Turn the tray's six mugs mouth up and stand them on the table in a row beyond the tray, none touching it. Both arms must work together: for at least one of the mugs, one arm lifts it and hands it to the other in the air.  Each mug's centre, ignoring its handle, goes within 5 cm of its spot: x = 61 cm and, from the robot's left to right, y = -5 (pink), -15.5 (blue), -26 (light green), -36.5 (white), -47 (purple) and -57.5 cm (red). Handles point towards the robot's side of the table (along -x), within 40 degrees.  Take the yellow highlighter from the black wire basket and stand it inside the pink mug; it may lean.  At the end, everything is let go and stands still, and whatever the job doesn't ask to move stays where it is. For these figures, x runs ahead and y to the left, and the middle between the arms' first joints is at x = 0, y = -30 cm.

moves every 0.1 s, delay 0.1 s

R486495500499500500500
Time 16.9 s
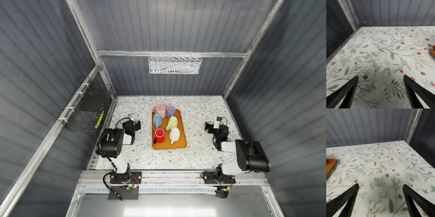C551 R605703376506537593599507490091 L438714384481545587598507518092

R472489500497499500500
R465484500
R465477502498501500500
R469477504497504500500
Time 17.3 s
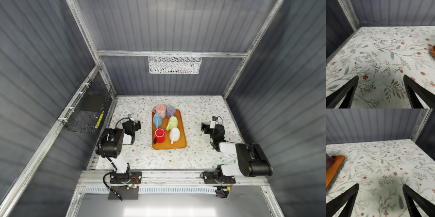C551 R593701375502541591600506496091 L438714384481545587598507518092

R467478503496505500500
R480484502497505500500
R480485501497506500500
R477484501497506500500
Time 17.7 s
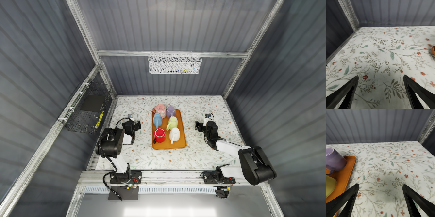C551 R583698375502545589600504496091 L438714384481545587598507518092

R467478502497504500500
R475479503499504501500
R478484502498505500500
R475489500496505499500
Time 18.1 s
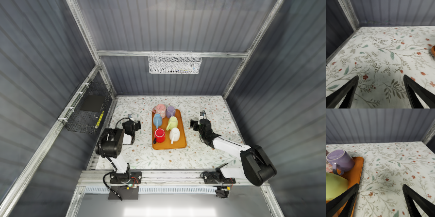C551 R572693376501547589600504497091 L438714384481545587598507518092

R464487501496504499500
R475488502497504500500
R477490502497505500500
R475491501496505499500
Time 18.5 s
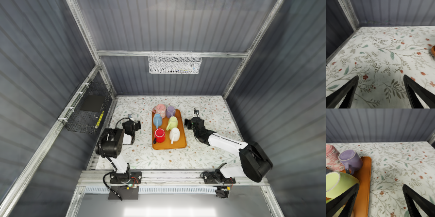C551 R561690376500550587600503498091 L438714384481545587598507518092

R464489501496504499500
R472490500497504500500
R476492500497505499500
R475494500496505499500
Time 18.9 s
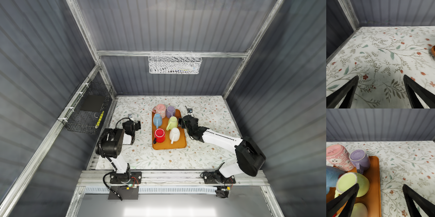C551 R549688376500553585600502499091 L438714384481545587598507518092

R464492501496504499500
R472493500497503499500
R474494499497504499500
R474496499497504498500
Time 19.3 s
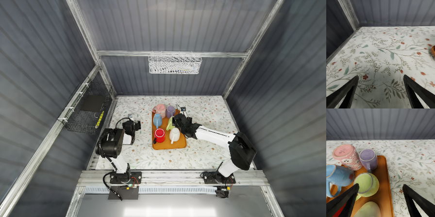C551 R536687377499557582600502499091 L438714384481545587598507518092

R464495500497503498500
R473496499497503498500
R475497499497504498500
R473498499497504497500
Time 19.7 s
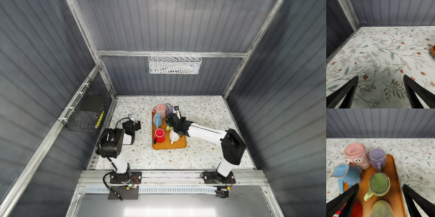C551 R526686377499560580600502500091 L438714384481545587598507518092

R464498499497503497500
R474500498497503497500
R476502497497503497500
R475502498497504497500
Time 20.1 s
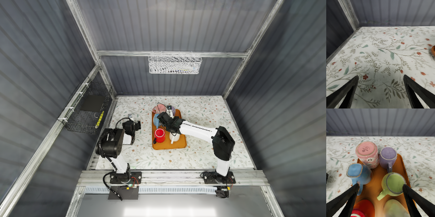C551 R513687377498563577600502501091 L438714384481545587598507518092

R467501499497503497500
R474502497497502497500
R481503496497503496500
R487502498497503496500
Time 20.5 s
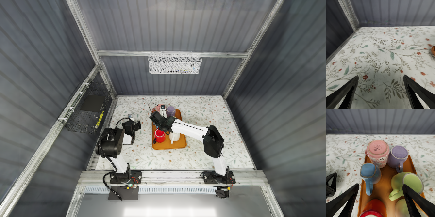C551 R502687377498566575600502501091 L438714384481545587598507518092

R486501499498503497500
R488502497498502496500
R491503496498502496500
R493502497499502496500
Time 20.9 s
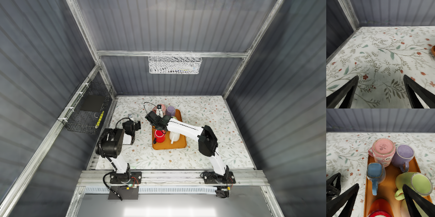C551 R497688378499567574600501501091 L438714384481545587598507518092

R495502497499502497500
R495501498499502497500
R494501498500502497500
R493501498500502497500
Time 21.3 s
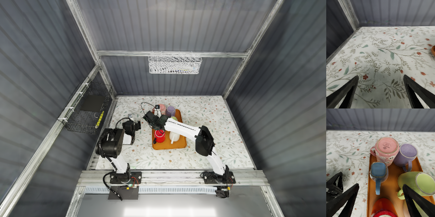C551 R494688378499568573600501501091 L438714384481545587598507518092

R497502497500502497500
R500501498500502497500
R503500498500502497500
R502499499
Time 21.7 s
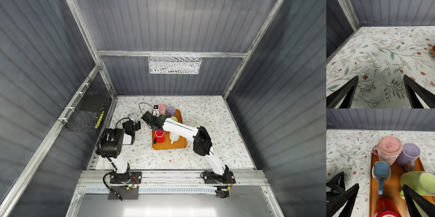C551 R493689377499569573600500501091 L438714384481545587598507518092

R502500499
R502500499
R502500499
hold
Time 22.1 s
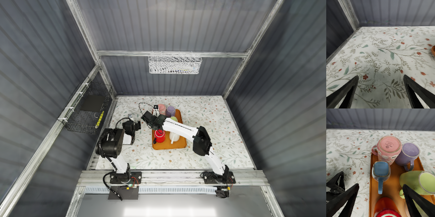C551 R493689377501569572600499500091 L438714384481545587598507518092

R502499500
R501499501
hold
hold
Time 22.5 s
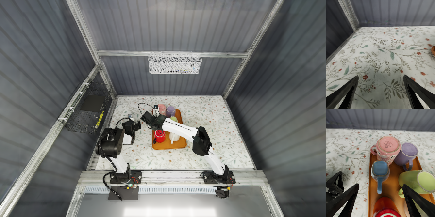C551 R493689377502568573600498499091 L438714384481545587598507518092

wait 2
R500511509
R499522517
R499533525
R500541529
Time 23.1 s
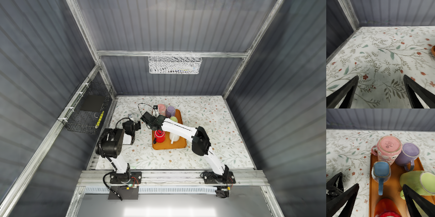C551 R492692379502568574600499499091 L438714384481545587598507518092

R502533524
R501528520
R498524516499497501500
R497523513499497502500
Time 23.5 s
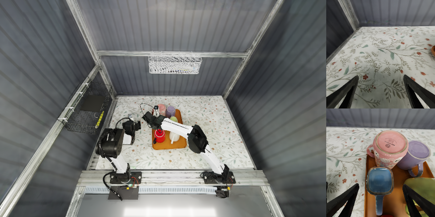C551 R493700386504567574600498497091 L438714384481545587598507518092

R498526512498497501500
R500522509498497500500
R501516506498497500500
R501511503498497500500
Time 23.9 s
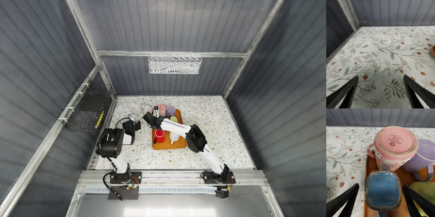C551 R493704388503566575600498497091 L438714384481545587598507518092

R501508502498497500500
R501508501497497500500
R501508501497497500500
R502506501498498500460
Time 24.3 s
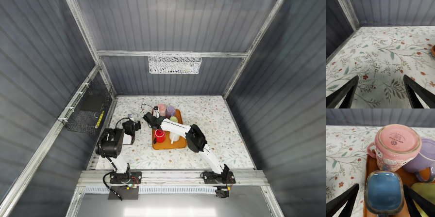C551 R492705388502567574600498499091 L438714384481545587598507518092

R501503501499499500460
R500500501500499501460
R500500500499500501460
R500500500499500501460
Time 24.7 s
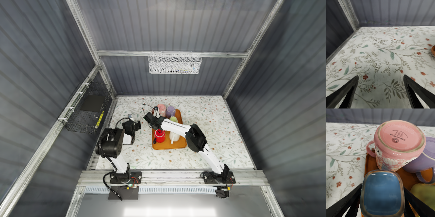C551 R493706389502567574600498500072 L438714384481545587598507518092

R499486494 L507492495500503493460
R498473489 L514483490501505486460
R498458489499500503490 L517477487502507482472
R498444489500500504490 L518476487502507481492
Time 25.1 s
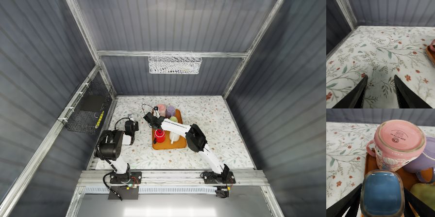C551 R493706388502569572600497500072 L440709382488545588599499514050

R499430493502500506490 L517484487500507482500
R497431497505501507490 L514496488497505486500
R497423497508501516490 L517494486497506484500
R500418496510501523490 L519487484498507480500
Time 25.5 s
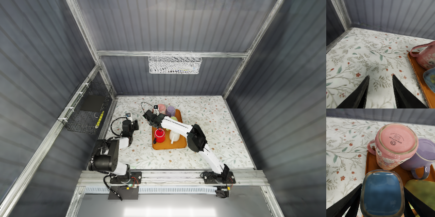C551 R493694388500569573600499500050 L444704379499545589598485509046

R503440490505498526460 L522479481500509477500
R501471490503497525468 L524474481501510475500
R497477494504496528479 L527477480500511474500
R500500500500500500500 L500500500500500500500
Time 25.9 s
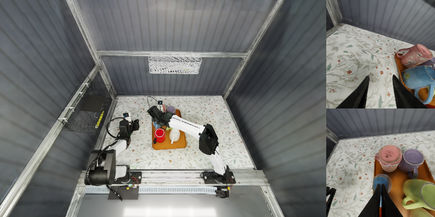C551 R496687382483567572598519505000 L450695375517540590593463500046

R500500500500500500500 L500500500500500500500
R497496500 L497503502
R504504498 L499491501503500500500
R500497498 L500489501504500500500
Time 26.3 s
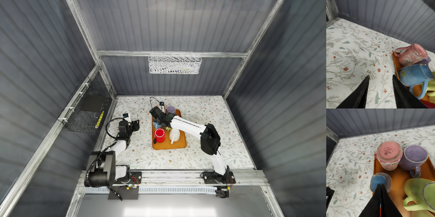C551 R497688383484568571598519504000 L449697375515543589593463502046

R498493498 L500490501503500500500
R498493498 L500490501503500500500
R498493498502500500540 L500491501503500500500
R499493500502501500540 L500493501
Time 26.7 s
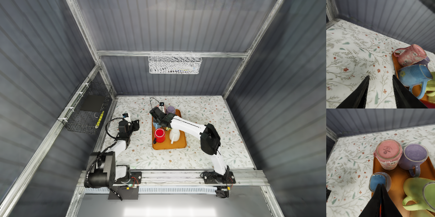C551 R497688383484568571598519504015 L449696375515542589593463501046

R500493501502501500540 L500496501
R500493501502501500540 L500497501
R500493501502501501540 L500497501
R500493500501501501524 L500497501
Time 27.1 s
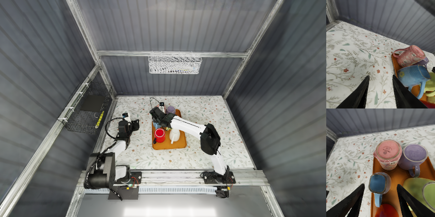C551 R497688383485568572598518504082 L449696375515542590593463501046

R499494500501500501509 L500498501
R499494500 L500498501
R499494500
R499494500
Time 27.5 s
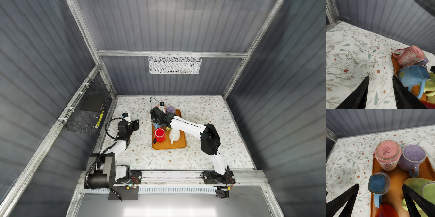C551 R497688383485568572598518504090 L449695375515541590593463501046

R499494500
R497497494497496495500
R496499488492493489500
R494505483488490484500
R495523479484488478500
R499557485482489477500
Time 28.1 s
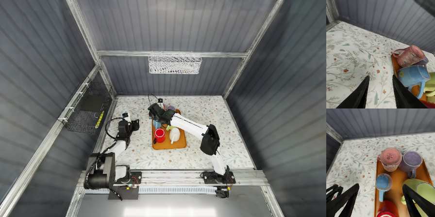C551 R493676382483569571598515509090 L449695375515541590593463501046

R503578492483491479500
R506580498486493483500
R504563501489495488500
R503555504492497492500
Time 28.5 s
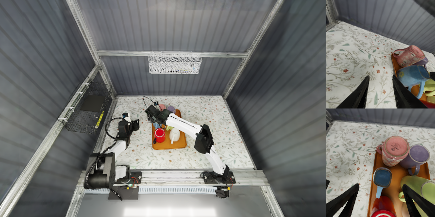C551 R492690380489578562599501516090 L449695375516541590593463501046

R502550507493498495500
R503549509494499496500
R503549508494499496500
R503548507494499495500
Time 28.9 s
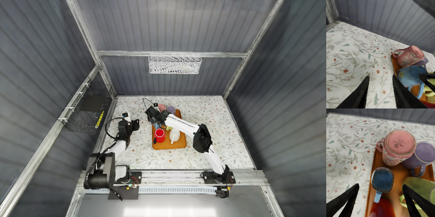C551 R492694382489578561599501516090 L449695375516541590593463501046

R502546505494499495500
R503545505494499496500
R503543505494499496500
R504542506495499496500
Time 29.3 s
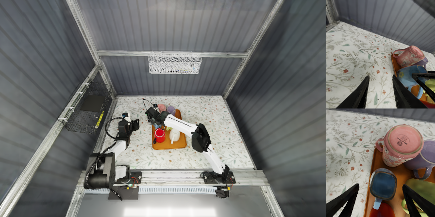C551 R492698383489578561599501516090 L449695375516541590593463501046

R504542505494499496500
R505541503494499496500
R505539501494499495500
R506537501494500495500
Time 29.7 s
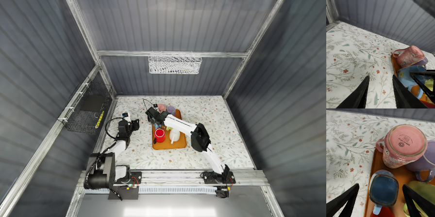C551 R491699384489578562599501517090 L449695375516541590593463501046

R506537500494500495500
R506536500494500495500
R505531500495500496500
R504520499496499498460
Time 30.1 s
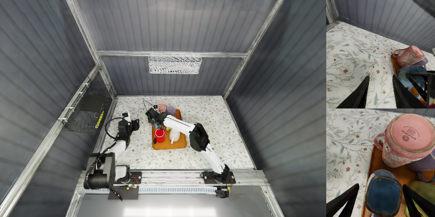C551 R493707384492581558599498516083 L449695375516541590593463501046

R501508499498499500460
R500499500500500500460
R500499500500500501460
R500499500500500501460
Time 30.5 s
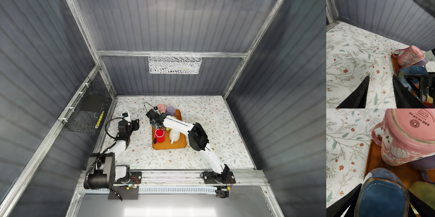C551 R493708384492581557599498517075 L449695375516541590593463501046

hold
hold
hold
hold
R500485499
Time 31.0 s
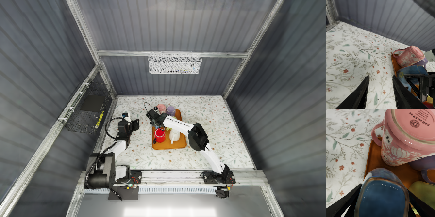C551 R493708384492581558599498517075 L449695375516541590593463501046

R500471499
R498457499500501504490
R495442501503502508490
R492439504506503510490
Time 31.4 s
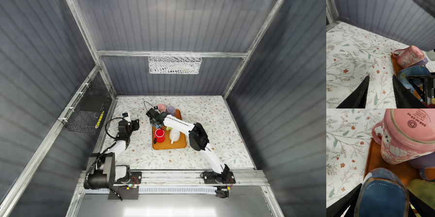C551 R493705383491583554598499518075 L449695375516541590593463501046

R490441505509505516490
R488440505511507522490
R485437506513508528490 L508492493498503494500
R481429508515509533490 L515483486497506487500
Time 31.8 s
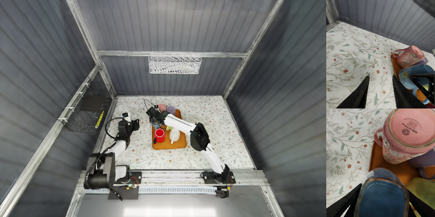C551 R493703382487583555599507514075 L450695375516541590593463500046

R480430511515507529490 L514486486496506488500
R478428512516507531490 L517490482492507485500
R478428511517508532490 L520498478487509482500
R482428506516508534490 L524496473485510478500
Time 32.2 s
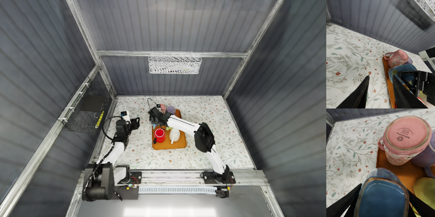C551 R490698383475576561597524510075 L454685371527536589587451493046

R483429507515506530490 L518499479488508483500
R484430508514505525490 L512507485489505489500
R484425508515505527490 L514508484488506487500
R488423502515505531490 L518500479487508483500
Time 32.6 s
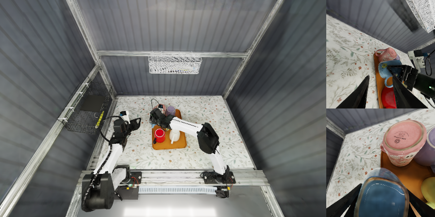C551 R489695382467568566592539506075 L459681366540537584578438490046

R491428501513504528490 L515497482490507485500
R489429504513503524490 L511499488492505490500
R487423505514503528490 L514500485490506488500
R491422500515504532490 L518496480488508483500
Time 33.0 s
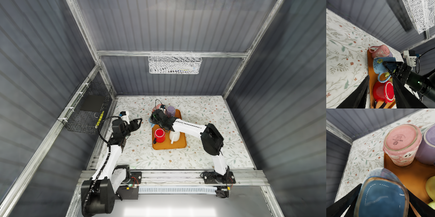C551 R490691381460562568587550505075 L463676363549534580570429488046

R493426499514504529490 L516496482490507485500
R489427503513503525490 L511500487492505490500
R486428507513502521490 L506508492492503494500
R490426503514503526490 L510503487490504490500
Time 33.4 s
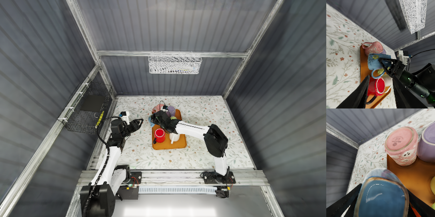C551 R490689380456556570582558505075 L465673360555532577563423487046

R495422496514503531490 L516494482489507484500
R496423497514503529490 L515493483490506486500
R492423501513503525490 L510498488492505490500
R487425505513502522490 L506506493492503495500
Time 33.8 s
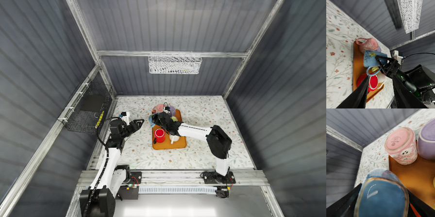C551 R492686378452549573575566505075 L469669356562528573553416487046

R492424499514502527490 L511502488490505490500
R493428498513502525490 L509502489491504491500
R500422492514502530490 L515494484490507486500
R496422495514501527490 L512496487492506489500
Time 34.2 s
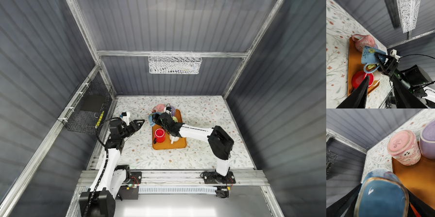C551 R493684377449543574568573505075 L471667354567525570546412488046

R495424496513501524490 L509500490492505492500
R490427500513501521490 L505505494493503495500
R497425493513501526490 L510498489492505490500
R506422484514500532490 L517491482490508485500
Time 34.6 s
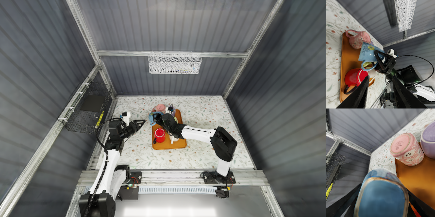C551 R494681376446538575563577506075 L472665352570523568541409489046

R505424485513500530490 L515492484491507487500
R498422492513500527490 L512497489493505491500
R490423499514500524490 L507503495494503495500
R500423490514499528490 L512497490493505490500
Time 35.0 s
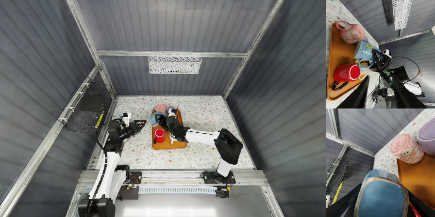C551 R497677373443530576553584508075 L475661348575518564530405491046

R501428489513499525490 L510498491493505491500
R507425484513499529490 L515493486493507488500
R501424490513500527490 L511499490493506491500
R499427492513500524490 L508504493494505493500
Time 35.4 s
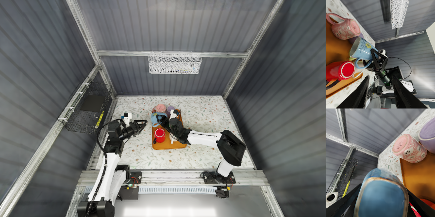C551 R500676370440524577546588509075 L478656346579513560522403491046

R501427490513499525490 L509504492493505492500
R505428486513499527490 L511502490492506490500
R505430486512499525490 L510505491491505492500
R504427487513499526490 L510507491491505492500
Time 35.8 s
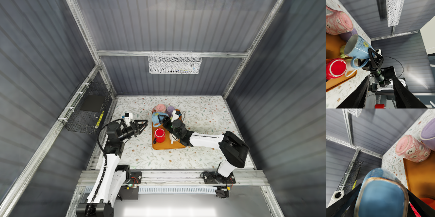C551 R502673368439518577539591510075 L480652343582507557515401492046

R503426488513499526490 L509508492491504492500
R505429487513499526490 L509508492491504492500
R504431487512499525490 L508509494491504493500
R504432488512499524490 L507510495492504494500
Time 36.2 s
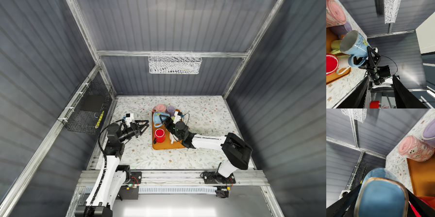C551 R504670365437510577530595512075 L483649340584502554507401493046

R504432488512499523490 L507511495492504494500
R504433488512499523490 L507512495492503494500
R504434488512500522490 L507511496492503495500
R503437490512500521490 L505512498493502496500
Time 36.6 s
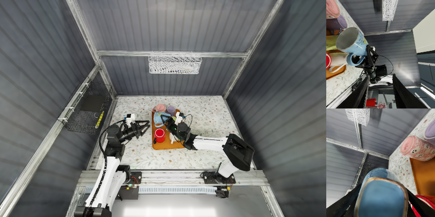C551 R505668364437505577524596514075 L484647339586499551502400494046

R502439491511500519490 L502514501493501498500
R502441493511500518490 L501516501493501499500
R501442493511500517490 L501518502493501499500
R501442493511500516490 L501518502493500499500
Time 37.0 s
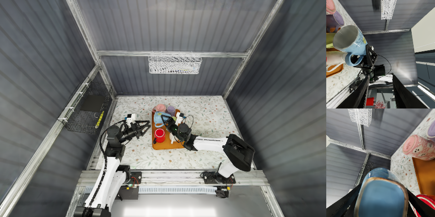C551 R505667363436503577522596514075 L485647338586498550501400494046

R501443493510500516490 L501518502493500500500
R501447495510500515490 L501516502494500500500
R502456498508501513490 L501510502495500500500
R501469501506501509490 L501508502496500500500
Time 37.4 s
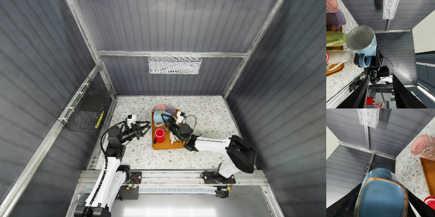C551 R505657361436493576514597521075 L485650338587499550500400497046

R500481502503501506490 L500506501497500500500
R499490501502500503490 L500504500
R499497500 L500502500
hold
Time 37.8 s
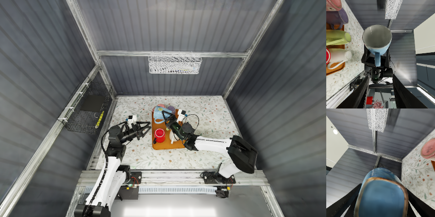C551 R505652362437486577508597524075 L485651339587500550500400500046

R498503500
R498503500
R499503500
R499503501
R499503501
R499503501
R500503501
R500504501
R500504501
R500504501 L508501508501501501500
R500504501 L515502515
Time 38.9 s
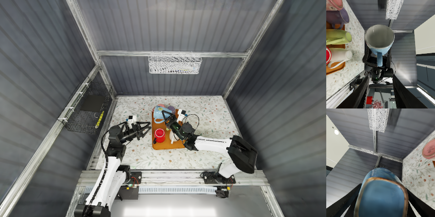C551 R505652362437486577508597524075 L486652339587501549500400501046

R500504501 L518502520502501502500
R500504501 L510495518505499502500
R500504501 L507485515509498501500
R500503501 L507480511511498500500
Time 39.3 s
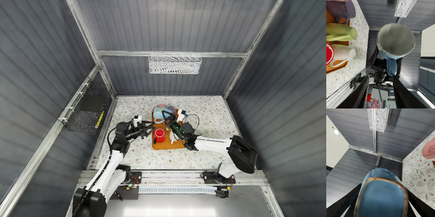C551 R505652362438486577508597524075 L491658344588507547503401510046

R500503500 L509480510511499500500
R497503498 L509481509510499500500
R495503495500497499490 L509481507510500500500
R492503493500496499490 L509481505509501500500
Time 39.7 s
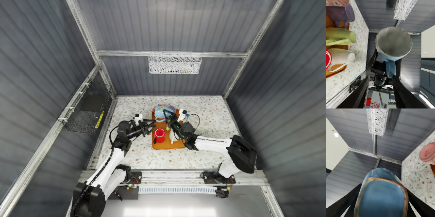C551 R507652364442486580509597523075 L493658347587507549503400509046

R491502492500495498490 L511481504509502500500
R489502490500494498490 L512482504509502500500
R488502489500493498490 L512481503510502499500
R487502488500492498490 L511480500510503499500
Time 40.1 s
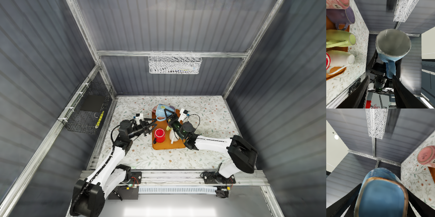C551 R509652366444486582510597522075 L494658348585507551503400509046

R485502487500491498490 L509479498510504499500
R484502486500491498490 L509480497509505499500
R484502485500490498490 L508482497509505499500
R484502485500490498490 L508482497509505499500
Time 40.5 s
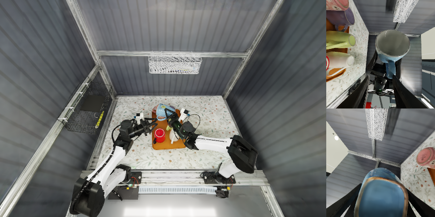C551 R509652366445487582510597522075 L494658349585507552503400508045

R484502485500490498490 L508481496509505499500
R483502485500490498490 L508482496508505499460
R483502485500490498490 L508482496508505499460
R484498485501490500490 L508486496507505500476
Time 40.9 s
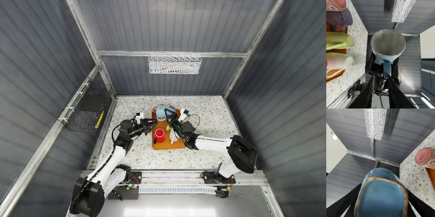C551 R509654366445489583512597521075 L494655349585504552502400504002

R485495484502490501490 L507493496504505501500
R485494485502491501490 L507493495504504501500
R485494484502490501490 L507493495504504500500
R485494485502490501490 L507493495504504500500
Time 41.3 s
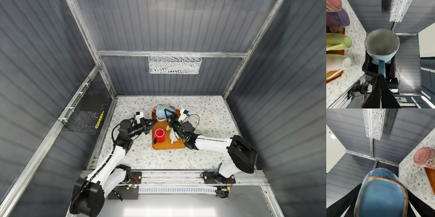C551 R509654366445490583512597521075 L495655349586504552502400504000

R485494485502491501490 L507494496503504500500
R485495485502491501490 L507494496503504500500
R485494485502491501490 L507494496503504500500
R485494484502490501490 L507494496503504500500
R485495485502490501490 L507494496503504500500
R485494484502490501490 L507493496503504500500
R485494484502490501490 L507494496503504500500
R485494485502491501490 L507494496503504500500
R485494485502491501490 L507494496503504500500
R485495484502490501490 L507494496503504500500
R485494485502490501490 L507494496503504500500
R485494484502490501490 L507494496503504500500
R485494484502490501490 L507493496503504500500
R500500500500500500490 L500500500500500500500
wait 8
L500500500500500500540
L500500500500500500540
L500499500501500500531
R507500507500504500490 L498497501501499500507
R514499514500508501490 L497497501
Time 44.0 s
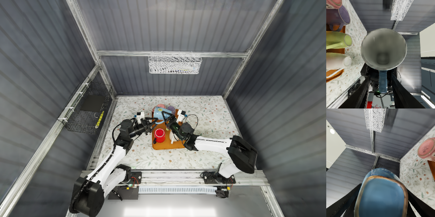C551 R505654362437490577511597522075 L496656349586505551503400505045

R514499513500508501490 L497497501
R513499512500507501490 L498497501
R510499509500506501490 L498497500
R505499504500504501490 L503497503501502499500
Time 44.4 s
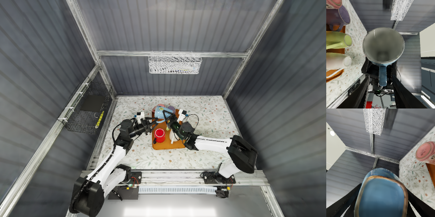C551 R508654365442490581512597521075 L496656349586505551503400505045

R502499501 L506497506501504498500
L509497507501506498500
R499499499 L510495507501507497500
R498498498 L508492504503506497500
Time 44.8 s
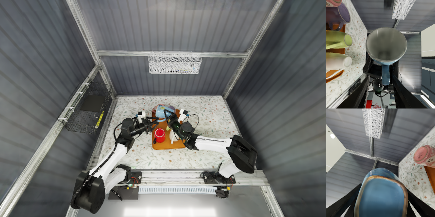C551 R508654365444490582512597520075 L497657351588505547502400506045

R498498498 L508490503503505497500
R499498499 L508491503502505497500
L508492505502506497500
L506494504501505497500
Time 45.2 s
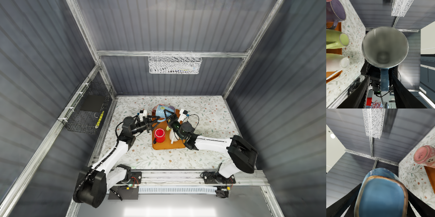C551 R509654365444490582512597520075 L499656352590503544501400505045

L504495501501503498500
L502494499501502498500
L502494500
L501495500
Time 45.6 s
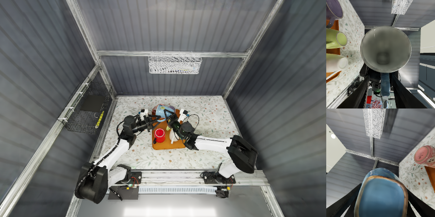C551 R509654365444489582512597521075 L500656353591502542500400504045

L501495500
L501497500
L501498501
hold
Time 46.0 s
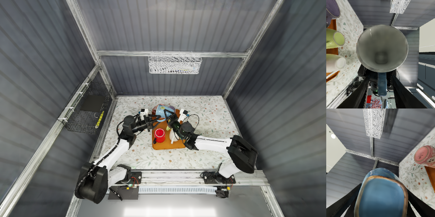C551 R509654365444489582512597521075 L500654353591500541499400504045

hold
hold
hold
hold
L500500500500500500460
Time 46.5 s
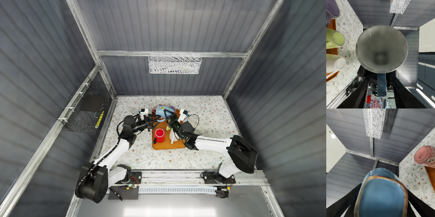C551 R509654365444489582512597521075 L500655353591500541499400504045

L500500500500500500460
L500500500500500500476
L500501500500500501487
L500501500501500501487
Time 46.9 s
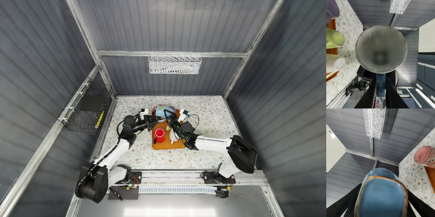C551 R509654365444490582512597521075 L500654353591500541498400504014

L500501500501500501487
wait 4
R500500500500500500517
R500500500500499500517
R500500500500499500515
R499505499
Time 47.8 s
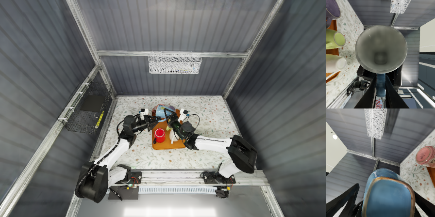C551 R509653365444488582511597522091 L500655353591501541500400503014

R498505499
R499505499
R513504494 L493498503
R527504489 L486499506499500500490
R536504486 L483498507
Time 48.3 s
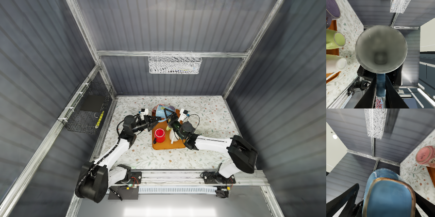C551 R510652364443488581510597522091 L500655352592501539500400503014

R543508491501497493500 L477497519503500508490
R541515496503494487500 L475496528507500515490
R527524505505490480500 L476497534509500520490
R508539509505487473500 L479498531511502523490
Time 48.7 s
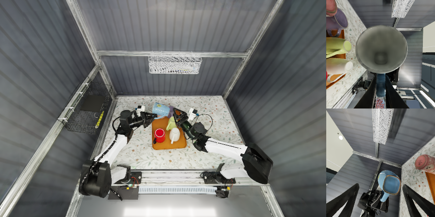C551 R527645364441480578511594532091 L490654364589512544513401500014

R490553512503485468500 L483500525512504525490
R483557514502484466500 L483502523512505526490
R483552516503484467500 L483505523511505526490
R485544517505484469500 L480508525511504526490
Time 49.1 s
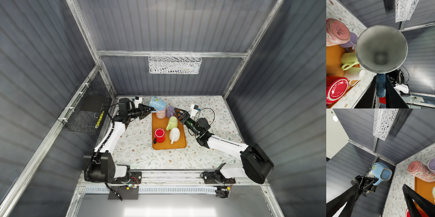C551 R524653370428491569529586541091 L486654374585529543537408489014

R487542517505484470500 L479511526511504526490
R488545516505484469500 L479512526511503526490
R489548516504484469500 L479512526511503527490
R490549516503484469500 L479511527512503526490
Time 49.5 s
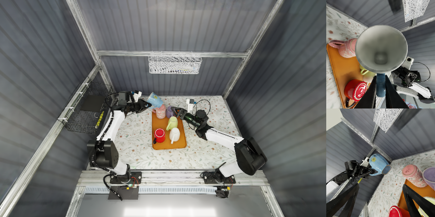C551 R522656378419501558541572556091 L480658385576546545559422481014

R491551515503485470500 L478511528512503526490
R493552515502485470500 L476512530512503526490
R494553514502485470500 L476513531512503526490
R495553514502485469500 L476514532512503526490
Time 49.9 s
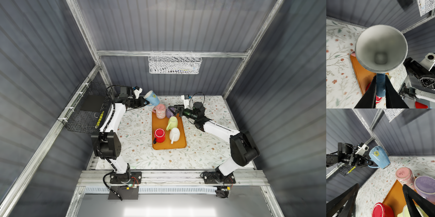C551 R519659384414513550548557567091 L475662393566558548574439473014

R496554513501485469500 L476515532513502526490
R498556511501486469500 L476516533513502526490
R499557511500486470500 L476516534513502526490
R501559509499486469500 L476515537514502526490
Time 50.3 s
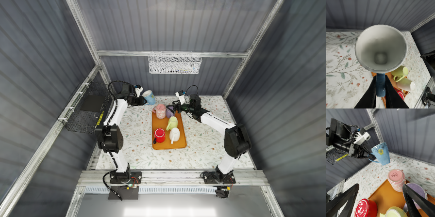C551 R516663392414528542550536579091 L468671403550569552586462467014

R502558508498486470500 L479517538514502525490
R503556506498487471500 L483518540515502524490
R506553500495489476500 L489509535515502518490
R507552498494491477500 L499510533514502514490
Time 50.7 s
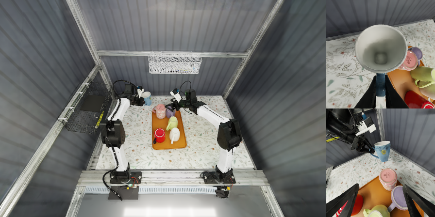C551 R514668399417542536546517587091 L463682411535576554592484463014

R508551498494492477500 L507511531514501510490
R507549500494492478500 L511516530513501508490
R508546497493494481500 L510515524510500506490
R508547494491495482500 L509517518507499503490
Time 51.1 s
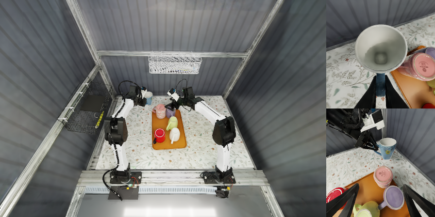C551 R513671403421551533542506591091 L466689417530575559591496460014

R508545492491495483500 L508512516507499502490
R507542493491495484500 L508509514507499501490
R507541492491496486500 L509507514507499500490
R508541490490497487500 L509506512506499499490
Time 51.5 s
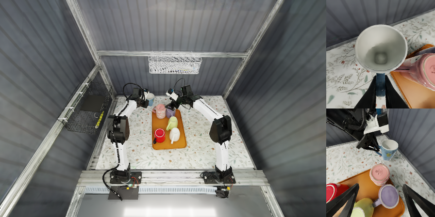C551 R513673405424556532539499592091 L469694419528575560591499459014

R508540489489497488500 L507504511506498499490
R507539490489498488500 L506503510505498499490
R506537490489498489500 L506503510505498498490
R507538490489498489500 L506504510505498498490
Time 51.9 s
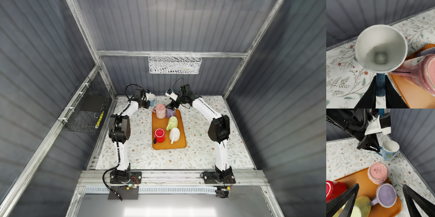C551 R514674406426559532537496593091 L471697420528575560591500458014

R507538489489498489500 L506504510505497498490
R507537488489498490500 L504501508505497498490
R507536487488499491500 L503499508504497498490
R506535486488499492500 L501496508504498498490
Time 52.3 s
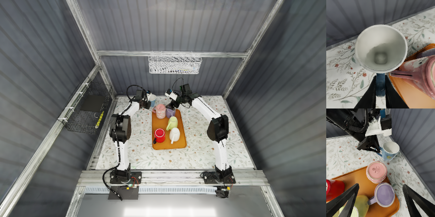C551 R514675407427561531536495593091 L472699420528575560591500458014

R506535487488499492500 L501495508505498498490
R506534487488499492500 L501495508505498498490
R505531488489500493500 L501494508505498498490
R505522488491500495500 L501495507504498498490
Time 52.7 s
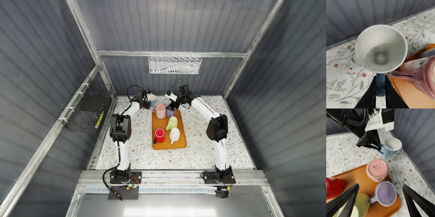C551 R515681406429565528535498593091 L472698421528574561591500459014

R503512490494500497500 L501496504503498498490
R502507492496499498500 L500498502
R501505494497499499500
R500503496 L500498500
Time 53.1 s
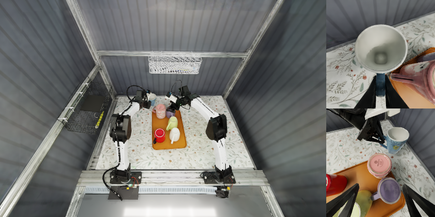C551 R516683404431568525535502594091 L472698422528572563592499461014

R499502498 L500497501
R499501498 L500497500
L500498500
L500498500
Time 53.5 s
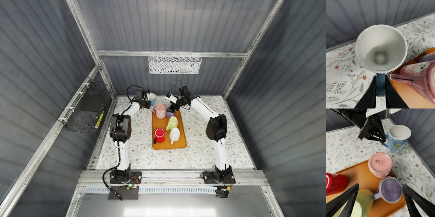C551 R516684403431569524535503594091 L472698422528572564592499461014

L500498500
R499498501 L500498500
R499498501 L500498500
R499498501
R499498501
R499498501
R493504503 L500502501
R487511505 L501507502500500501490
R482518507 L501511503
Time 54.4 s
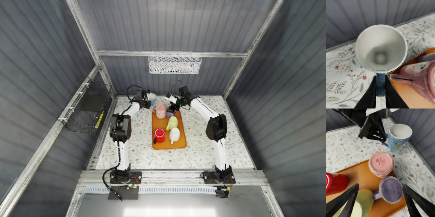C551 R514686403431568524534502594091 L472698422528572564592500461014

R479524508 L501515504500500502490
R479522510 L501519503
R480516513502503500500 L500523503
R481511516503504501500 L500525502
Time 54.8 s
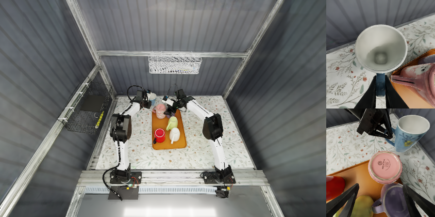C551 R507695403431569520532504595091 L472700423527571565592501461014

R482508517504504501500 L499524502
R488504515503504501500 L499520501
R490503514502504500500 L500518501
R489502512502504500500 L500517501
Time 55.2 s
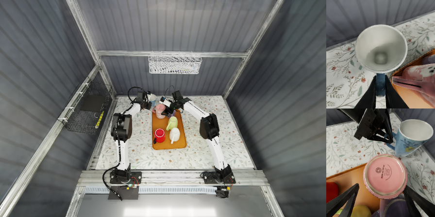C551 R504698406431569522532503595091 L472703423527572564592500461014

R488502511502503500500 L500517501
R489503509501503500500 L500518500
R490502508501503500500 L499518499
R491502507500503500500 L499518499
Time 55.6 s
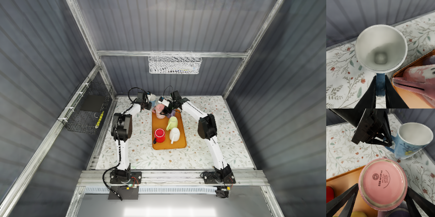C551 R501699408430568523533502594091 L472704424527571565592501461014

R492502507500503500500 L500518499
R492501507 L500517500
R492502506 L500518500
R495502505500503499500 L499516500
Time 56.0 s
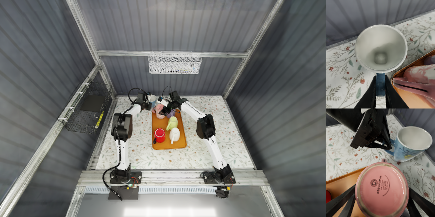C551 R498699409430567523533501595091 L472705424527571565592501461014

R498502504499503499500 L499515499
R500501503499503499500 L499514499
R500501503499503499500 L500513499
R500501503499503499500 L499513499
R500501503499503499500 L499513499
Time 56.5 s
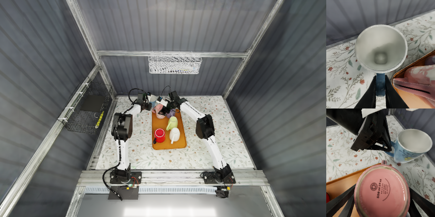C551 R498699409430567524533501594091 L472706424527571565592501461014

R500501503499503499500 L499512499
R501501503 L499509499
R501501502 L499506498
L499506498
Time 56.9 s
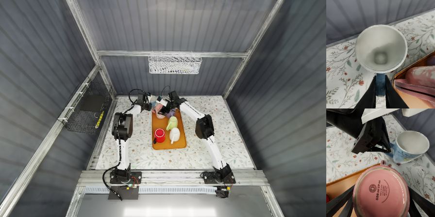C551 R498700409431568524535502594091 L472707424527571565592501461014

L499506497
L499506497
L499506497
L499506497
L499505497
L499505497
L499505497
L499505497
R500500500500500500460 L499505497498500501518
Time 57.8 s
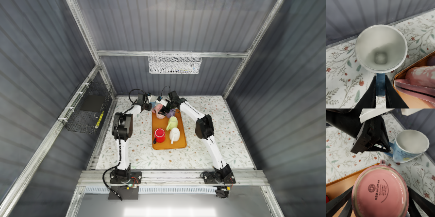C551 R498700410431568525535502593091 L473707424527571565592501461014

R500500500500500500460 L499505497498500501518
R500500501501500500460 L499505497498500501516
R500500501501500500460 L500504497
R500500501501500500460 L500502498
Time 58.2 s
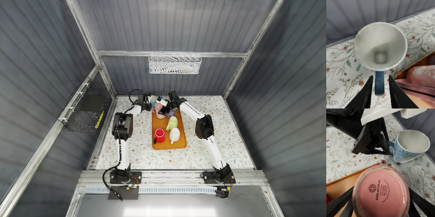C551 R498700409431568525535502594088 L472709424526572565592502461031

L500501498
L500501498
L497490488498499499500
L493479479497499498500
L491471475497499497500
L490451476496496491500
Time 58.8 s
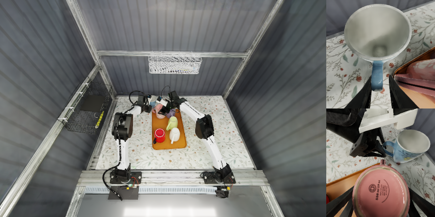C551 R498700409431568525535502594088 L471712418525577559592500461031

L490439479494494486500
L490442479490492482500
L491446479487492479500
R496488493 L495449478485492478521
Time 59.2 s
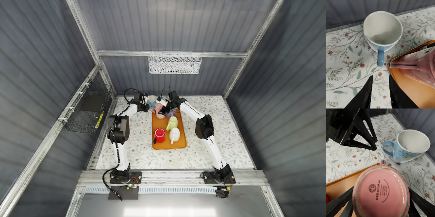C551 R498700409431568525535502594088 L467701413530579554594486468031

R491476485 L497451475484492477521
R492464477501499501490 L499453476486492479512
R494452469503498502490 L500456477487493481500
R495441462503497504490 L501458478489494483500
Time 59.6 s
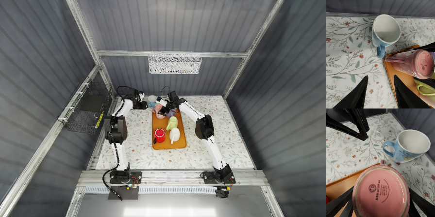C551 R497700407433570525536501593088 L464694408539581543592467480052

R496440469504497505490 L502461483493496486500
R499428476510495511490 L501462483492495485500
R500429489512496512490 L502467486495497488500
R504417489518494516490 L500462485493495487500
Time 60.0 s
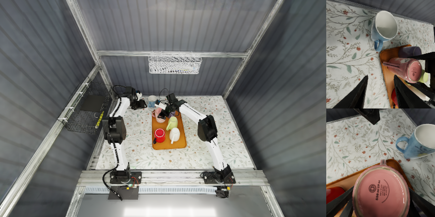C551 R498699396436574520534504594088 L463688404545581537589456488052

R498417497519494517490 L501468488495497489500
R496423499517494516490 L503472491497498491500
R493428504515494515490 L504479493499499493500
R495431502515494516490 L504480492498498493500
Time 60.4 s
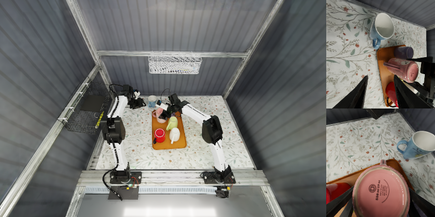C551 R499693394433570524532498595088 L462685402549580534587451493052

R503421495520491519490 L501472488493496488500
R502421495519491518490 L500472489494496489500
R499420498518492518490 L500474492496497491500
R492421503518493517490 L503486493497498493500
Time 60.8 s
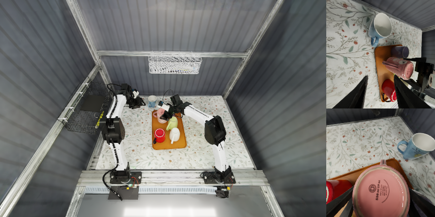C551 R502691393430567525530496595088 L461680401551579534584446497052

R498417496521490520490 L503481487492497489500
R499424494519491518490 L502480489494497490500
R499427494517492516490 L503481491495498491500
R495427500516493515490 L503487494497499493500
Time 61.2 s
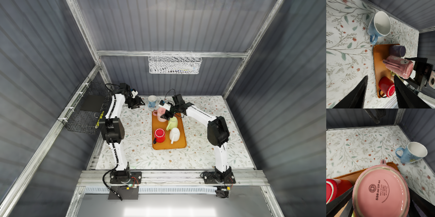C551 R503687392427563526527492596088 L461678399554578531582443501052

R500421495521490519490 L506480488492497489500
R501424494520491518490 L505480490493497489500
R500425495519492517490 L504482492495497491500
R496426499518493516490 L504488493496498493500
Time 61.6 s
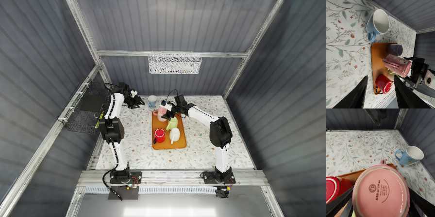C551 R504684391423558527525488596088 L461676398557577528579439506052

R500419493523490519490 L506481488492496489500
R501424492520490518490 L506481489493497489500
R501426493519491516490 L505482491494497490500
R497428498518493515490 L504487493496498493500
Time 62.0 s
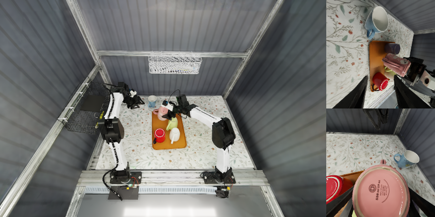C551 R505681390420554527523485596088 L462673396560576527576436510052

R502424492523490518490 L509480487492496489500
R502427490521490517490 L509480489493497489500
R502429491519491516490 L508481491494497490500
R497429496518493515490 L506486493496498492500
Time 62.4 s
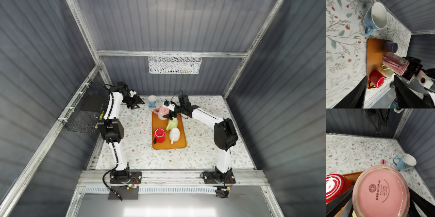C551 R507679389418549528521481596088 L463671394562574525573433514052

R502424490523490518490 L510480487491496488500
R503428489522490517490 L509481488492497489500
R509423484526488520490 L517472483489495485500
R505423489525489519490 L515476486491496487500
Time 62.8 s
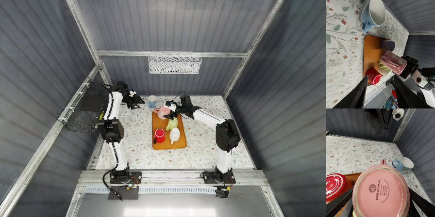C551 R508677387414544528519476595088 L465668392566572522569431520052

R503426491523490517490 L512480488492497490500
R505423488526489518490 L516472484491495487500
R504428487524490517490 L515474486492496488500
R504431487522490515490 L514478487493497489500
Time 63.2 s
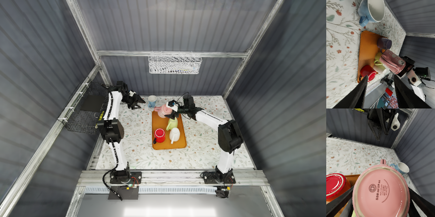C551 R510673386410535527516469594088 L467666390570569520563428530052

R507427485526489517490 L521470481491496487500
R512425481530487520490 L529461476488495484500
R512428481528488518490 L526462477490496485500
R507430486525490516490 L519465480494497488500
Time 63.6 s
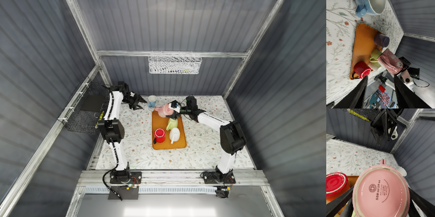C551 R513670384407526525515463592088 L472664388574565516556427539052

R503432488523491514490 L512467483497498491500
R508435482526489516490 L518462478494496488500
R515437476530487518490 L527455472490494483500
R515439478528488517490 L526456473491495484500
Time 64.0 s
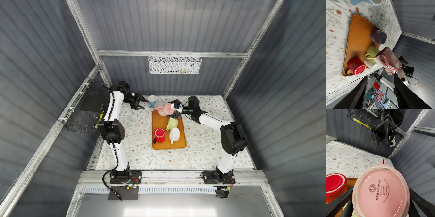C551 R515667382404516522513454588088 L476659384578561515549426547052

R516437478530488518490 L528454472490495483500
R514435477531488518490 L526458476489495483500
R515439475530488517490 L525462477488495483500
R512445479526491514490 L520468480491496486500
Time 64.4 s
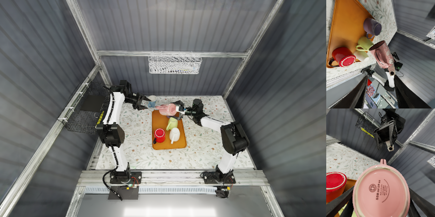C551 R517663379401504517512444582088 L481652380583555514540426555052

R512449481524492513490 L517468482493497487500
R511454483522493511490 L515469483494497488500
R512460485519494510490 L515470483495498488500
R511466488517496509490 L514471483495498489500
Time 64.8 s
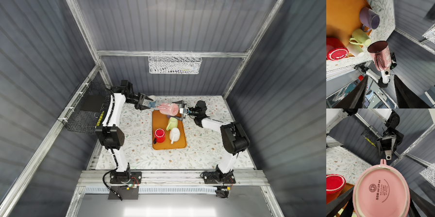C551 R519657375401494509511434575088 L485649377586550514532428562052

R510471491514497508490 L513472484496499490500
R509476493512498507490 L512473485497499490500
R509479495511498506490 L512474484497499490500
R509480495511499506490 L511475484496499490500
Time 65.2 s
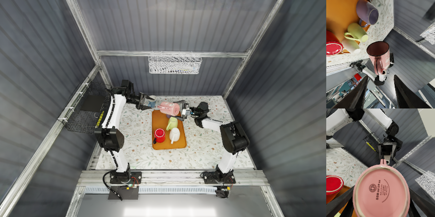C551 R521654372401488504511429569088 L487646376587547514527430566052

R509480496510500505490 L510474485498500491500
R507481498508501505490 L508476487499501492500
R506481499506501504490 L506479487499501494500
R505483501505502504490 L505481487499501494500
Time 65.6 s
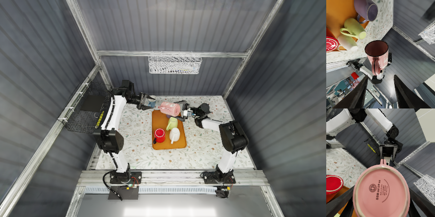C551 R521653371401486501511426567088 L488645375588545514524430567052

R505484502504502503490 L505482487500502494500
R505485503504503503490 L505482487501502495500
R505486503504502503490 L505482487501502495500
R503487502503502502490 L504483489501502495500
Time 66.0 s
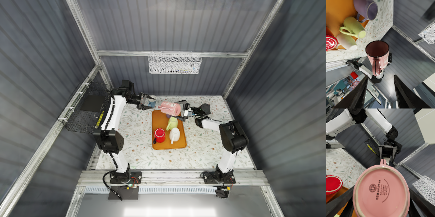C551 R522652371401485502512425565088 L489642374589543514523429567052

R502488502503502502490 L503489492500501496500
R500490501 L501496496
R500490501
R500490501 L500502502
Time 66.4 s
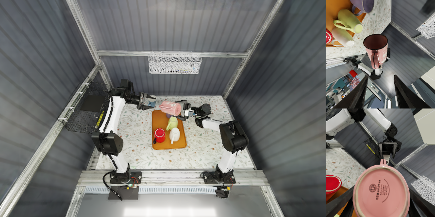C551 R523652371401485502513425565088 L490639372591540513522428566052

R500491501 L500502502
R500491501 L499502502
R500493500 L499502502
R500495499 L499502502
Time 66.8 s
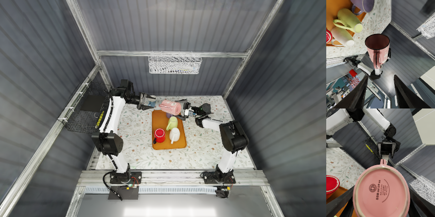C551 R523650372401484503514424564088 L490639372591540513521429567052

R500497499 L499502502
L500502502
L500502502
L500502502
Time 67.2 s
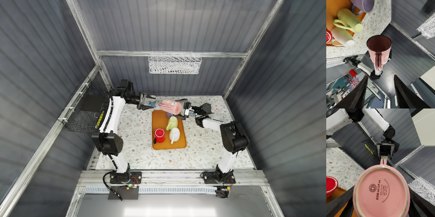C551 R523649372401484503515424564088 L490639372591540513521429567052

L500502502
L500502502
L500502501
L509508501
L517514501501500501500
L521515500
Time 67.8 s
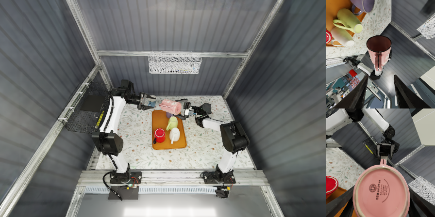C551 R523649372401484503514424564088 L492643372591540511522431569052

L519505500504498501500
L514496502507497501500
L511492503507497501500
L509493504507497501500
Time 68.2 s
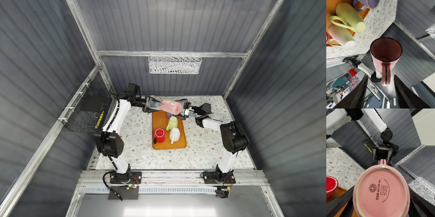C551 R523649372401484503514424564088 L498647372591540510522431569052

L506495503505497501500
L505497502504497501500
L505495501505498501500
L506495500505498501500
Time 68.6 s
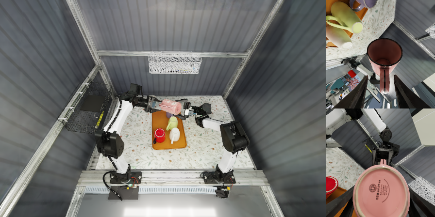C551 R523649372401484503514424564088 L501648373591540511522431569052

L506494500505498501500
L503493499505498501500
L500492499505498501500
L498491499505498502500
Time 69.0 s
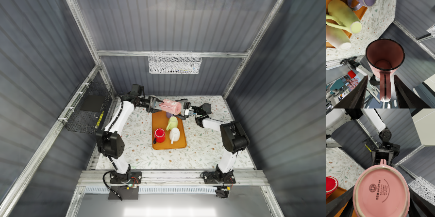C551 R523649372401484503514424564088 L503649373591539511522430568052

L498491498504498502500
L498491498504498501500
L498491498504499501500
L499494498503499501500
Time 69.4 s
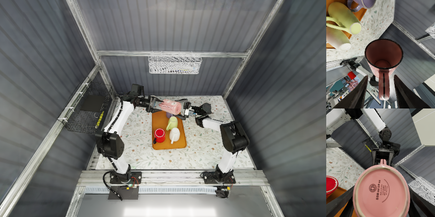C551 R523649372401484503514424564088 L502647373591540514521429567052

hold
hold
L500502501
hold
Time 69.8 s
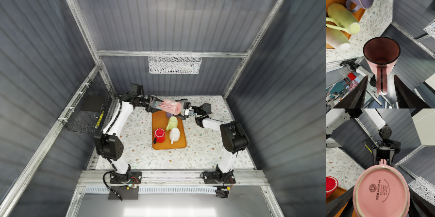C551 R523649372401484503514424564088 L502647373590540515521428566052

hold
L501501501500500499460
L501501501500500499460
L500501500499500500467
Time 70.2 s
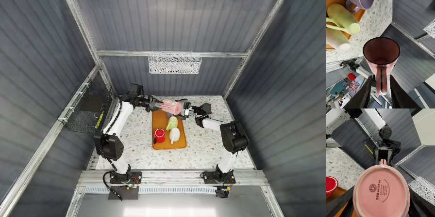C551 R523649372401484503514424563088 L503647373590540515521428566017

L500501499500501500484
L500501499500501500484
L500501499500501500484
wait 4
R500500500499500500514
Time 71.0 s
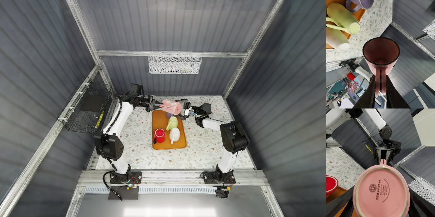C551 R523649372401484503514424563088 L503647373590540515521428567017

hold
hold
hold
hold
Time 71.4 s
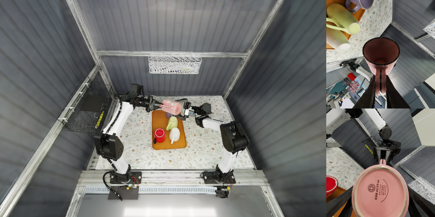C551 R523649372401484503514424563091 L503647373590540515521428566017

hold
R511496491498501500500 L495503505
R523493482496503500500 L489505509500500501490
R527492479496503500500 L487506511
R524498485492509499500 L478507518505499507490
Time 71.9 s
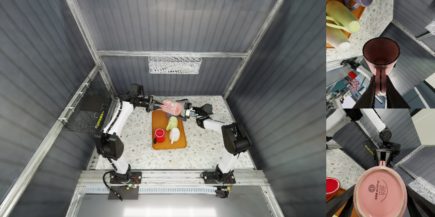C551 R526646367401483504515425564091 L502648373591539511523428566017

R516509495486514498500 L470505523510498512490
R505529502477517496500 L470496523515499515490
R498549509470517494500 L473482519521501514490
R494560514467518492500 L477475514523503514490
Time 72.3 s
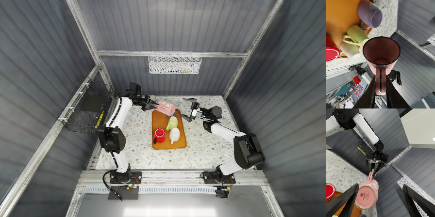C551 R532637364405478522531429563091 L492655381582555517533430564017

R492564513466517491500 L478475513523504514490
R493561511467518491500 L478479516522503514490
R494561510468518491500 L476483519521502515490
R494562508468517491500 L475486520521501515490
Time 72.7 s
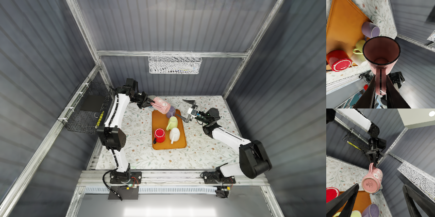C551 R530642367413486547546446570091 L485653384571566524550428548017

R495564508467517491500 L475484521522501515490
R496565506467517491500 L475484522523501515490
R496565504467517491500 L475483524524501516490
R497564503467517491500 L475484527525501516490
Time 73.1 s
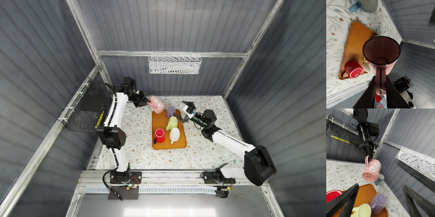C551 R529647369422497563558460571091 L478656387561573530562432539017

R497562502468517491500 L474484529526501516490
R498558502469517492500 L473483531528501516490
R497550502471516493500 L473484533529501517490
R497545502473516493500 L472482532529500517490
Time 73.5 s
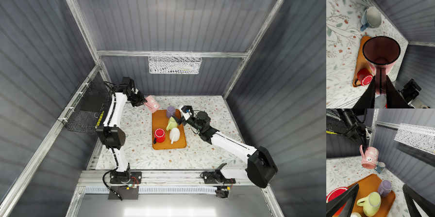C551 R528656371438517577574478564091 L470662392548580536576441528017

R497546501473516493500 L472475532532500518490
R496552500471516492500 L471469532534500517490
R496558500470516491500 L470464533536500518490
R496560499469516491500 L470462535537500518490
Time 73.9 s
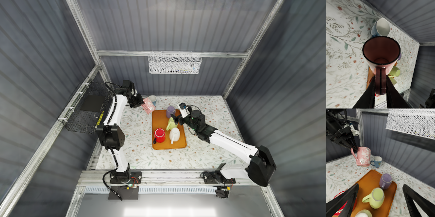C551 R528658373454531583585491551091 L463669395536582544586452518017

R497560497469515491500 L470462537538500518490
R497559496469515491500 L469464539538499518490
R498558494469515491500 L468463540539499519490
R498559493469515491500 L468461542540499519490
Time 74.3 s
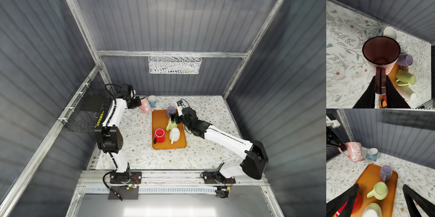C551 R526663375469548582594501535091 L456677399525581554594465508017

R499560491469515490500 L467458544541499520490
R500560489468515490500 L467454545543499520490
R502556487474509490500 L474444541539498515490
R504550485479504490500 L481435536535497510490
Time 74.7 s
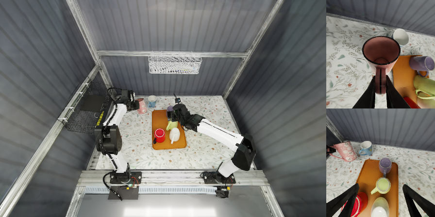C551 R526668376482562576598507518091 L449685403516577562598479500017

R505546484484499490500 L488427533532497505490
R501540486487497491500 L491427530531497503490
R499537488489496492500 L492431526528496502490
R497541489483501491500 L484439529531497507490
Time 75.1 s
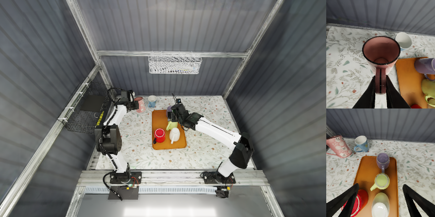C551 R527670375485566574599506515091 L448683405515574566598482498017

R496542491478506492500 L480455534534497512490
R496537493476512494500 L479475538535498516490
R500530491477514496500 L489496538530498514490
R503527488478513497500 L499502537526499511490
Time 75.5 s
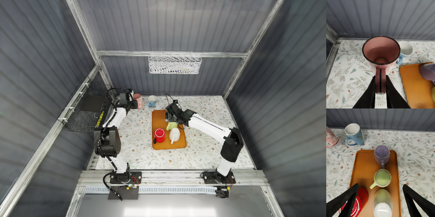C551 R524678377495577563600504503091 L444683408508563577600493496017

R505527486479511496500 L505498538524499508490
R507525486483507496500 L506488536523499506490
R507524487484506496500 L510484532521499503490
R507522487485506496500 L509481530520498502490
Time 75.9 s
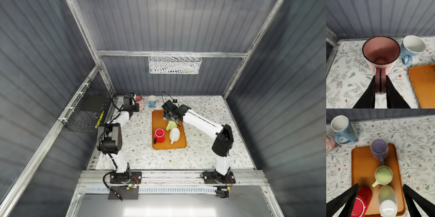C551 R524681376501584554600503492091 L446692412506560580600499494017

R504519490486505497500 L508482529519498501490
R505520490487504497500 L507486526517498500490
R506520489488503496500 L506487523516497500490
R505519490488502496500 L505486522515497500490
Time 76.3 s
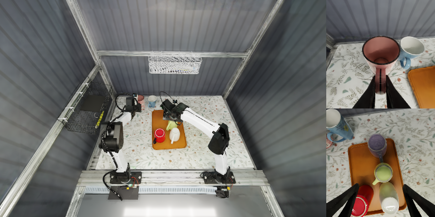C551 R523682375504587549599503486091 L449694414506557582600500493017

R505518491489502497500 L504485522516497499490
R505518492489502497500 L504483523516497499490
R506518491489502497500 L504484523516497499490
R506517493490501497500 L504482522515497499490
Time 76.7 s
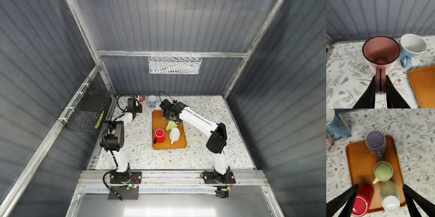C551 R523683375505589546599503483091 L450697414505557582600501493017

R507517493491501496500 L503480521515497498490
R507516493492500496500 L502479520515497498490
R506515494492500497500 L501478520516497498490
R506515494493499497500 L500478520515497498490
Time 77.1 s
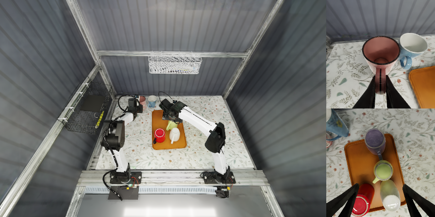C551 R523684374506590543598502482091 L451697415505557582600502493017

R505513495494499497500 L500478519515497498490
R504509496496499498500 L501478518514497498490
R502506496497499498500 L501477516514498499490
R502504497 L501476515513499499490
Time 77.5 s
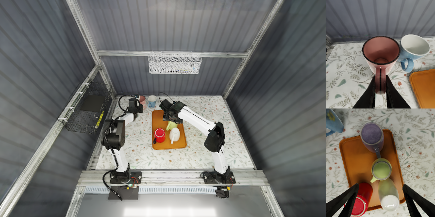C551 R524686373507592539598500482091 L451697417504554584600501495017

R501503499 L500477512512500499490
R501502500 L499481510509500500490
L499485507507500500490
L499490505505500500490
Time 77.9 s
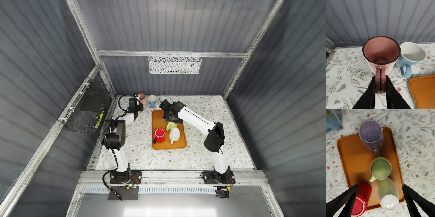C551 R524687373508592538598499482091 L452694419504548587600500495017

L499493503503500500490
L499496502
hold
hold
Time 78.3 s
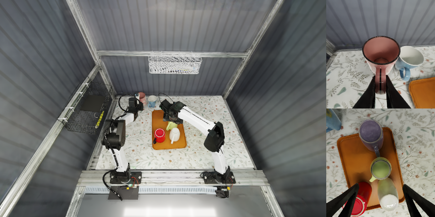C551 R524687373508592538598499482091 L452692420504546589600500495017

hold
R501513504 L498508500
R501526509 L497517500
R501535512 L498521500500500501490
R498532515 L499523499
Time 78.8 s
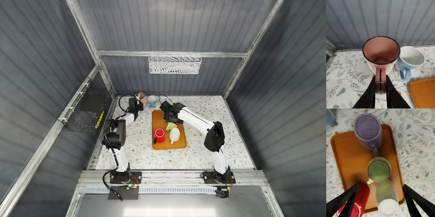C551 R527694373511593536598496482091 L452694420504545589600500495017

R495526515503500503500 L499519499
R493516512503499504500 L498510500
R492512510503499503500 L498505501
R493511509502499503500 L498504501
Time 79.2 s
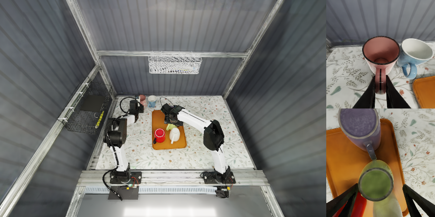C551 R527701376510592537598497482091 L452700420504547588600500495017

R495512508 L498506501
R497513506 L499508500
R497510505 L499509499
R496508505 L499509498
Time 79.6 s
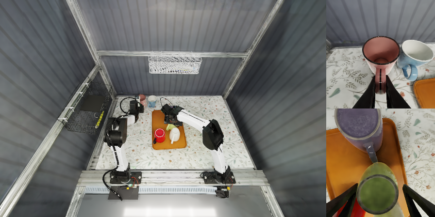C551 R527704378510592537598497482091 L452700420504545589600500495017

R496508505 L498508498
R497509505 L498508498
R498509505 L499508499
R497507504 L499507499
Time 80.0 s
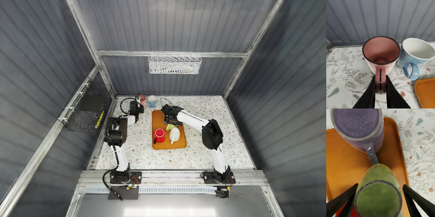C551 R527706379509592538598497482091 L452701420504545589600500495017

R497504503 L498506499
R497502501 L499506498
R497502501 L499506498
R497502501 L499506498
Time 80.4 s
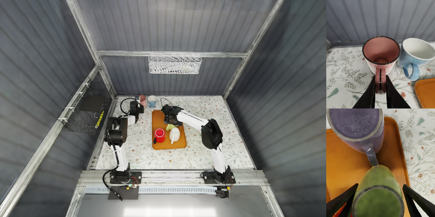C551 R527707380509592538598498482091 L452701420504545589600500495017

R497502500 L499506498
R498501500 L499506498
R498501500 L499505498
L499505498
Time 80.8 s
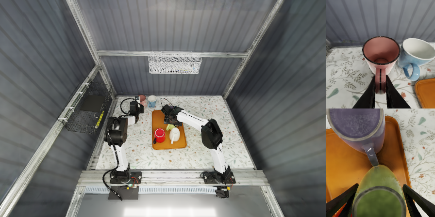C551 R526707380508592538598498483091 L451702420504544590600501495017

L499505498
L500505498
L500505498
L500505498
R499500500501500500460 L500505498498501501524
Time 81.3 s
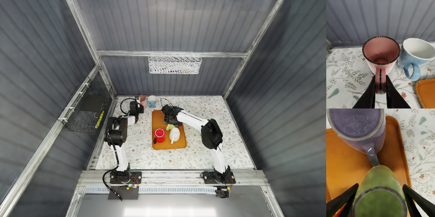C551 R526708380508592538598499483091 L451701420504544590600501495017

R499499500501500500460 L500505498498500501525
R500499500500500500460 L500506498498500500520
R501499500500501500460 L501513494494500500500
R501499500501501500460 L501515494493500500500
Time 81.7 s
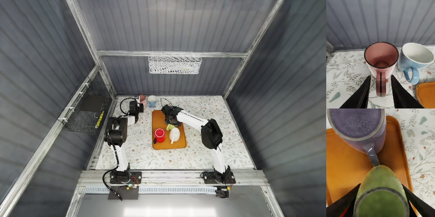C551 R526708380508592538598499483077 L451699422504540592600502495040

L501515494493500500500
L501514494493500500500
R502488496 L501501478494500500500
R504476491 L500487463496500500500
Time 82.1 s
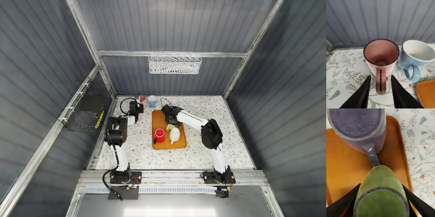C551 R526708380508592538598499483077 L451702420504544590600502495040

R504455490501500501490 L504471450496501495500
R505435490502501503490 L509452449497502491500
R502421492506501509490 L516452459496504485500
R498428496509501512490 L514474473494503487500
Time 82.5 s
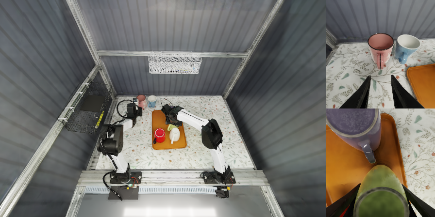C551 R528702378510593535598496482077 L451689405506546589600497494040

R497428496512501517490 L518494475488505484500
R496441498513501520490 L521502475484506481512
R495453499514501524490 L525491475484506477512
R492460501516501526490 L528474477488506475507
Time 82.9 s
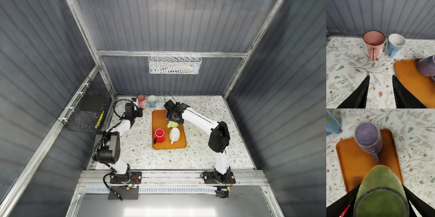C551 R528690375499591542598509483077 L456691397518557580598482491051

R488460507518501529490 L529467479489506475500
R485455513520501532490 L529470477488507474500
R483451514521501534490 L529474475486507474500
R482448515523501534490 L529476474485507474500
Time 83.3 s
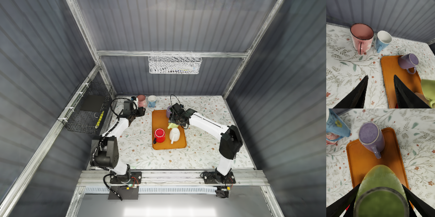C551 R529690372484586549595527483077 L463683392535560572591460490051

R480445515523501535490 L529474474485507474500
R480443516524501535490 L529472474486507474500
R480440517524501536490 L529471473486507474500
R481438517525501537490 L529470473486507474500
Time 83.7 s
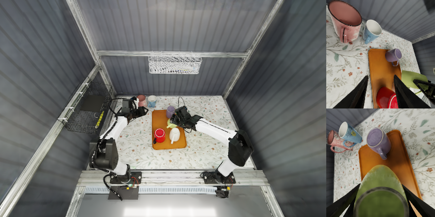C551 R528690372468575558587547485077 L471679385552560560579439493051

R481435517526501537490 L529469473486507474500
R481431516527501538490 L528468473487507474500
R481428516527501538490 L528467473487507473500
R483428516524500532490 L521472479490506480500
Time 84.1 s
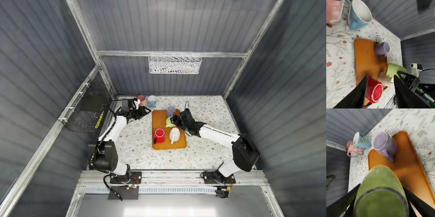C551 R527689372455559567573567490077 L478673378569554548562421500051

R485429515521500526490 L515477486494505486500
R486427514523500528490 L517476484493505485500
R488428510524500531490 L521473480491506481500
R490430508526500534490 L525469476489507477500
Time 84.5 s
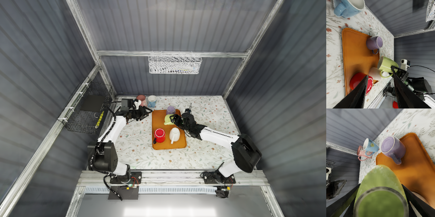C551 R525686373449549571565576494077 L481671375575549543553415505051

R490426508527500536490 L526467473488508475500
R490423510526499532490 L522474478491507481500
R490424510523499526490 L516483483494506487500
R491427509523499526490 L516485483493506487500
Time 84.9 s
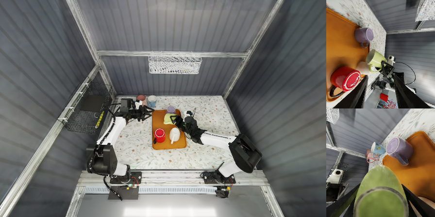C551 R524683374444533576551586501077 L486664371584540537538408511051

R493434506522499526490 L517485481492506485500
R494440504521499526490 L519483479492507484500
R495444504519499522490 L516484482494506487500
R495443503519499522490 L514483485495506488500
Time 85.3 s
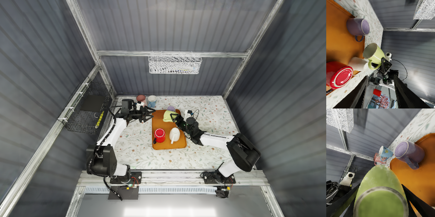C551 R523680375442521579541591506077 L489662368589532532528406518051

R495440503519499521490 L513485486496505489500
R496442502519499521490 L512486485496505489500
R496444500519499520490 L512487485496505490500
R497445499518499520490 L511486485496505490500
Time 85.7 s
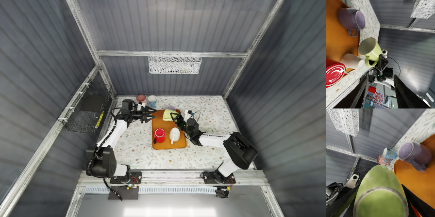C551 R523678376441513580534593510077 L491660366592527529521405521051

R497446499518499519490 L511486486496506491500
R499445500518499519490 L510487486497505491500
R499446499517499517490 L509489488498505493500
R500448498516499515490 L507492489499504495500
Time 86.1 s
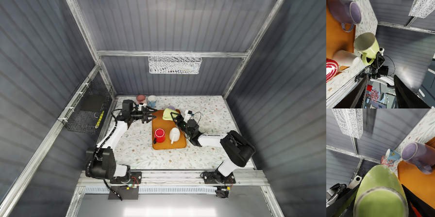C551 R522677376441507580529595513077 L493659364594522527516404524051

R499450498515499514490 L505492491500504497500
R500452498514499513490 L504493491500504497500
R500453498514499512490 L504494491500504498500
R500456498513499511490 L504494491500504498500
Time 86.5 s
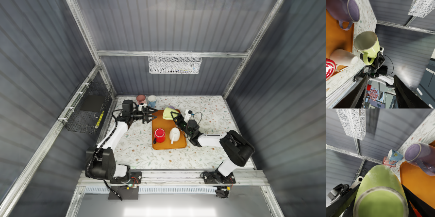C551 R522674377441503580526595516077 L494658364594521526515404524051

R500460498512499510490 L504495492500503498500
R500464498510499509490 L503497494
R500468499509500508490 L501500497
R500474498507499506490
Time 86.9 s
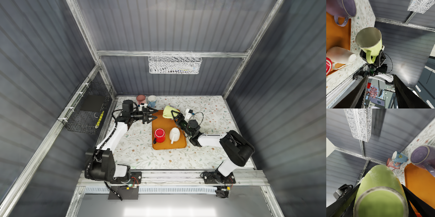C551 R522670377441496580521595521077 L495656362595519524514404524051

R500479499506500504490 L500502501
R500484500504500503490
R499491500
R500497501
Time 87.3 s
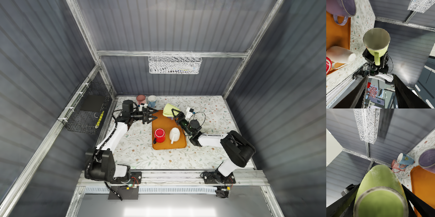C551 R522664376441488580517595526077 L495656362595519524513404524051

R500502501
R500504500
R500504500
R500503500
R500504501
R500504500
R500503500
R500504500
R500503501
R500503500 L508505506500502501500
R500503500 L517509510500504502500
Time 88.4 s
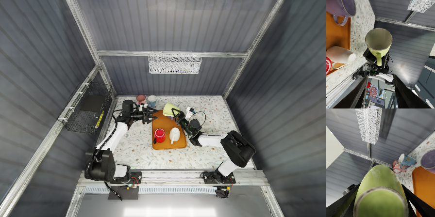C551 R522664376441489580517595526077 L496658362596520522514404525051

L516508510500504502500
L516501511503502502500
L515493511506500501500
L517490511507500501500
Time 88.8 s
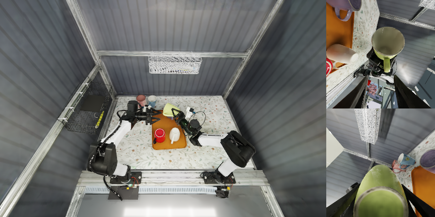C551 R522664376441489580517595526077 L502662363596522517517405527051

L513491511505499500500
L510491512504498500500
L508490512504498500500
L509490511504498500500
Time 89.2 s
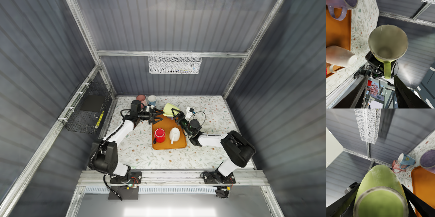C551 R522664376441489580517595526077 L505663364596522517517405526051

L509490510504498500500
L509490510504498499500
L509490510504498499500
L507491510504498499500
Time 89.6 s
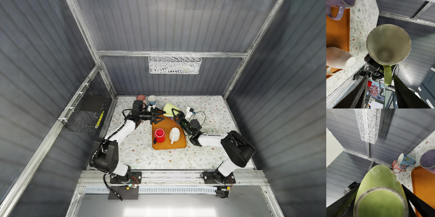C551 R522664376441489580517595526077 L508663364596522517517405526051

L505491509503498500500
L502490508503499500500
L501490507503499500500
L501490507503499500500
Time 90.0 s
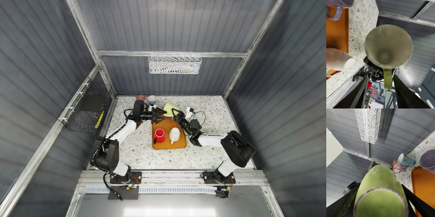C551 R522664376441489580518595526077 L509664365596522518517405526051

L501490506503499500500
L501492505
L500496503
hold
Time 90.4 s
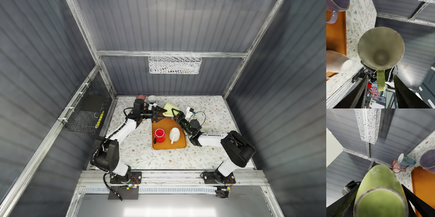C551 R522664376441489580518595526077 L509661367596521519517404523051

hold
hold
hold
hold
hold
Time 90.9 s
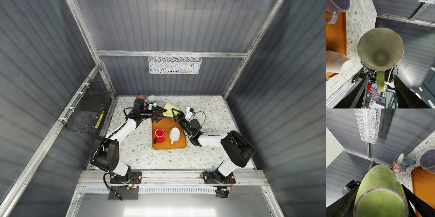C551 R522664376441489580518595526077 L509661367596521519517404524051

L500500500501500500460
L500500500501500500460
L500500500501500500467
L500500500501500500486
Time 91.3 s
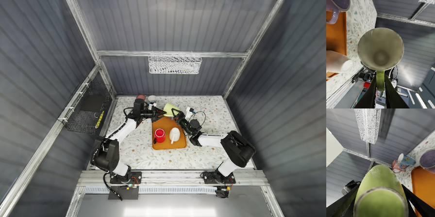C551 R522664376441489580518595526077 L509661367596522519517405525014

L500500500501500500487
L500500500502500500487
hold
hold
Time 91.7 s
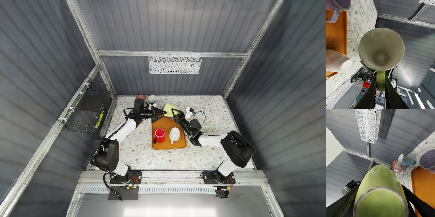C551 R522664376441489580518595526077 L509661367596522519516405525014

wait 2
R500500500499500500515
R500500500499500500515
R500501500499500500513
R499506501
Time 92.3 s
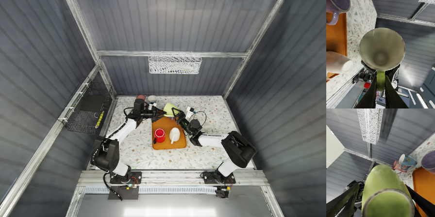C551 R523663376441487580517595527091 L509661367596522520517404521013

R498507501
R498507501
R510507494 L491498506498500500490
R523507488 L482497513499500502490
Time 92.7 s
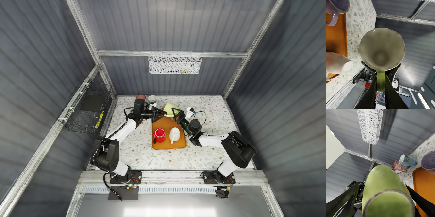C551 R523663376441488580517595527091 L509662367596522519517404521013

R536508484498500497500 L482495521504501508490
R543506486499500497500 L483490530509500514490
R533506492499500497500 L489488523510501513490
R532517498496499493500 L494488517511503515490
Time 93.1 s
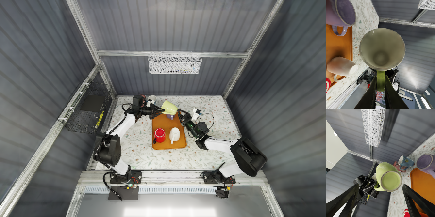C551 R536658370442483580515594530091 L504661377592532523528406517013

R533528502492499489500 L496488514512504517490
R529531504491500488500 L497488512510503515490
R529533504490500486500 L498489513512503516490
R530538506489499484500 L499490513512504517490
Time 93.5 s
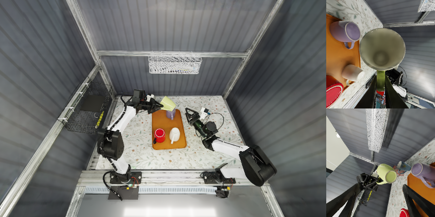C551 R547657371443486581520593530091 L503660383586544526544410507013

R526541506488499485500 L500489512510504514490
R530541507488500485500 L500490514512504515490
R530542507487499484500 L498491514512504517490
R525539505488498485500 L500489512511504514490
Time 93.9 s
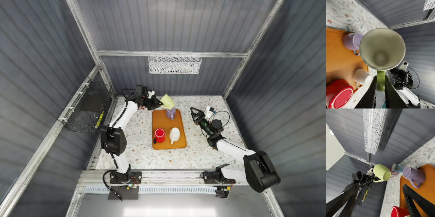C551 R558660374445495583530592526091 L502660389578555529558419497013

R530536507488499485500 L500490515512504515490
R530533507489498485500 L499493515513504516490
R526527507490498488500 L499492514511503514490
R529523508491499488500 L499493516512503515490
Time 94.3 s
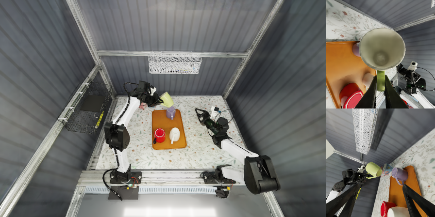C551 R568665376447505585539590519091 L502661394570563533569428489013

R530522508491498487500 L498493518513503516490
R526521507492499489500 L499491516513503513490
R531523508491499489500 L499493517514503515490
R532527508490498488500 L498494519514503517490
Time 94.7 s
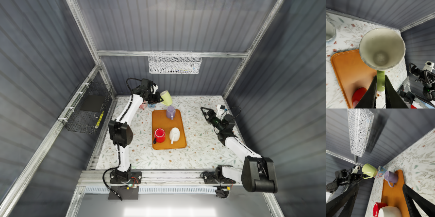C551 R577665378449510585547586518091 L501664399561570538579441482013

R528526507490498490500 L499491518513502514490
R531528508489499490500 L498494521514502515490
R531530507488499489500 L496497522515502517490
R527528507489499491500 L497493520514502514490
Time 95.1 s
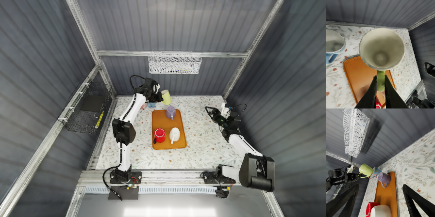C551 R590667382453518586557581514091 L501668406549575544587459474013

R516526503490498494500 L498495523516502516490
R503525498491497498500 L498497527518502518490
R500523498491497499500 L498502534521502520490
R501521499492498500500 L498506541523502521490
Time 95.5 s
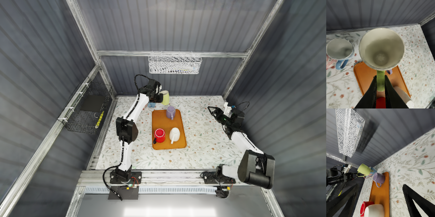C551 R592668382453522586560579513091 L501675411535579550592479467013

R502521499492498500500 L498498534520501515490
R502519500492499501500 L497506529516500510490
R502517500493499501500 L497514524514500507490
R501510499495500500500 L499521523513500506490
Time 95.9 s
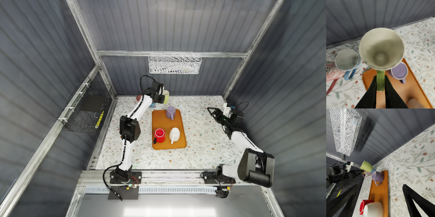C551 R592672382452526584559580510091 L500682416528578556593493464013

R501504499 L500512521512500504490
L503502521512499501490
L505496521512499499490
L505498518511499499490
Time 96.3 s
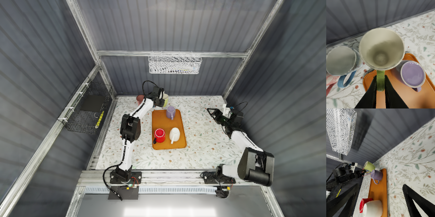C551 R592674382452528583560580508091 L499692419525578558593498463013

L504500515509499499490
L504501513508499499490
L504498513507499498490
L504495513508499498490
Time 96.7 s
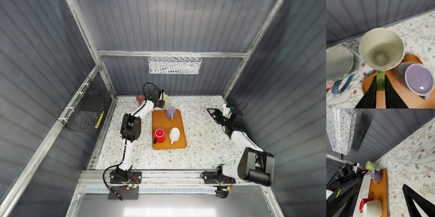C551 R592674382452528583560580508091 L499697419524577559593499463013

L504493513508499498490
L503493512507499498490
L503494512507499498490
L503492512507499498490
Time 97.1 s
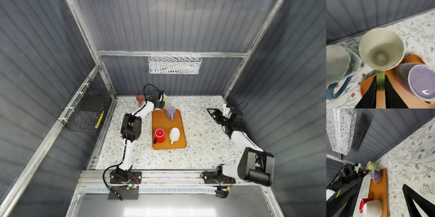C551 R592674382452528583560580508091 L500699420525576560593499463013

L502491511506499499490
L502488510506499499490
L502486510506499499490
L502485510507499498490
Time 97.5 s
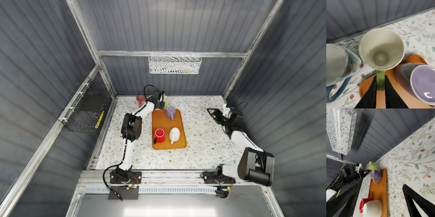C551 R592674382452528583560580508091 L500700420525576560593499463013

L502485510507499498490
L502486509506499498490
L501489507504499499490
L501491504
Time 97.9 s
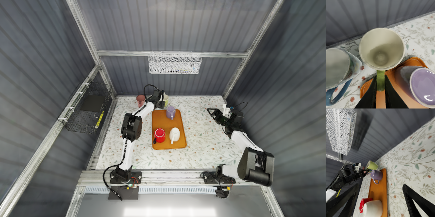C551 R592674382452528583560580508091 L500699422525574563593500463013

L501492503
L501493502
L501493502
L502493502
L502493502
L501494502
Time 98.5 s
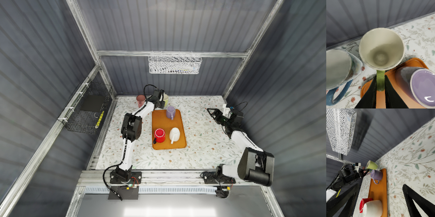C551 R592674382452528583560580508091 L500698423525573564593500464013

L501496501
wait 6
L499509500
L497516500500500501490
L497521501
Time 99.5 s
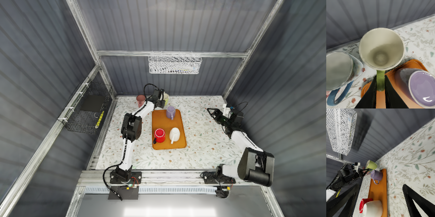C551 R592673382452528583560580508091 L500697424525572565593500463013

L496522500
L496527498
L495529498
L495530498
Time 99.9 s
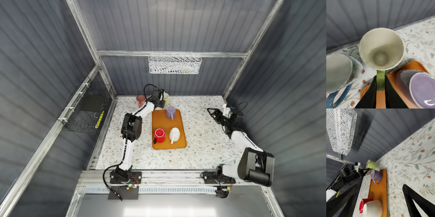C551 R592673382452528583560580508091 L501698424526571566593500463013

L495531498
L495532497498500502490
L495532497498500502490
L494530497498500502490
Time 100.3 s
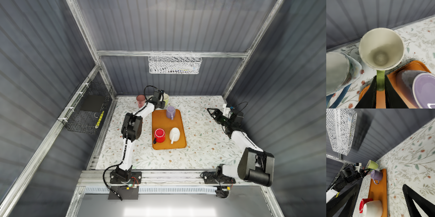C551 R592673382452528583560580508091 L501701424526570566593500464013

L495526498498500502490
L495522498498500502490
L495521498498500502490
L495521497497500502490
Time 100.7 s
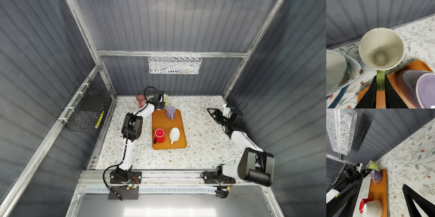C551 R592673382452528583560580508091 L501702424526570567593500464013

L494522497497500502490
L494521496497500503490
L496515497497500502490
L498508498
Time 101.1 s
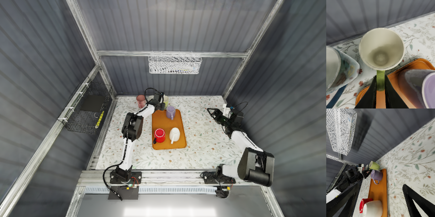C551 R592673382452528583560580508091 L500705424526570566593501463013

L497507497
L498507497
L498507496
L499507496
L499507496
L499507496
L498507497
L498507497
L499506497
L499506497
L499506497
L498506497
L499506497
L499506497
L499506497
L499506497
L499506497
L499505497
L499506497498500501518
L499505497498500501518
L499504498499500501515
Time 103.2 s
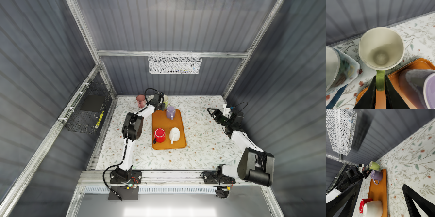C551 R592673382452528583560580508091 L499711422523575562593502463029

L501491503503500499500
L503480506506500497500
L503479507506500497500
L500468498506500497500
L497457488506500497500
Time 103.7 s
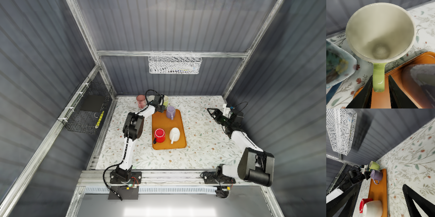C551 R592673382452528583560580508091 L499711421523576561593502463029

L495452483505500497500
L501448479504499497500
L508453474502497498500
L510465469498495500500
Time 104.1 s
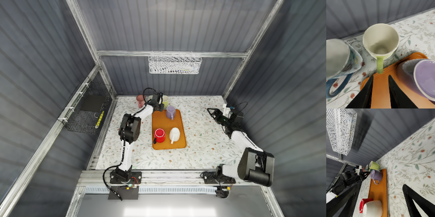C551 R592673382452528583560580508091 L498697416523572565593502464029

L522479466494493500500
L529488467491491500500
L530492471491489501500
L521489481494490500500
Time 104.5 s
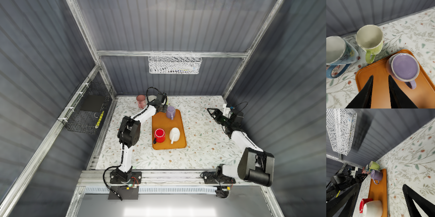C551 R592673382452528583560580508091 L507694406520576562594502467029

L516493487495490500540
L510503488493490501540
L511505490493491501540
L511507490494492501523
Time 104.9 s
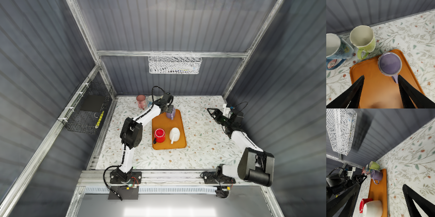C551 R592673382452528583560580508091 L512690403517577561596500473077

L511508490494493502514
L509507491495494502500
L507506494496494501500
L506506494496495501500
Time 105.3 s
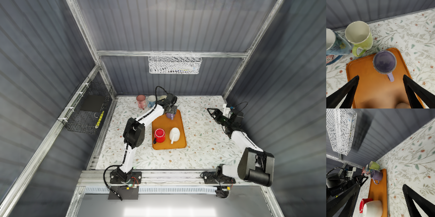C551 R592673382452528583560580508091 L516690400514579559597500477090

L507506495496495501500
L508505495496496501500
L505505496497496502500
L502506496497497502500
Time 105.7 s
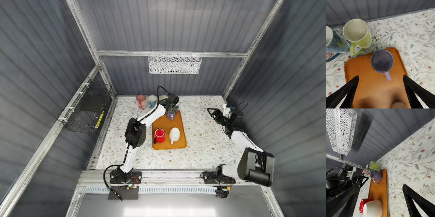C551 R592673382452528583560580508091 L518690399513581558598500479090

L500506498498497502500
L500506499498497501500
L501505499498498501500
L501505499
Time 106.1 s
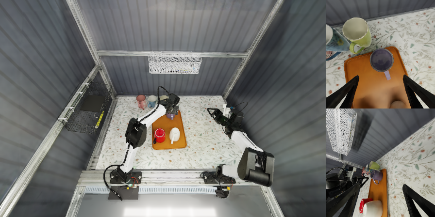C551 R592673382452528583560580508091 L518691399512581557598500480090

L501505499
L501504498
hold
hold
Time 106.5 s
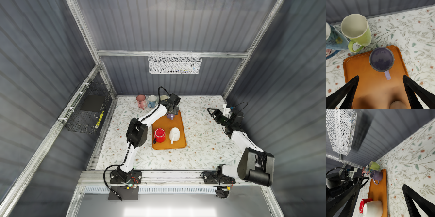C551 R592673382452528583560580508091 L518692399510582556598501481090

hold
hold
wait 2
L501512509
L503523516
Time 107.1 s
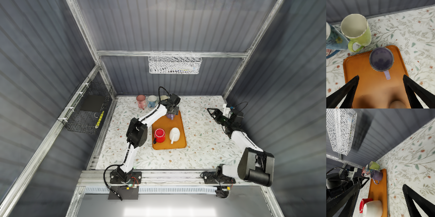C551 R592673382452528583560580508091 L519693399510582556598501481090

L503529520
L503528520
L503519519
L503509520504500497500
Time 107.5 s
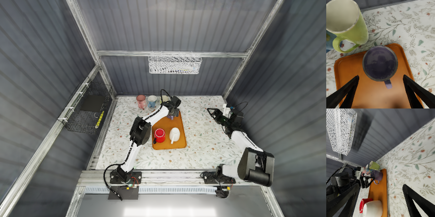C551 R592673382452528583560580508091 L520704402508584554598502482090

L504505519504501497500
L503504516504501498500
L503505514503501498500
L501505513
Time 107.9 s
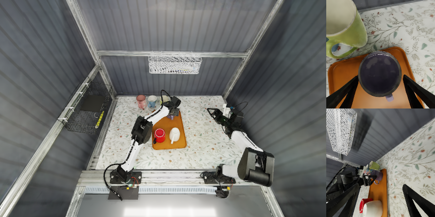C551 R592673382452528583560580508091 L521706405509583555598501482090

L501504513
L501503513
L501503513
L501502510
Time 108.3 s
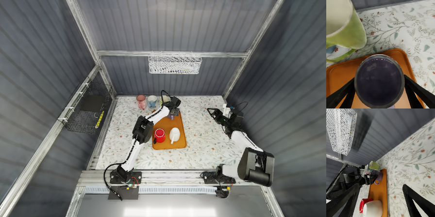C551 R592673382452528583560580508091 L521708408509583556599501483090

L500501508
L499499506
L500498506
L500498506
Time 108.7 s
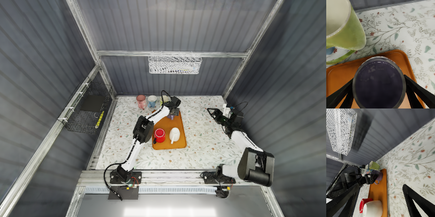C551 R592673382452528583560580508091 L521708408509582556599501483090

L500499505
L501500503
L502500501
L502501500
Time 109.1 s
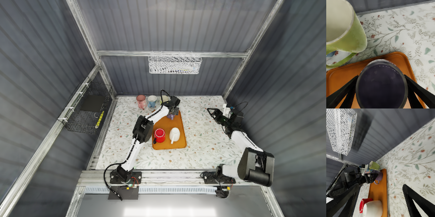C551 R592673382452528583560580508091 L521708410510581557598501482090

hold
hold
hold
hold
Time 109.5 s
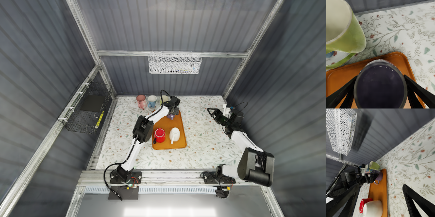C551 R592673382452528583560580508091 L521708410510582557598500481090

hold
L500499499500500500460
L500499499500500500460
L500499500500500500460
L499499500500500500460
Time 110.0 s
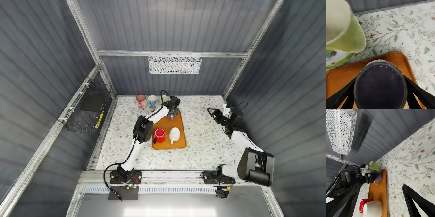C551 R592673382452528583560580508091 L521708410510582557598500481085

L499499500500500500460
R487497495499499505462 L500487494
R474494489499498509462 L500474489
R466493484498497512480 L498460486500500497490
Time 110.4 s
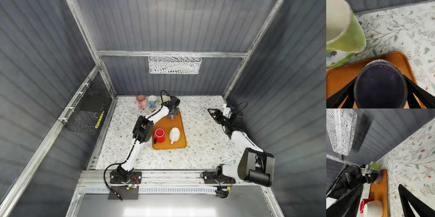C551 R589671380450525583556582509053 L521708409510582556598500481085

R462495482497497513500 L494446484500500495490
R468498485496498513500 L494435483501500492490
R467498485495499514500 L493429483505501485490
R465498484495499515500 L492426484508500478490
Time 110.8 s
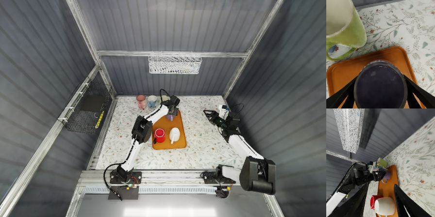C551 R578669376445521581547588510053 L520703404513585552598498479085

R472498487496500513500 L493437487508500479490
R472497487496500514500 L494441493509499476490
R470496487496501514500 L497445494510500473490
R473498488496500512500 L500453493509500476490
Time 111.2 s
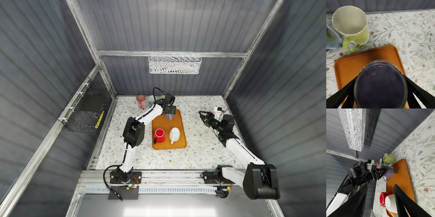C551 R565666370439515577533594509053 L515694397528582551596480480085

R472496487496500513500 L500447492510501475490
R471495488496501514500 L502439494512501472490
R474498489497501512500 L503441494512501474490
R472497488497501513500 L501438493513501473490
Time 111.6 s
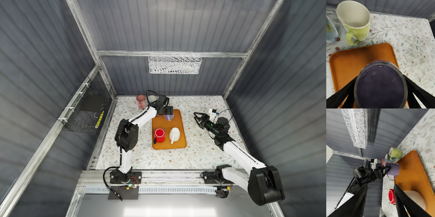C551 R555664366434510575523597507053 L512690394539577551592466481085

R473495488497502514500 L501437493513502471490
R476495489497502512500 L502444492512502475490
R474493488498501513500 L501441492512502473490
R474492489498502514500 L502438490513503472490
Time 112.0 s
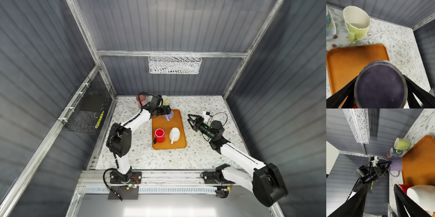C551 R546662362433505574512599505053 L509683391551567553585450482085

R477495490498502512500 L503443490512503474490
R475497490497502513500 L501439489513503473490
R473498491496502514500 L501436488514504471490
R475500491496501512500 L501441489513504475490
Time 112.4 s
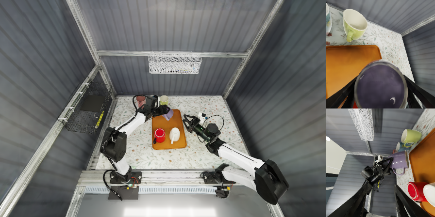C551 R535659357430497572499600504053 L507678387563556554574435482085

R474499491496502512500 L500438487514504474490
R473495491497502514500 L500435486515504472490
R475496491497502512500 L500440485514504475490
R477493493498502512500 L499439486514505475490
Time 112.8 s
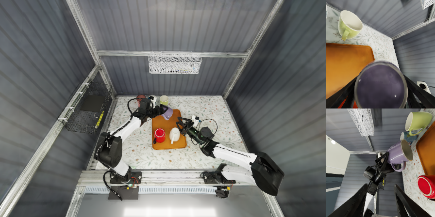C551 R524660352429493570489599499053 L504671383572542555559421482085

R481487495499503513500 L500439487515505476490
R480485494500502513500 L499442485514505478490
R482485496500502512500 L499445485514504480490
R490486499501502509500 L500445486515505481490
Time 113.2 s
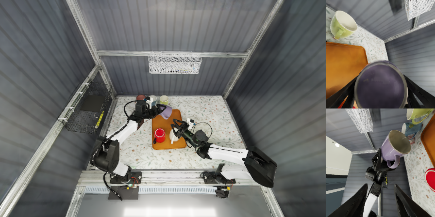C551 R518659350430488570481598497053 L503667381577531556548414482085

R496488502501502507500 L499447486515504483490
R498491502501502504500 L499450486514504484490
R498494502501501503500 L499451486514504486490
R497495501 L499452486514504487490
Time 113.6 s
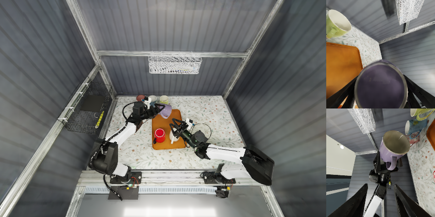C551 R518657350431485571477597498053 L502662379580521556537409480085

R496496501 L498454486514503487490
R497497500 L497455485514503487490
R497499500 L498458487513503489490
L499460489513503492490
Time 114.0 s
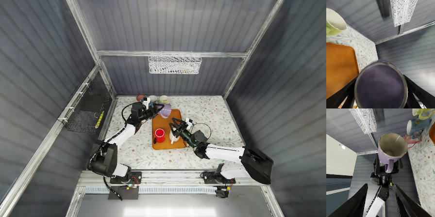C551 R517656350432483571475597499053 L501660378582515556530407480085

L499461490514503493490
L500463490513502494490
L499465490513502495490
L499466490513502495490
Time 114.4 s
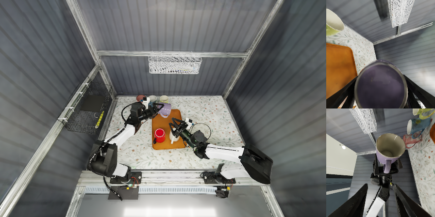C551 R517656350432483571475597499053 L501657377582512556528407478085

L500469491512502496490
L500476495510501497490
L500487499506501498490
L500496501
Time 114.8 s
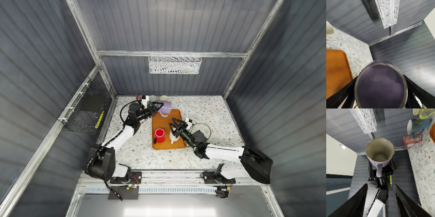C551 R517656350432483571475597499053 L501650375584504555524408469085

L499501502
L500503502
L500505502
L500505502
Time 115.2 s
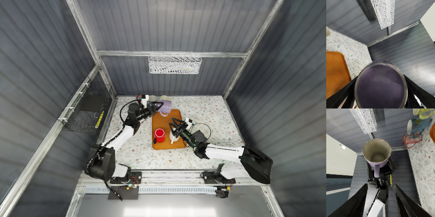C551 R517656350432483571475597499053 L501649375584502554524409467085

L500505502
L500504502
L500504502
L500504502
L500504502
L500503502
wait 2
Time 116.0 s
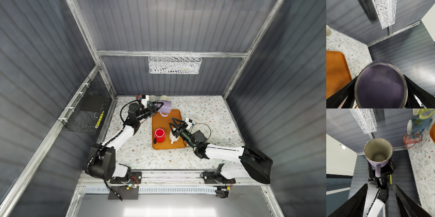C551 R517656350432483571475597499053 L501650376584503554524408468085

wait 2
R492495506500499500500
R486491512501498500500
R483489514501497500500
R485495513500497499500
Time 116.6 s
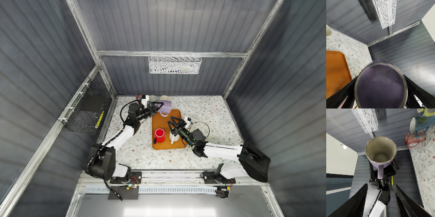C551 R513652353431481570473596500053 L501650376584503554524408468085

R488500511
R491503512
R493504511
R496505509
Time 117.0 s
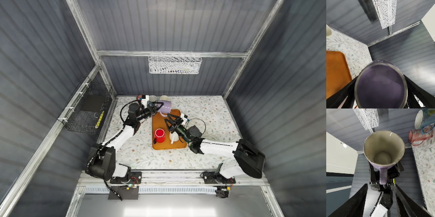C551 R509651356430480569473596500053 L501650376584503554524408468085

R496504509
R496504509
R495503510
R496504509
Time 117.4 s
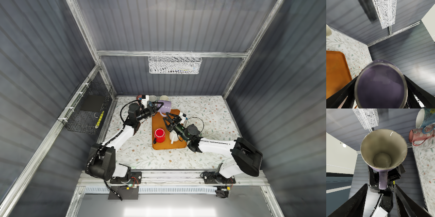C551 R507650357430480569473596500053 L501650376584503554524408468085

R499505507
R501506505
R502505504
R502505504
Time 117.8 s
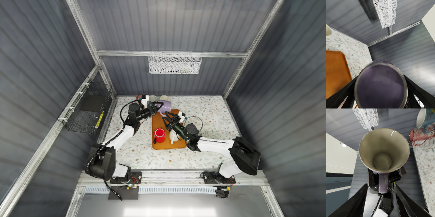C551 R506650358430481569474596500053 L501651376584503554524408468085

R502505504
R501504503
R500503501
hold
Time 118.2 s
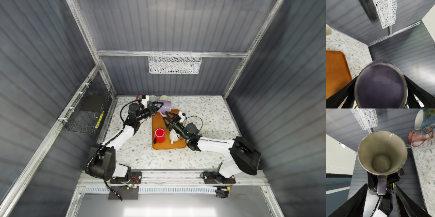C551 R507651359430482569475597499053 L501651376584503554524408468085

hold
hold
hold
R501500500500500500460
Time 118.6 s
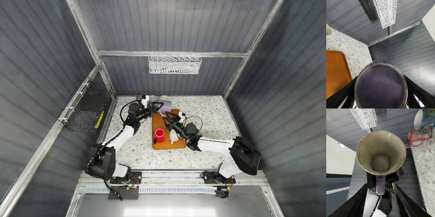C551 R506652359430483569475597499053 L501651376584503554524408468085

R501500500500500500460
R501500500500500500467
R500500500500500500486
R500500500501500499487
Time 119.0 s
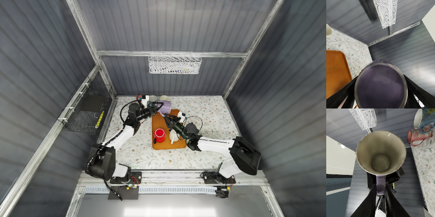C551 R507651359430482569474597498014 L501651376584503554524408469085

R501500500501501499487
R500500500501501499487
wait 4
L500499500501500500514
L500499500501499500507
L500499500501500500506
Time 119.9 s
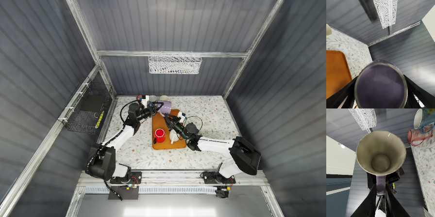C551 R506652359429483569476597499014 L501651376584503554524408469090

R501498500
R501498500
R501498500
R510501502500500501490 L485496499500500502500
R520504503 L471494498500501503500
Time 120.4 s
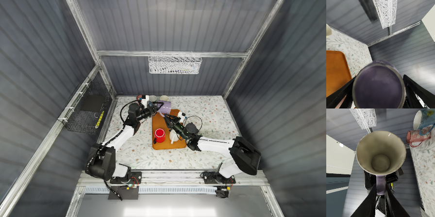C551 R506652359429484569477597499014 L501651376584503555524408468090

R520504502 L471494497500501503500
R526506508501499494490 L486501489499506508500
R528501513504498490490 L502511483497510514500
R523489508506496493490 L507520484493510513500
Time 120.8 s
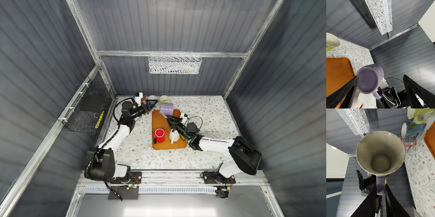C551 R513662365430497571488599493014 L492645377583503556530413461090

R521488509508495490490 L509530483491510516500
R518492510509493486490 L513537481490510519500
R518496514509492481490 L517539479490511522500
R520493520510493480490 L520541478490512523500
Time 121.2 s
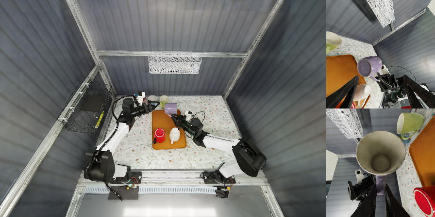C551 R522670371430512570507599490014 L495648374585516550540419457090

R518487522512493480490 L518546479489511525500
R516487522513492479490 L515551480488510526500
R515492523512492478490 L514554480487509527500
R515500525510492477490 L513554479487509527500
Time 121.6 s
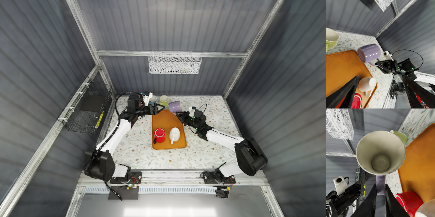C551 R532673380433528569534594494014 L502653370584536540553432450090

R516506527509493476490 L512552478488509527500
R517507527508493475490 L510551477489509528500
R518505527509493475490 L509550476489509528500
R518502529509493476490 L508549475489508528500
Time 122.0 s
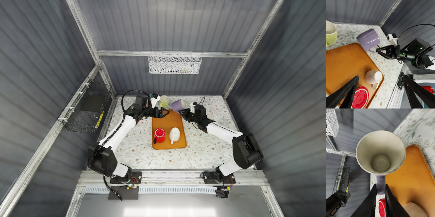C551 R538681388440544567556583495014 L508660368579552534561444445090

R518502530509494476490 L507548475489508528500
R520503532509495475490 L506547474489508529500
R521505532509495475490 L504546475489508529500
R523505533509496475490 L503546474489508530500
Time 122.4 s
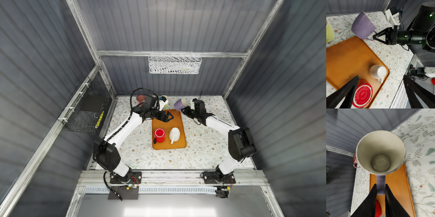C551 R545687397450558565576565500014 L514666364568568528567459438090

R524505534508496475490 L501546473489507530500
R525505535508497475490 L500546472489507531500
R525504536508497474490 L499545472490507531500
R525505536508497474490 L497544472490507531500
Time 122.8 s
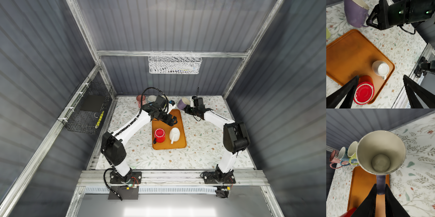C551 R553695406465569564591542504014 L520673361554581524568475432090

R518498526508498482490 L491537476490504525500
R517496524507498484490 L488535476490504524500
R516494524507499486490 L487532477491503524500
R515493528508499486490 L491531477491504523500
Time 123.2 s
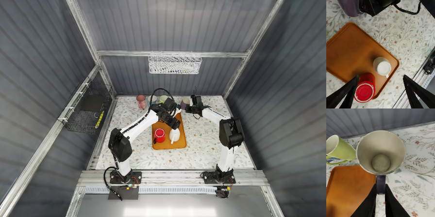C551 R558700411477574563597523508014 L523678359541589522568487428090

R512490523507500491490 L489529476490503520500
R511490519506500492490 L485528478490502519500
R509489518506500493490 L483526479490501518500
R508488519507501494490 L486524479490501517500
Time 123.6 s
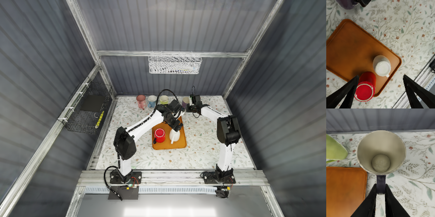C551 R562703415485576563599511510014 L525681357533592521566493425090

R508488519507501495490 L487525478490502517500
R508488518506502496490 L485525478490501516500
R508487518507502497490 L484524479490501516500
R507486518507502497490 L484523479490501516500
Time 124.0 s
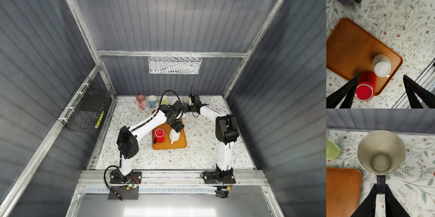C551 R563705417490576564599504511014 L527683356529594520564497423090

R507486517507502497490 L485522480490501516500
R505484516507502499490 L484521480490500514500
R504483514506502500490 L482520480490500513500
R502482512506502502490 L480519481490499512500
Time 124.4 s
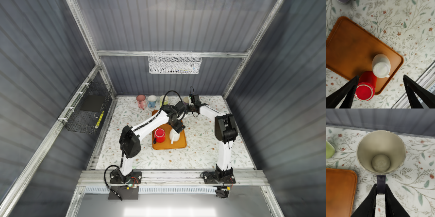C551 R565706418493577564599499512014 L528684355526595520563499423090

R502481512506502502490 L481519481491499512500
R502483511506502502490 L481518481491499512500
R502483511506503503490 L483517482491499511500
R501484510506502503490 L484515484492499509500
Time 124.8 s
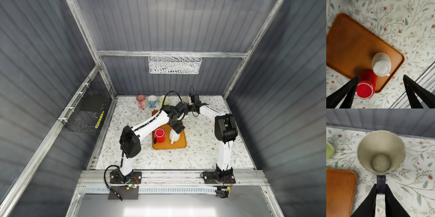C551 R565705419493576565599499512014 L526685354522596518563500422090

R500487508505502502490 L487511488493499507500
R499489507504501502490 L490507491495499505500
R498490505504501502490 L493505494497499503500
R498492504503501502490 L496504497
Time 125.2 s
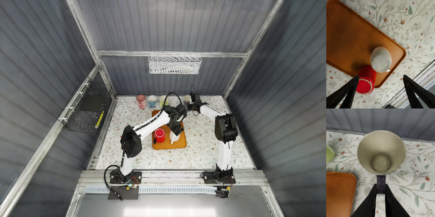C551 R566702421493574567599499511014 L523687351516598513563500422090

R499496501 L498502498
R499497500
R500498499
R500498499
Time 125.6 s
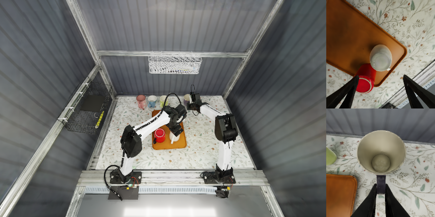C551 R565702422493573568599500510014 L523689350515598512564500423090

R499498499 L501498501
R500498499 L501498501
R500498499 L501498501
L501498501
L501498501
L501498501
L501498501
R500506498 L503511503
R500513496 L505524505
R500518496 L506532506
R500521494498500500490 L508530509
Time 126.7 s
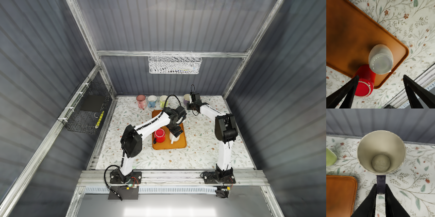C551 R565703422493572569599500510014 L523695350514598511564500423090

R500520495 L510527510
R500516497 L509522509
R500518496 L507522508
R500521495497500499490 L506520507
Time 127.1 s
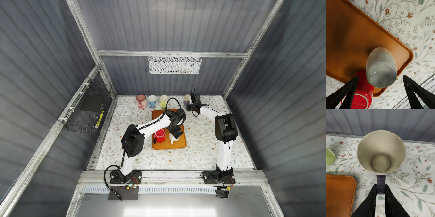C551 R565704422493571570599500510014 L525700352516598513564500423090

R500523494496500499490 L505520506
R500523495496500499490 L504519505
R500523495496500499490 L502517504
R500524495496500499490 L503516504
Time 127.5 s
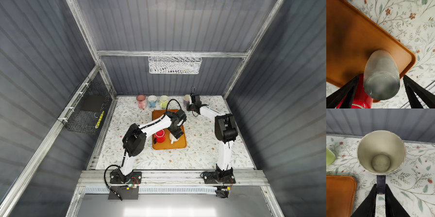C551 R565704422493571570599500510014 L526703353517598513564500423090

R500527494496500499490 L503516504
R500528494496500499490 L503517505
R501528493495500499490 L502516504
R501527494495500499490 L501513503
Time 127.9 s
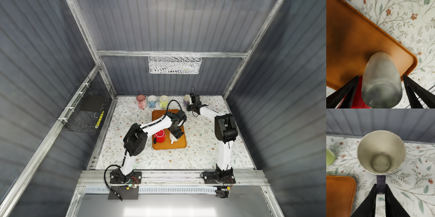C551 R565704422492571570599501510014 L527706354517598514564500423090

R500525495496500499490 L500511502
R500525494495500499490 L500510502
R500526494495500499490 L500510501
R501526494495500499490 L499510501
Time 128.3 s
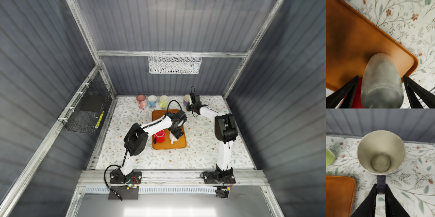C551 R565704422492570571600501510014 L527706354517598514564500423090

R500525494495500499490 L499508501
R500520495496500499490 L499505501
R500511497
R500503499
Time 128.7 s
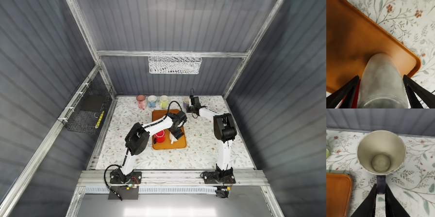C551 R566710421493573568600501510014 L527708354516598513564500423090

R501503499
R500503499
R500503499
R500503498
R501503498
R501503498
R501503498
R501503498
R501503498
R501502498499500499527 L500500500500500500460
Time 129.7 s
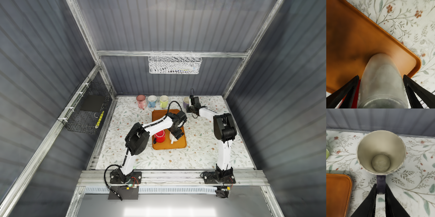C551 R566710421493572569600501510014 L527708354516598513564500423090

R500502498499499499527 L500500500500500500460
R501503498498499499521 L500500500500500500460
R501505496497499499500 L500500500500500500460
R500505496497499499500 L500500500500500500460
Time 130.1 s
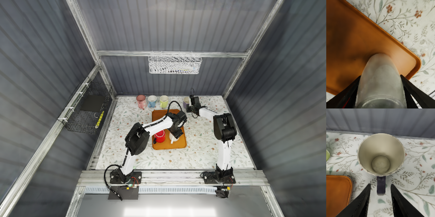C551 R566709422493571570600501509040 L527708354516598513564500423076

R500505495497499499500
R501490480497499502500 L500486500
R502475466497500504500 L500471500
R500461453498500513500 L501452502499499495490
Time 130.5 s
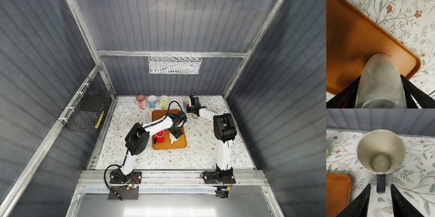C551 R567711415493576565600501509040 L526707353514598511564500423076

R496443454501501521500 L504435506499498489490
R493441459503502527500 L507436509499498481490
R492452461501502529500 L505443508498497476490
R494471471499502523500 L505454503499498479490
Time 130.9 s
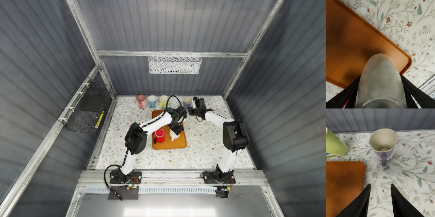C551 R566697403481571567598519508040 L526698357522597509566492425076

R493475472498502524513 L509454502500498476490
R492471470499501526513 L514453504500498473490
R493471474500501522506 L515457503501499475490
R493462474503501524500 L516453505501499472490
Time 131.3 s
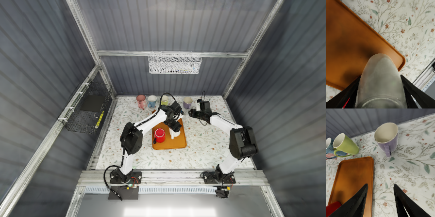C551 R565694393469569565592538504052 L526694358535594506567479429076

R491460473503501526500 L516450508502497470490
R493469476502501522500 L516451506503498473490
R492465475502501523500 L518447508503498471490
R491463473502500525500 L519444509503498469490
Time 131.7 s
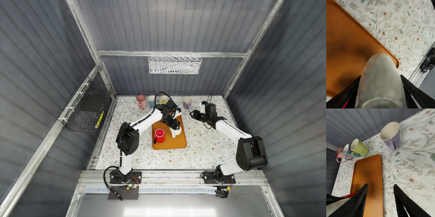C551 R564686385458562566584555502052 L526690360548587505567467433076

R493469476502500521500 L518448506503499472490
R493465474502500523500 L517445507504499470490
R492463472502500525500 L518441508504499468490
R493470475502500522500 L517443506505500471490
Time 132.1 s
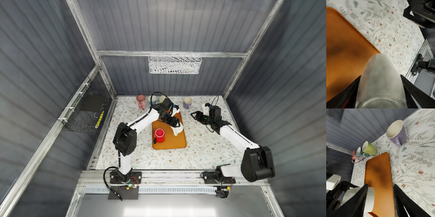C551 R563680376448553567571570499052 L527688362562578504564453439076

R493466473502500523500 L517438508505500469490
R492463472502500525500 L518435509506500467490
R494469476502500521500 L516438506506501470490
R494466473502500522500 L516435507507500468490
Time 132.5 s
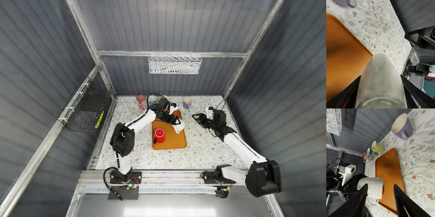C551 R561673367440542568555583498052 L529684365574567506558440445076

R494465471502500524500 L516431507507500466490
R495471475501499521500 L515434505508502470490
R495467473502499522500 L514429506509502468490
R495465471501500524500 L514425507510501466490
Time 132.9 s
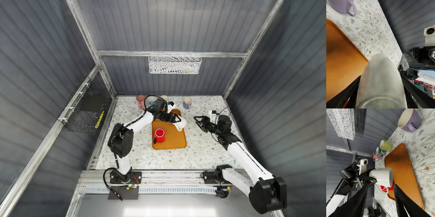C551 R560666360434529569538592497052 L531681368584553509550429451076

R495472474501500520500 L512430504510502470490
R493467472502500522500 L511426505510502469490
R494475483502499517500 L510428502512504474490
R493476479501499518500 L509428502512503472490
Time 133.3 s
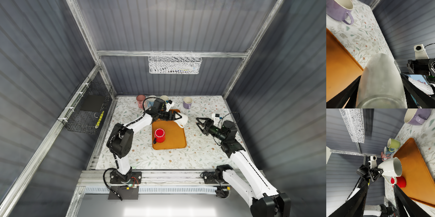C551 R559660351431516571518598496052 L533676371592537513539418457076

R495478484501500515500 L507432499513504476490
R487479491502500513500 L506432499513503475490
R483480501503500511500 L505432500513503476490
R482482507503501510500 L504434499513503476490
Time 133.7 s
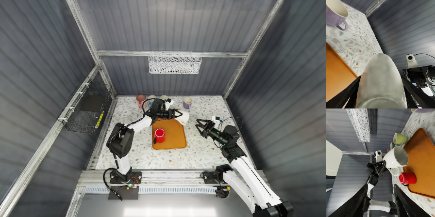C551 R554655348428508569507600496052 L534671373596524516528413460076

R487486510502502509500 L503437499514503478490
R491483508504503508500 L503442498514503480490
R496482505505503506500 L502445498513503481490
R498482502506502505500 L502449498512503482490
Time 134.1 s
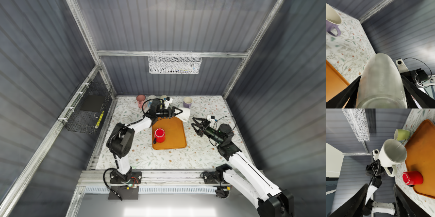C551 R551657351429508570503600492052 L535665374597513518520411460076

R500483501506502504500 L502452499512502482490
R500485500505501503500 L501454499511502482490
R499487499505500503500 L501454499511501482490
R499487499505500502500 L500455497512501484490
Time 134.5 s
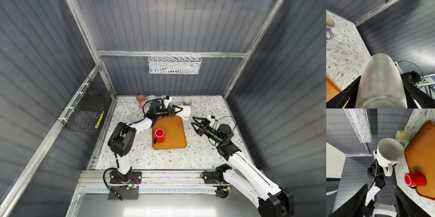C551 R551655351430506571502600494052 L536663376598504519511408462076

R499488498504500502500 L499456496513501487490
R500492499503500501500 L499458495514501490490
R500493499 L499461495514501491490
R501494499 L499463495513501492490
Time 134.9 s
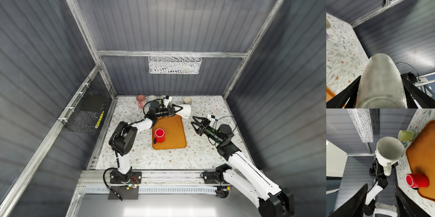C551 R551654351430503571501600496052 L536661376598500519507408462076

R501496499 L498464495513501492490
R500497499 L498466495513501493490
R500498500 L498469496512501494490
L499473496510501495490
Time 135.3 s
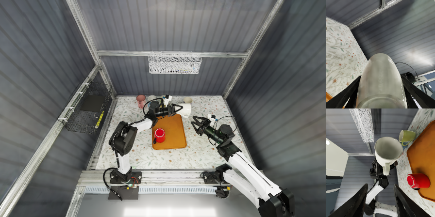C551 R551653351430502571500600497052 L536657376598495519503410457076

L499477497508501496490
L499481497506501497490
L499484498504500498490
L499487498503500499490
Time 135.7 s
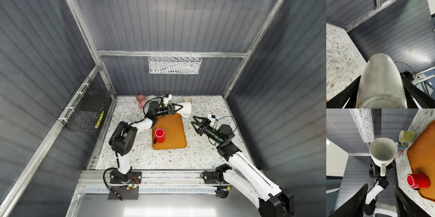C551 R551653351430502571500600497052 L536654375598492517501412453076

L500491499
L500497501
L500503501
L500507501
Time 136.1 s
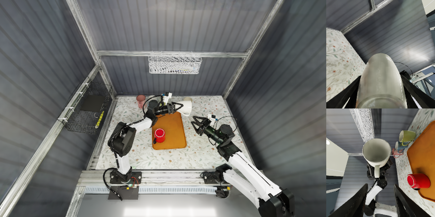C551 R551653351430502571500600497052 L536650374598490517499413451076

L501507501
L501507501
L500506501
L500507502
L500506501
L500506501
L500505501
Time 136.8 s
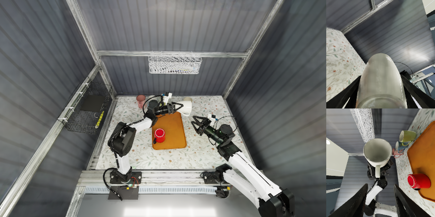C551 R551652351430502571500600498052 L536651374598490517500413451076

L500505501
L501504500
L500504500
L500503501
L500503501
L500503500
L500503500
L500503501
L500503501
L500503500
L500503500
R493498507501497501500 L500503500
R487496512502495501500 L500502501
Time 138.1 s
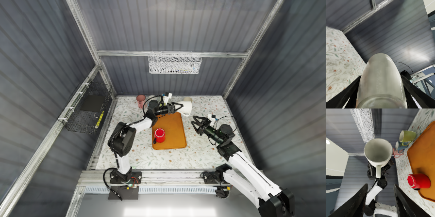C551 R551652351430502571500600498052 L536651374598491517500413451076

R484491514504493502500
R484491511504494502500
R485490507505496502500
R488483503507497503500
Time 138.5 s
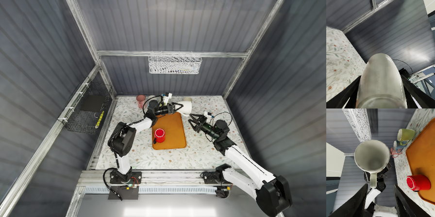C551 R546655357427505568502600495052 L536652374598491517500413451076

R490485504506498503500
R494490504504499502500
R494492503503500502500
R494492504503500502500
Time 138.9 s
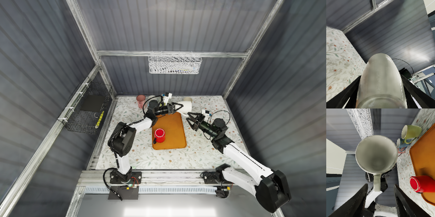C551 R543653358425503567501600497052 L536652374598491517500413451076

R493493505503500501500
R495493505503501501500
R498493503503501501500
R500493501503501502500
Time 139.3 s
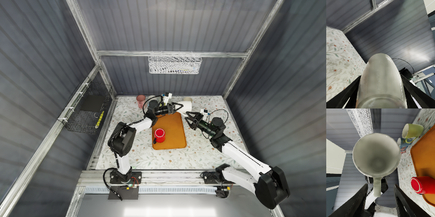C551 R541653359425503566501600497052 L536652374598491517500413451076

R500493501503501502500
R500494501503501502500
R500495501
R500496501
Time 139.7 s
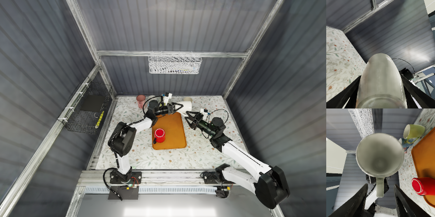C551 R541651360426500567500600500052 L536652375598491517500412452076

R500498500
hold
hold
R500502500
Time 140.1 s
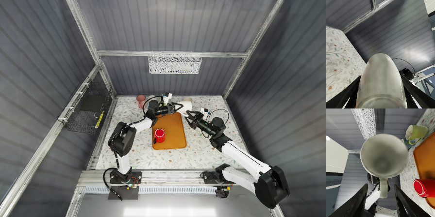C551 R541650360426499567499600501052 L536652375598491517500412452076

R500503500
R500503499
R500503500
R500503500
R500503500
R500503500499499500460
R500503499499499500460
R500502499499500500468
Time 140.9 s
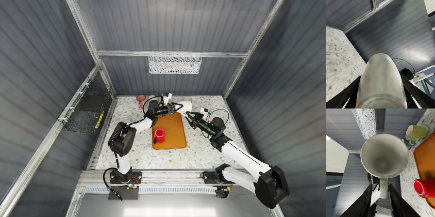C551 R541651360426500567500600500013 L536652375598491517500412452076

R501499499500500500487
R501499499501500500489
R501499499501500500489
R501499499501500500489
R501499499
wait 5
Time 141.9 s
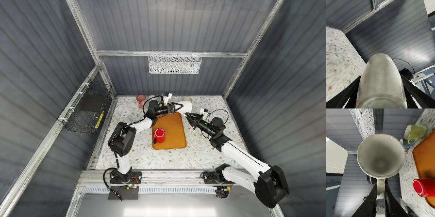C551 R541651360426500567499600499012 L536652375598491517500412452076

hold
hold
L500500500500500500516
L500500500500500500516
L500500500500500500514
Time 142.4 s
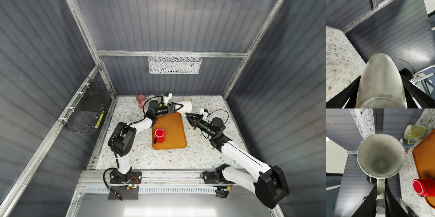C551 R541653360426502567500600498012 L536652374598491517500412452090

R500493500
R500491500
R500491500
R507492502503500500490 L485500499
R514493503503500499490 L470500499
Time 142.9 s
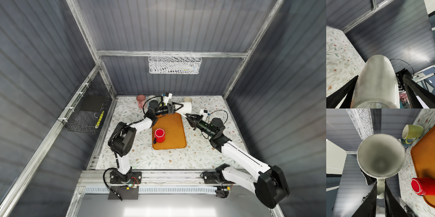C551 R542653360426502567501600498012 L534652375598491518500413451090

R516494503 L462501498
R512501511503499492490 L459508489500503507500
R505509518504497486490 L462512480501507513500
R499509517503496486490 L474513477501508513500
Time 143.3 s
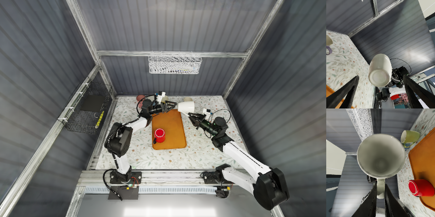C551 R547656363427507568508600498012 L520650377598494520506416447090

R496510523504497484490 L482524475500509517500
R494510526505497481490 L487536476498509521500
R493511532506497478490 L488542475497510526500
R494515535506497476490 L486537474499510527500
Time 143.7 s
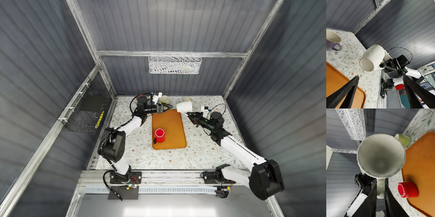C551 R545662371427521566527596500012 L516656374598512515518421442090

R495518536506498475490 L483534472501510527500
R496521536506498474490 L482537468500510527500
R496522536505499474490 L482540467499509528500
R495521535505499474490 L481540467498508529500
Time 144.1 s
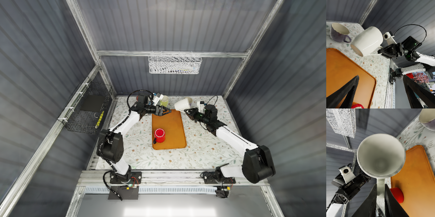C551 R544668381432534565547588503012 L512661370594532510530431434090

R496521535505499474490 L480539468498508529500
R494521534505498474490 L479540468498508529500
R493522534505497473490 L479541469498508529500
R493523534504498473490 L480540468497508529500
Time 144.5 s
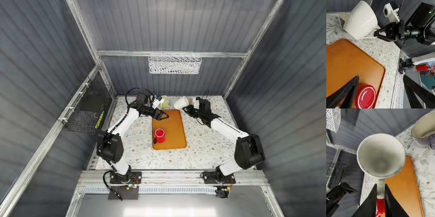C551 R543675392442549566568573506012 L506668366583554510544446428090

R494524534504498473490 L481538468498509529500
R495524534503498474490 L480535469498508529500
R496524534503499474490 L479534470498508529500
R496524534503499474490 L478532470499507528500
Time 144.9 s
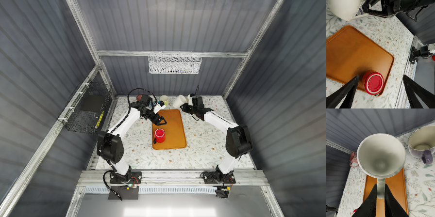C551 R541683403455560566584553510012 L502677361567574508551462422090

R496524533503499473490 L478529470500507528500
R496525533503499473490 L477528470500507528500
R498517522502500480490 L480522472498505521500
R500517520501501482490 L479524472496504521500
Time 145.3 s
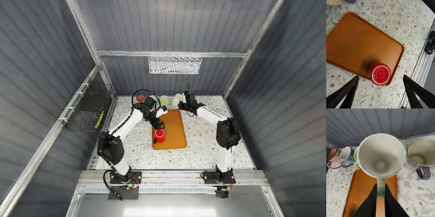C551 R539690413468567567594531514012 L499682358549587511552481417090

R501515518501501483490 L478525472495503520500
R499513522501501484490 L480525470495503520500
R499511515501501488490 L483521472494502515500
R500512511500501489490 L483518474494502514500
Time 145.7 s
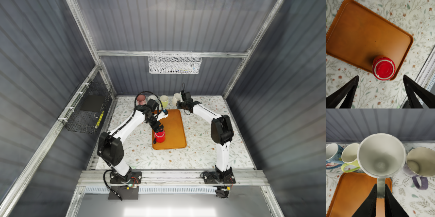C551 R539693419477570568597517515012 L496686356536593512552492415090

R500510509500501490490 L484516475495501513500
R499508511500502491490 L485517474494502512500
R498508511500502492490 L486516473494502511500
R499508509500502492490 L486515476494501511500
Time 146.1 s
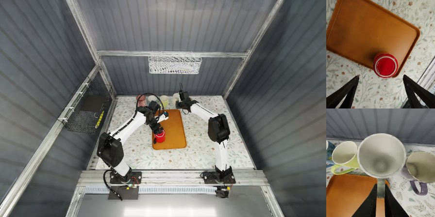C551 R539696422483571568598508516012 L494688355528595515551499414090

R499509508499502492490 L486515476494501511500
R500509508499502492490 L486514476493501510500
R500508507499502493490 L486514475493501509500
R500507504499502495490 L487513476492500508500
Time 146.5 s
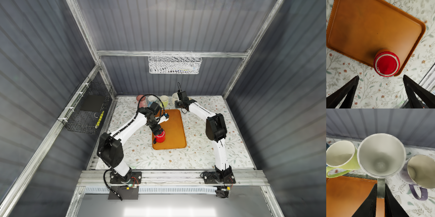C551 R538697424486572568599503517012 L493690354523596516550502413090

R501505502499502497490 L489511476492500507500
R500504501499503498490 L490510477492500506500
R500503501499503498490 L490510478492500505500
R500503501499503498490 L490510478492500505500
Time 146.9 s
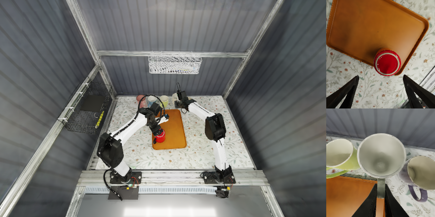C551 R539698424487572568599501517012 L492690353521596516549503413090

R499503501 L491508480492500504500
R499503501 L494505486494500503500
R500504500 L496503492497499501500
R501503500 L498502495
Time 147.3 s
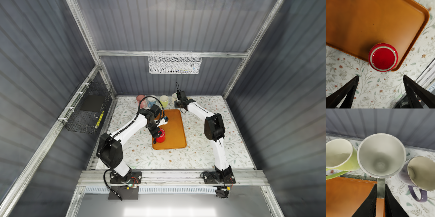C551 R538698424490573568599499516012 L490692349518598510549500413090

L499501498
hold
R500498501 L502500501
L502500501
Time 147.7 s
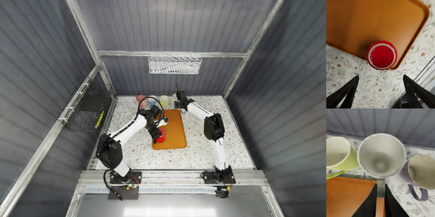C551 R538699424490573567599499515012 L490692348517598510549500413090

L501500501
L501500502
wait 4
R499507500 L505514503
R499513500 L508526504
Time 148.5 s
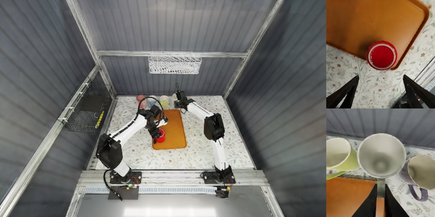C551 R538698424490573567599499515012 L490694348518598510550500413090

R498515500 L508527503
R498519499499500501490 L510527506
R499522498 L511524509
R499523497 L511525508
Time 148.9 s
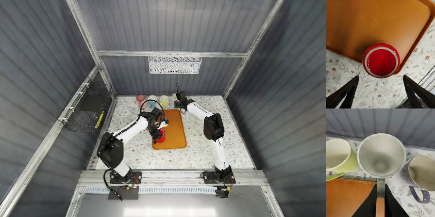C551 R538700425490573568599500514012 L492700349518598510550500413090

R499521497 L508521505
R499519497 L508517505
R499518497 L508513506
R499517497 L509513506
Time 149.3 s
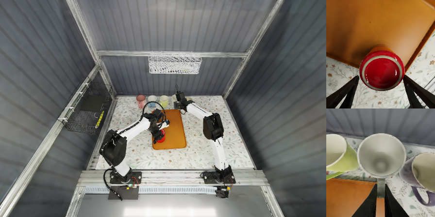C551 R538702425490573568599500514012 L494704350519598511550500413090

R499518497 L508513505
R499518496 L508510506
R500519496 L509508507
R500518496 L508507507
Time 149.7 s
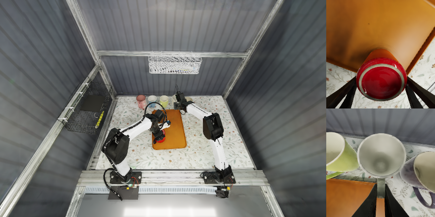C551 R538704425490573568599500514012 L496707351518598510550499413090

R499516496 L507505507
R499514497 L505501507
R499513497 L505500507
R500513496 L504500506
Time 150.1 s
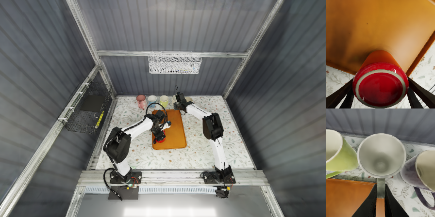C551 R538705425490573568599500514012 L496708351518598509550499413090

R500512496 L504500506
R500511496 L503500505
R500508496 L502500503
R500508495 L500500502
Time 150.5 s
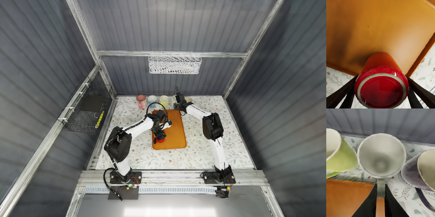C551 R538706425490572569599501514012 L498708352518598510550499413090

R500508495497499499490
R501507495496499499490
R501507494496499499490
R501507494496499499490
R501507494497499499490
R501507495497499498490
R501507495497499498490
R501507495497499498490
R502507495497499498529 L500500500499501500460
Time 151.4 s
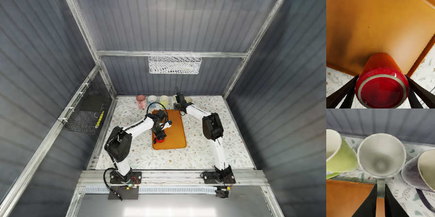C551 R538706425489571569599501514012 L498708352518598510550500413090

R502507495497499498529 L500500500499501500460
R502505496497500498522 L500500500500501500460
L499500500500500500460
R499495504 L499500500500500500460
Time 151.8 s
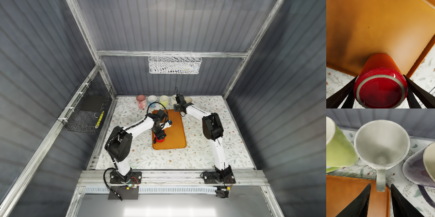C551 R538709423490575565599500515040 L498708352518598510549499413085

R498494506503500501500
R502481493503501502500 L499485499
R506469480503501504500 L499470499
R512462469503501509500 L501457500499499497490
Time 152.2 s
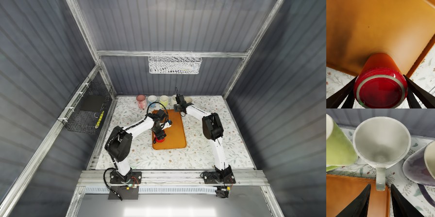C551 R539711420491577563599499515040 L497706352517598509550499413085

R515448468504502515500 L504449502498498492490
R514443475507503519500 L504450499497497489490
R515448478507503521500 L505458495494496485490
R521459477504504523500 L507465492493495481490
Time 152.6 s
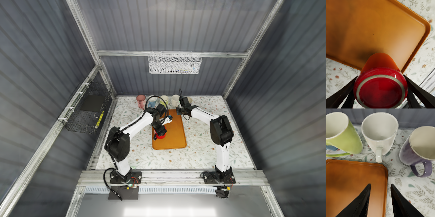C551 R543701407482575563598510516040 L499695355522597508551495414085

R520468480503504521500 L509470491494495481490
R519466479503503522513 L512467493495495478490
R516463476504503523513 L515463495495494475490
R513465479504502521507 L515464496496495476490
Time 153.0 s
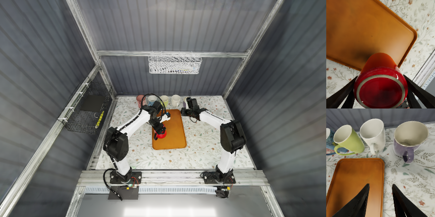C551 R550696398473573563596527511052 L499692354534594502555481419085

R512462477504502522500 L517462497496494475490
R510462475504502524500 L520459498496494473490
R508470478503502521500 L519461499498495475490
R506467475503502522500 L519459500498495473490
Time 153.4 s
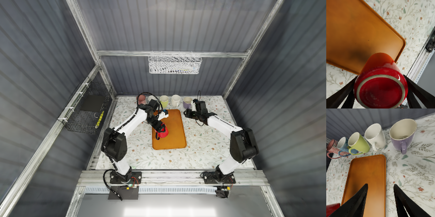C551 R555689389462567564590544507052 L500688355548588499558467426085

R504465473503502524500 L520457500498494470490
R503471477502501520500 L518461498498496474490
R501467475503502521500 L518461497498496473490
R498466473502502523500 L519460496496496471490
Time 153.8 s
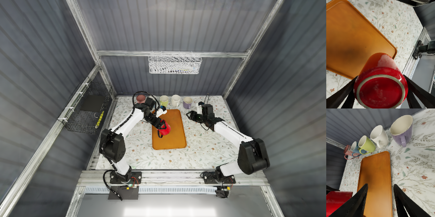C551 R556683381452559565581559506052 L503682357562578500557455431085

R499475476501501519500 L517464495497497474490
R499470474502502521500 L517460496497496472490
R497469472502502523500 L519457497497496470490
R498475475502502519500 L517459496499498473490
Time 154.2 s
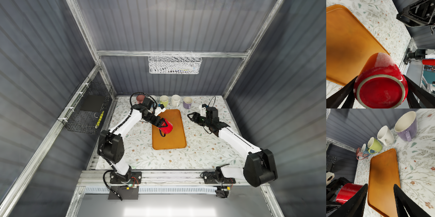C551 R555678372444551565569572502052 L505679357574567501554441440085

R495470475502502520500 L517456497499498471490
R491468473502502522500 L517453497499497469490
R492475476502501519500 L515456496500498473490
R487473473502501520500 L515453497501498472490
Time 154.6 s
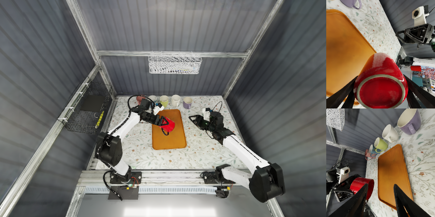C551 R554672363438541567555583500052 L508676358584554504549429449085

R484471472502501521500 L515449498501499470490
R486475475501501518500 L513452497502500472490
R486473475502503519500 L512450497502500472490
R484472476501505520500 L512447497504500471490
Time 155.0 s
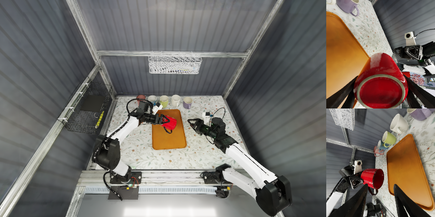C551 R548666354432531566541591500052 L511672359591540509540418459085

R485477477501505519500 L510448495505500473490
R486473478501506520500 L510445495506500473490
R488473482501507520500 L510443495507501474490
R488473481501507520500 L509444494508501475490
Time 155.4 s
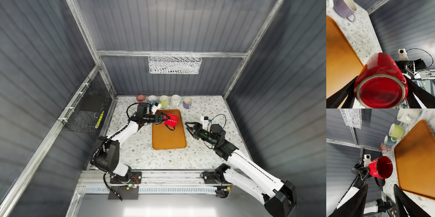C551 R540662344427521565527596498052 L512668362596523516527409468085

R495477491502507516500 L506449492510503480490
R499479495502508514500 L506452490511503482490
R500480496502508513500 L506456489511503484490
R498481493503506512500 L506461488510503486490
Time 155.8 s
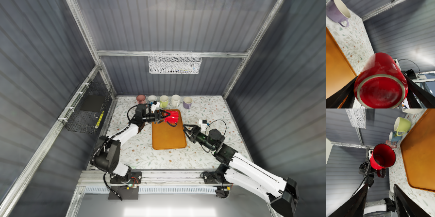C551 R535659338427514567516599496052 L514662363598509519515405472085

R499482493503505512500 L505464489510502487490
R501483497503506511500 L503467491510502489490
R501484497503505510500 L502470492510501490490
R501484497503505510500 L502473493510501491490
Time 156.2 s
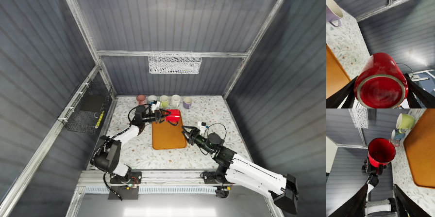C551 R533657336428510568510599496052 L515658362598503519508404472085

R501484497503504510500 L502475493510500491490
R501485497502504509500 L503477493509500492490
R503487499502504508500 L502479493509500493490
R504488501502503507500 L501479493510500494490
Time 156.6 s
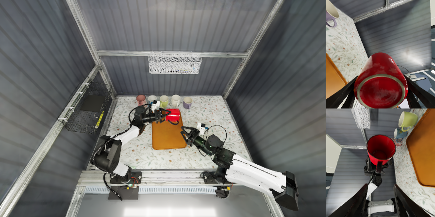C551 R532656334428507569506600496052 L515656362598500519505404473085

R505489502503503506500 L500481494510501495490
R504490502503502505500 L500482494510501495490
R504491501503502505500 L501482493510501495490
R504492501502502505500 L501483494510501496490
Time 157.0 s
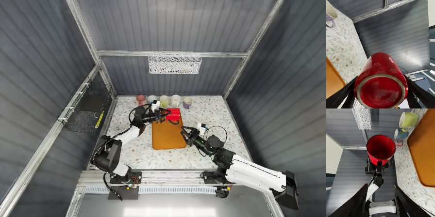C551 R532655335429505570504600497052 L516655361598497519503404471085

R504492501502502504500 L500485495508501497490
R503493500502501503500 L499487496507500497490
R501496500 L499489497506500498490
L499492497504500499490
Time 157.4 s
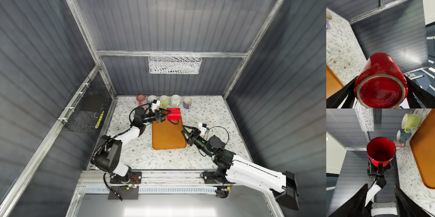C551 R533652335430501571501600499052 L516653361598494519501406467085

L499494498
L499496498
L500496498
L500497499
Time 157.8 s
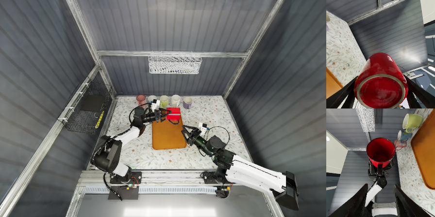C551 R533652335430501571500600499052 L516652360598493519500406465085

hold
hold
hold
hold
R492498506498498500500
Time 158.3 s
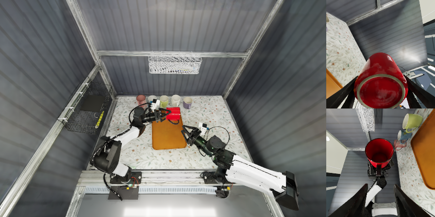C551 R533652335430501571501600499052 L516651360598493519500407464085

R485495512497496501500
R482490514496496503500
R482483514498496505500
R486476510501497507500
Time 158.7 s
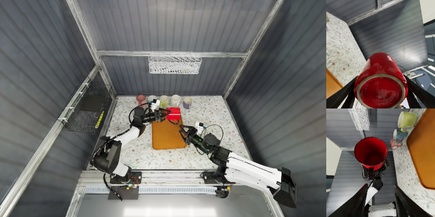C551 R528659339429510569506599492052 L516652360598493519501406465085

R490471508503498508500
R491472508503499508500
R493475507503499507500
R494477508503500506500
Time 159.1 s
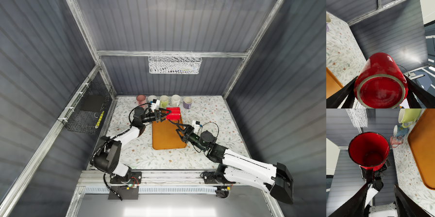C551 R525656340427507567504600493052 L515652361598494520501406465085

R494479509502500505500
R493480511502501505500 L500498499
R494481510502500505500 L501498497
R496481507502500505500 L502498497
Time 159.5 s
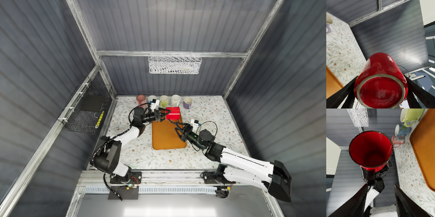C551 R523656342427507568503600493052 L516652360598494520501406465085

R499480505502500505500
R500480503502500505500 L499498502
R500480503502500505500 L498498503
R500480503502500505500 L499498503
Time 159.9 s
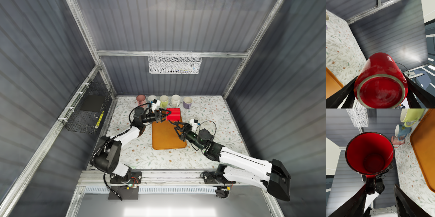C551 R523656343427506568502600493052 L516652360598494518501406465085

R500482503502500504500 L499498503
R499489501 L499498503
R499496500 L499499502
L499499502
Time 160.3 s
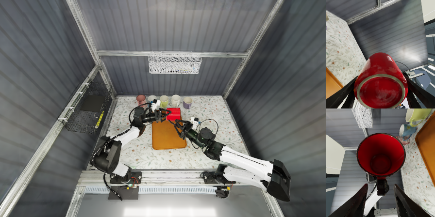C551 R523651344427502568499600495052 L516652360598494518500406465085

L499500502
L499500502
hold
hold
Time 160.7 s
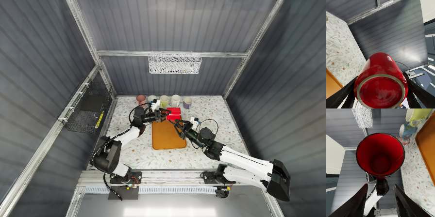C551 R523651344427502568499600495052 L516652360598493518500407464085

hold
hold
R500500500500500500460
R500500500500500500460
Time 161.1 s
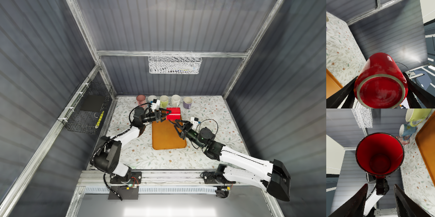C551 R523651344427502568499600495033 L516652360598493518500406465085

R500500500500500500467
R500501500500500499486
R500501500500500500487
R500501500500500500487
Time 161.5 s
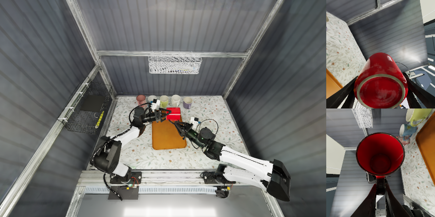C551 R523651344427502568498600495014 L516652360598493518500406465085

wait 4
L500501500500500500514
L500501500500500500506
L500501500500500500506
hold
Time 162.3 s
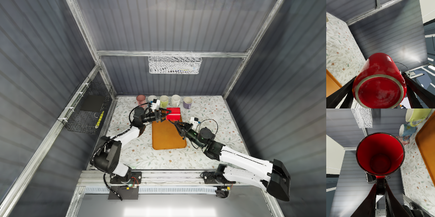C551 R523651344427502568499600495014 L516651360598493518500407464090

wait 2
R507500500 L485501500
R514500501 L470501500500499502500
R518501501500500499490 L462501498
R529504507500501496490 L459500493499498509500
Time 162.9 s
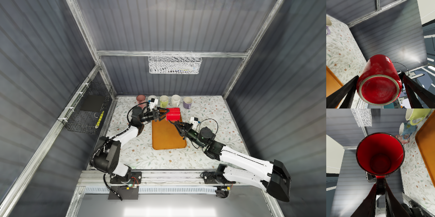C551 R525653344426505567501600493014 L507648363597492523502408460091

R535506512501502493490 L461504488498497514500
R531500510503500494490 L470513488494498516500
R529496510506498493490 L474517492491497517500
R528496510508495491490 L476525495488496518500
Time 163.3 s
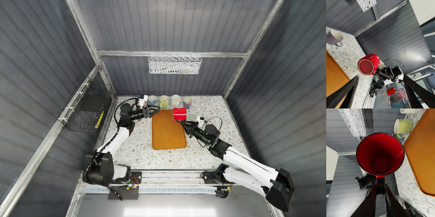C551 R537659350430516570509599487014 L495640362595500531516414452091

R528496511508495491490 L477528494486496518500
R529494512509495489490 L475527492487495518500
R526491512511493489490 L474525490488494519500
R523487512512492489490 L475525490488494517500
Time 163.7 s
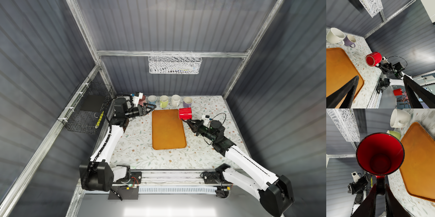C551 R548665355433525570520597484014 L488639363591514539532417454091

R523484515512492489490 L474524488488493517460
R523482517513492488490 L473523487488493517460
R522482517513492488490 L475521487488494516460
R523485519513492486490 L474519486489494517464
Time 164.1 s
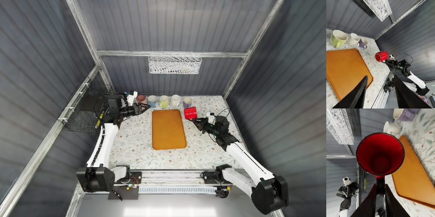C551 R559669362436533569531594483014 L479638363583527549550425457043

R523489520513491485490 L474520486489494517473
R521489520512492485490 L475522487488494515490
R521491522512492484490 L474522487488493515500
R521492523512491483490 L472523488487493516500
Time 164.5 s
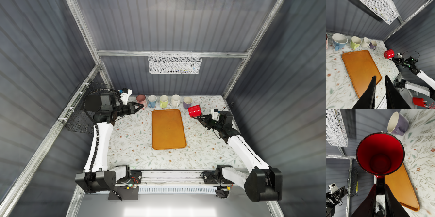C551 R569673369440543568546588485014 L469635362571540559567437461017

R518491522512492484490 L475522489487494514500
R519494524511492483490 L473520489488493515500
R519496526511492482490 L471521488488492516500
R516494524510493484490 L476521488488494513500
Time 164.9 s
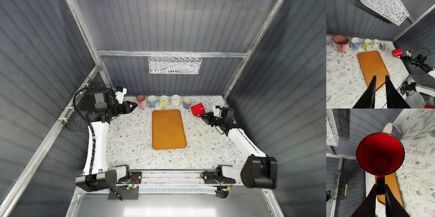C551 R576677376444550566558581488014 L461633362558548566579448468017

R519496527510494482490 L474520489488493514500
R520498529510495481490 L471520489488492515500
R517495526509496483490 L476520490488493512500
R519499528509497482490 L473519489488493513500
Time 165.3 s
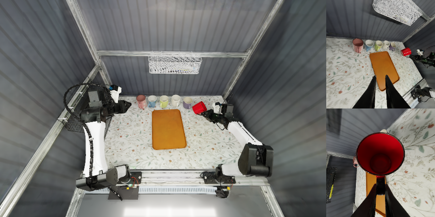C551 R582682384450557565570571491014 L451630362542555572590463476017

R520500531508496480490 L470518489488492515500
R516496527508497484490 L476519490488493511500
R517498531508497482490 L472518490489492513500
R516500532508497480490 L468518489489491515500
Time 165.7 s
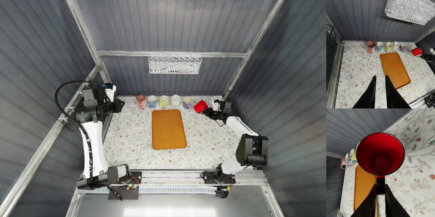C551 R587687391460565564582557493014 L441628362524559577597479486017

R514500537509497479490 L459515489489491515500
R511500536508497479490 L456515490489492514500
R507498532508497481490 L457519490488494511500
R502494533509497482490 L460523490486497507500
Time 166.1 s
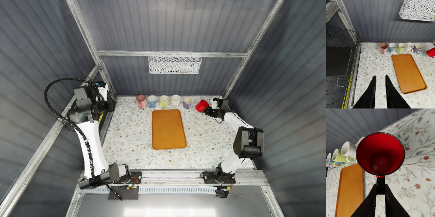C551 R592693399471571564590542494014 L428625361505560580600495497017

R501493533509497483490 L462524490486500503500
R501493534509497483490 L462523491486501500500
R501489528509498487490 L479524492487504496500
R502488529510498487490 L484528491486506493500
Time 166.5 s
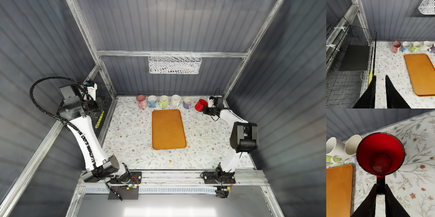C551 R592699405480576562596528496014 L411625360493564577600504506017

R501488531510498486490 L483530490486507491500
R500488536511498485490 L479530490486507489500
R499486532510498488490 L486531491486507489500
R500485528510499489490 L499537492485508488500
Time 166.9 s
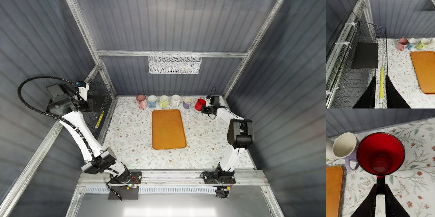C551 R592703410488577562599517498014 L399627360492568573600505506017

R501482527510499490490 L509539490485507488500
R501482527510499491490 L511537489486506488500
R500481526510499492490 L510537490486505487500
R499481523509499493490 L508539491486504487500
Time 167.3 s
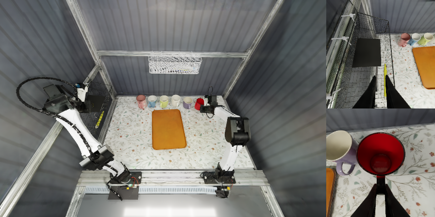C551 R593704414493578563600509500014 L398630359495572569600506502017

R499480521509500494490 L507540492486503486500
R499480521509500495490 L508539491486503487500
R499480520509500495490 L508537491486502487500
R499480520509499495490 L508537490486502487500
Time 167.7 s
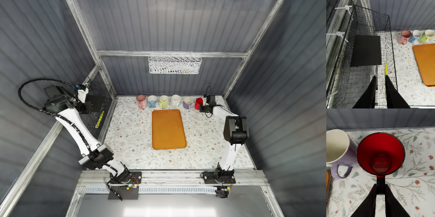C551 R593706416496578563600505500014 L397634359496574567600505500017

R499480520509499495490 L507537490486502487500
R498478519509499497490 L508535490487502487500
R498477518509500498490 L510533490487502488500
R498476516509500498490 L511531490488502488500
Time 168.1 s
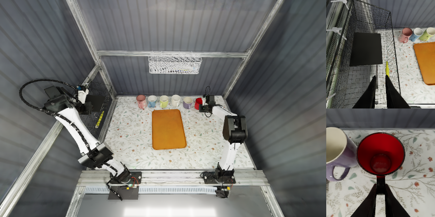C551 R593706417498578562600502501014 L396635359497576565600504500017

R498477515509500498490 L511529490488502488500
R498477515509500499490 L512529491489501487500
R497477515509500499490 L512529491489501487500
R498479514508500499490 L511525492490501488500
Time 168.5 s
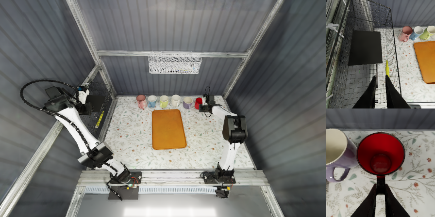C551 R592704419499576565600501501014 L397640358500579561600500500017

R499483511507500499490 L510517493493501491500
R500490506504500500490 L509508494496501494500
R501496501 L508502495498501497500
R501498499 L506499497
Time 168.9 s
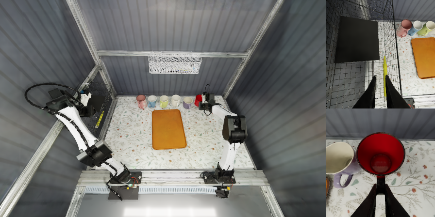C551 R592701421499573568600500501014 L398643356505583556600495499017

R501498499 L504498499
R501498499 L502497500
R501498499 L501497500
R501498499 L501497500
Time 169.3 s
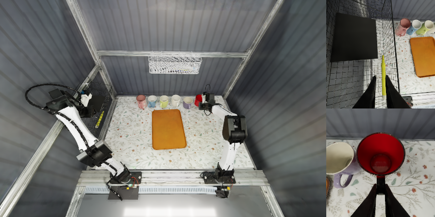C551 R592701421499573568600500501014 L399644356506583556600493499017

R501498499 L500497500
R500498499 L500497500
R500498499 L500497500
L500498500
R500498499 L500498500
L500498500
R500498499 L500498500
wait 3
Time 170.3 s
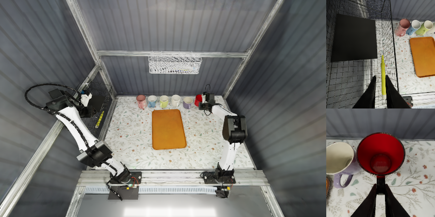C551 R592701421499573568600500501014 L399643356506583556600494498017

hold
R499506498 L501510508497501499500
R499514498499500500490 L503520515493502498500
R499519498 L503528519489502497500
R500525498 L502536522486502496500
R500525497 L496530515488499497500
R500528497 L495523510490498498500
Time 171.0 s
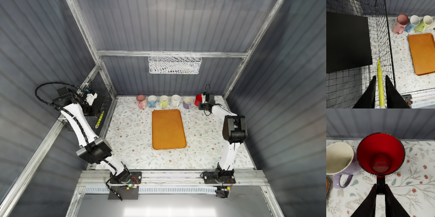C551 R592702421499572569600500501014 L402651362512587548599490493017

R500529497 L496517507492498499500
R500530498 L497516507493498499500
R500532498 L497519506493498499500
R500531497 L496519504493498499500
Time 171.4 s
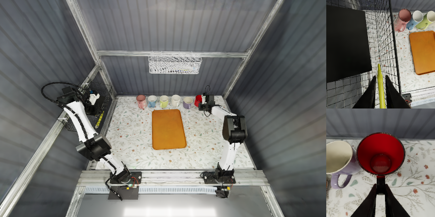C551 R592703421499571570600500501014 L402653364512588546599490493017

R500530497497500499490 L496520503494497499500
R500530496496500499490 L496522503494498499500
R500530496496500499490 L496523502494498499500
R500530496496500499490 L497517502495498499500
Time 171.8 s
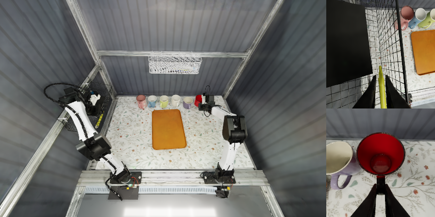C551 R592703421499571570600500501014 L401656364512589544599489494016

R500530496496500499490 L498514503495498499500
R500528496495500499490 L498514505494498499500
R500520496496500499490 L497514508494498499500
R500508499 L497514510493499499500
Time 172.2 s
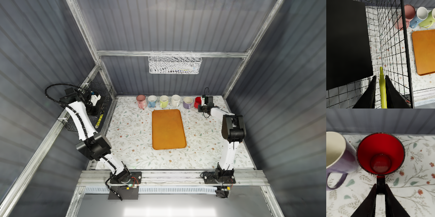C551 R592709421499572569600500501014 L401656365512589544599490494016

R500506497 L497513510493499499500
R500506497 L497513505493498499500
R500506497 L497512500494497499500
R500506497 L497512499494497499500
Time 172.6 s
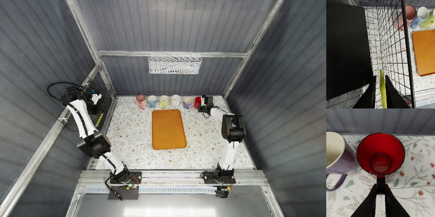C551 R592709421499572569600500501014 L401657368512589543599490493016

R500506497 L497512499494497499500
R500506497 L497512499494497499500
R500506497 L497511499494498499500
R500506497 L498511499495499499500
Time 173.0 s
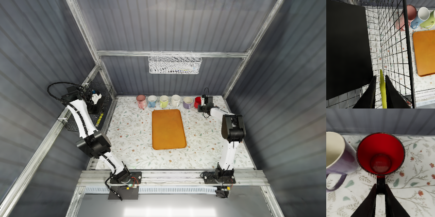C551 R592709421499572569600500501014 L401657368511590542599490495016

R500506496 L498511499495499499500
R500506496 L498510499496499499500
R500505497 L498510500497500499500
R500505497 L499510500497500499500
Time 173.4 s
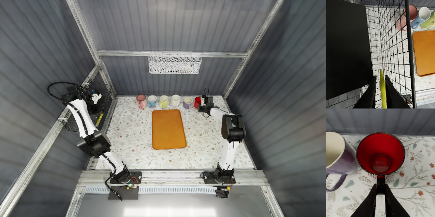C551 R592709421499572569600500501014 L401657368512590542599490495016

R500505497 L499510500497500499500
R500505497 L498510500497500499500
R500505497 L499510500497500499500
R500505497 L499510500497500499500
R500505497 L499510500497500499500
R500505497 L499510500497500499500
R500505497 L499510500497500499500
R500505497 L499510500497500499500
R500505497498500500527 L499510500497500499500
R500505497498500500527 L499510500497500499500
R500504497498500500521 L499510500497500499500
R500496499 L499510500497500499500
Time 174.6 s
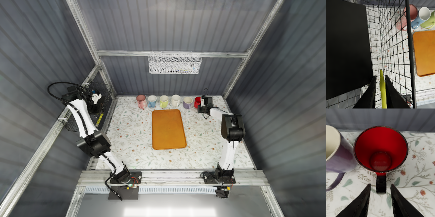C551 R592713420500575566600500501040 L401657368511590542599490495016

R500489503503500501500 L499510499497500499500
R500488504504500501500 L499510500497500499500
R500476494504500501500 L498509499497500499500
R500466485504500501500 L497509499497500499500
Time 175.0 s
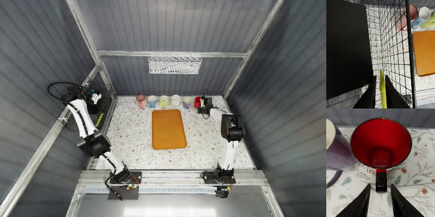C551 R592713418500576565600500501040 L401657368511590542599490495016

R500456479504500501500 L496509499497500499500
R500457487505500501500 L496509499497500499500
R500462489504500501500 L496509499497500499500
R500474487 L496509499497500499500
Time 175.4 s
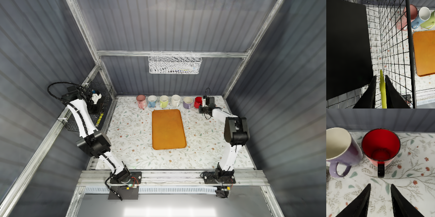C551 R592703414499573568600500501040 L401657368512590542599489495016

R500480484 L496509499497500499500
R500479485 L495509499
R500477488 L495509499
R500479490 L495509499
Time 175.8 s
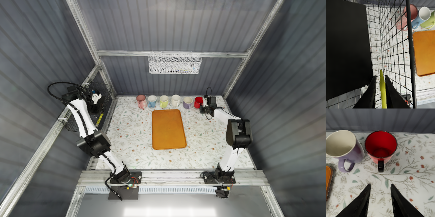C551 R592700410499574567600500501040 L401657368512590541599489495016

R500481491 L495508499
R499483491 L495508499
R499483492 L495508499
R499482492 L495508499
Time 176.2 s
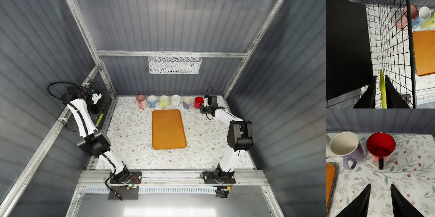C551 R592697408499575567600500501040 L401657368512590541599489496016

R500483494 L496508499
R500486495 L496508499
R500488497 L496508499
R500489497 L496508499
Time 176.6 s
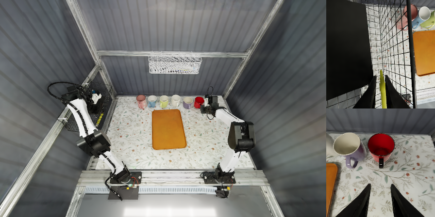C551 R592696407499575566600500501040 L401657368512590541599489496016

R500489498 L496508499
R500489498 L496508499
R500490499 L496508499
R500493500 L496508499
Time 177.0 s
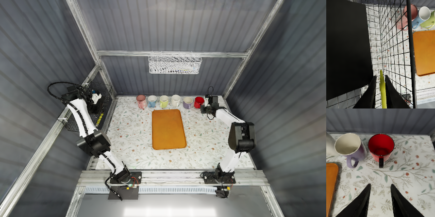C551 R592694407499574568600500501040 L401657368512590541599489496016

R500498500 L496508499
L496508499
L496508499
L496508499
L496508499
L496508499
L497503500
L497499500
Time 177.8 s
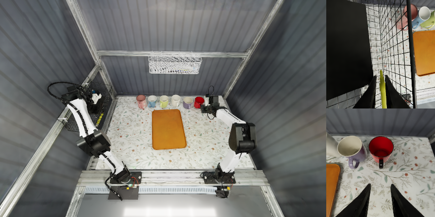C551 R592693407499573568600500501040 L401657368512590541599489496016

L498497500
L497495499
L498492500
L498492500
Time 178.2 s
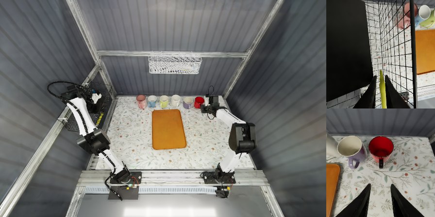C551 R592693407499573568600500501040 L401657368514592538599486496015

L498492499
L496493502503500502500
L496493504503500502500
L496492507503500502500
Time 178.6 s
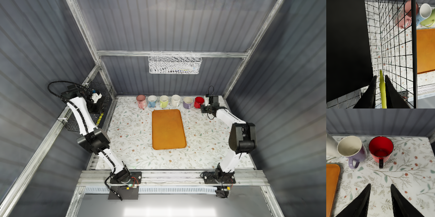C551 R592693407499573568600500501040 L401657368514592536599486496015

L495492509503500503500
L495493508503500503500
L496492502503500502500
L498492500503500502500
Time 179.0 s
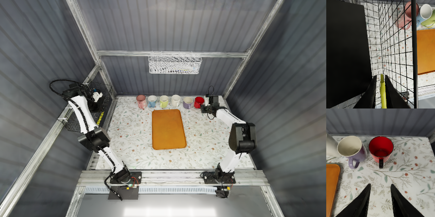C551 R592693407499573568600500501040 L401657370513592536599487495015

L498492500503500502500
L498492500503500502500
L497492499503500502500
L498492500503500502500
L498492500503500502500
L498492500503500501500
L498493500
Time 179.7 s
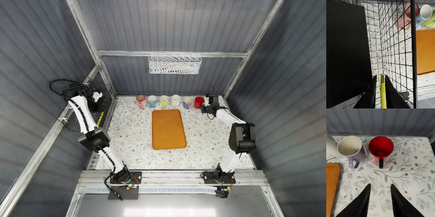C551 R592693407499573568600500501040 L401657370513592537599488495015

L499495499
L499497499
L500497499
L500497499
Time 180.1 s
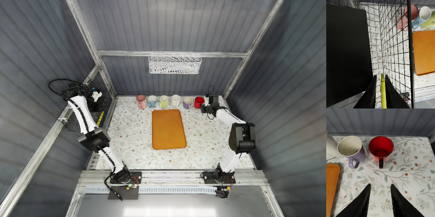C551 R592693407499573568600500501040 L401656370513592538599488495015

L500498499
L500498499
L500498499
L500498499
L500498499
L500498499
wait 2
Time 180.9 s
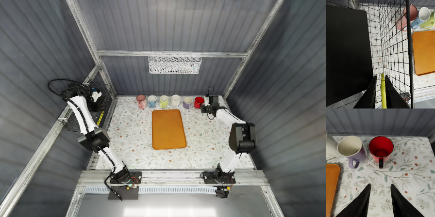C551 R592693407499573568600500501040 L400656370513591539599488495015

hold
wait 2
L501504500
L501507500
L501510499
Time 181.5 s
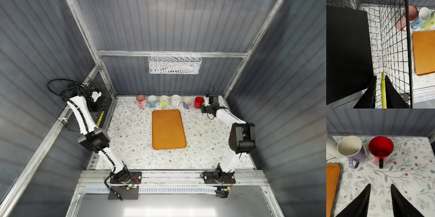C551 R592693407499573568600500501040 L400656370512591539599489495015

L501509501
L500509502
L500511503
L500511503
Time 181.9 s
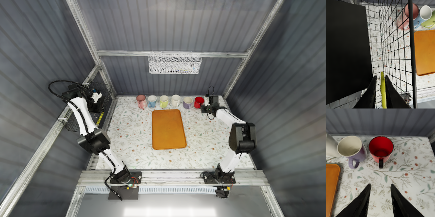C551 R592693407499573568600500501040 L401657369512591540599489495015

L500510503
L500510503
L500510503
L500510503
L500510503
L500510502
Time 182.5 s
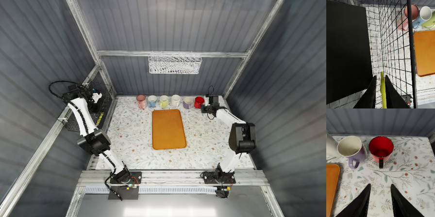C551 R592693407499573568600500501040 L401657369511591541599490495015

L499509502
L499508501
L499508500
L499507500
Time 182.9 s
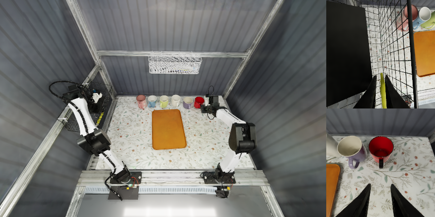C551 R592693407499573568600500501040 L401658370512590541599489495015

L499507500
L499507500
L499507501
L500507501
L500507501
L500507501
L499507500
L500507501
L500507501
L500507501498500499485
L500507501498500499485
L496507500497499501493
L496507500497499501494
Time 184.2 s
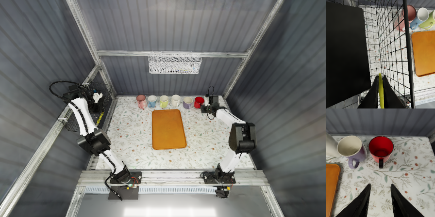C551 R592693407499573568600500501040 L402658370514590541599488494007

L496507500497499501494
L496507500
L496507500
L496506500
L496506500
L496506500
L496506500
L496506500
L496506500
L496506500
L496507500
L496506500
L496506500
L496507500
L494496500501498503494
L492485500504497505494
L491470502509496507494
L490455503514495509494
L490448504517494509494
L498440506521496507494
L506436508524498505494
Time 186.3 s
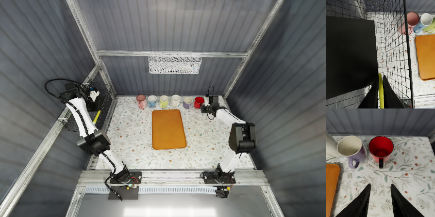C551 R592693407499573568600500501040 L397650371504587549600496498007

L510434507525499504494
L524434511524501503494
L536435514523503502500
L544437517522504502500
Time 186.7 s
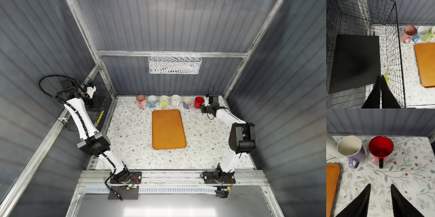C551 R592693407499573568600500501040 L398643374501581558600499500000

L500500500500500500500
L500500500500500500500
L494501496
L506492500
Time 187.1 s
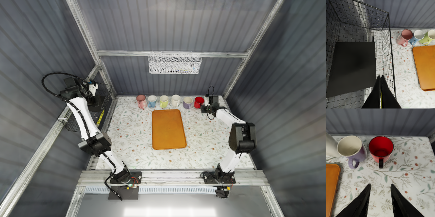C551 R592693407499573568600500501040 L399644376501582557600498501000

L512485500504503500500
L511484500505503501500
L510484499505502501500
L510483499505502501500
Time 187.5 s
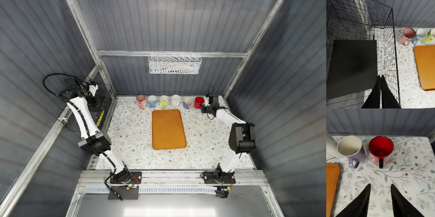C551 R592693407499573568600500501040 L399645377501582557600498501000

L509484499505502500500
L507484498505501500500
L506484498505501500500
L506485498504501501500
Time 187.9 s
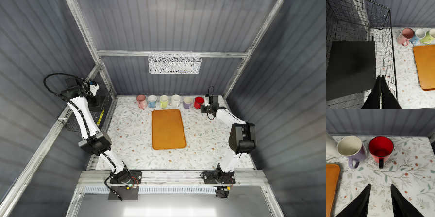C551 R592693407499573568600500501040 L400643377502581558600498499000

L504489498503501500500
L503496499
L501502500
L499505500
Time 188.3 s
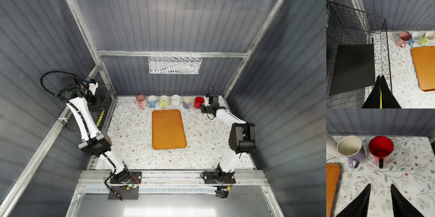C551 R592693407499573568600500501040 L402640376502579561600499498000

L499504500
L498504501
L498504501
L494515494495499498514
L491523488491499497512
L491530485489499495509
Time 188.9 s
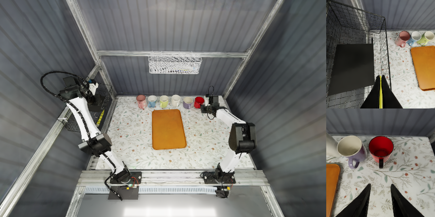C551 R592693407499573568600500501040 L402641376503580559600497498012

L492523488491499497500
L496524491491500497500
L498522493491501497500
L498525493489501497500
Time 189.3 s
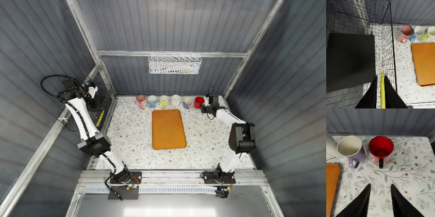C551 R592693407499573568600500501040 L401646372505584553600494500012

L497525494489501497500
L496524495490501498500
L496522496491500499500
L497520495492500499500
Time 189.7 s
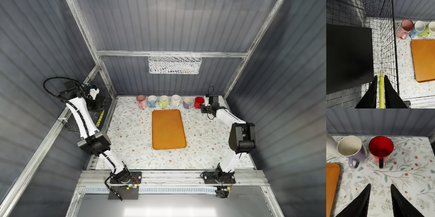C551 R592693407499573568600500501040 L401649371508587549600491499012

L497521495491500499500
L497522495490500499500
L497520496491500499500
L496518497492500499500
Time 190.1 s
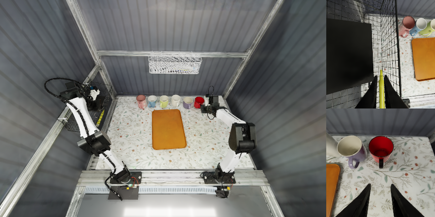C551 R592693407499573568600500501040 L401652371508588546600491500012

L496515498494500500500
L496513498494500500500
L496512498495500501500
L496512498495500500500
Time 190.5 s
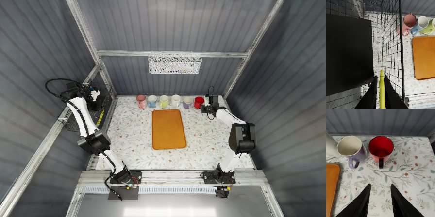C551 R592693407499573568600500501040 L400653370509589544600490500012

L497510498496501500500
L498509499497501500500
L499506499
L500503499
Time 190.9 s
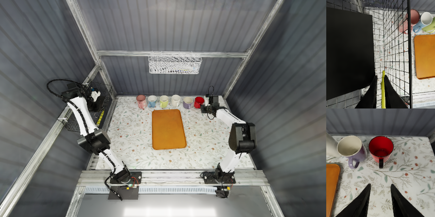C551 R592693407499573568600500501040 L400655370509591541600490500012

hold
hold
hold
hold
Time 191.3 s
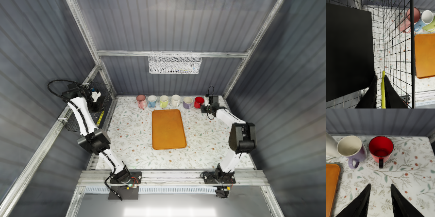C551 R592693407499573568600500501040 L400656370509591541599490500012

L499498500
L499498500
L499497500
L501498503
L504498506
L504498506
L503498505
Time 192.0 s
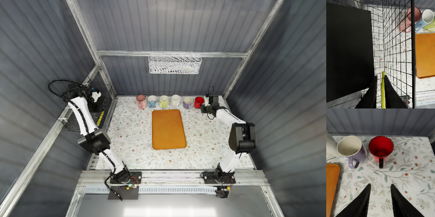C551 R592693407499573568600500501040 L400656370509591540600491499012

L502501503
L501503503
L501505502500499499500
L501504501
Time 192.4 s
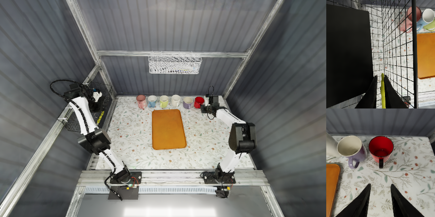C551 R592693407499573568600500501040 L400657371509591540600491499012

L500505500
L500506500498499500500
L499508500
L498510500497498499500
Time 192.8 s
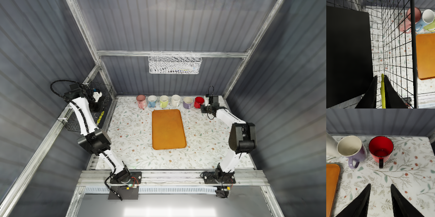C551 R592693407499573568600500501040 L400657371508591541600492498012

L498510500497498499500
L498510500497498499500
L498510500497499499500
L498510500497498499500
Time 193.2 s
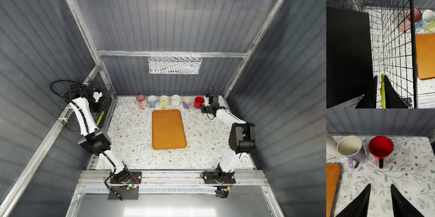C551 R592693407499573568600500501040 L401657372508590542600492498012

L498510499496498499500
L498510499496498499500
L498509499496499499500
L499509499497499499500
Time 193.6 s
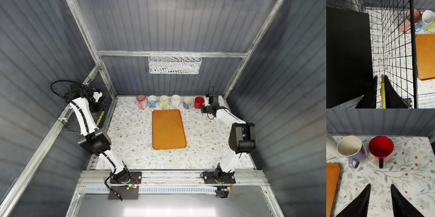C551 R592693407499573568600500501040 L401657372508590542600492498012

L499509499497499499500
L499509499497499499500
L499508499496499499500
L499508498496499499500
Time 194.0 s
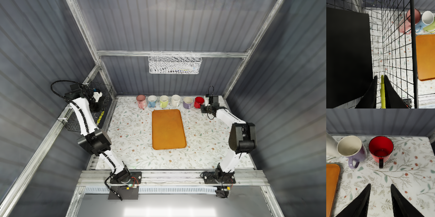C551 R592693407499573568600500501040 L401658372508590543600491499012

L498508498496500499500
L498508498496500499500
L499508498496500499500
L499507498496500499500
L498507498496500499500
L498507498496500499500
L498507498496500499500
L498507498496499499500
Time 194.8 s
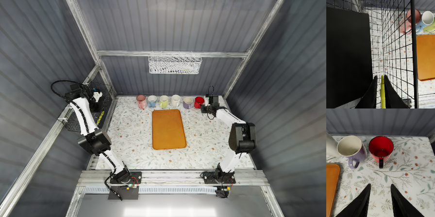C551 R592693407499573568600500501040 L401658372509590542600491499012

L498507498497499499500
L498504498497500499500
L498501498496500499500
L498501498497500499500
L498501497
L498501495
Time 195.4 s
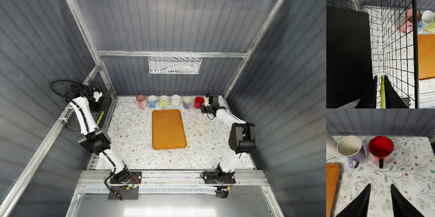C551 R592693407499573568600500501040 L401658372510591541599490499012

L499501494
L499501492
L499500489
L499500487
L499500484
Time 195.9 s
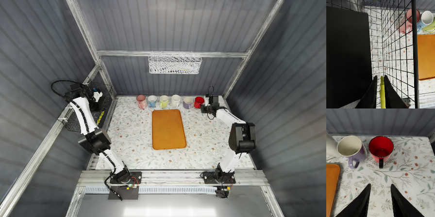C551 R592693407499573568600500501040 L401658372510590542599490499012

L498499482497500501500
L498499480496499501500
L497499479496499501500
L497499477496499502500
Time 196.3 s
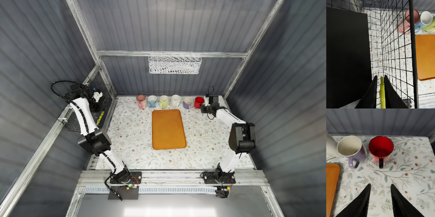C551 R592693407499573568600500501040 L401658372510590543599490498012

L497499476496499502500
L497499477495499502500
L497500479495499501500
L497500482495499501500
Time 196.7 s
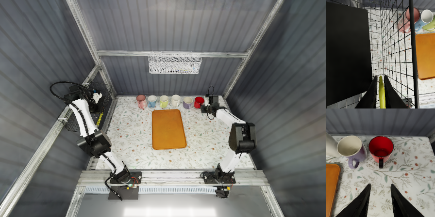C551 R592693407499573568600500501040 L401658370509590543600491497012

L497500482495499501500
L497500482495498501500
L497500482495498501500
L497499484496498501500
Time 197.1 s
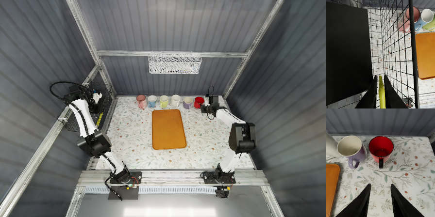C551 R592693407499573568600500501040 L400658369508590543600492498012

L498500486496499500500
L498500487496499500500
L498500487497499500500
L499500488497498500500
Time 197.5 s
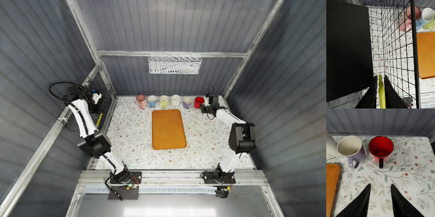C551 R592693407499573568600500501040 L400658368509590542600492497012

L499500490497498501500
L499500492497499501500
L499500493
L499500493
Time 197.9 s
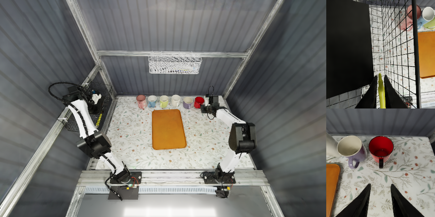C551 R592693407499573568600500501040 L400658368508590542600492498012

L499500493
L499500494
L499500494
L499500496
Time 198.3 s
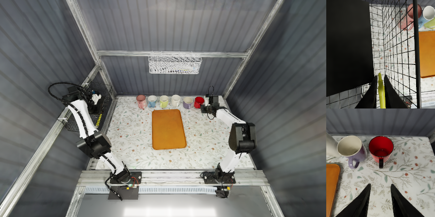C551 R592693407499573568600500501040 L400658367508591541600492498012

L499500497
L499500498
hold
hold
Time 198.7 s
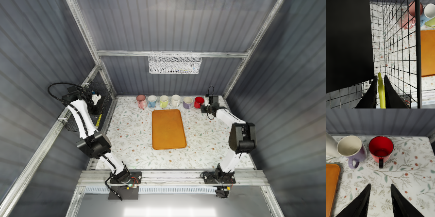C551 R592693407499573568600500501040 L400658366507591540600492499012

hold
L499500499500499500506
L498500498500498500506
L498500498
L497500500
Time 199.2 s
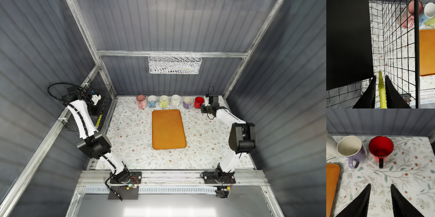C551 R592693407499573568600500501040 L400657365507592539600492499017

L498501499501498500500
L498501498502497500500
L498501496502497500500
L499501496502497499500
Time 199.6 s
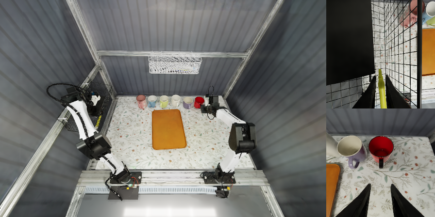C551 R592693407499573568600500501040 L399657362505592539600494501017

L500501497502497499500
L501502498502497499500
L501502500502498498500
L501502503502498498500
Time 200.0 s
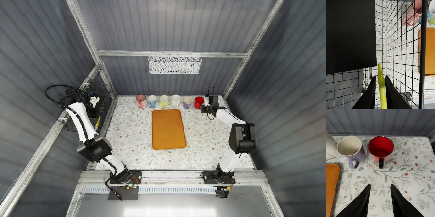C551 R592693407499573568600500501040 L399657360504592539600495503017

L501504506502499497500
L501505506502499497500
L501507506502499498500
L501509505502499497500
L501509505502499497500
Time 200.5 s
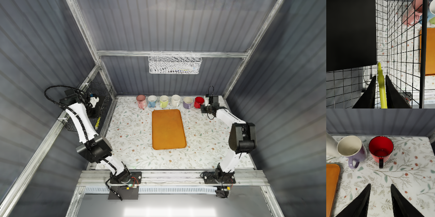C551 R592693407499573568600500501040 L399657360503592540600496503017

L501509505501499497500
L501508505501499496500
L501508505500499496500
L501508505500499496500
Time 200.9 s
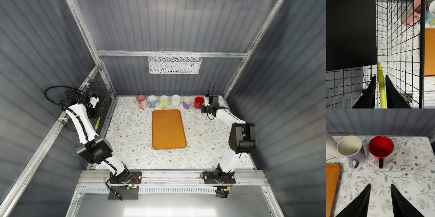C551 R592693407499573568600500501040 L399657360503591541600496503017

L501509505500499496500
L501508505500499496500
L501508505500499496500
L501508505500499496500
L501508505500499496500
L501509505500499496500
L501509505500499496500
L501508505500499496500
L501507504500499497494
L501505503500499498494
L501505503500499498492
L501505503500500498492
L501505504500500498495
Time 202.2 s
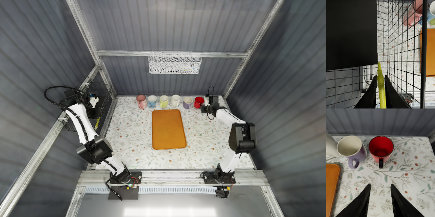C551 R592693407499573568600500501040 L399657359502591541600496504014

L501504504500500498495
L501505504500500498504
L501504504
L501504504
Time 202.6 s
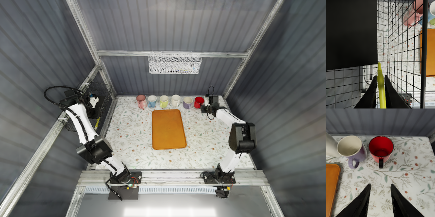C551 R592693407499573568600500501040 L399657359502591540600496504014

L501504504
L501504504
L501504504
L501504504
L501504504
L501504504
L501502504
L501499504501500498500
L501496503
L501493505503500498500
L501488507505500498500
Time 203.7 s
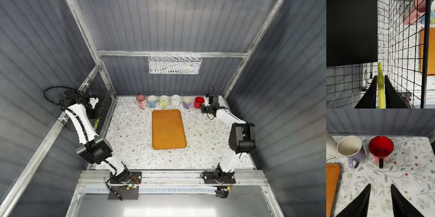C551 R592693407499573568600500501040 L399657358503592539600495505013

L501485507506500499500
L501483508507501499500
L502481511509502499500
L503479515511502499500
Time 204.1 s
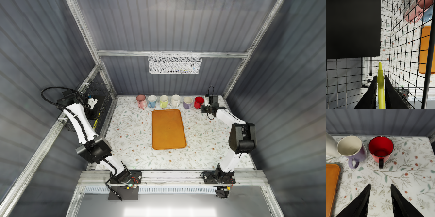C551 R592693407499573568600500501040 L398656355502594534600495508013

L504477517513503500500
L505476520514504500500
L506477522514504500500
L506478521514504500500
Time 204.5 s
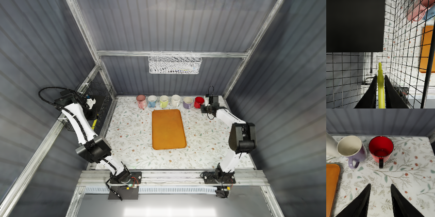C551 R592693407499573568600500501040 L397655354501594534599495509013

L507481521513505499500
L507481521513505499500
L507481521513505499500
L507481521514505500500
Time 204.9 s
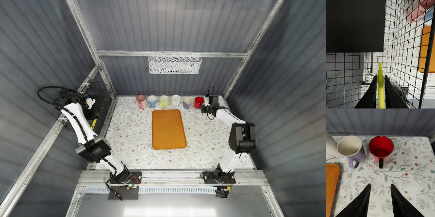C551 R592693407499573568600500501040 L397654354501594535599495509013

L508484520513504499500
L507487519512504499500
L506488515510503499500
L505490511508502499500
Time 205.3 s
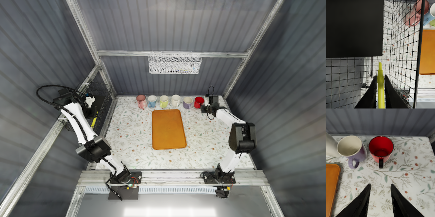C551 R592693407499573568600500501040 L397652357503591541600494507013

L505492506505502500500
L504494503503501500500
L503495500
L502497499
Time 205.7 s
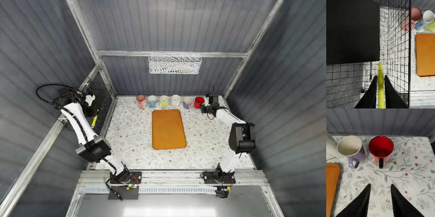C551 R592693407499573568600500501040 L398650359504589545600493505013

hold
hold
L500502499
L499502499
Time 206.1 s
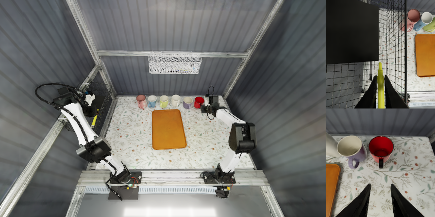C551 R592693407499573568600500501040 L398650359504589545600494505013

L499502499
L499502499
L499502499
L499502499
L500502499
L499502499
L499491501503500501500
L499480503508500502500
L500467507513501503500
L502458509517502503500
L503460509517502502500
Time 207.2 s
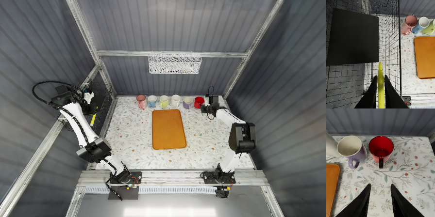C551 R592693407499573568600500501040 L398642361501584554600497503013

L510463513516503501500
L516466518516504501500
L518466521515504502500
L526473526513504502500
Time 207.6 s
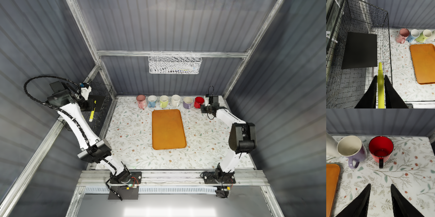C551 R592693407499573568600500501040 L402633364501577564600498500013

L531479528511504501500
L535486530508503501500
L520492521505500501500
L516498522504499501500
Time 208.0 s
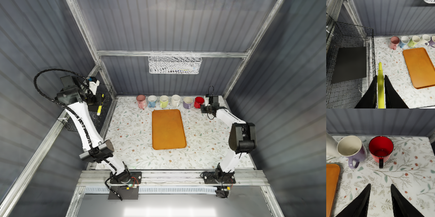C551 R592693407499573568600500501040 L415628371507572569600499492013

L516502525504499500500
L522503531505500501500
L517499525505500501500
L512499527508499501500
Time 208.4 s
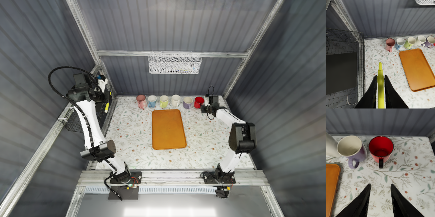C551 R592693407499573568600500501040 L424630378510571569599498488013

L511500532510499501500
L516504539512500500500
L513499533511500501500
L509497535514500500500
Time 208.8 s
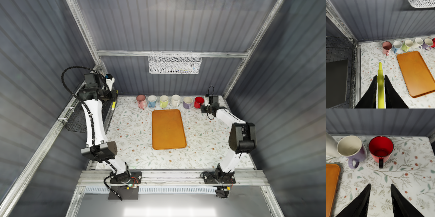C551 R592693407499573568600500501040 L430635385513569571599496486013

L507496538517500500500
L512501544519501499500
L509497536516501500500
L508493538519502500500
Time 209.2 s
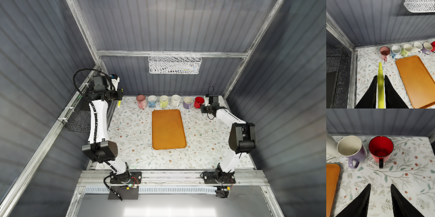C551 R592693407499573568600500501040 L435640394516563576599495484013

L508491542521502499500
L512499547522503498500
L511496537518503498500
L511495540519504498500
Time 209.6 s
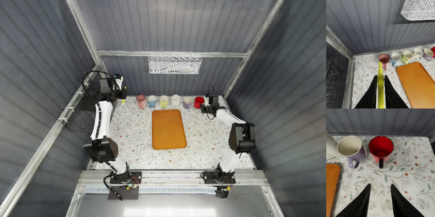C551 R592693407499573568600500501040 L438641404518550584598496481013

L511498544520504498500
L515507550520505497500
L512509540515504497500
L511506540516504497500
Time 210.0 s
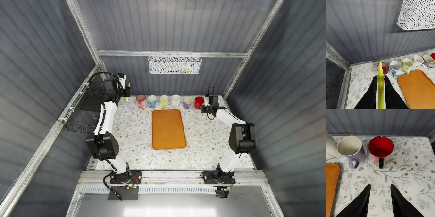C551 R592693407499573568600500501040 L442645414523541588597496477013

L512501540519504497500
L515502545522505497500
L513504535517504498500
L512508535516504498500
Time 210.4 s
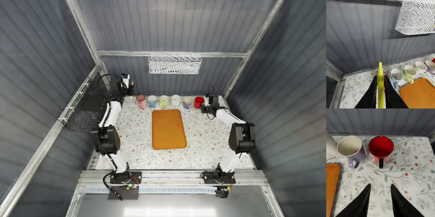C551 R592693407499573568600500501040 L446649426527528592596497473013

L512506535518504497500
L515507540520505497500
L512507530516504498500
L510508525514503498500
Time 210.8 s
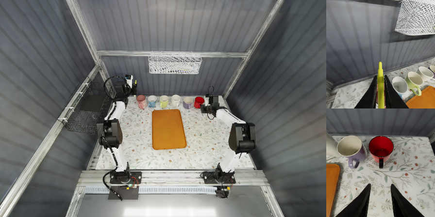C551 R592693407499573568600500501040 L450656435531519593595497469013

L507501520515502498500
L507500519515502499500
L507506518513502499500
L506505514510502499500
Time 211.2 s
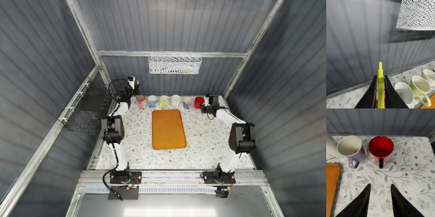C551 R592693407499573568600500501040 L452661441533511594595498468013

L504501511510502499500
L503497509510501499500
L503496508509501499500
L503499508508501500500
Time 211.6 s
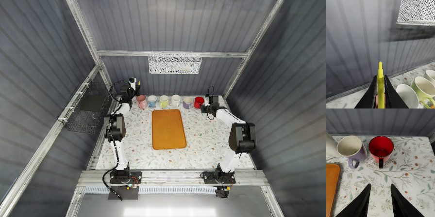C551 R592693407499573568600500501040 L452663443533508594594498467013

L503501508507501500500
L503502508507501500500
L503499507507501500500
L503495505507501500500
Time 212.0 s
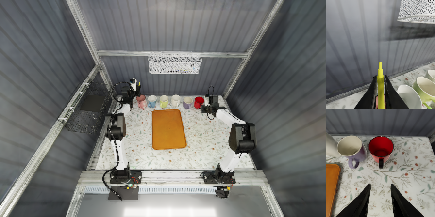C551 R592693407499573568600500501040 L453666444533508594594498467013

L502492504507501500500
L502491504507501500500
L502492504506501500500
L502492504506500500500
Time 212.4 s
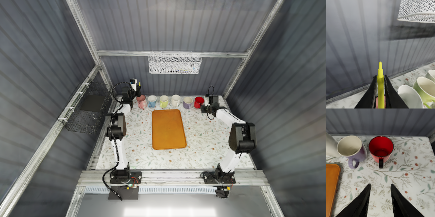C551 R592693407499573568600500501040 L453665444534506594594499466013

L501493503505500500500
L501494502504500500500
L500494501503500500500
L499496500
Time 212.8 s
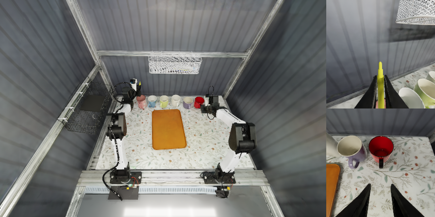C551 R592693407499573568600500501040 L454664445534502594594500466013

hold
hold
hold
hold
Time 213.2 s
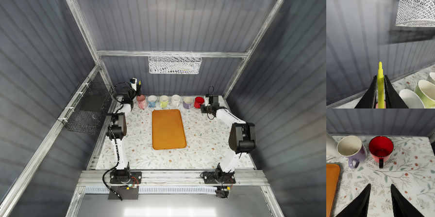C551 R592693407499573568600500501040 L454664445534501594594500466013

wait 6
L498516496
L497529493
L496538491
L497533493
L498528495499500500500
L498523495
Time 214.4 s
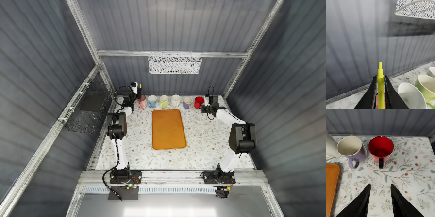C551 R592693407499573568600500501040 L454672443535503594594499465013

L497522494499500500500
L497524495
L497523496
L496522496
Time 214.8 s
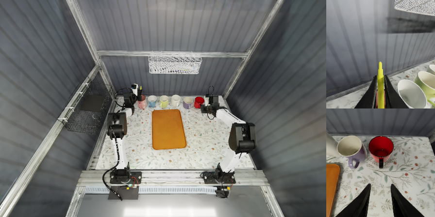C551 R592693407499573568600500501040 L454676442535503593593499465013

L496521496498499501500
L495520496
L495520496
L495520496
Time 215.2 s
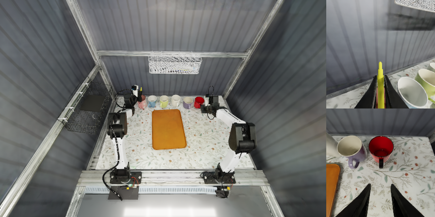C551 R592693407499573568600500501040 L454678442535503593593499465013

L495518496
L496515497
L496512497
L496511497
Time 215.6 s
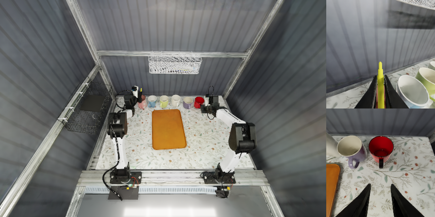C551 R592693407499573568600500501040 L454680442535504593594499465013

L496512497
L496511498
L497508499
L499503499
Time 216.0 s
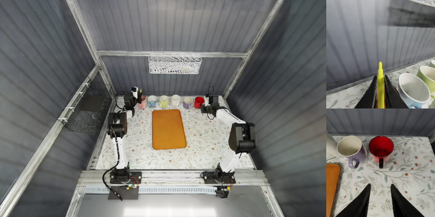C551 R592693407499573568600500501040 L453683441535505594594499465013

hold
hold
hold
hold
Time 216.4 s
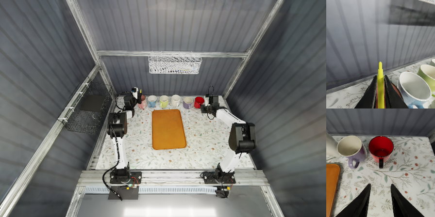C551 R592693407499573568600500501040 L453683441535505594594499465013

L500501499497500501509
L500504499493500502500
L500506498490500503500
L499506497488500503500
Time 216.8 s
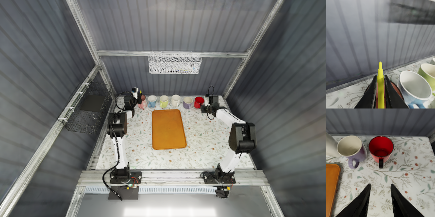C551 R592693407499573568600500501040 L453686441535510593594499465013

L499500497489500504500
L499494497490500504500
L498494497488500504500
L498496496487499504500
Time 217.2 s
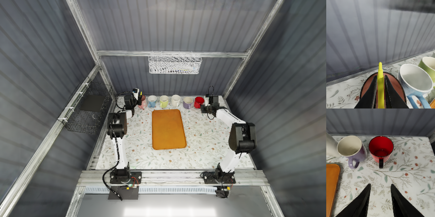C551 R592693407499573568600500501040 L453690440535519592594500465013

L498497496486499504500
L498498495485499505500
L497498494485499505500
L497499493484499505500
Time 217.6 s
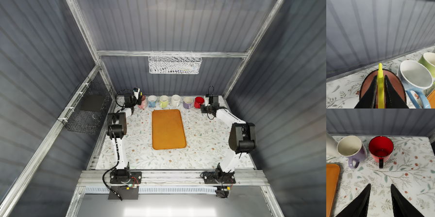C551 R592693407499573568600500501040 L453691440535531589593500464013

L497500492484498505500
L497500491484498505500
L497499491487498503500
L497497491490498502500
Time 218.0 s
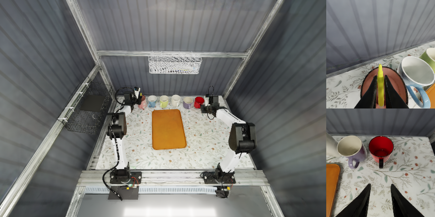C551 R592693407499573568600500501040 L452693439533541585593500464013

L497496492493498501500
L498495493494498501500
L498495493494498501500
L498495493494498501500
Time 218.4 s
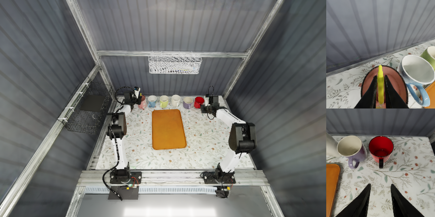C551 R592693407499573568600500501040 L452693439532543584593500464013

L498495494495499500500
L499495496497499500500
L500495498
L501494500
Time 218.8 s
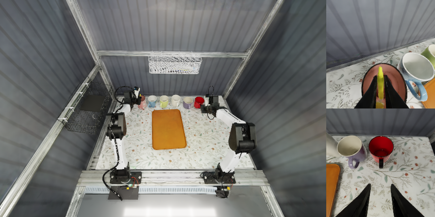C551 R592693407499573568600500501040 L451693437530548582594499466013

L501494501
L501494502
L501494502
L501494502
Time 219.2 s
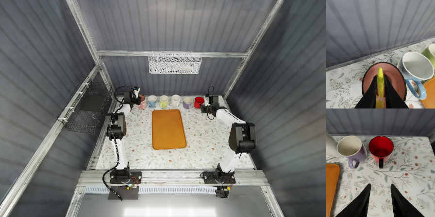C551 R592693407499573568600500501040 L451693437530549582594499466013

L501494502
L501494502
L501495502
L501495502
L501496502
L501496502
L501496502
L501497501
L501498501
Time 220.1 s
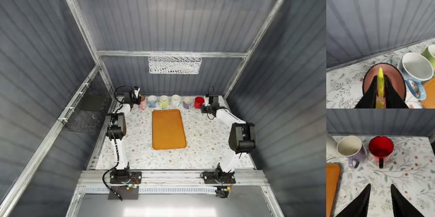C551 R592693407499573568600500501040 L450692437530547583594500466013

hold
hold
hold
hold
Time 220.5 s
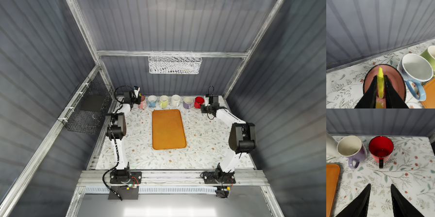C551 R592693407499573568600500501040 L451692437530547583594500466013

L501501499499500500517
L501501499499500500517
L501501500500500500510
hold
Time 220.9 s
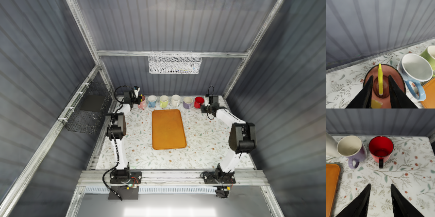C551 R592693407499573568600500501040 L451692437530547583594500466029

hold
hold
L497492489
L493483479
L490477470
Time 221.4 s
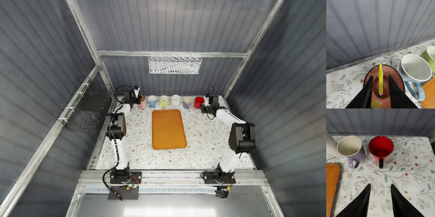C551 R592693407499573568600500501040 L451686435531544584594501466029

L489481468
L488494471495500500500
L489513478492500500500
L491523480490500500500
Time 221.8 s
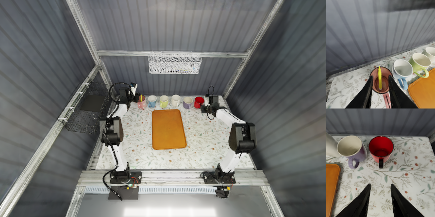C551 R592693407499573568600500501040 L449673429531539587594502466029

L493526481490500500500
L493523480490500500500
L492516482492500500500
L492514484493500501500
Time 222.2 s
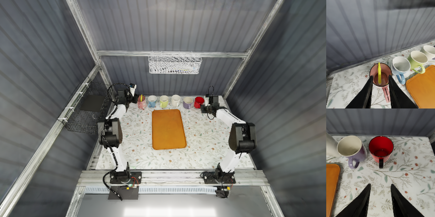C551 R592693407499573568600500501040 L448673426531541586594501466029

L493517484493500501500
L493520485492500501500
L493522485492500500500
L493522486492500500500
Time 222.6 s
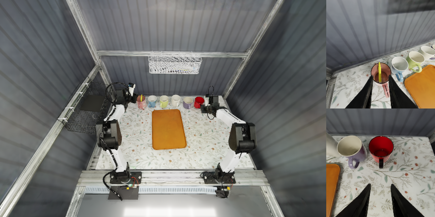C551 R592693407499573568600500501040 L447670423531541586594501465029

L494523488492500500500
L495524490493500500500
L496525492493500500500
L496525492493500500500
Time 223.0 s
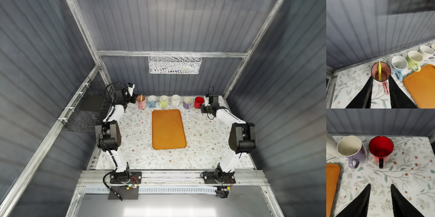C551 R592693407499573568600500501040 L447670423531542585594501465029

L495523493493500501500
L495523493493500501500
L496521494494500500500
L498516496495500500500
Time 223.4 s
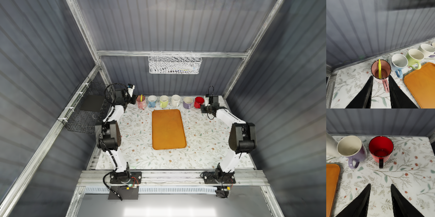C551 R592693407499573568600500501040 L446674421531545584594500465029

L500510498
L500505500
L500504501
L500503501
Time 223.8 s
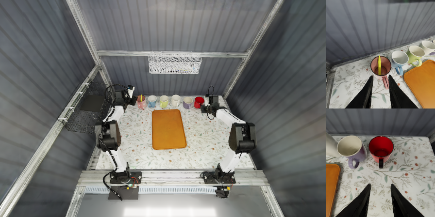C551 R592693407499573568600500501040 L446675420531547583594500465029

L500503501
L500503501
L500503501
L500502501
L500502501
L500502501
L500502501
L500502501
L500502501
L500502501
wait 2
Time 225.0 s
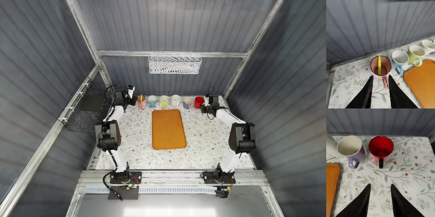C551 R592693407499573568600500501040 L446676420531547582594499465029

hold
hold
hold
hold
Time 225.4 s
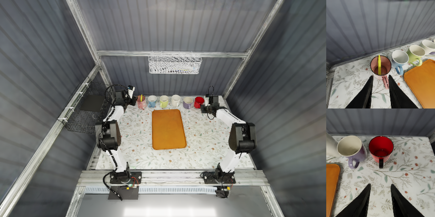C551 R592693407499573568600500501040 L446676420531547582594499465029

hold
hold
hold
hold
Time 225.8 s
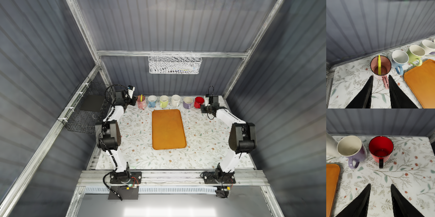C551 R592693407499573568600500501040 L446676420531547582594499465029

hold
hold
hold
hold
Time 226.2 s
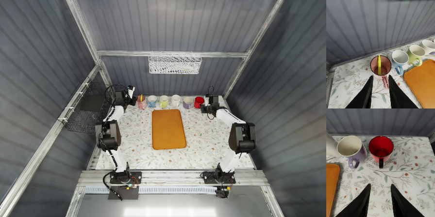C551 R592693407499573568600500501040 L446676420531547582594499465029

done
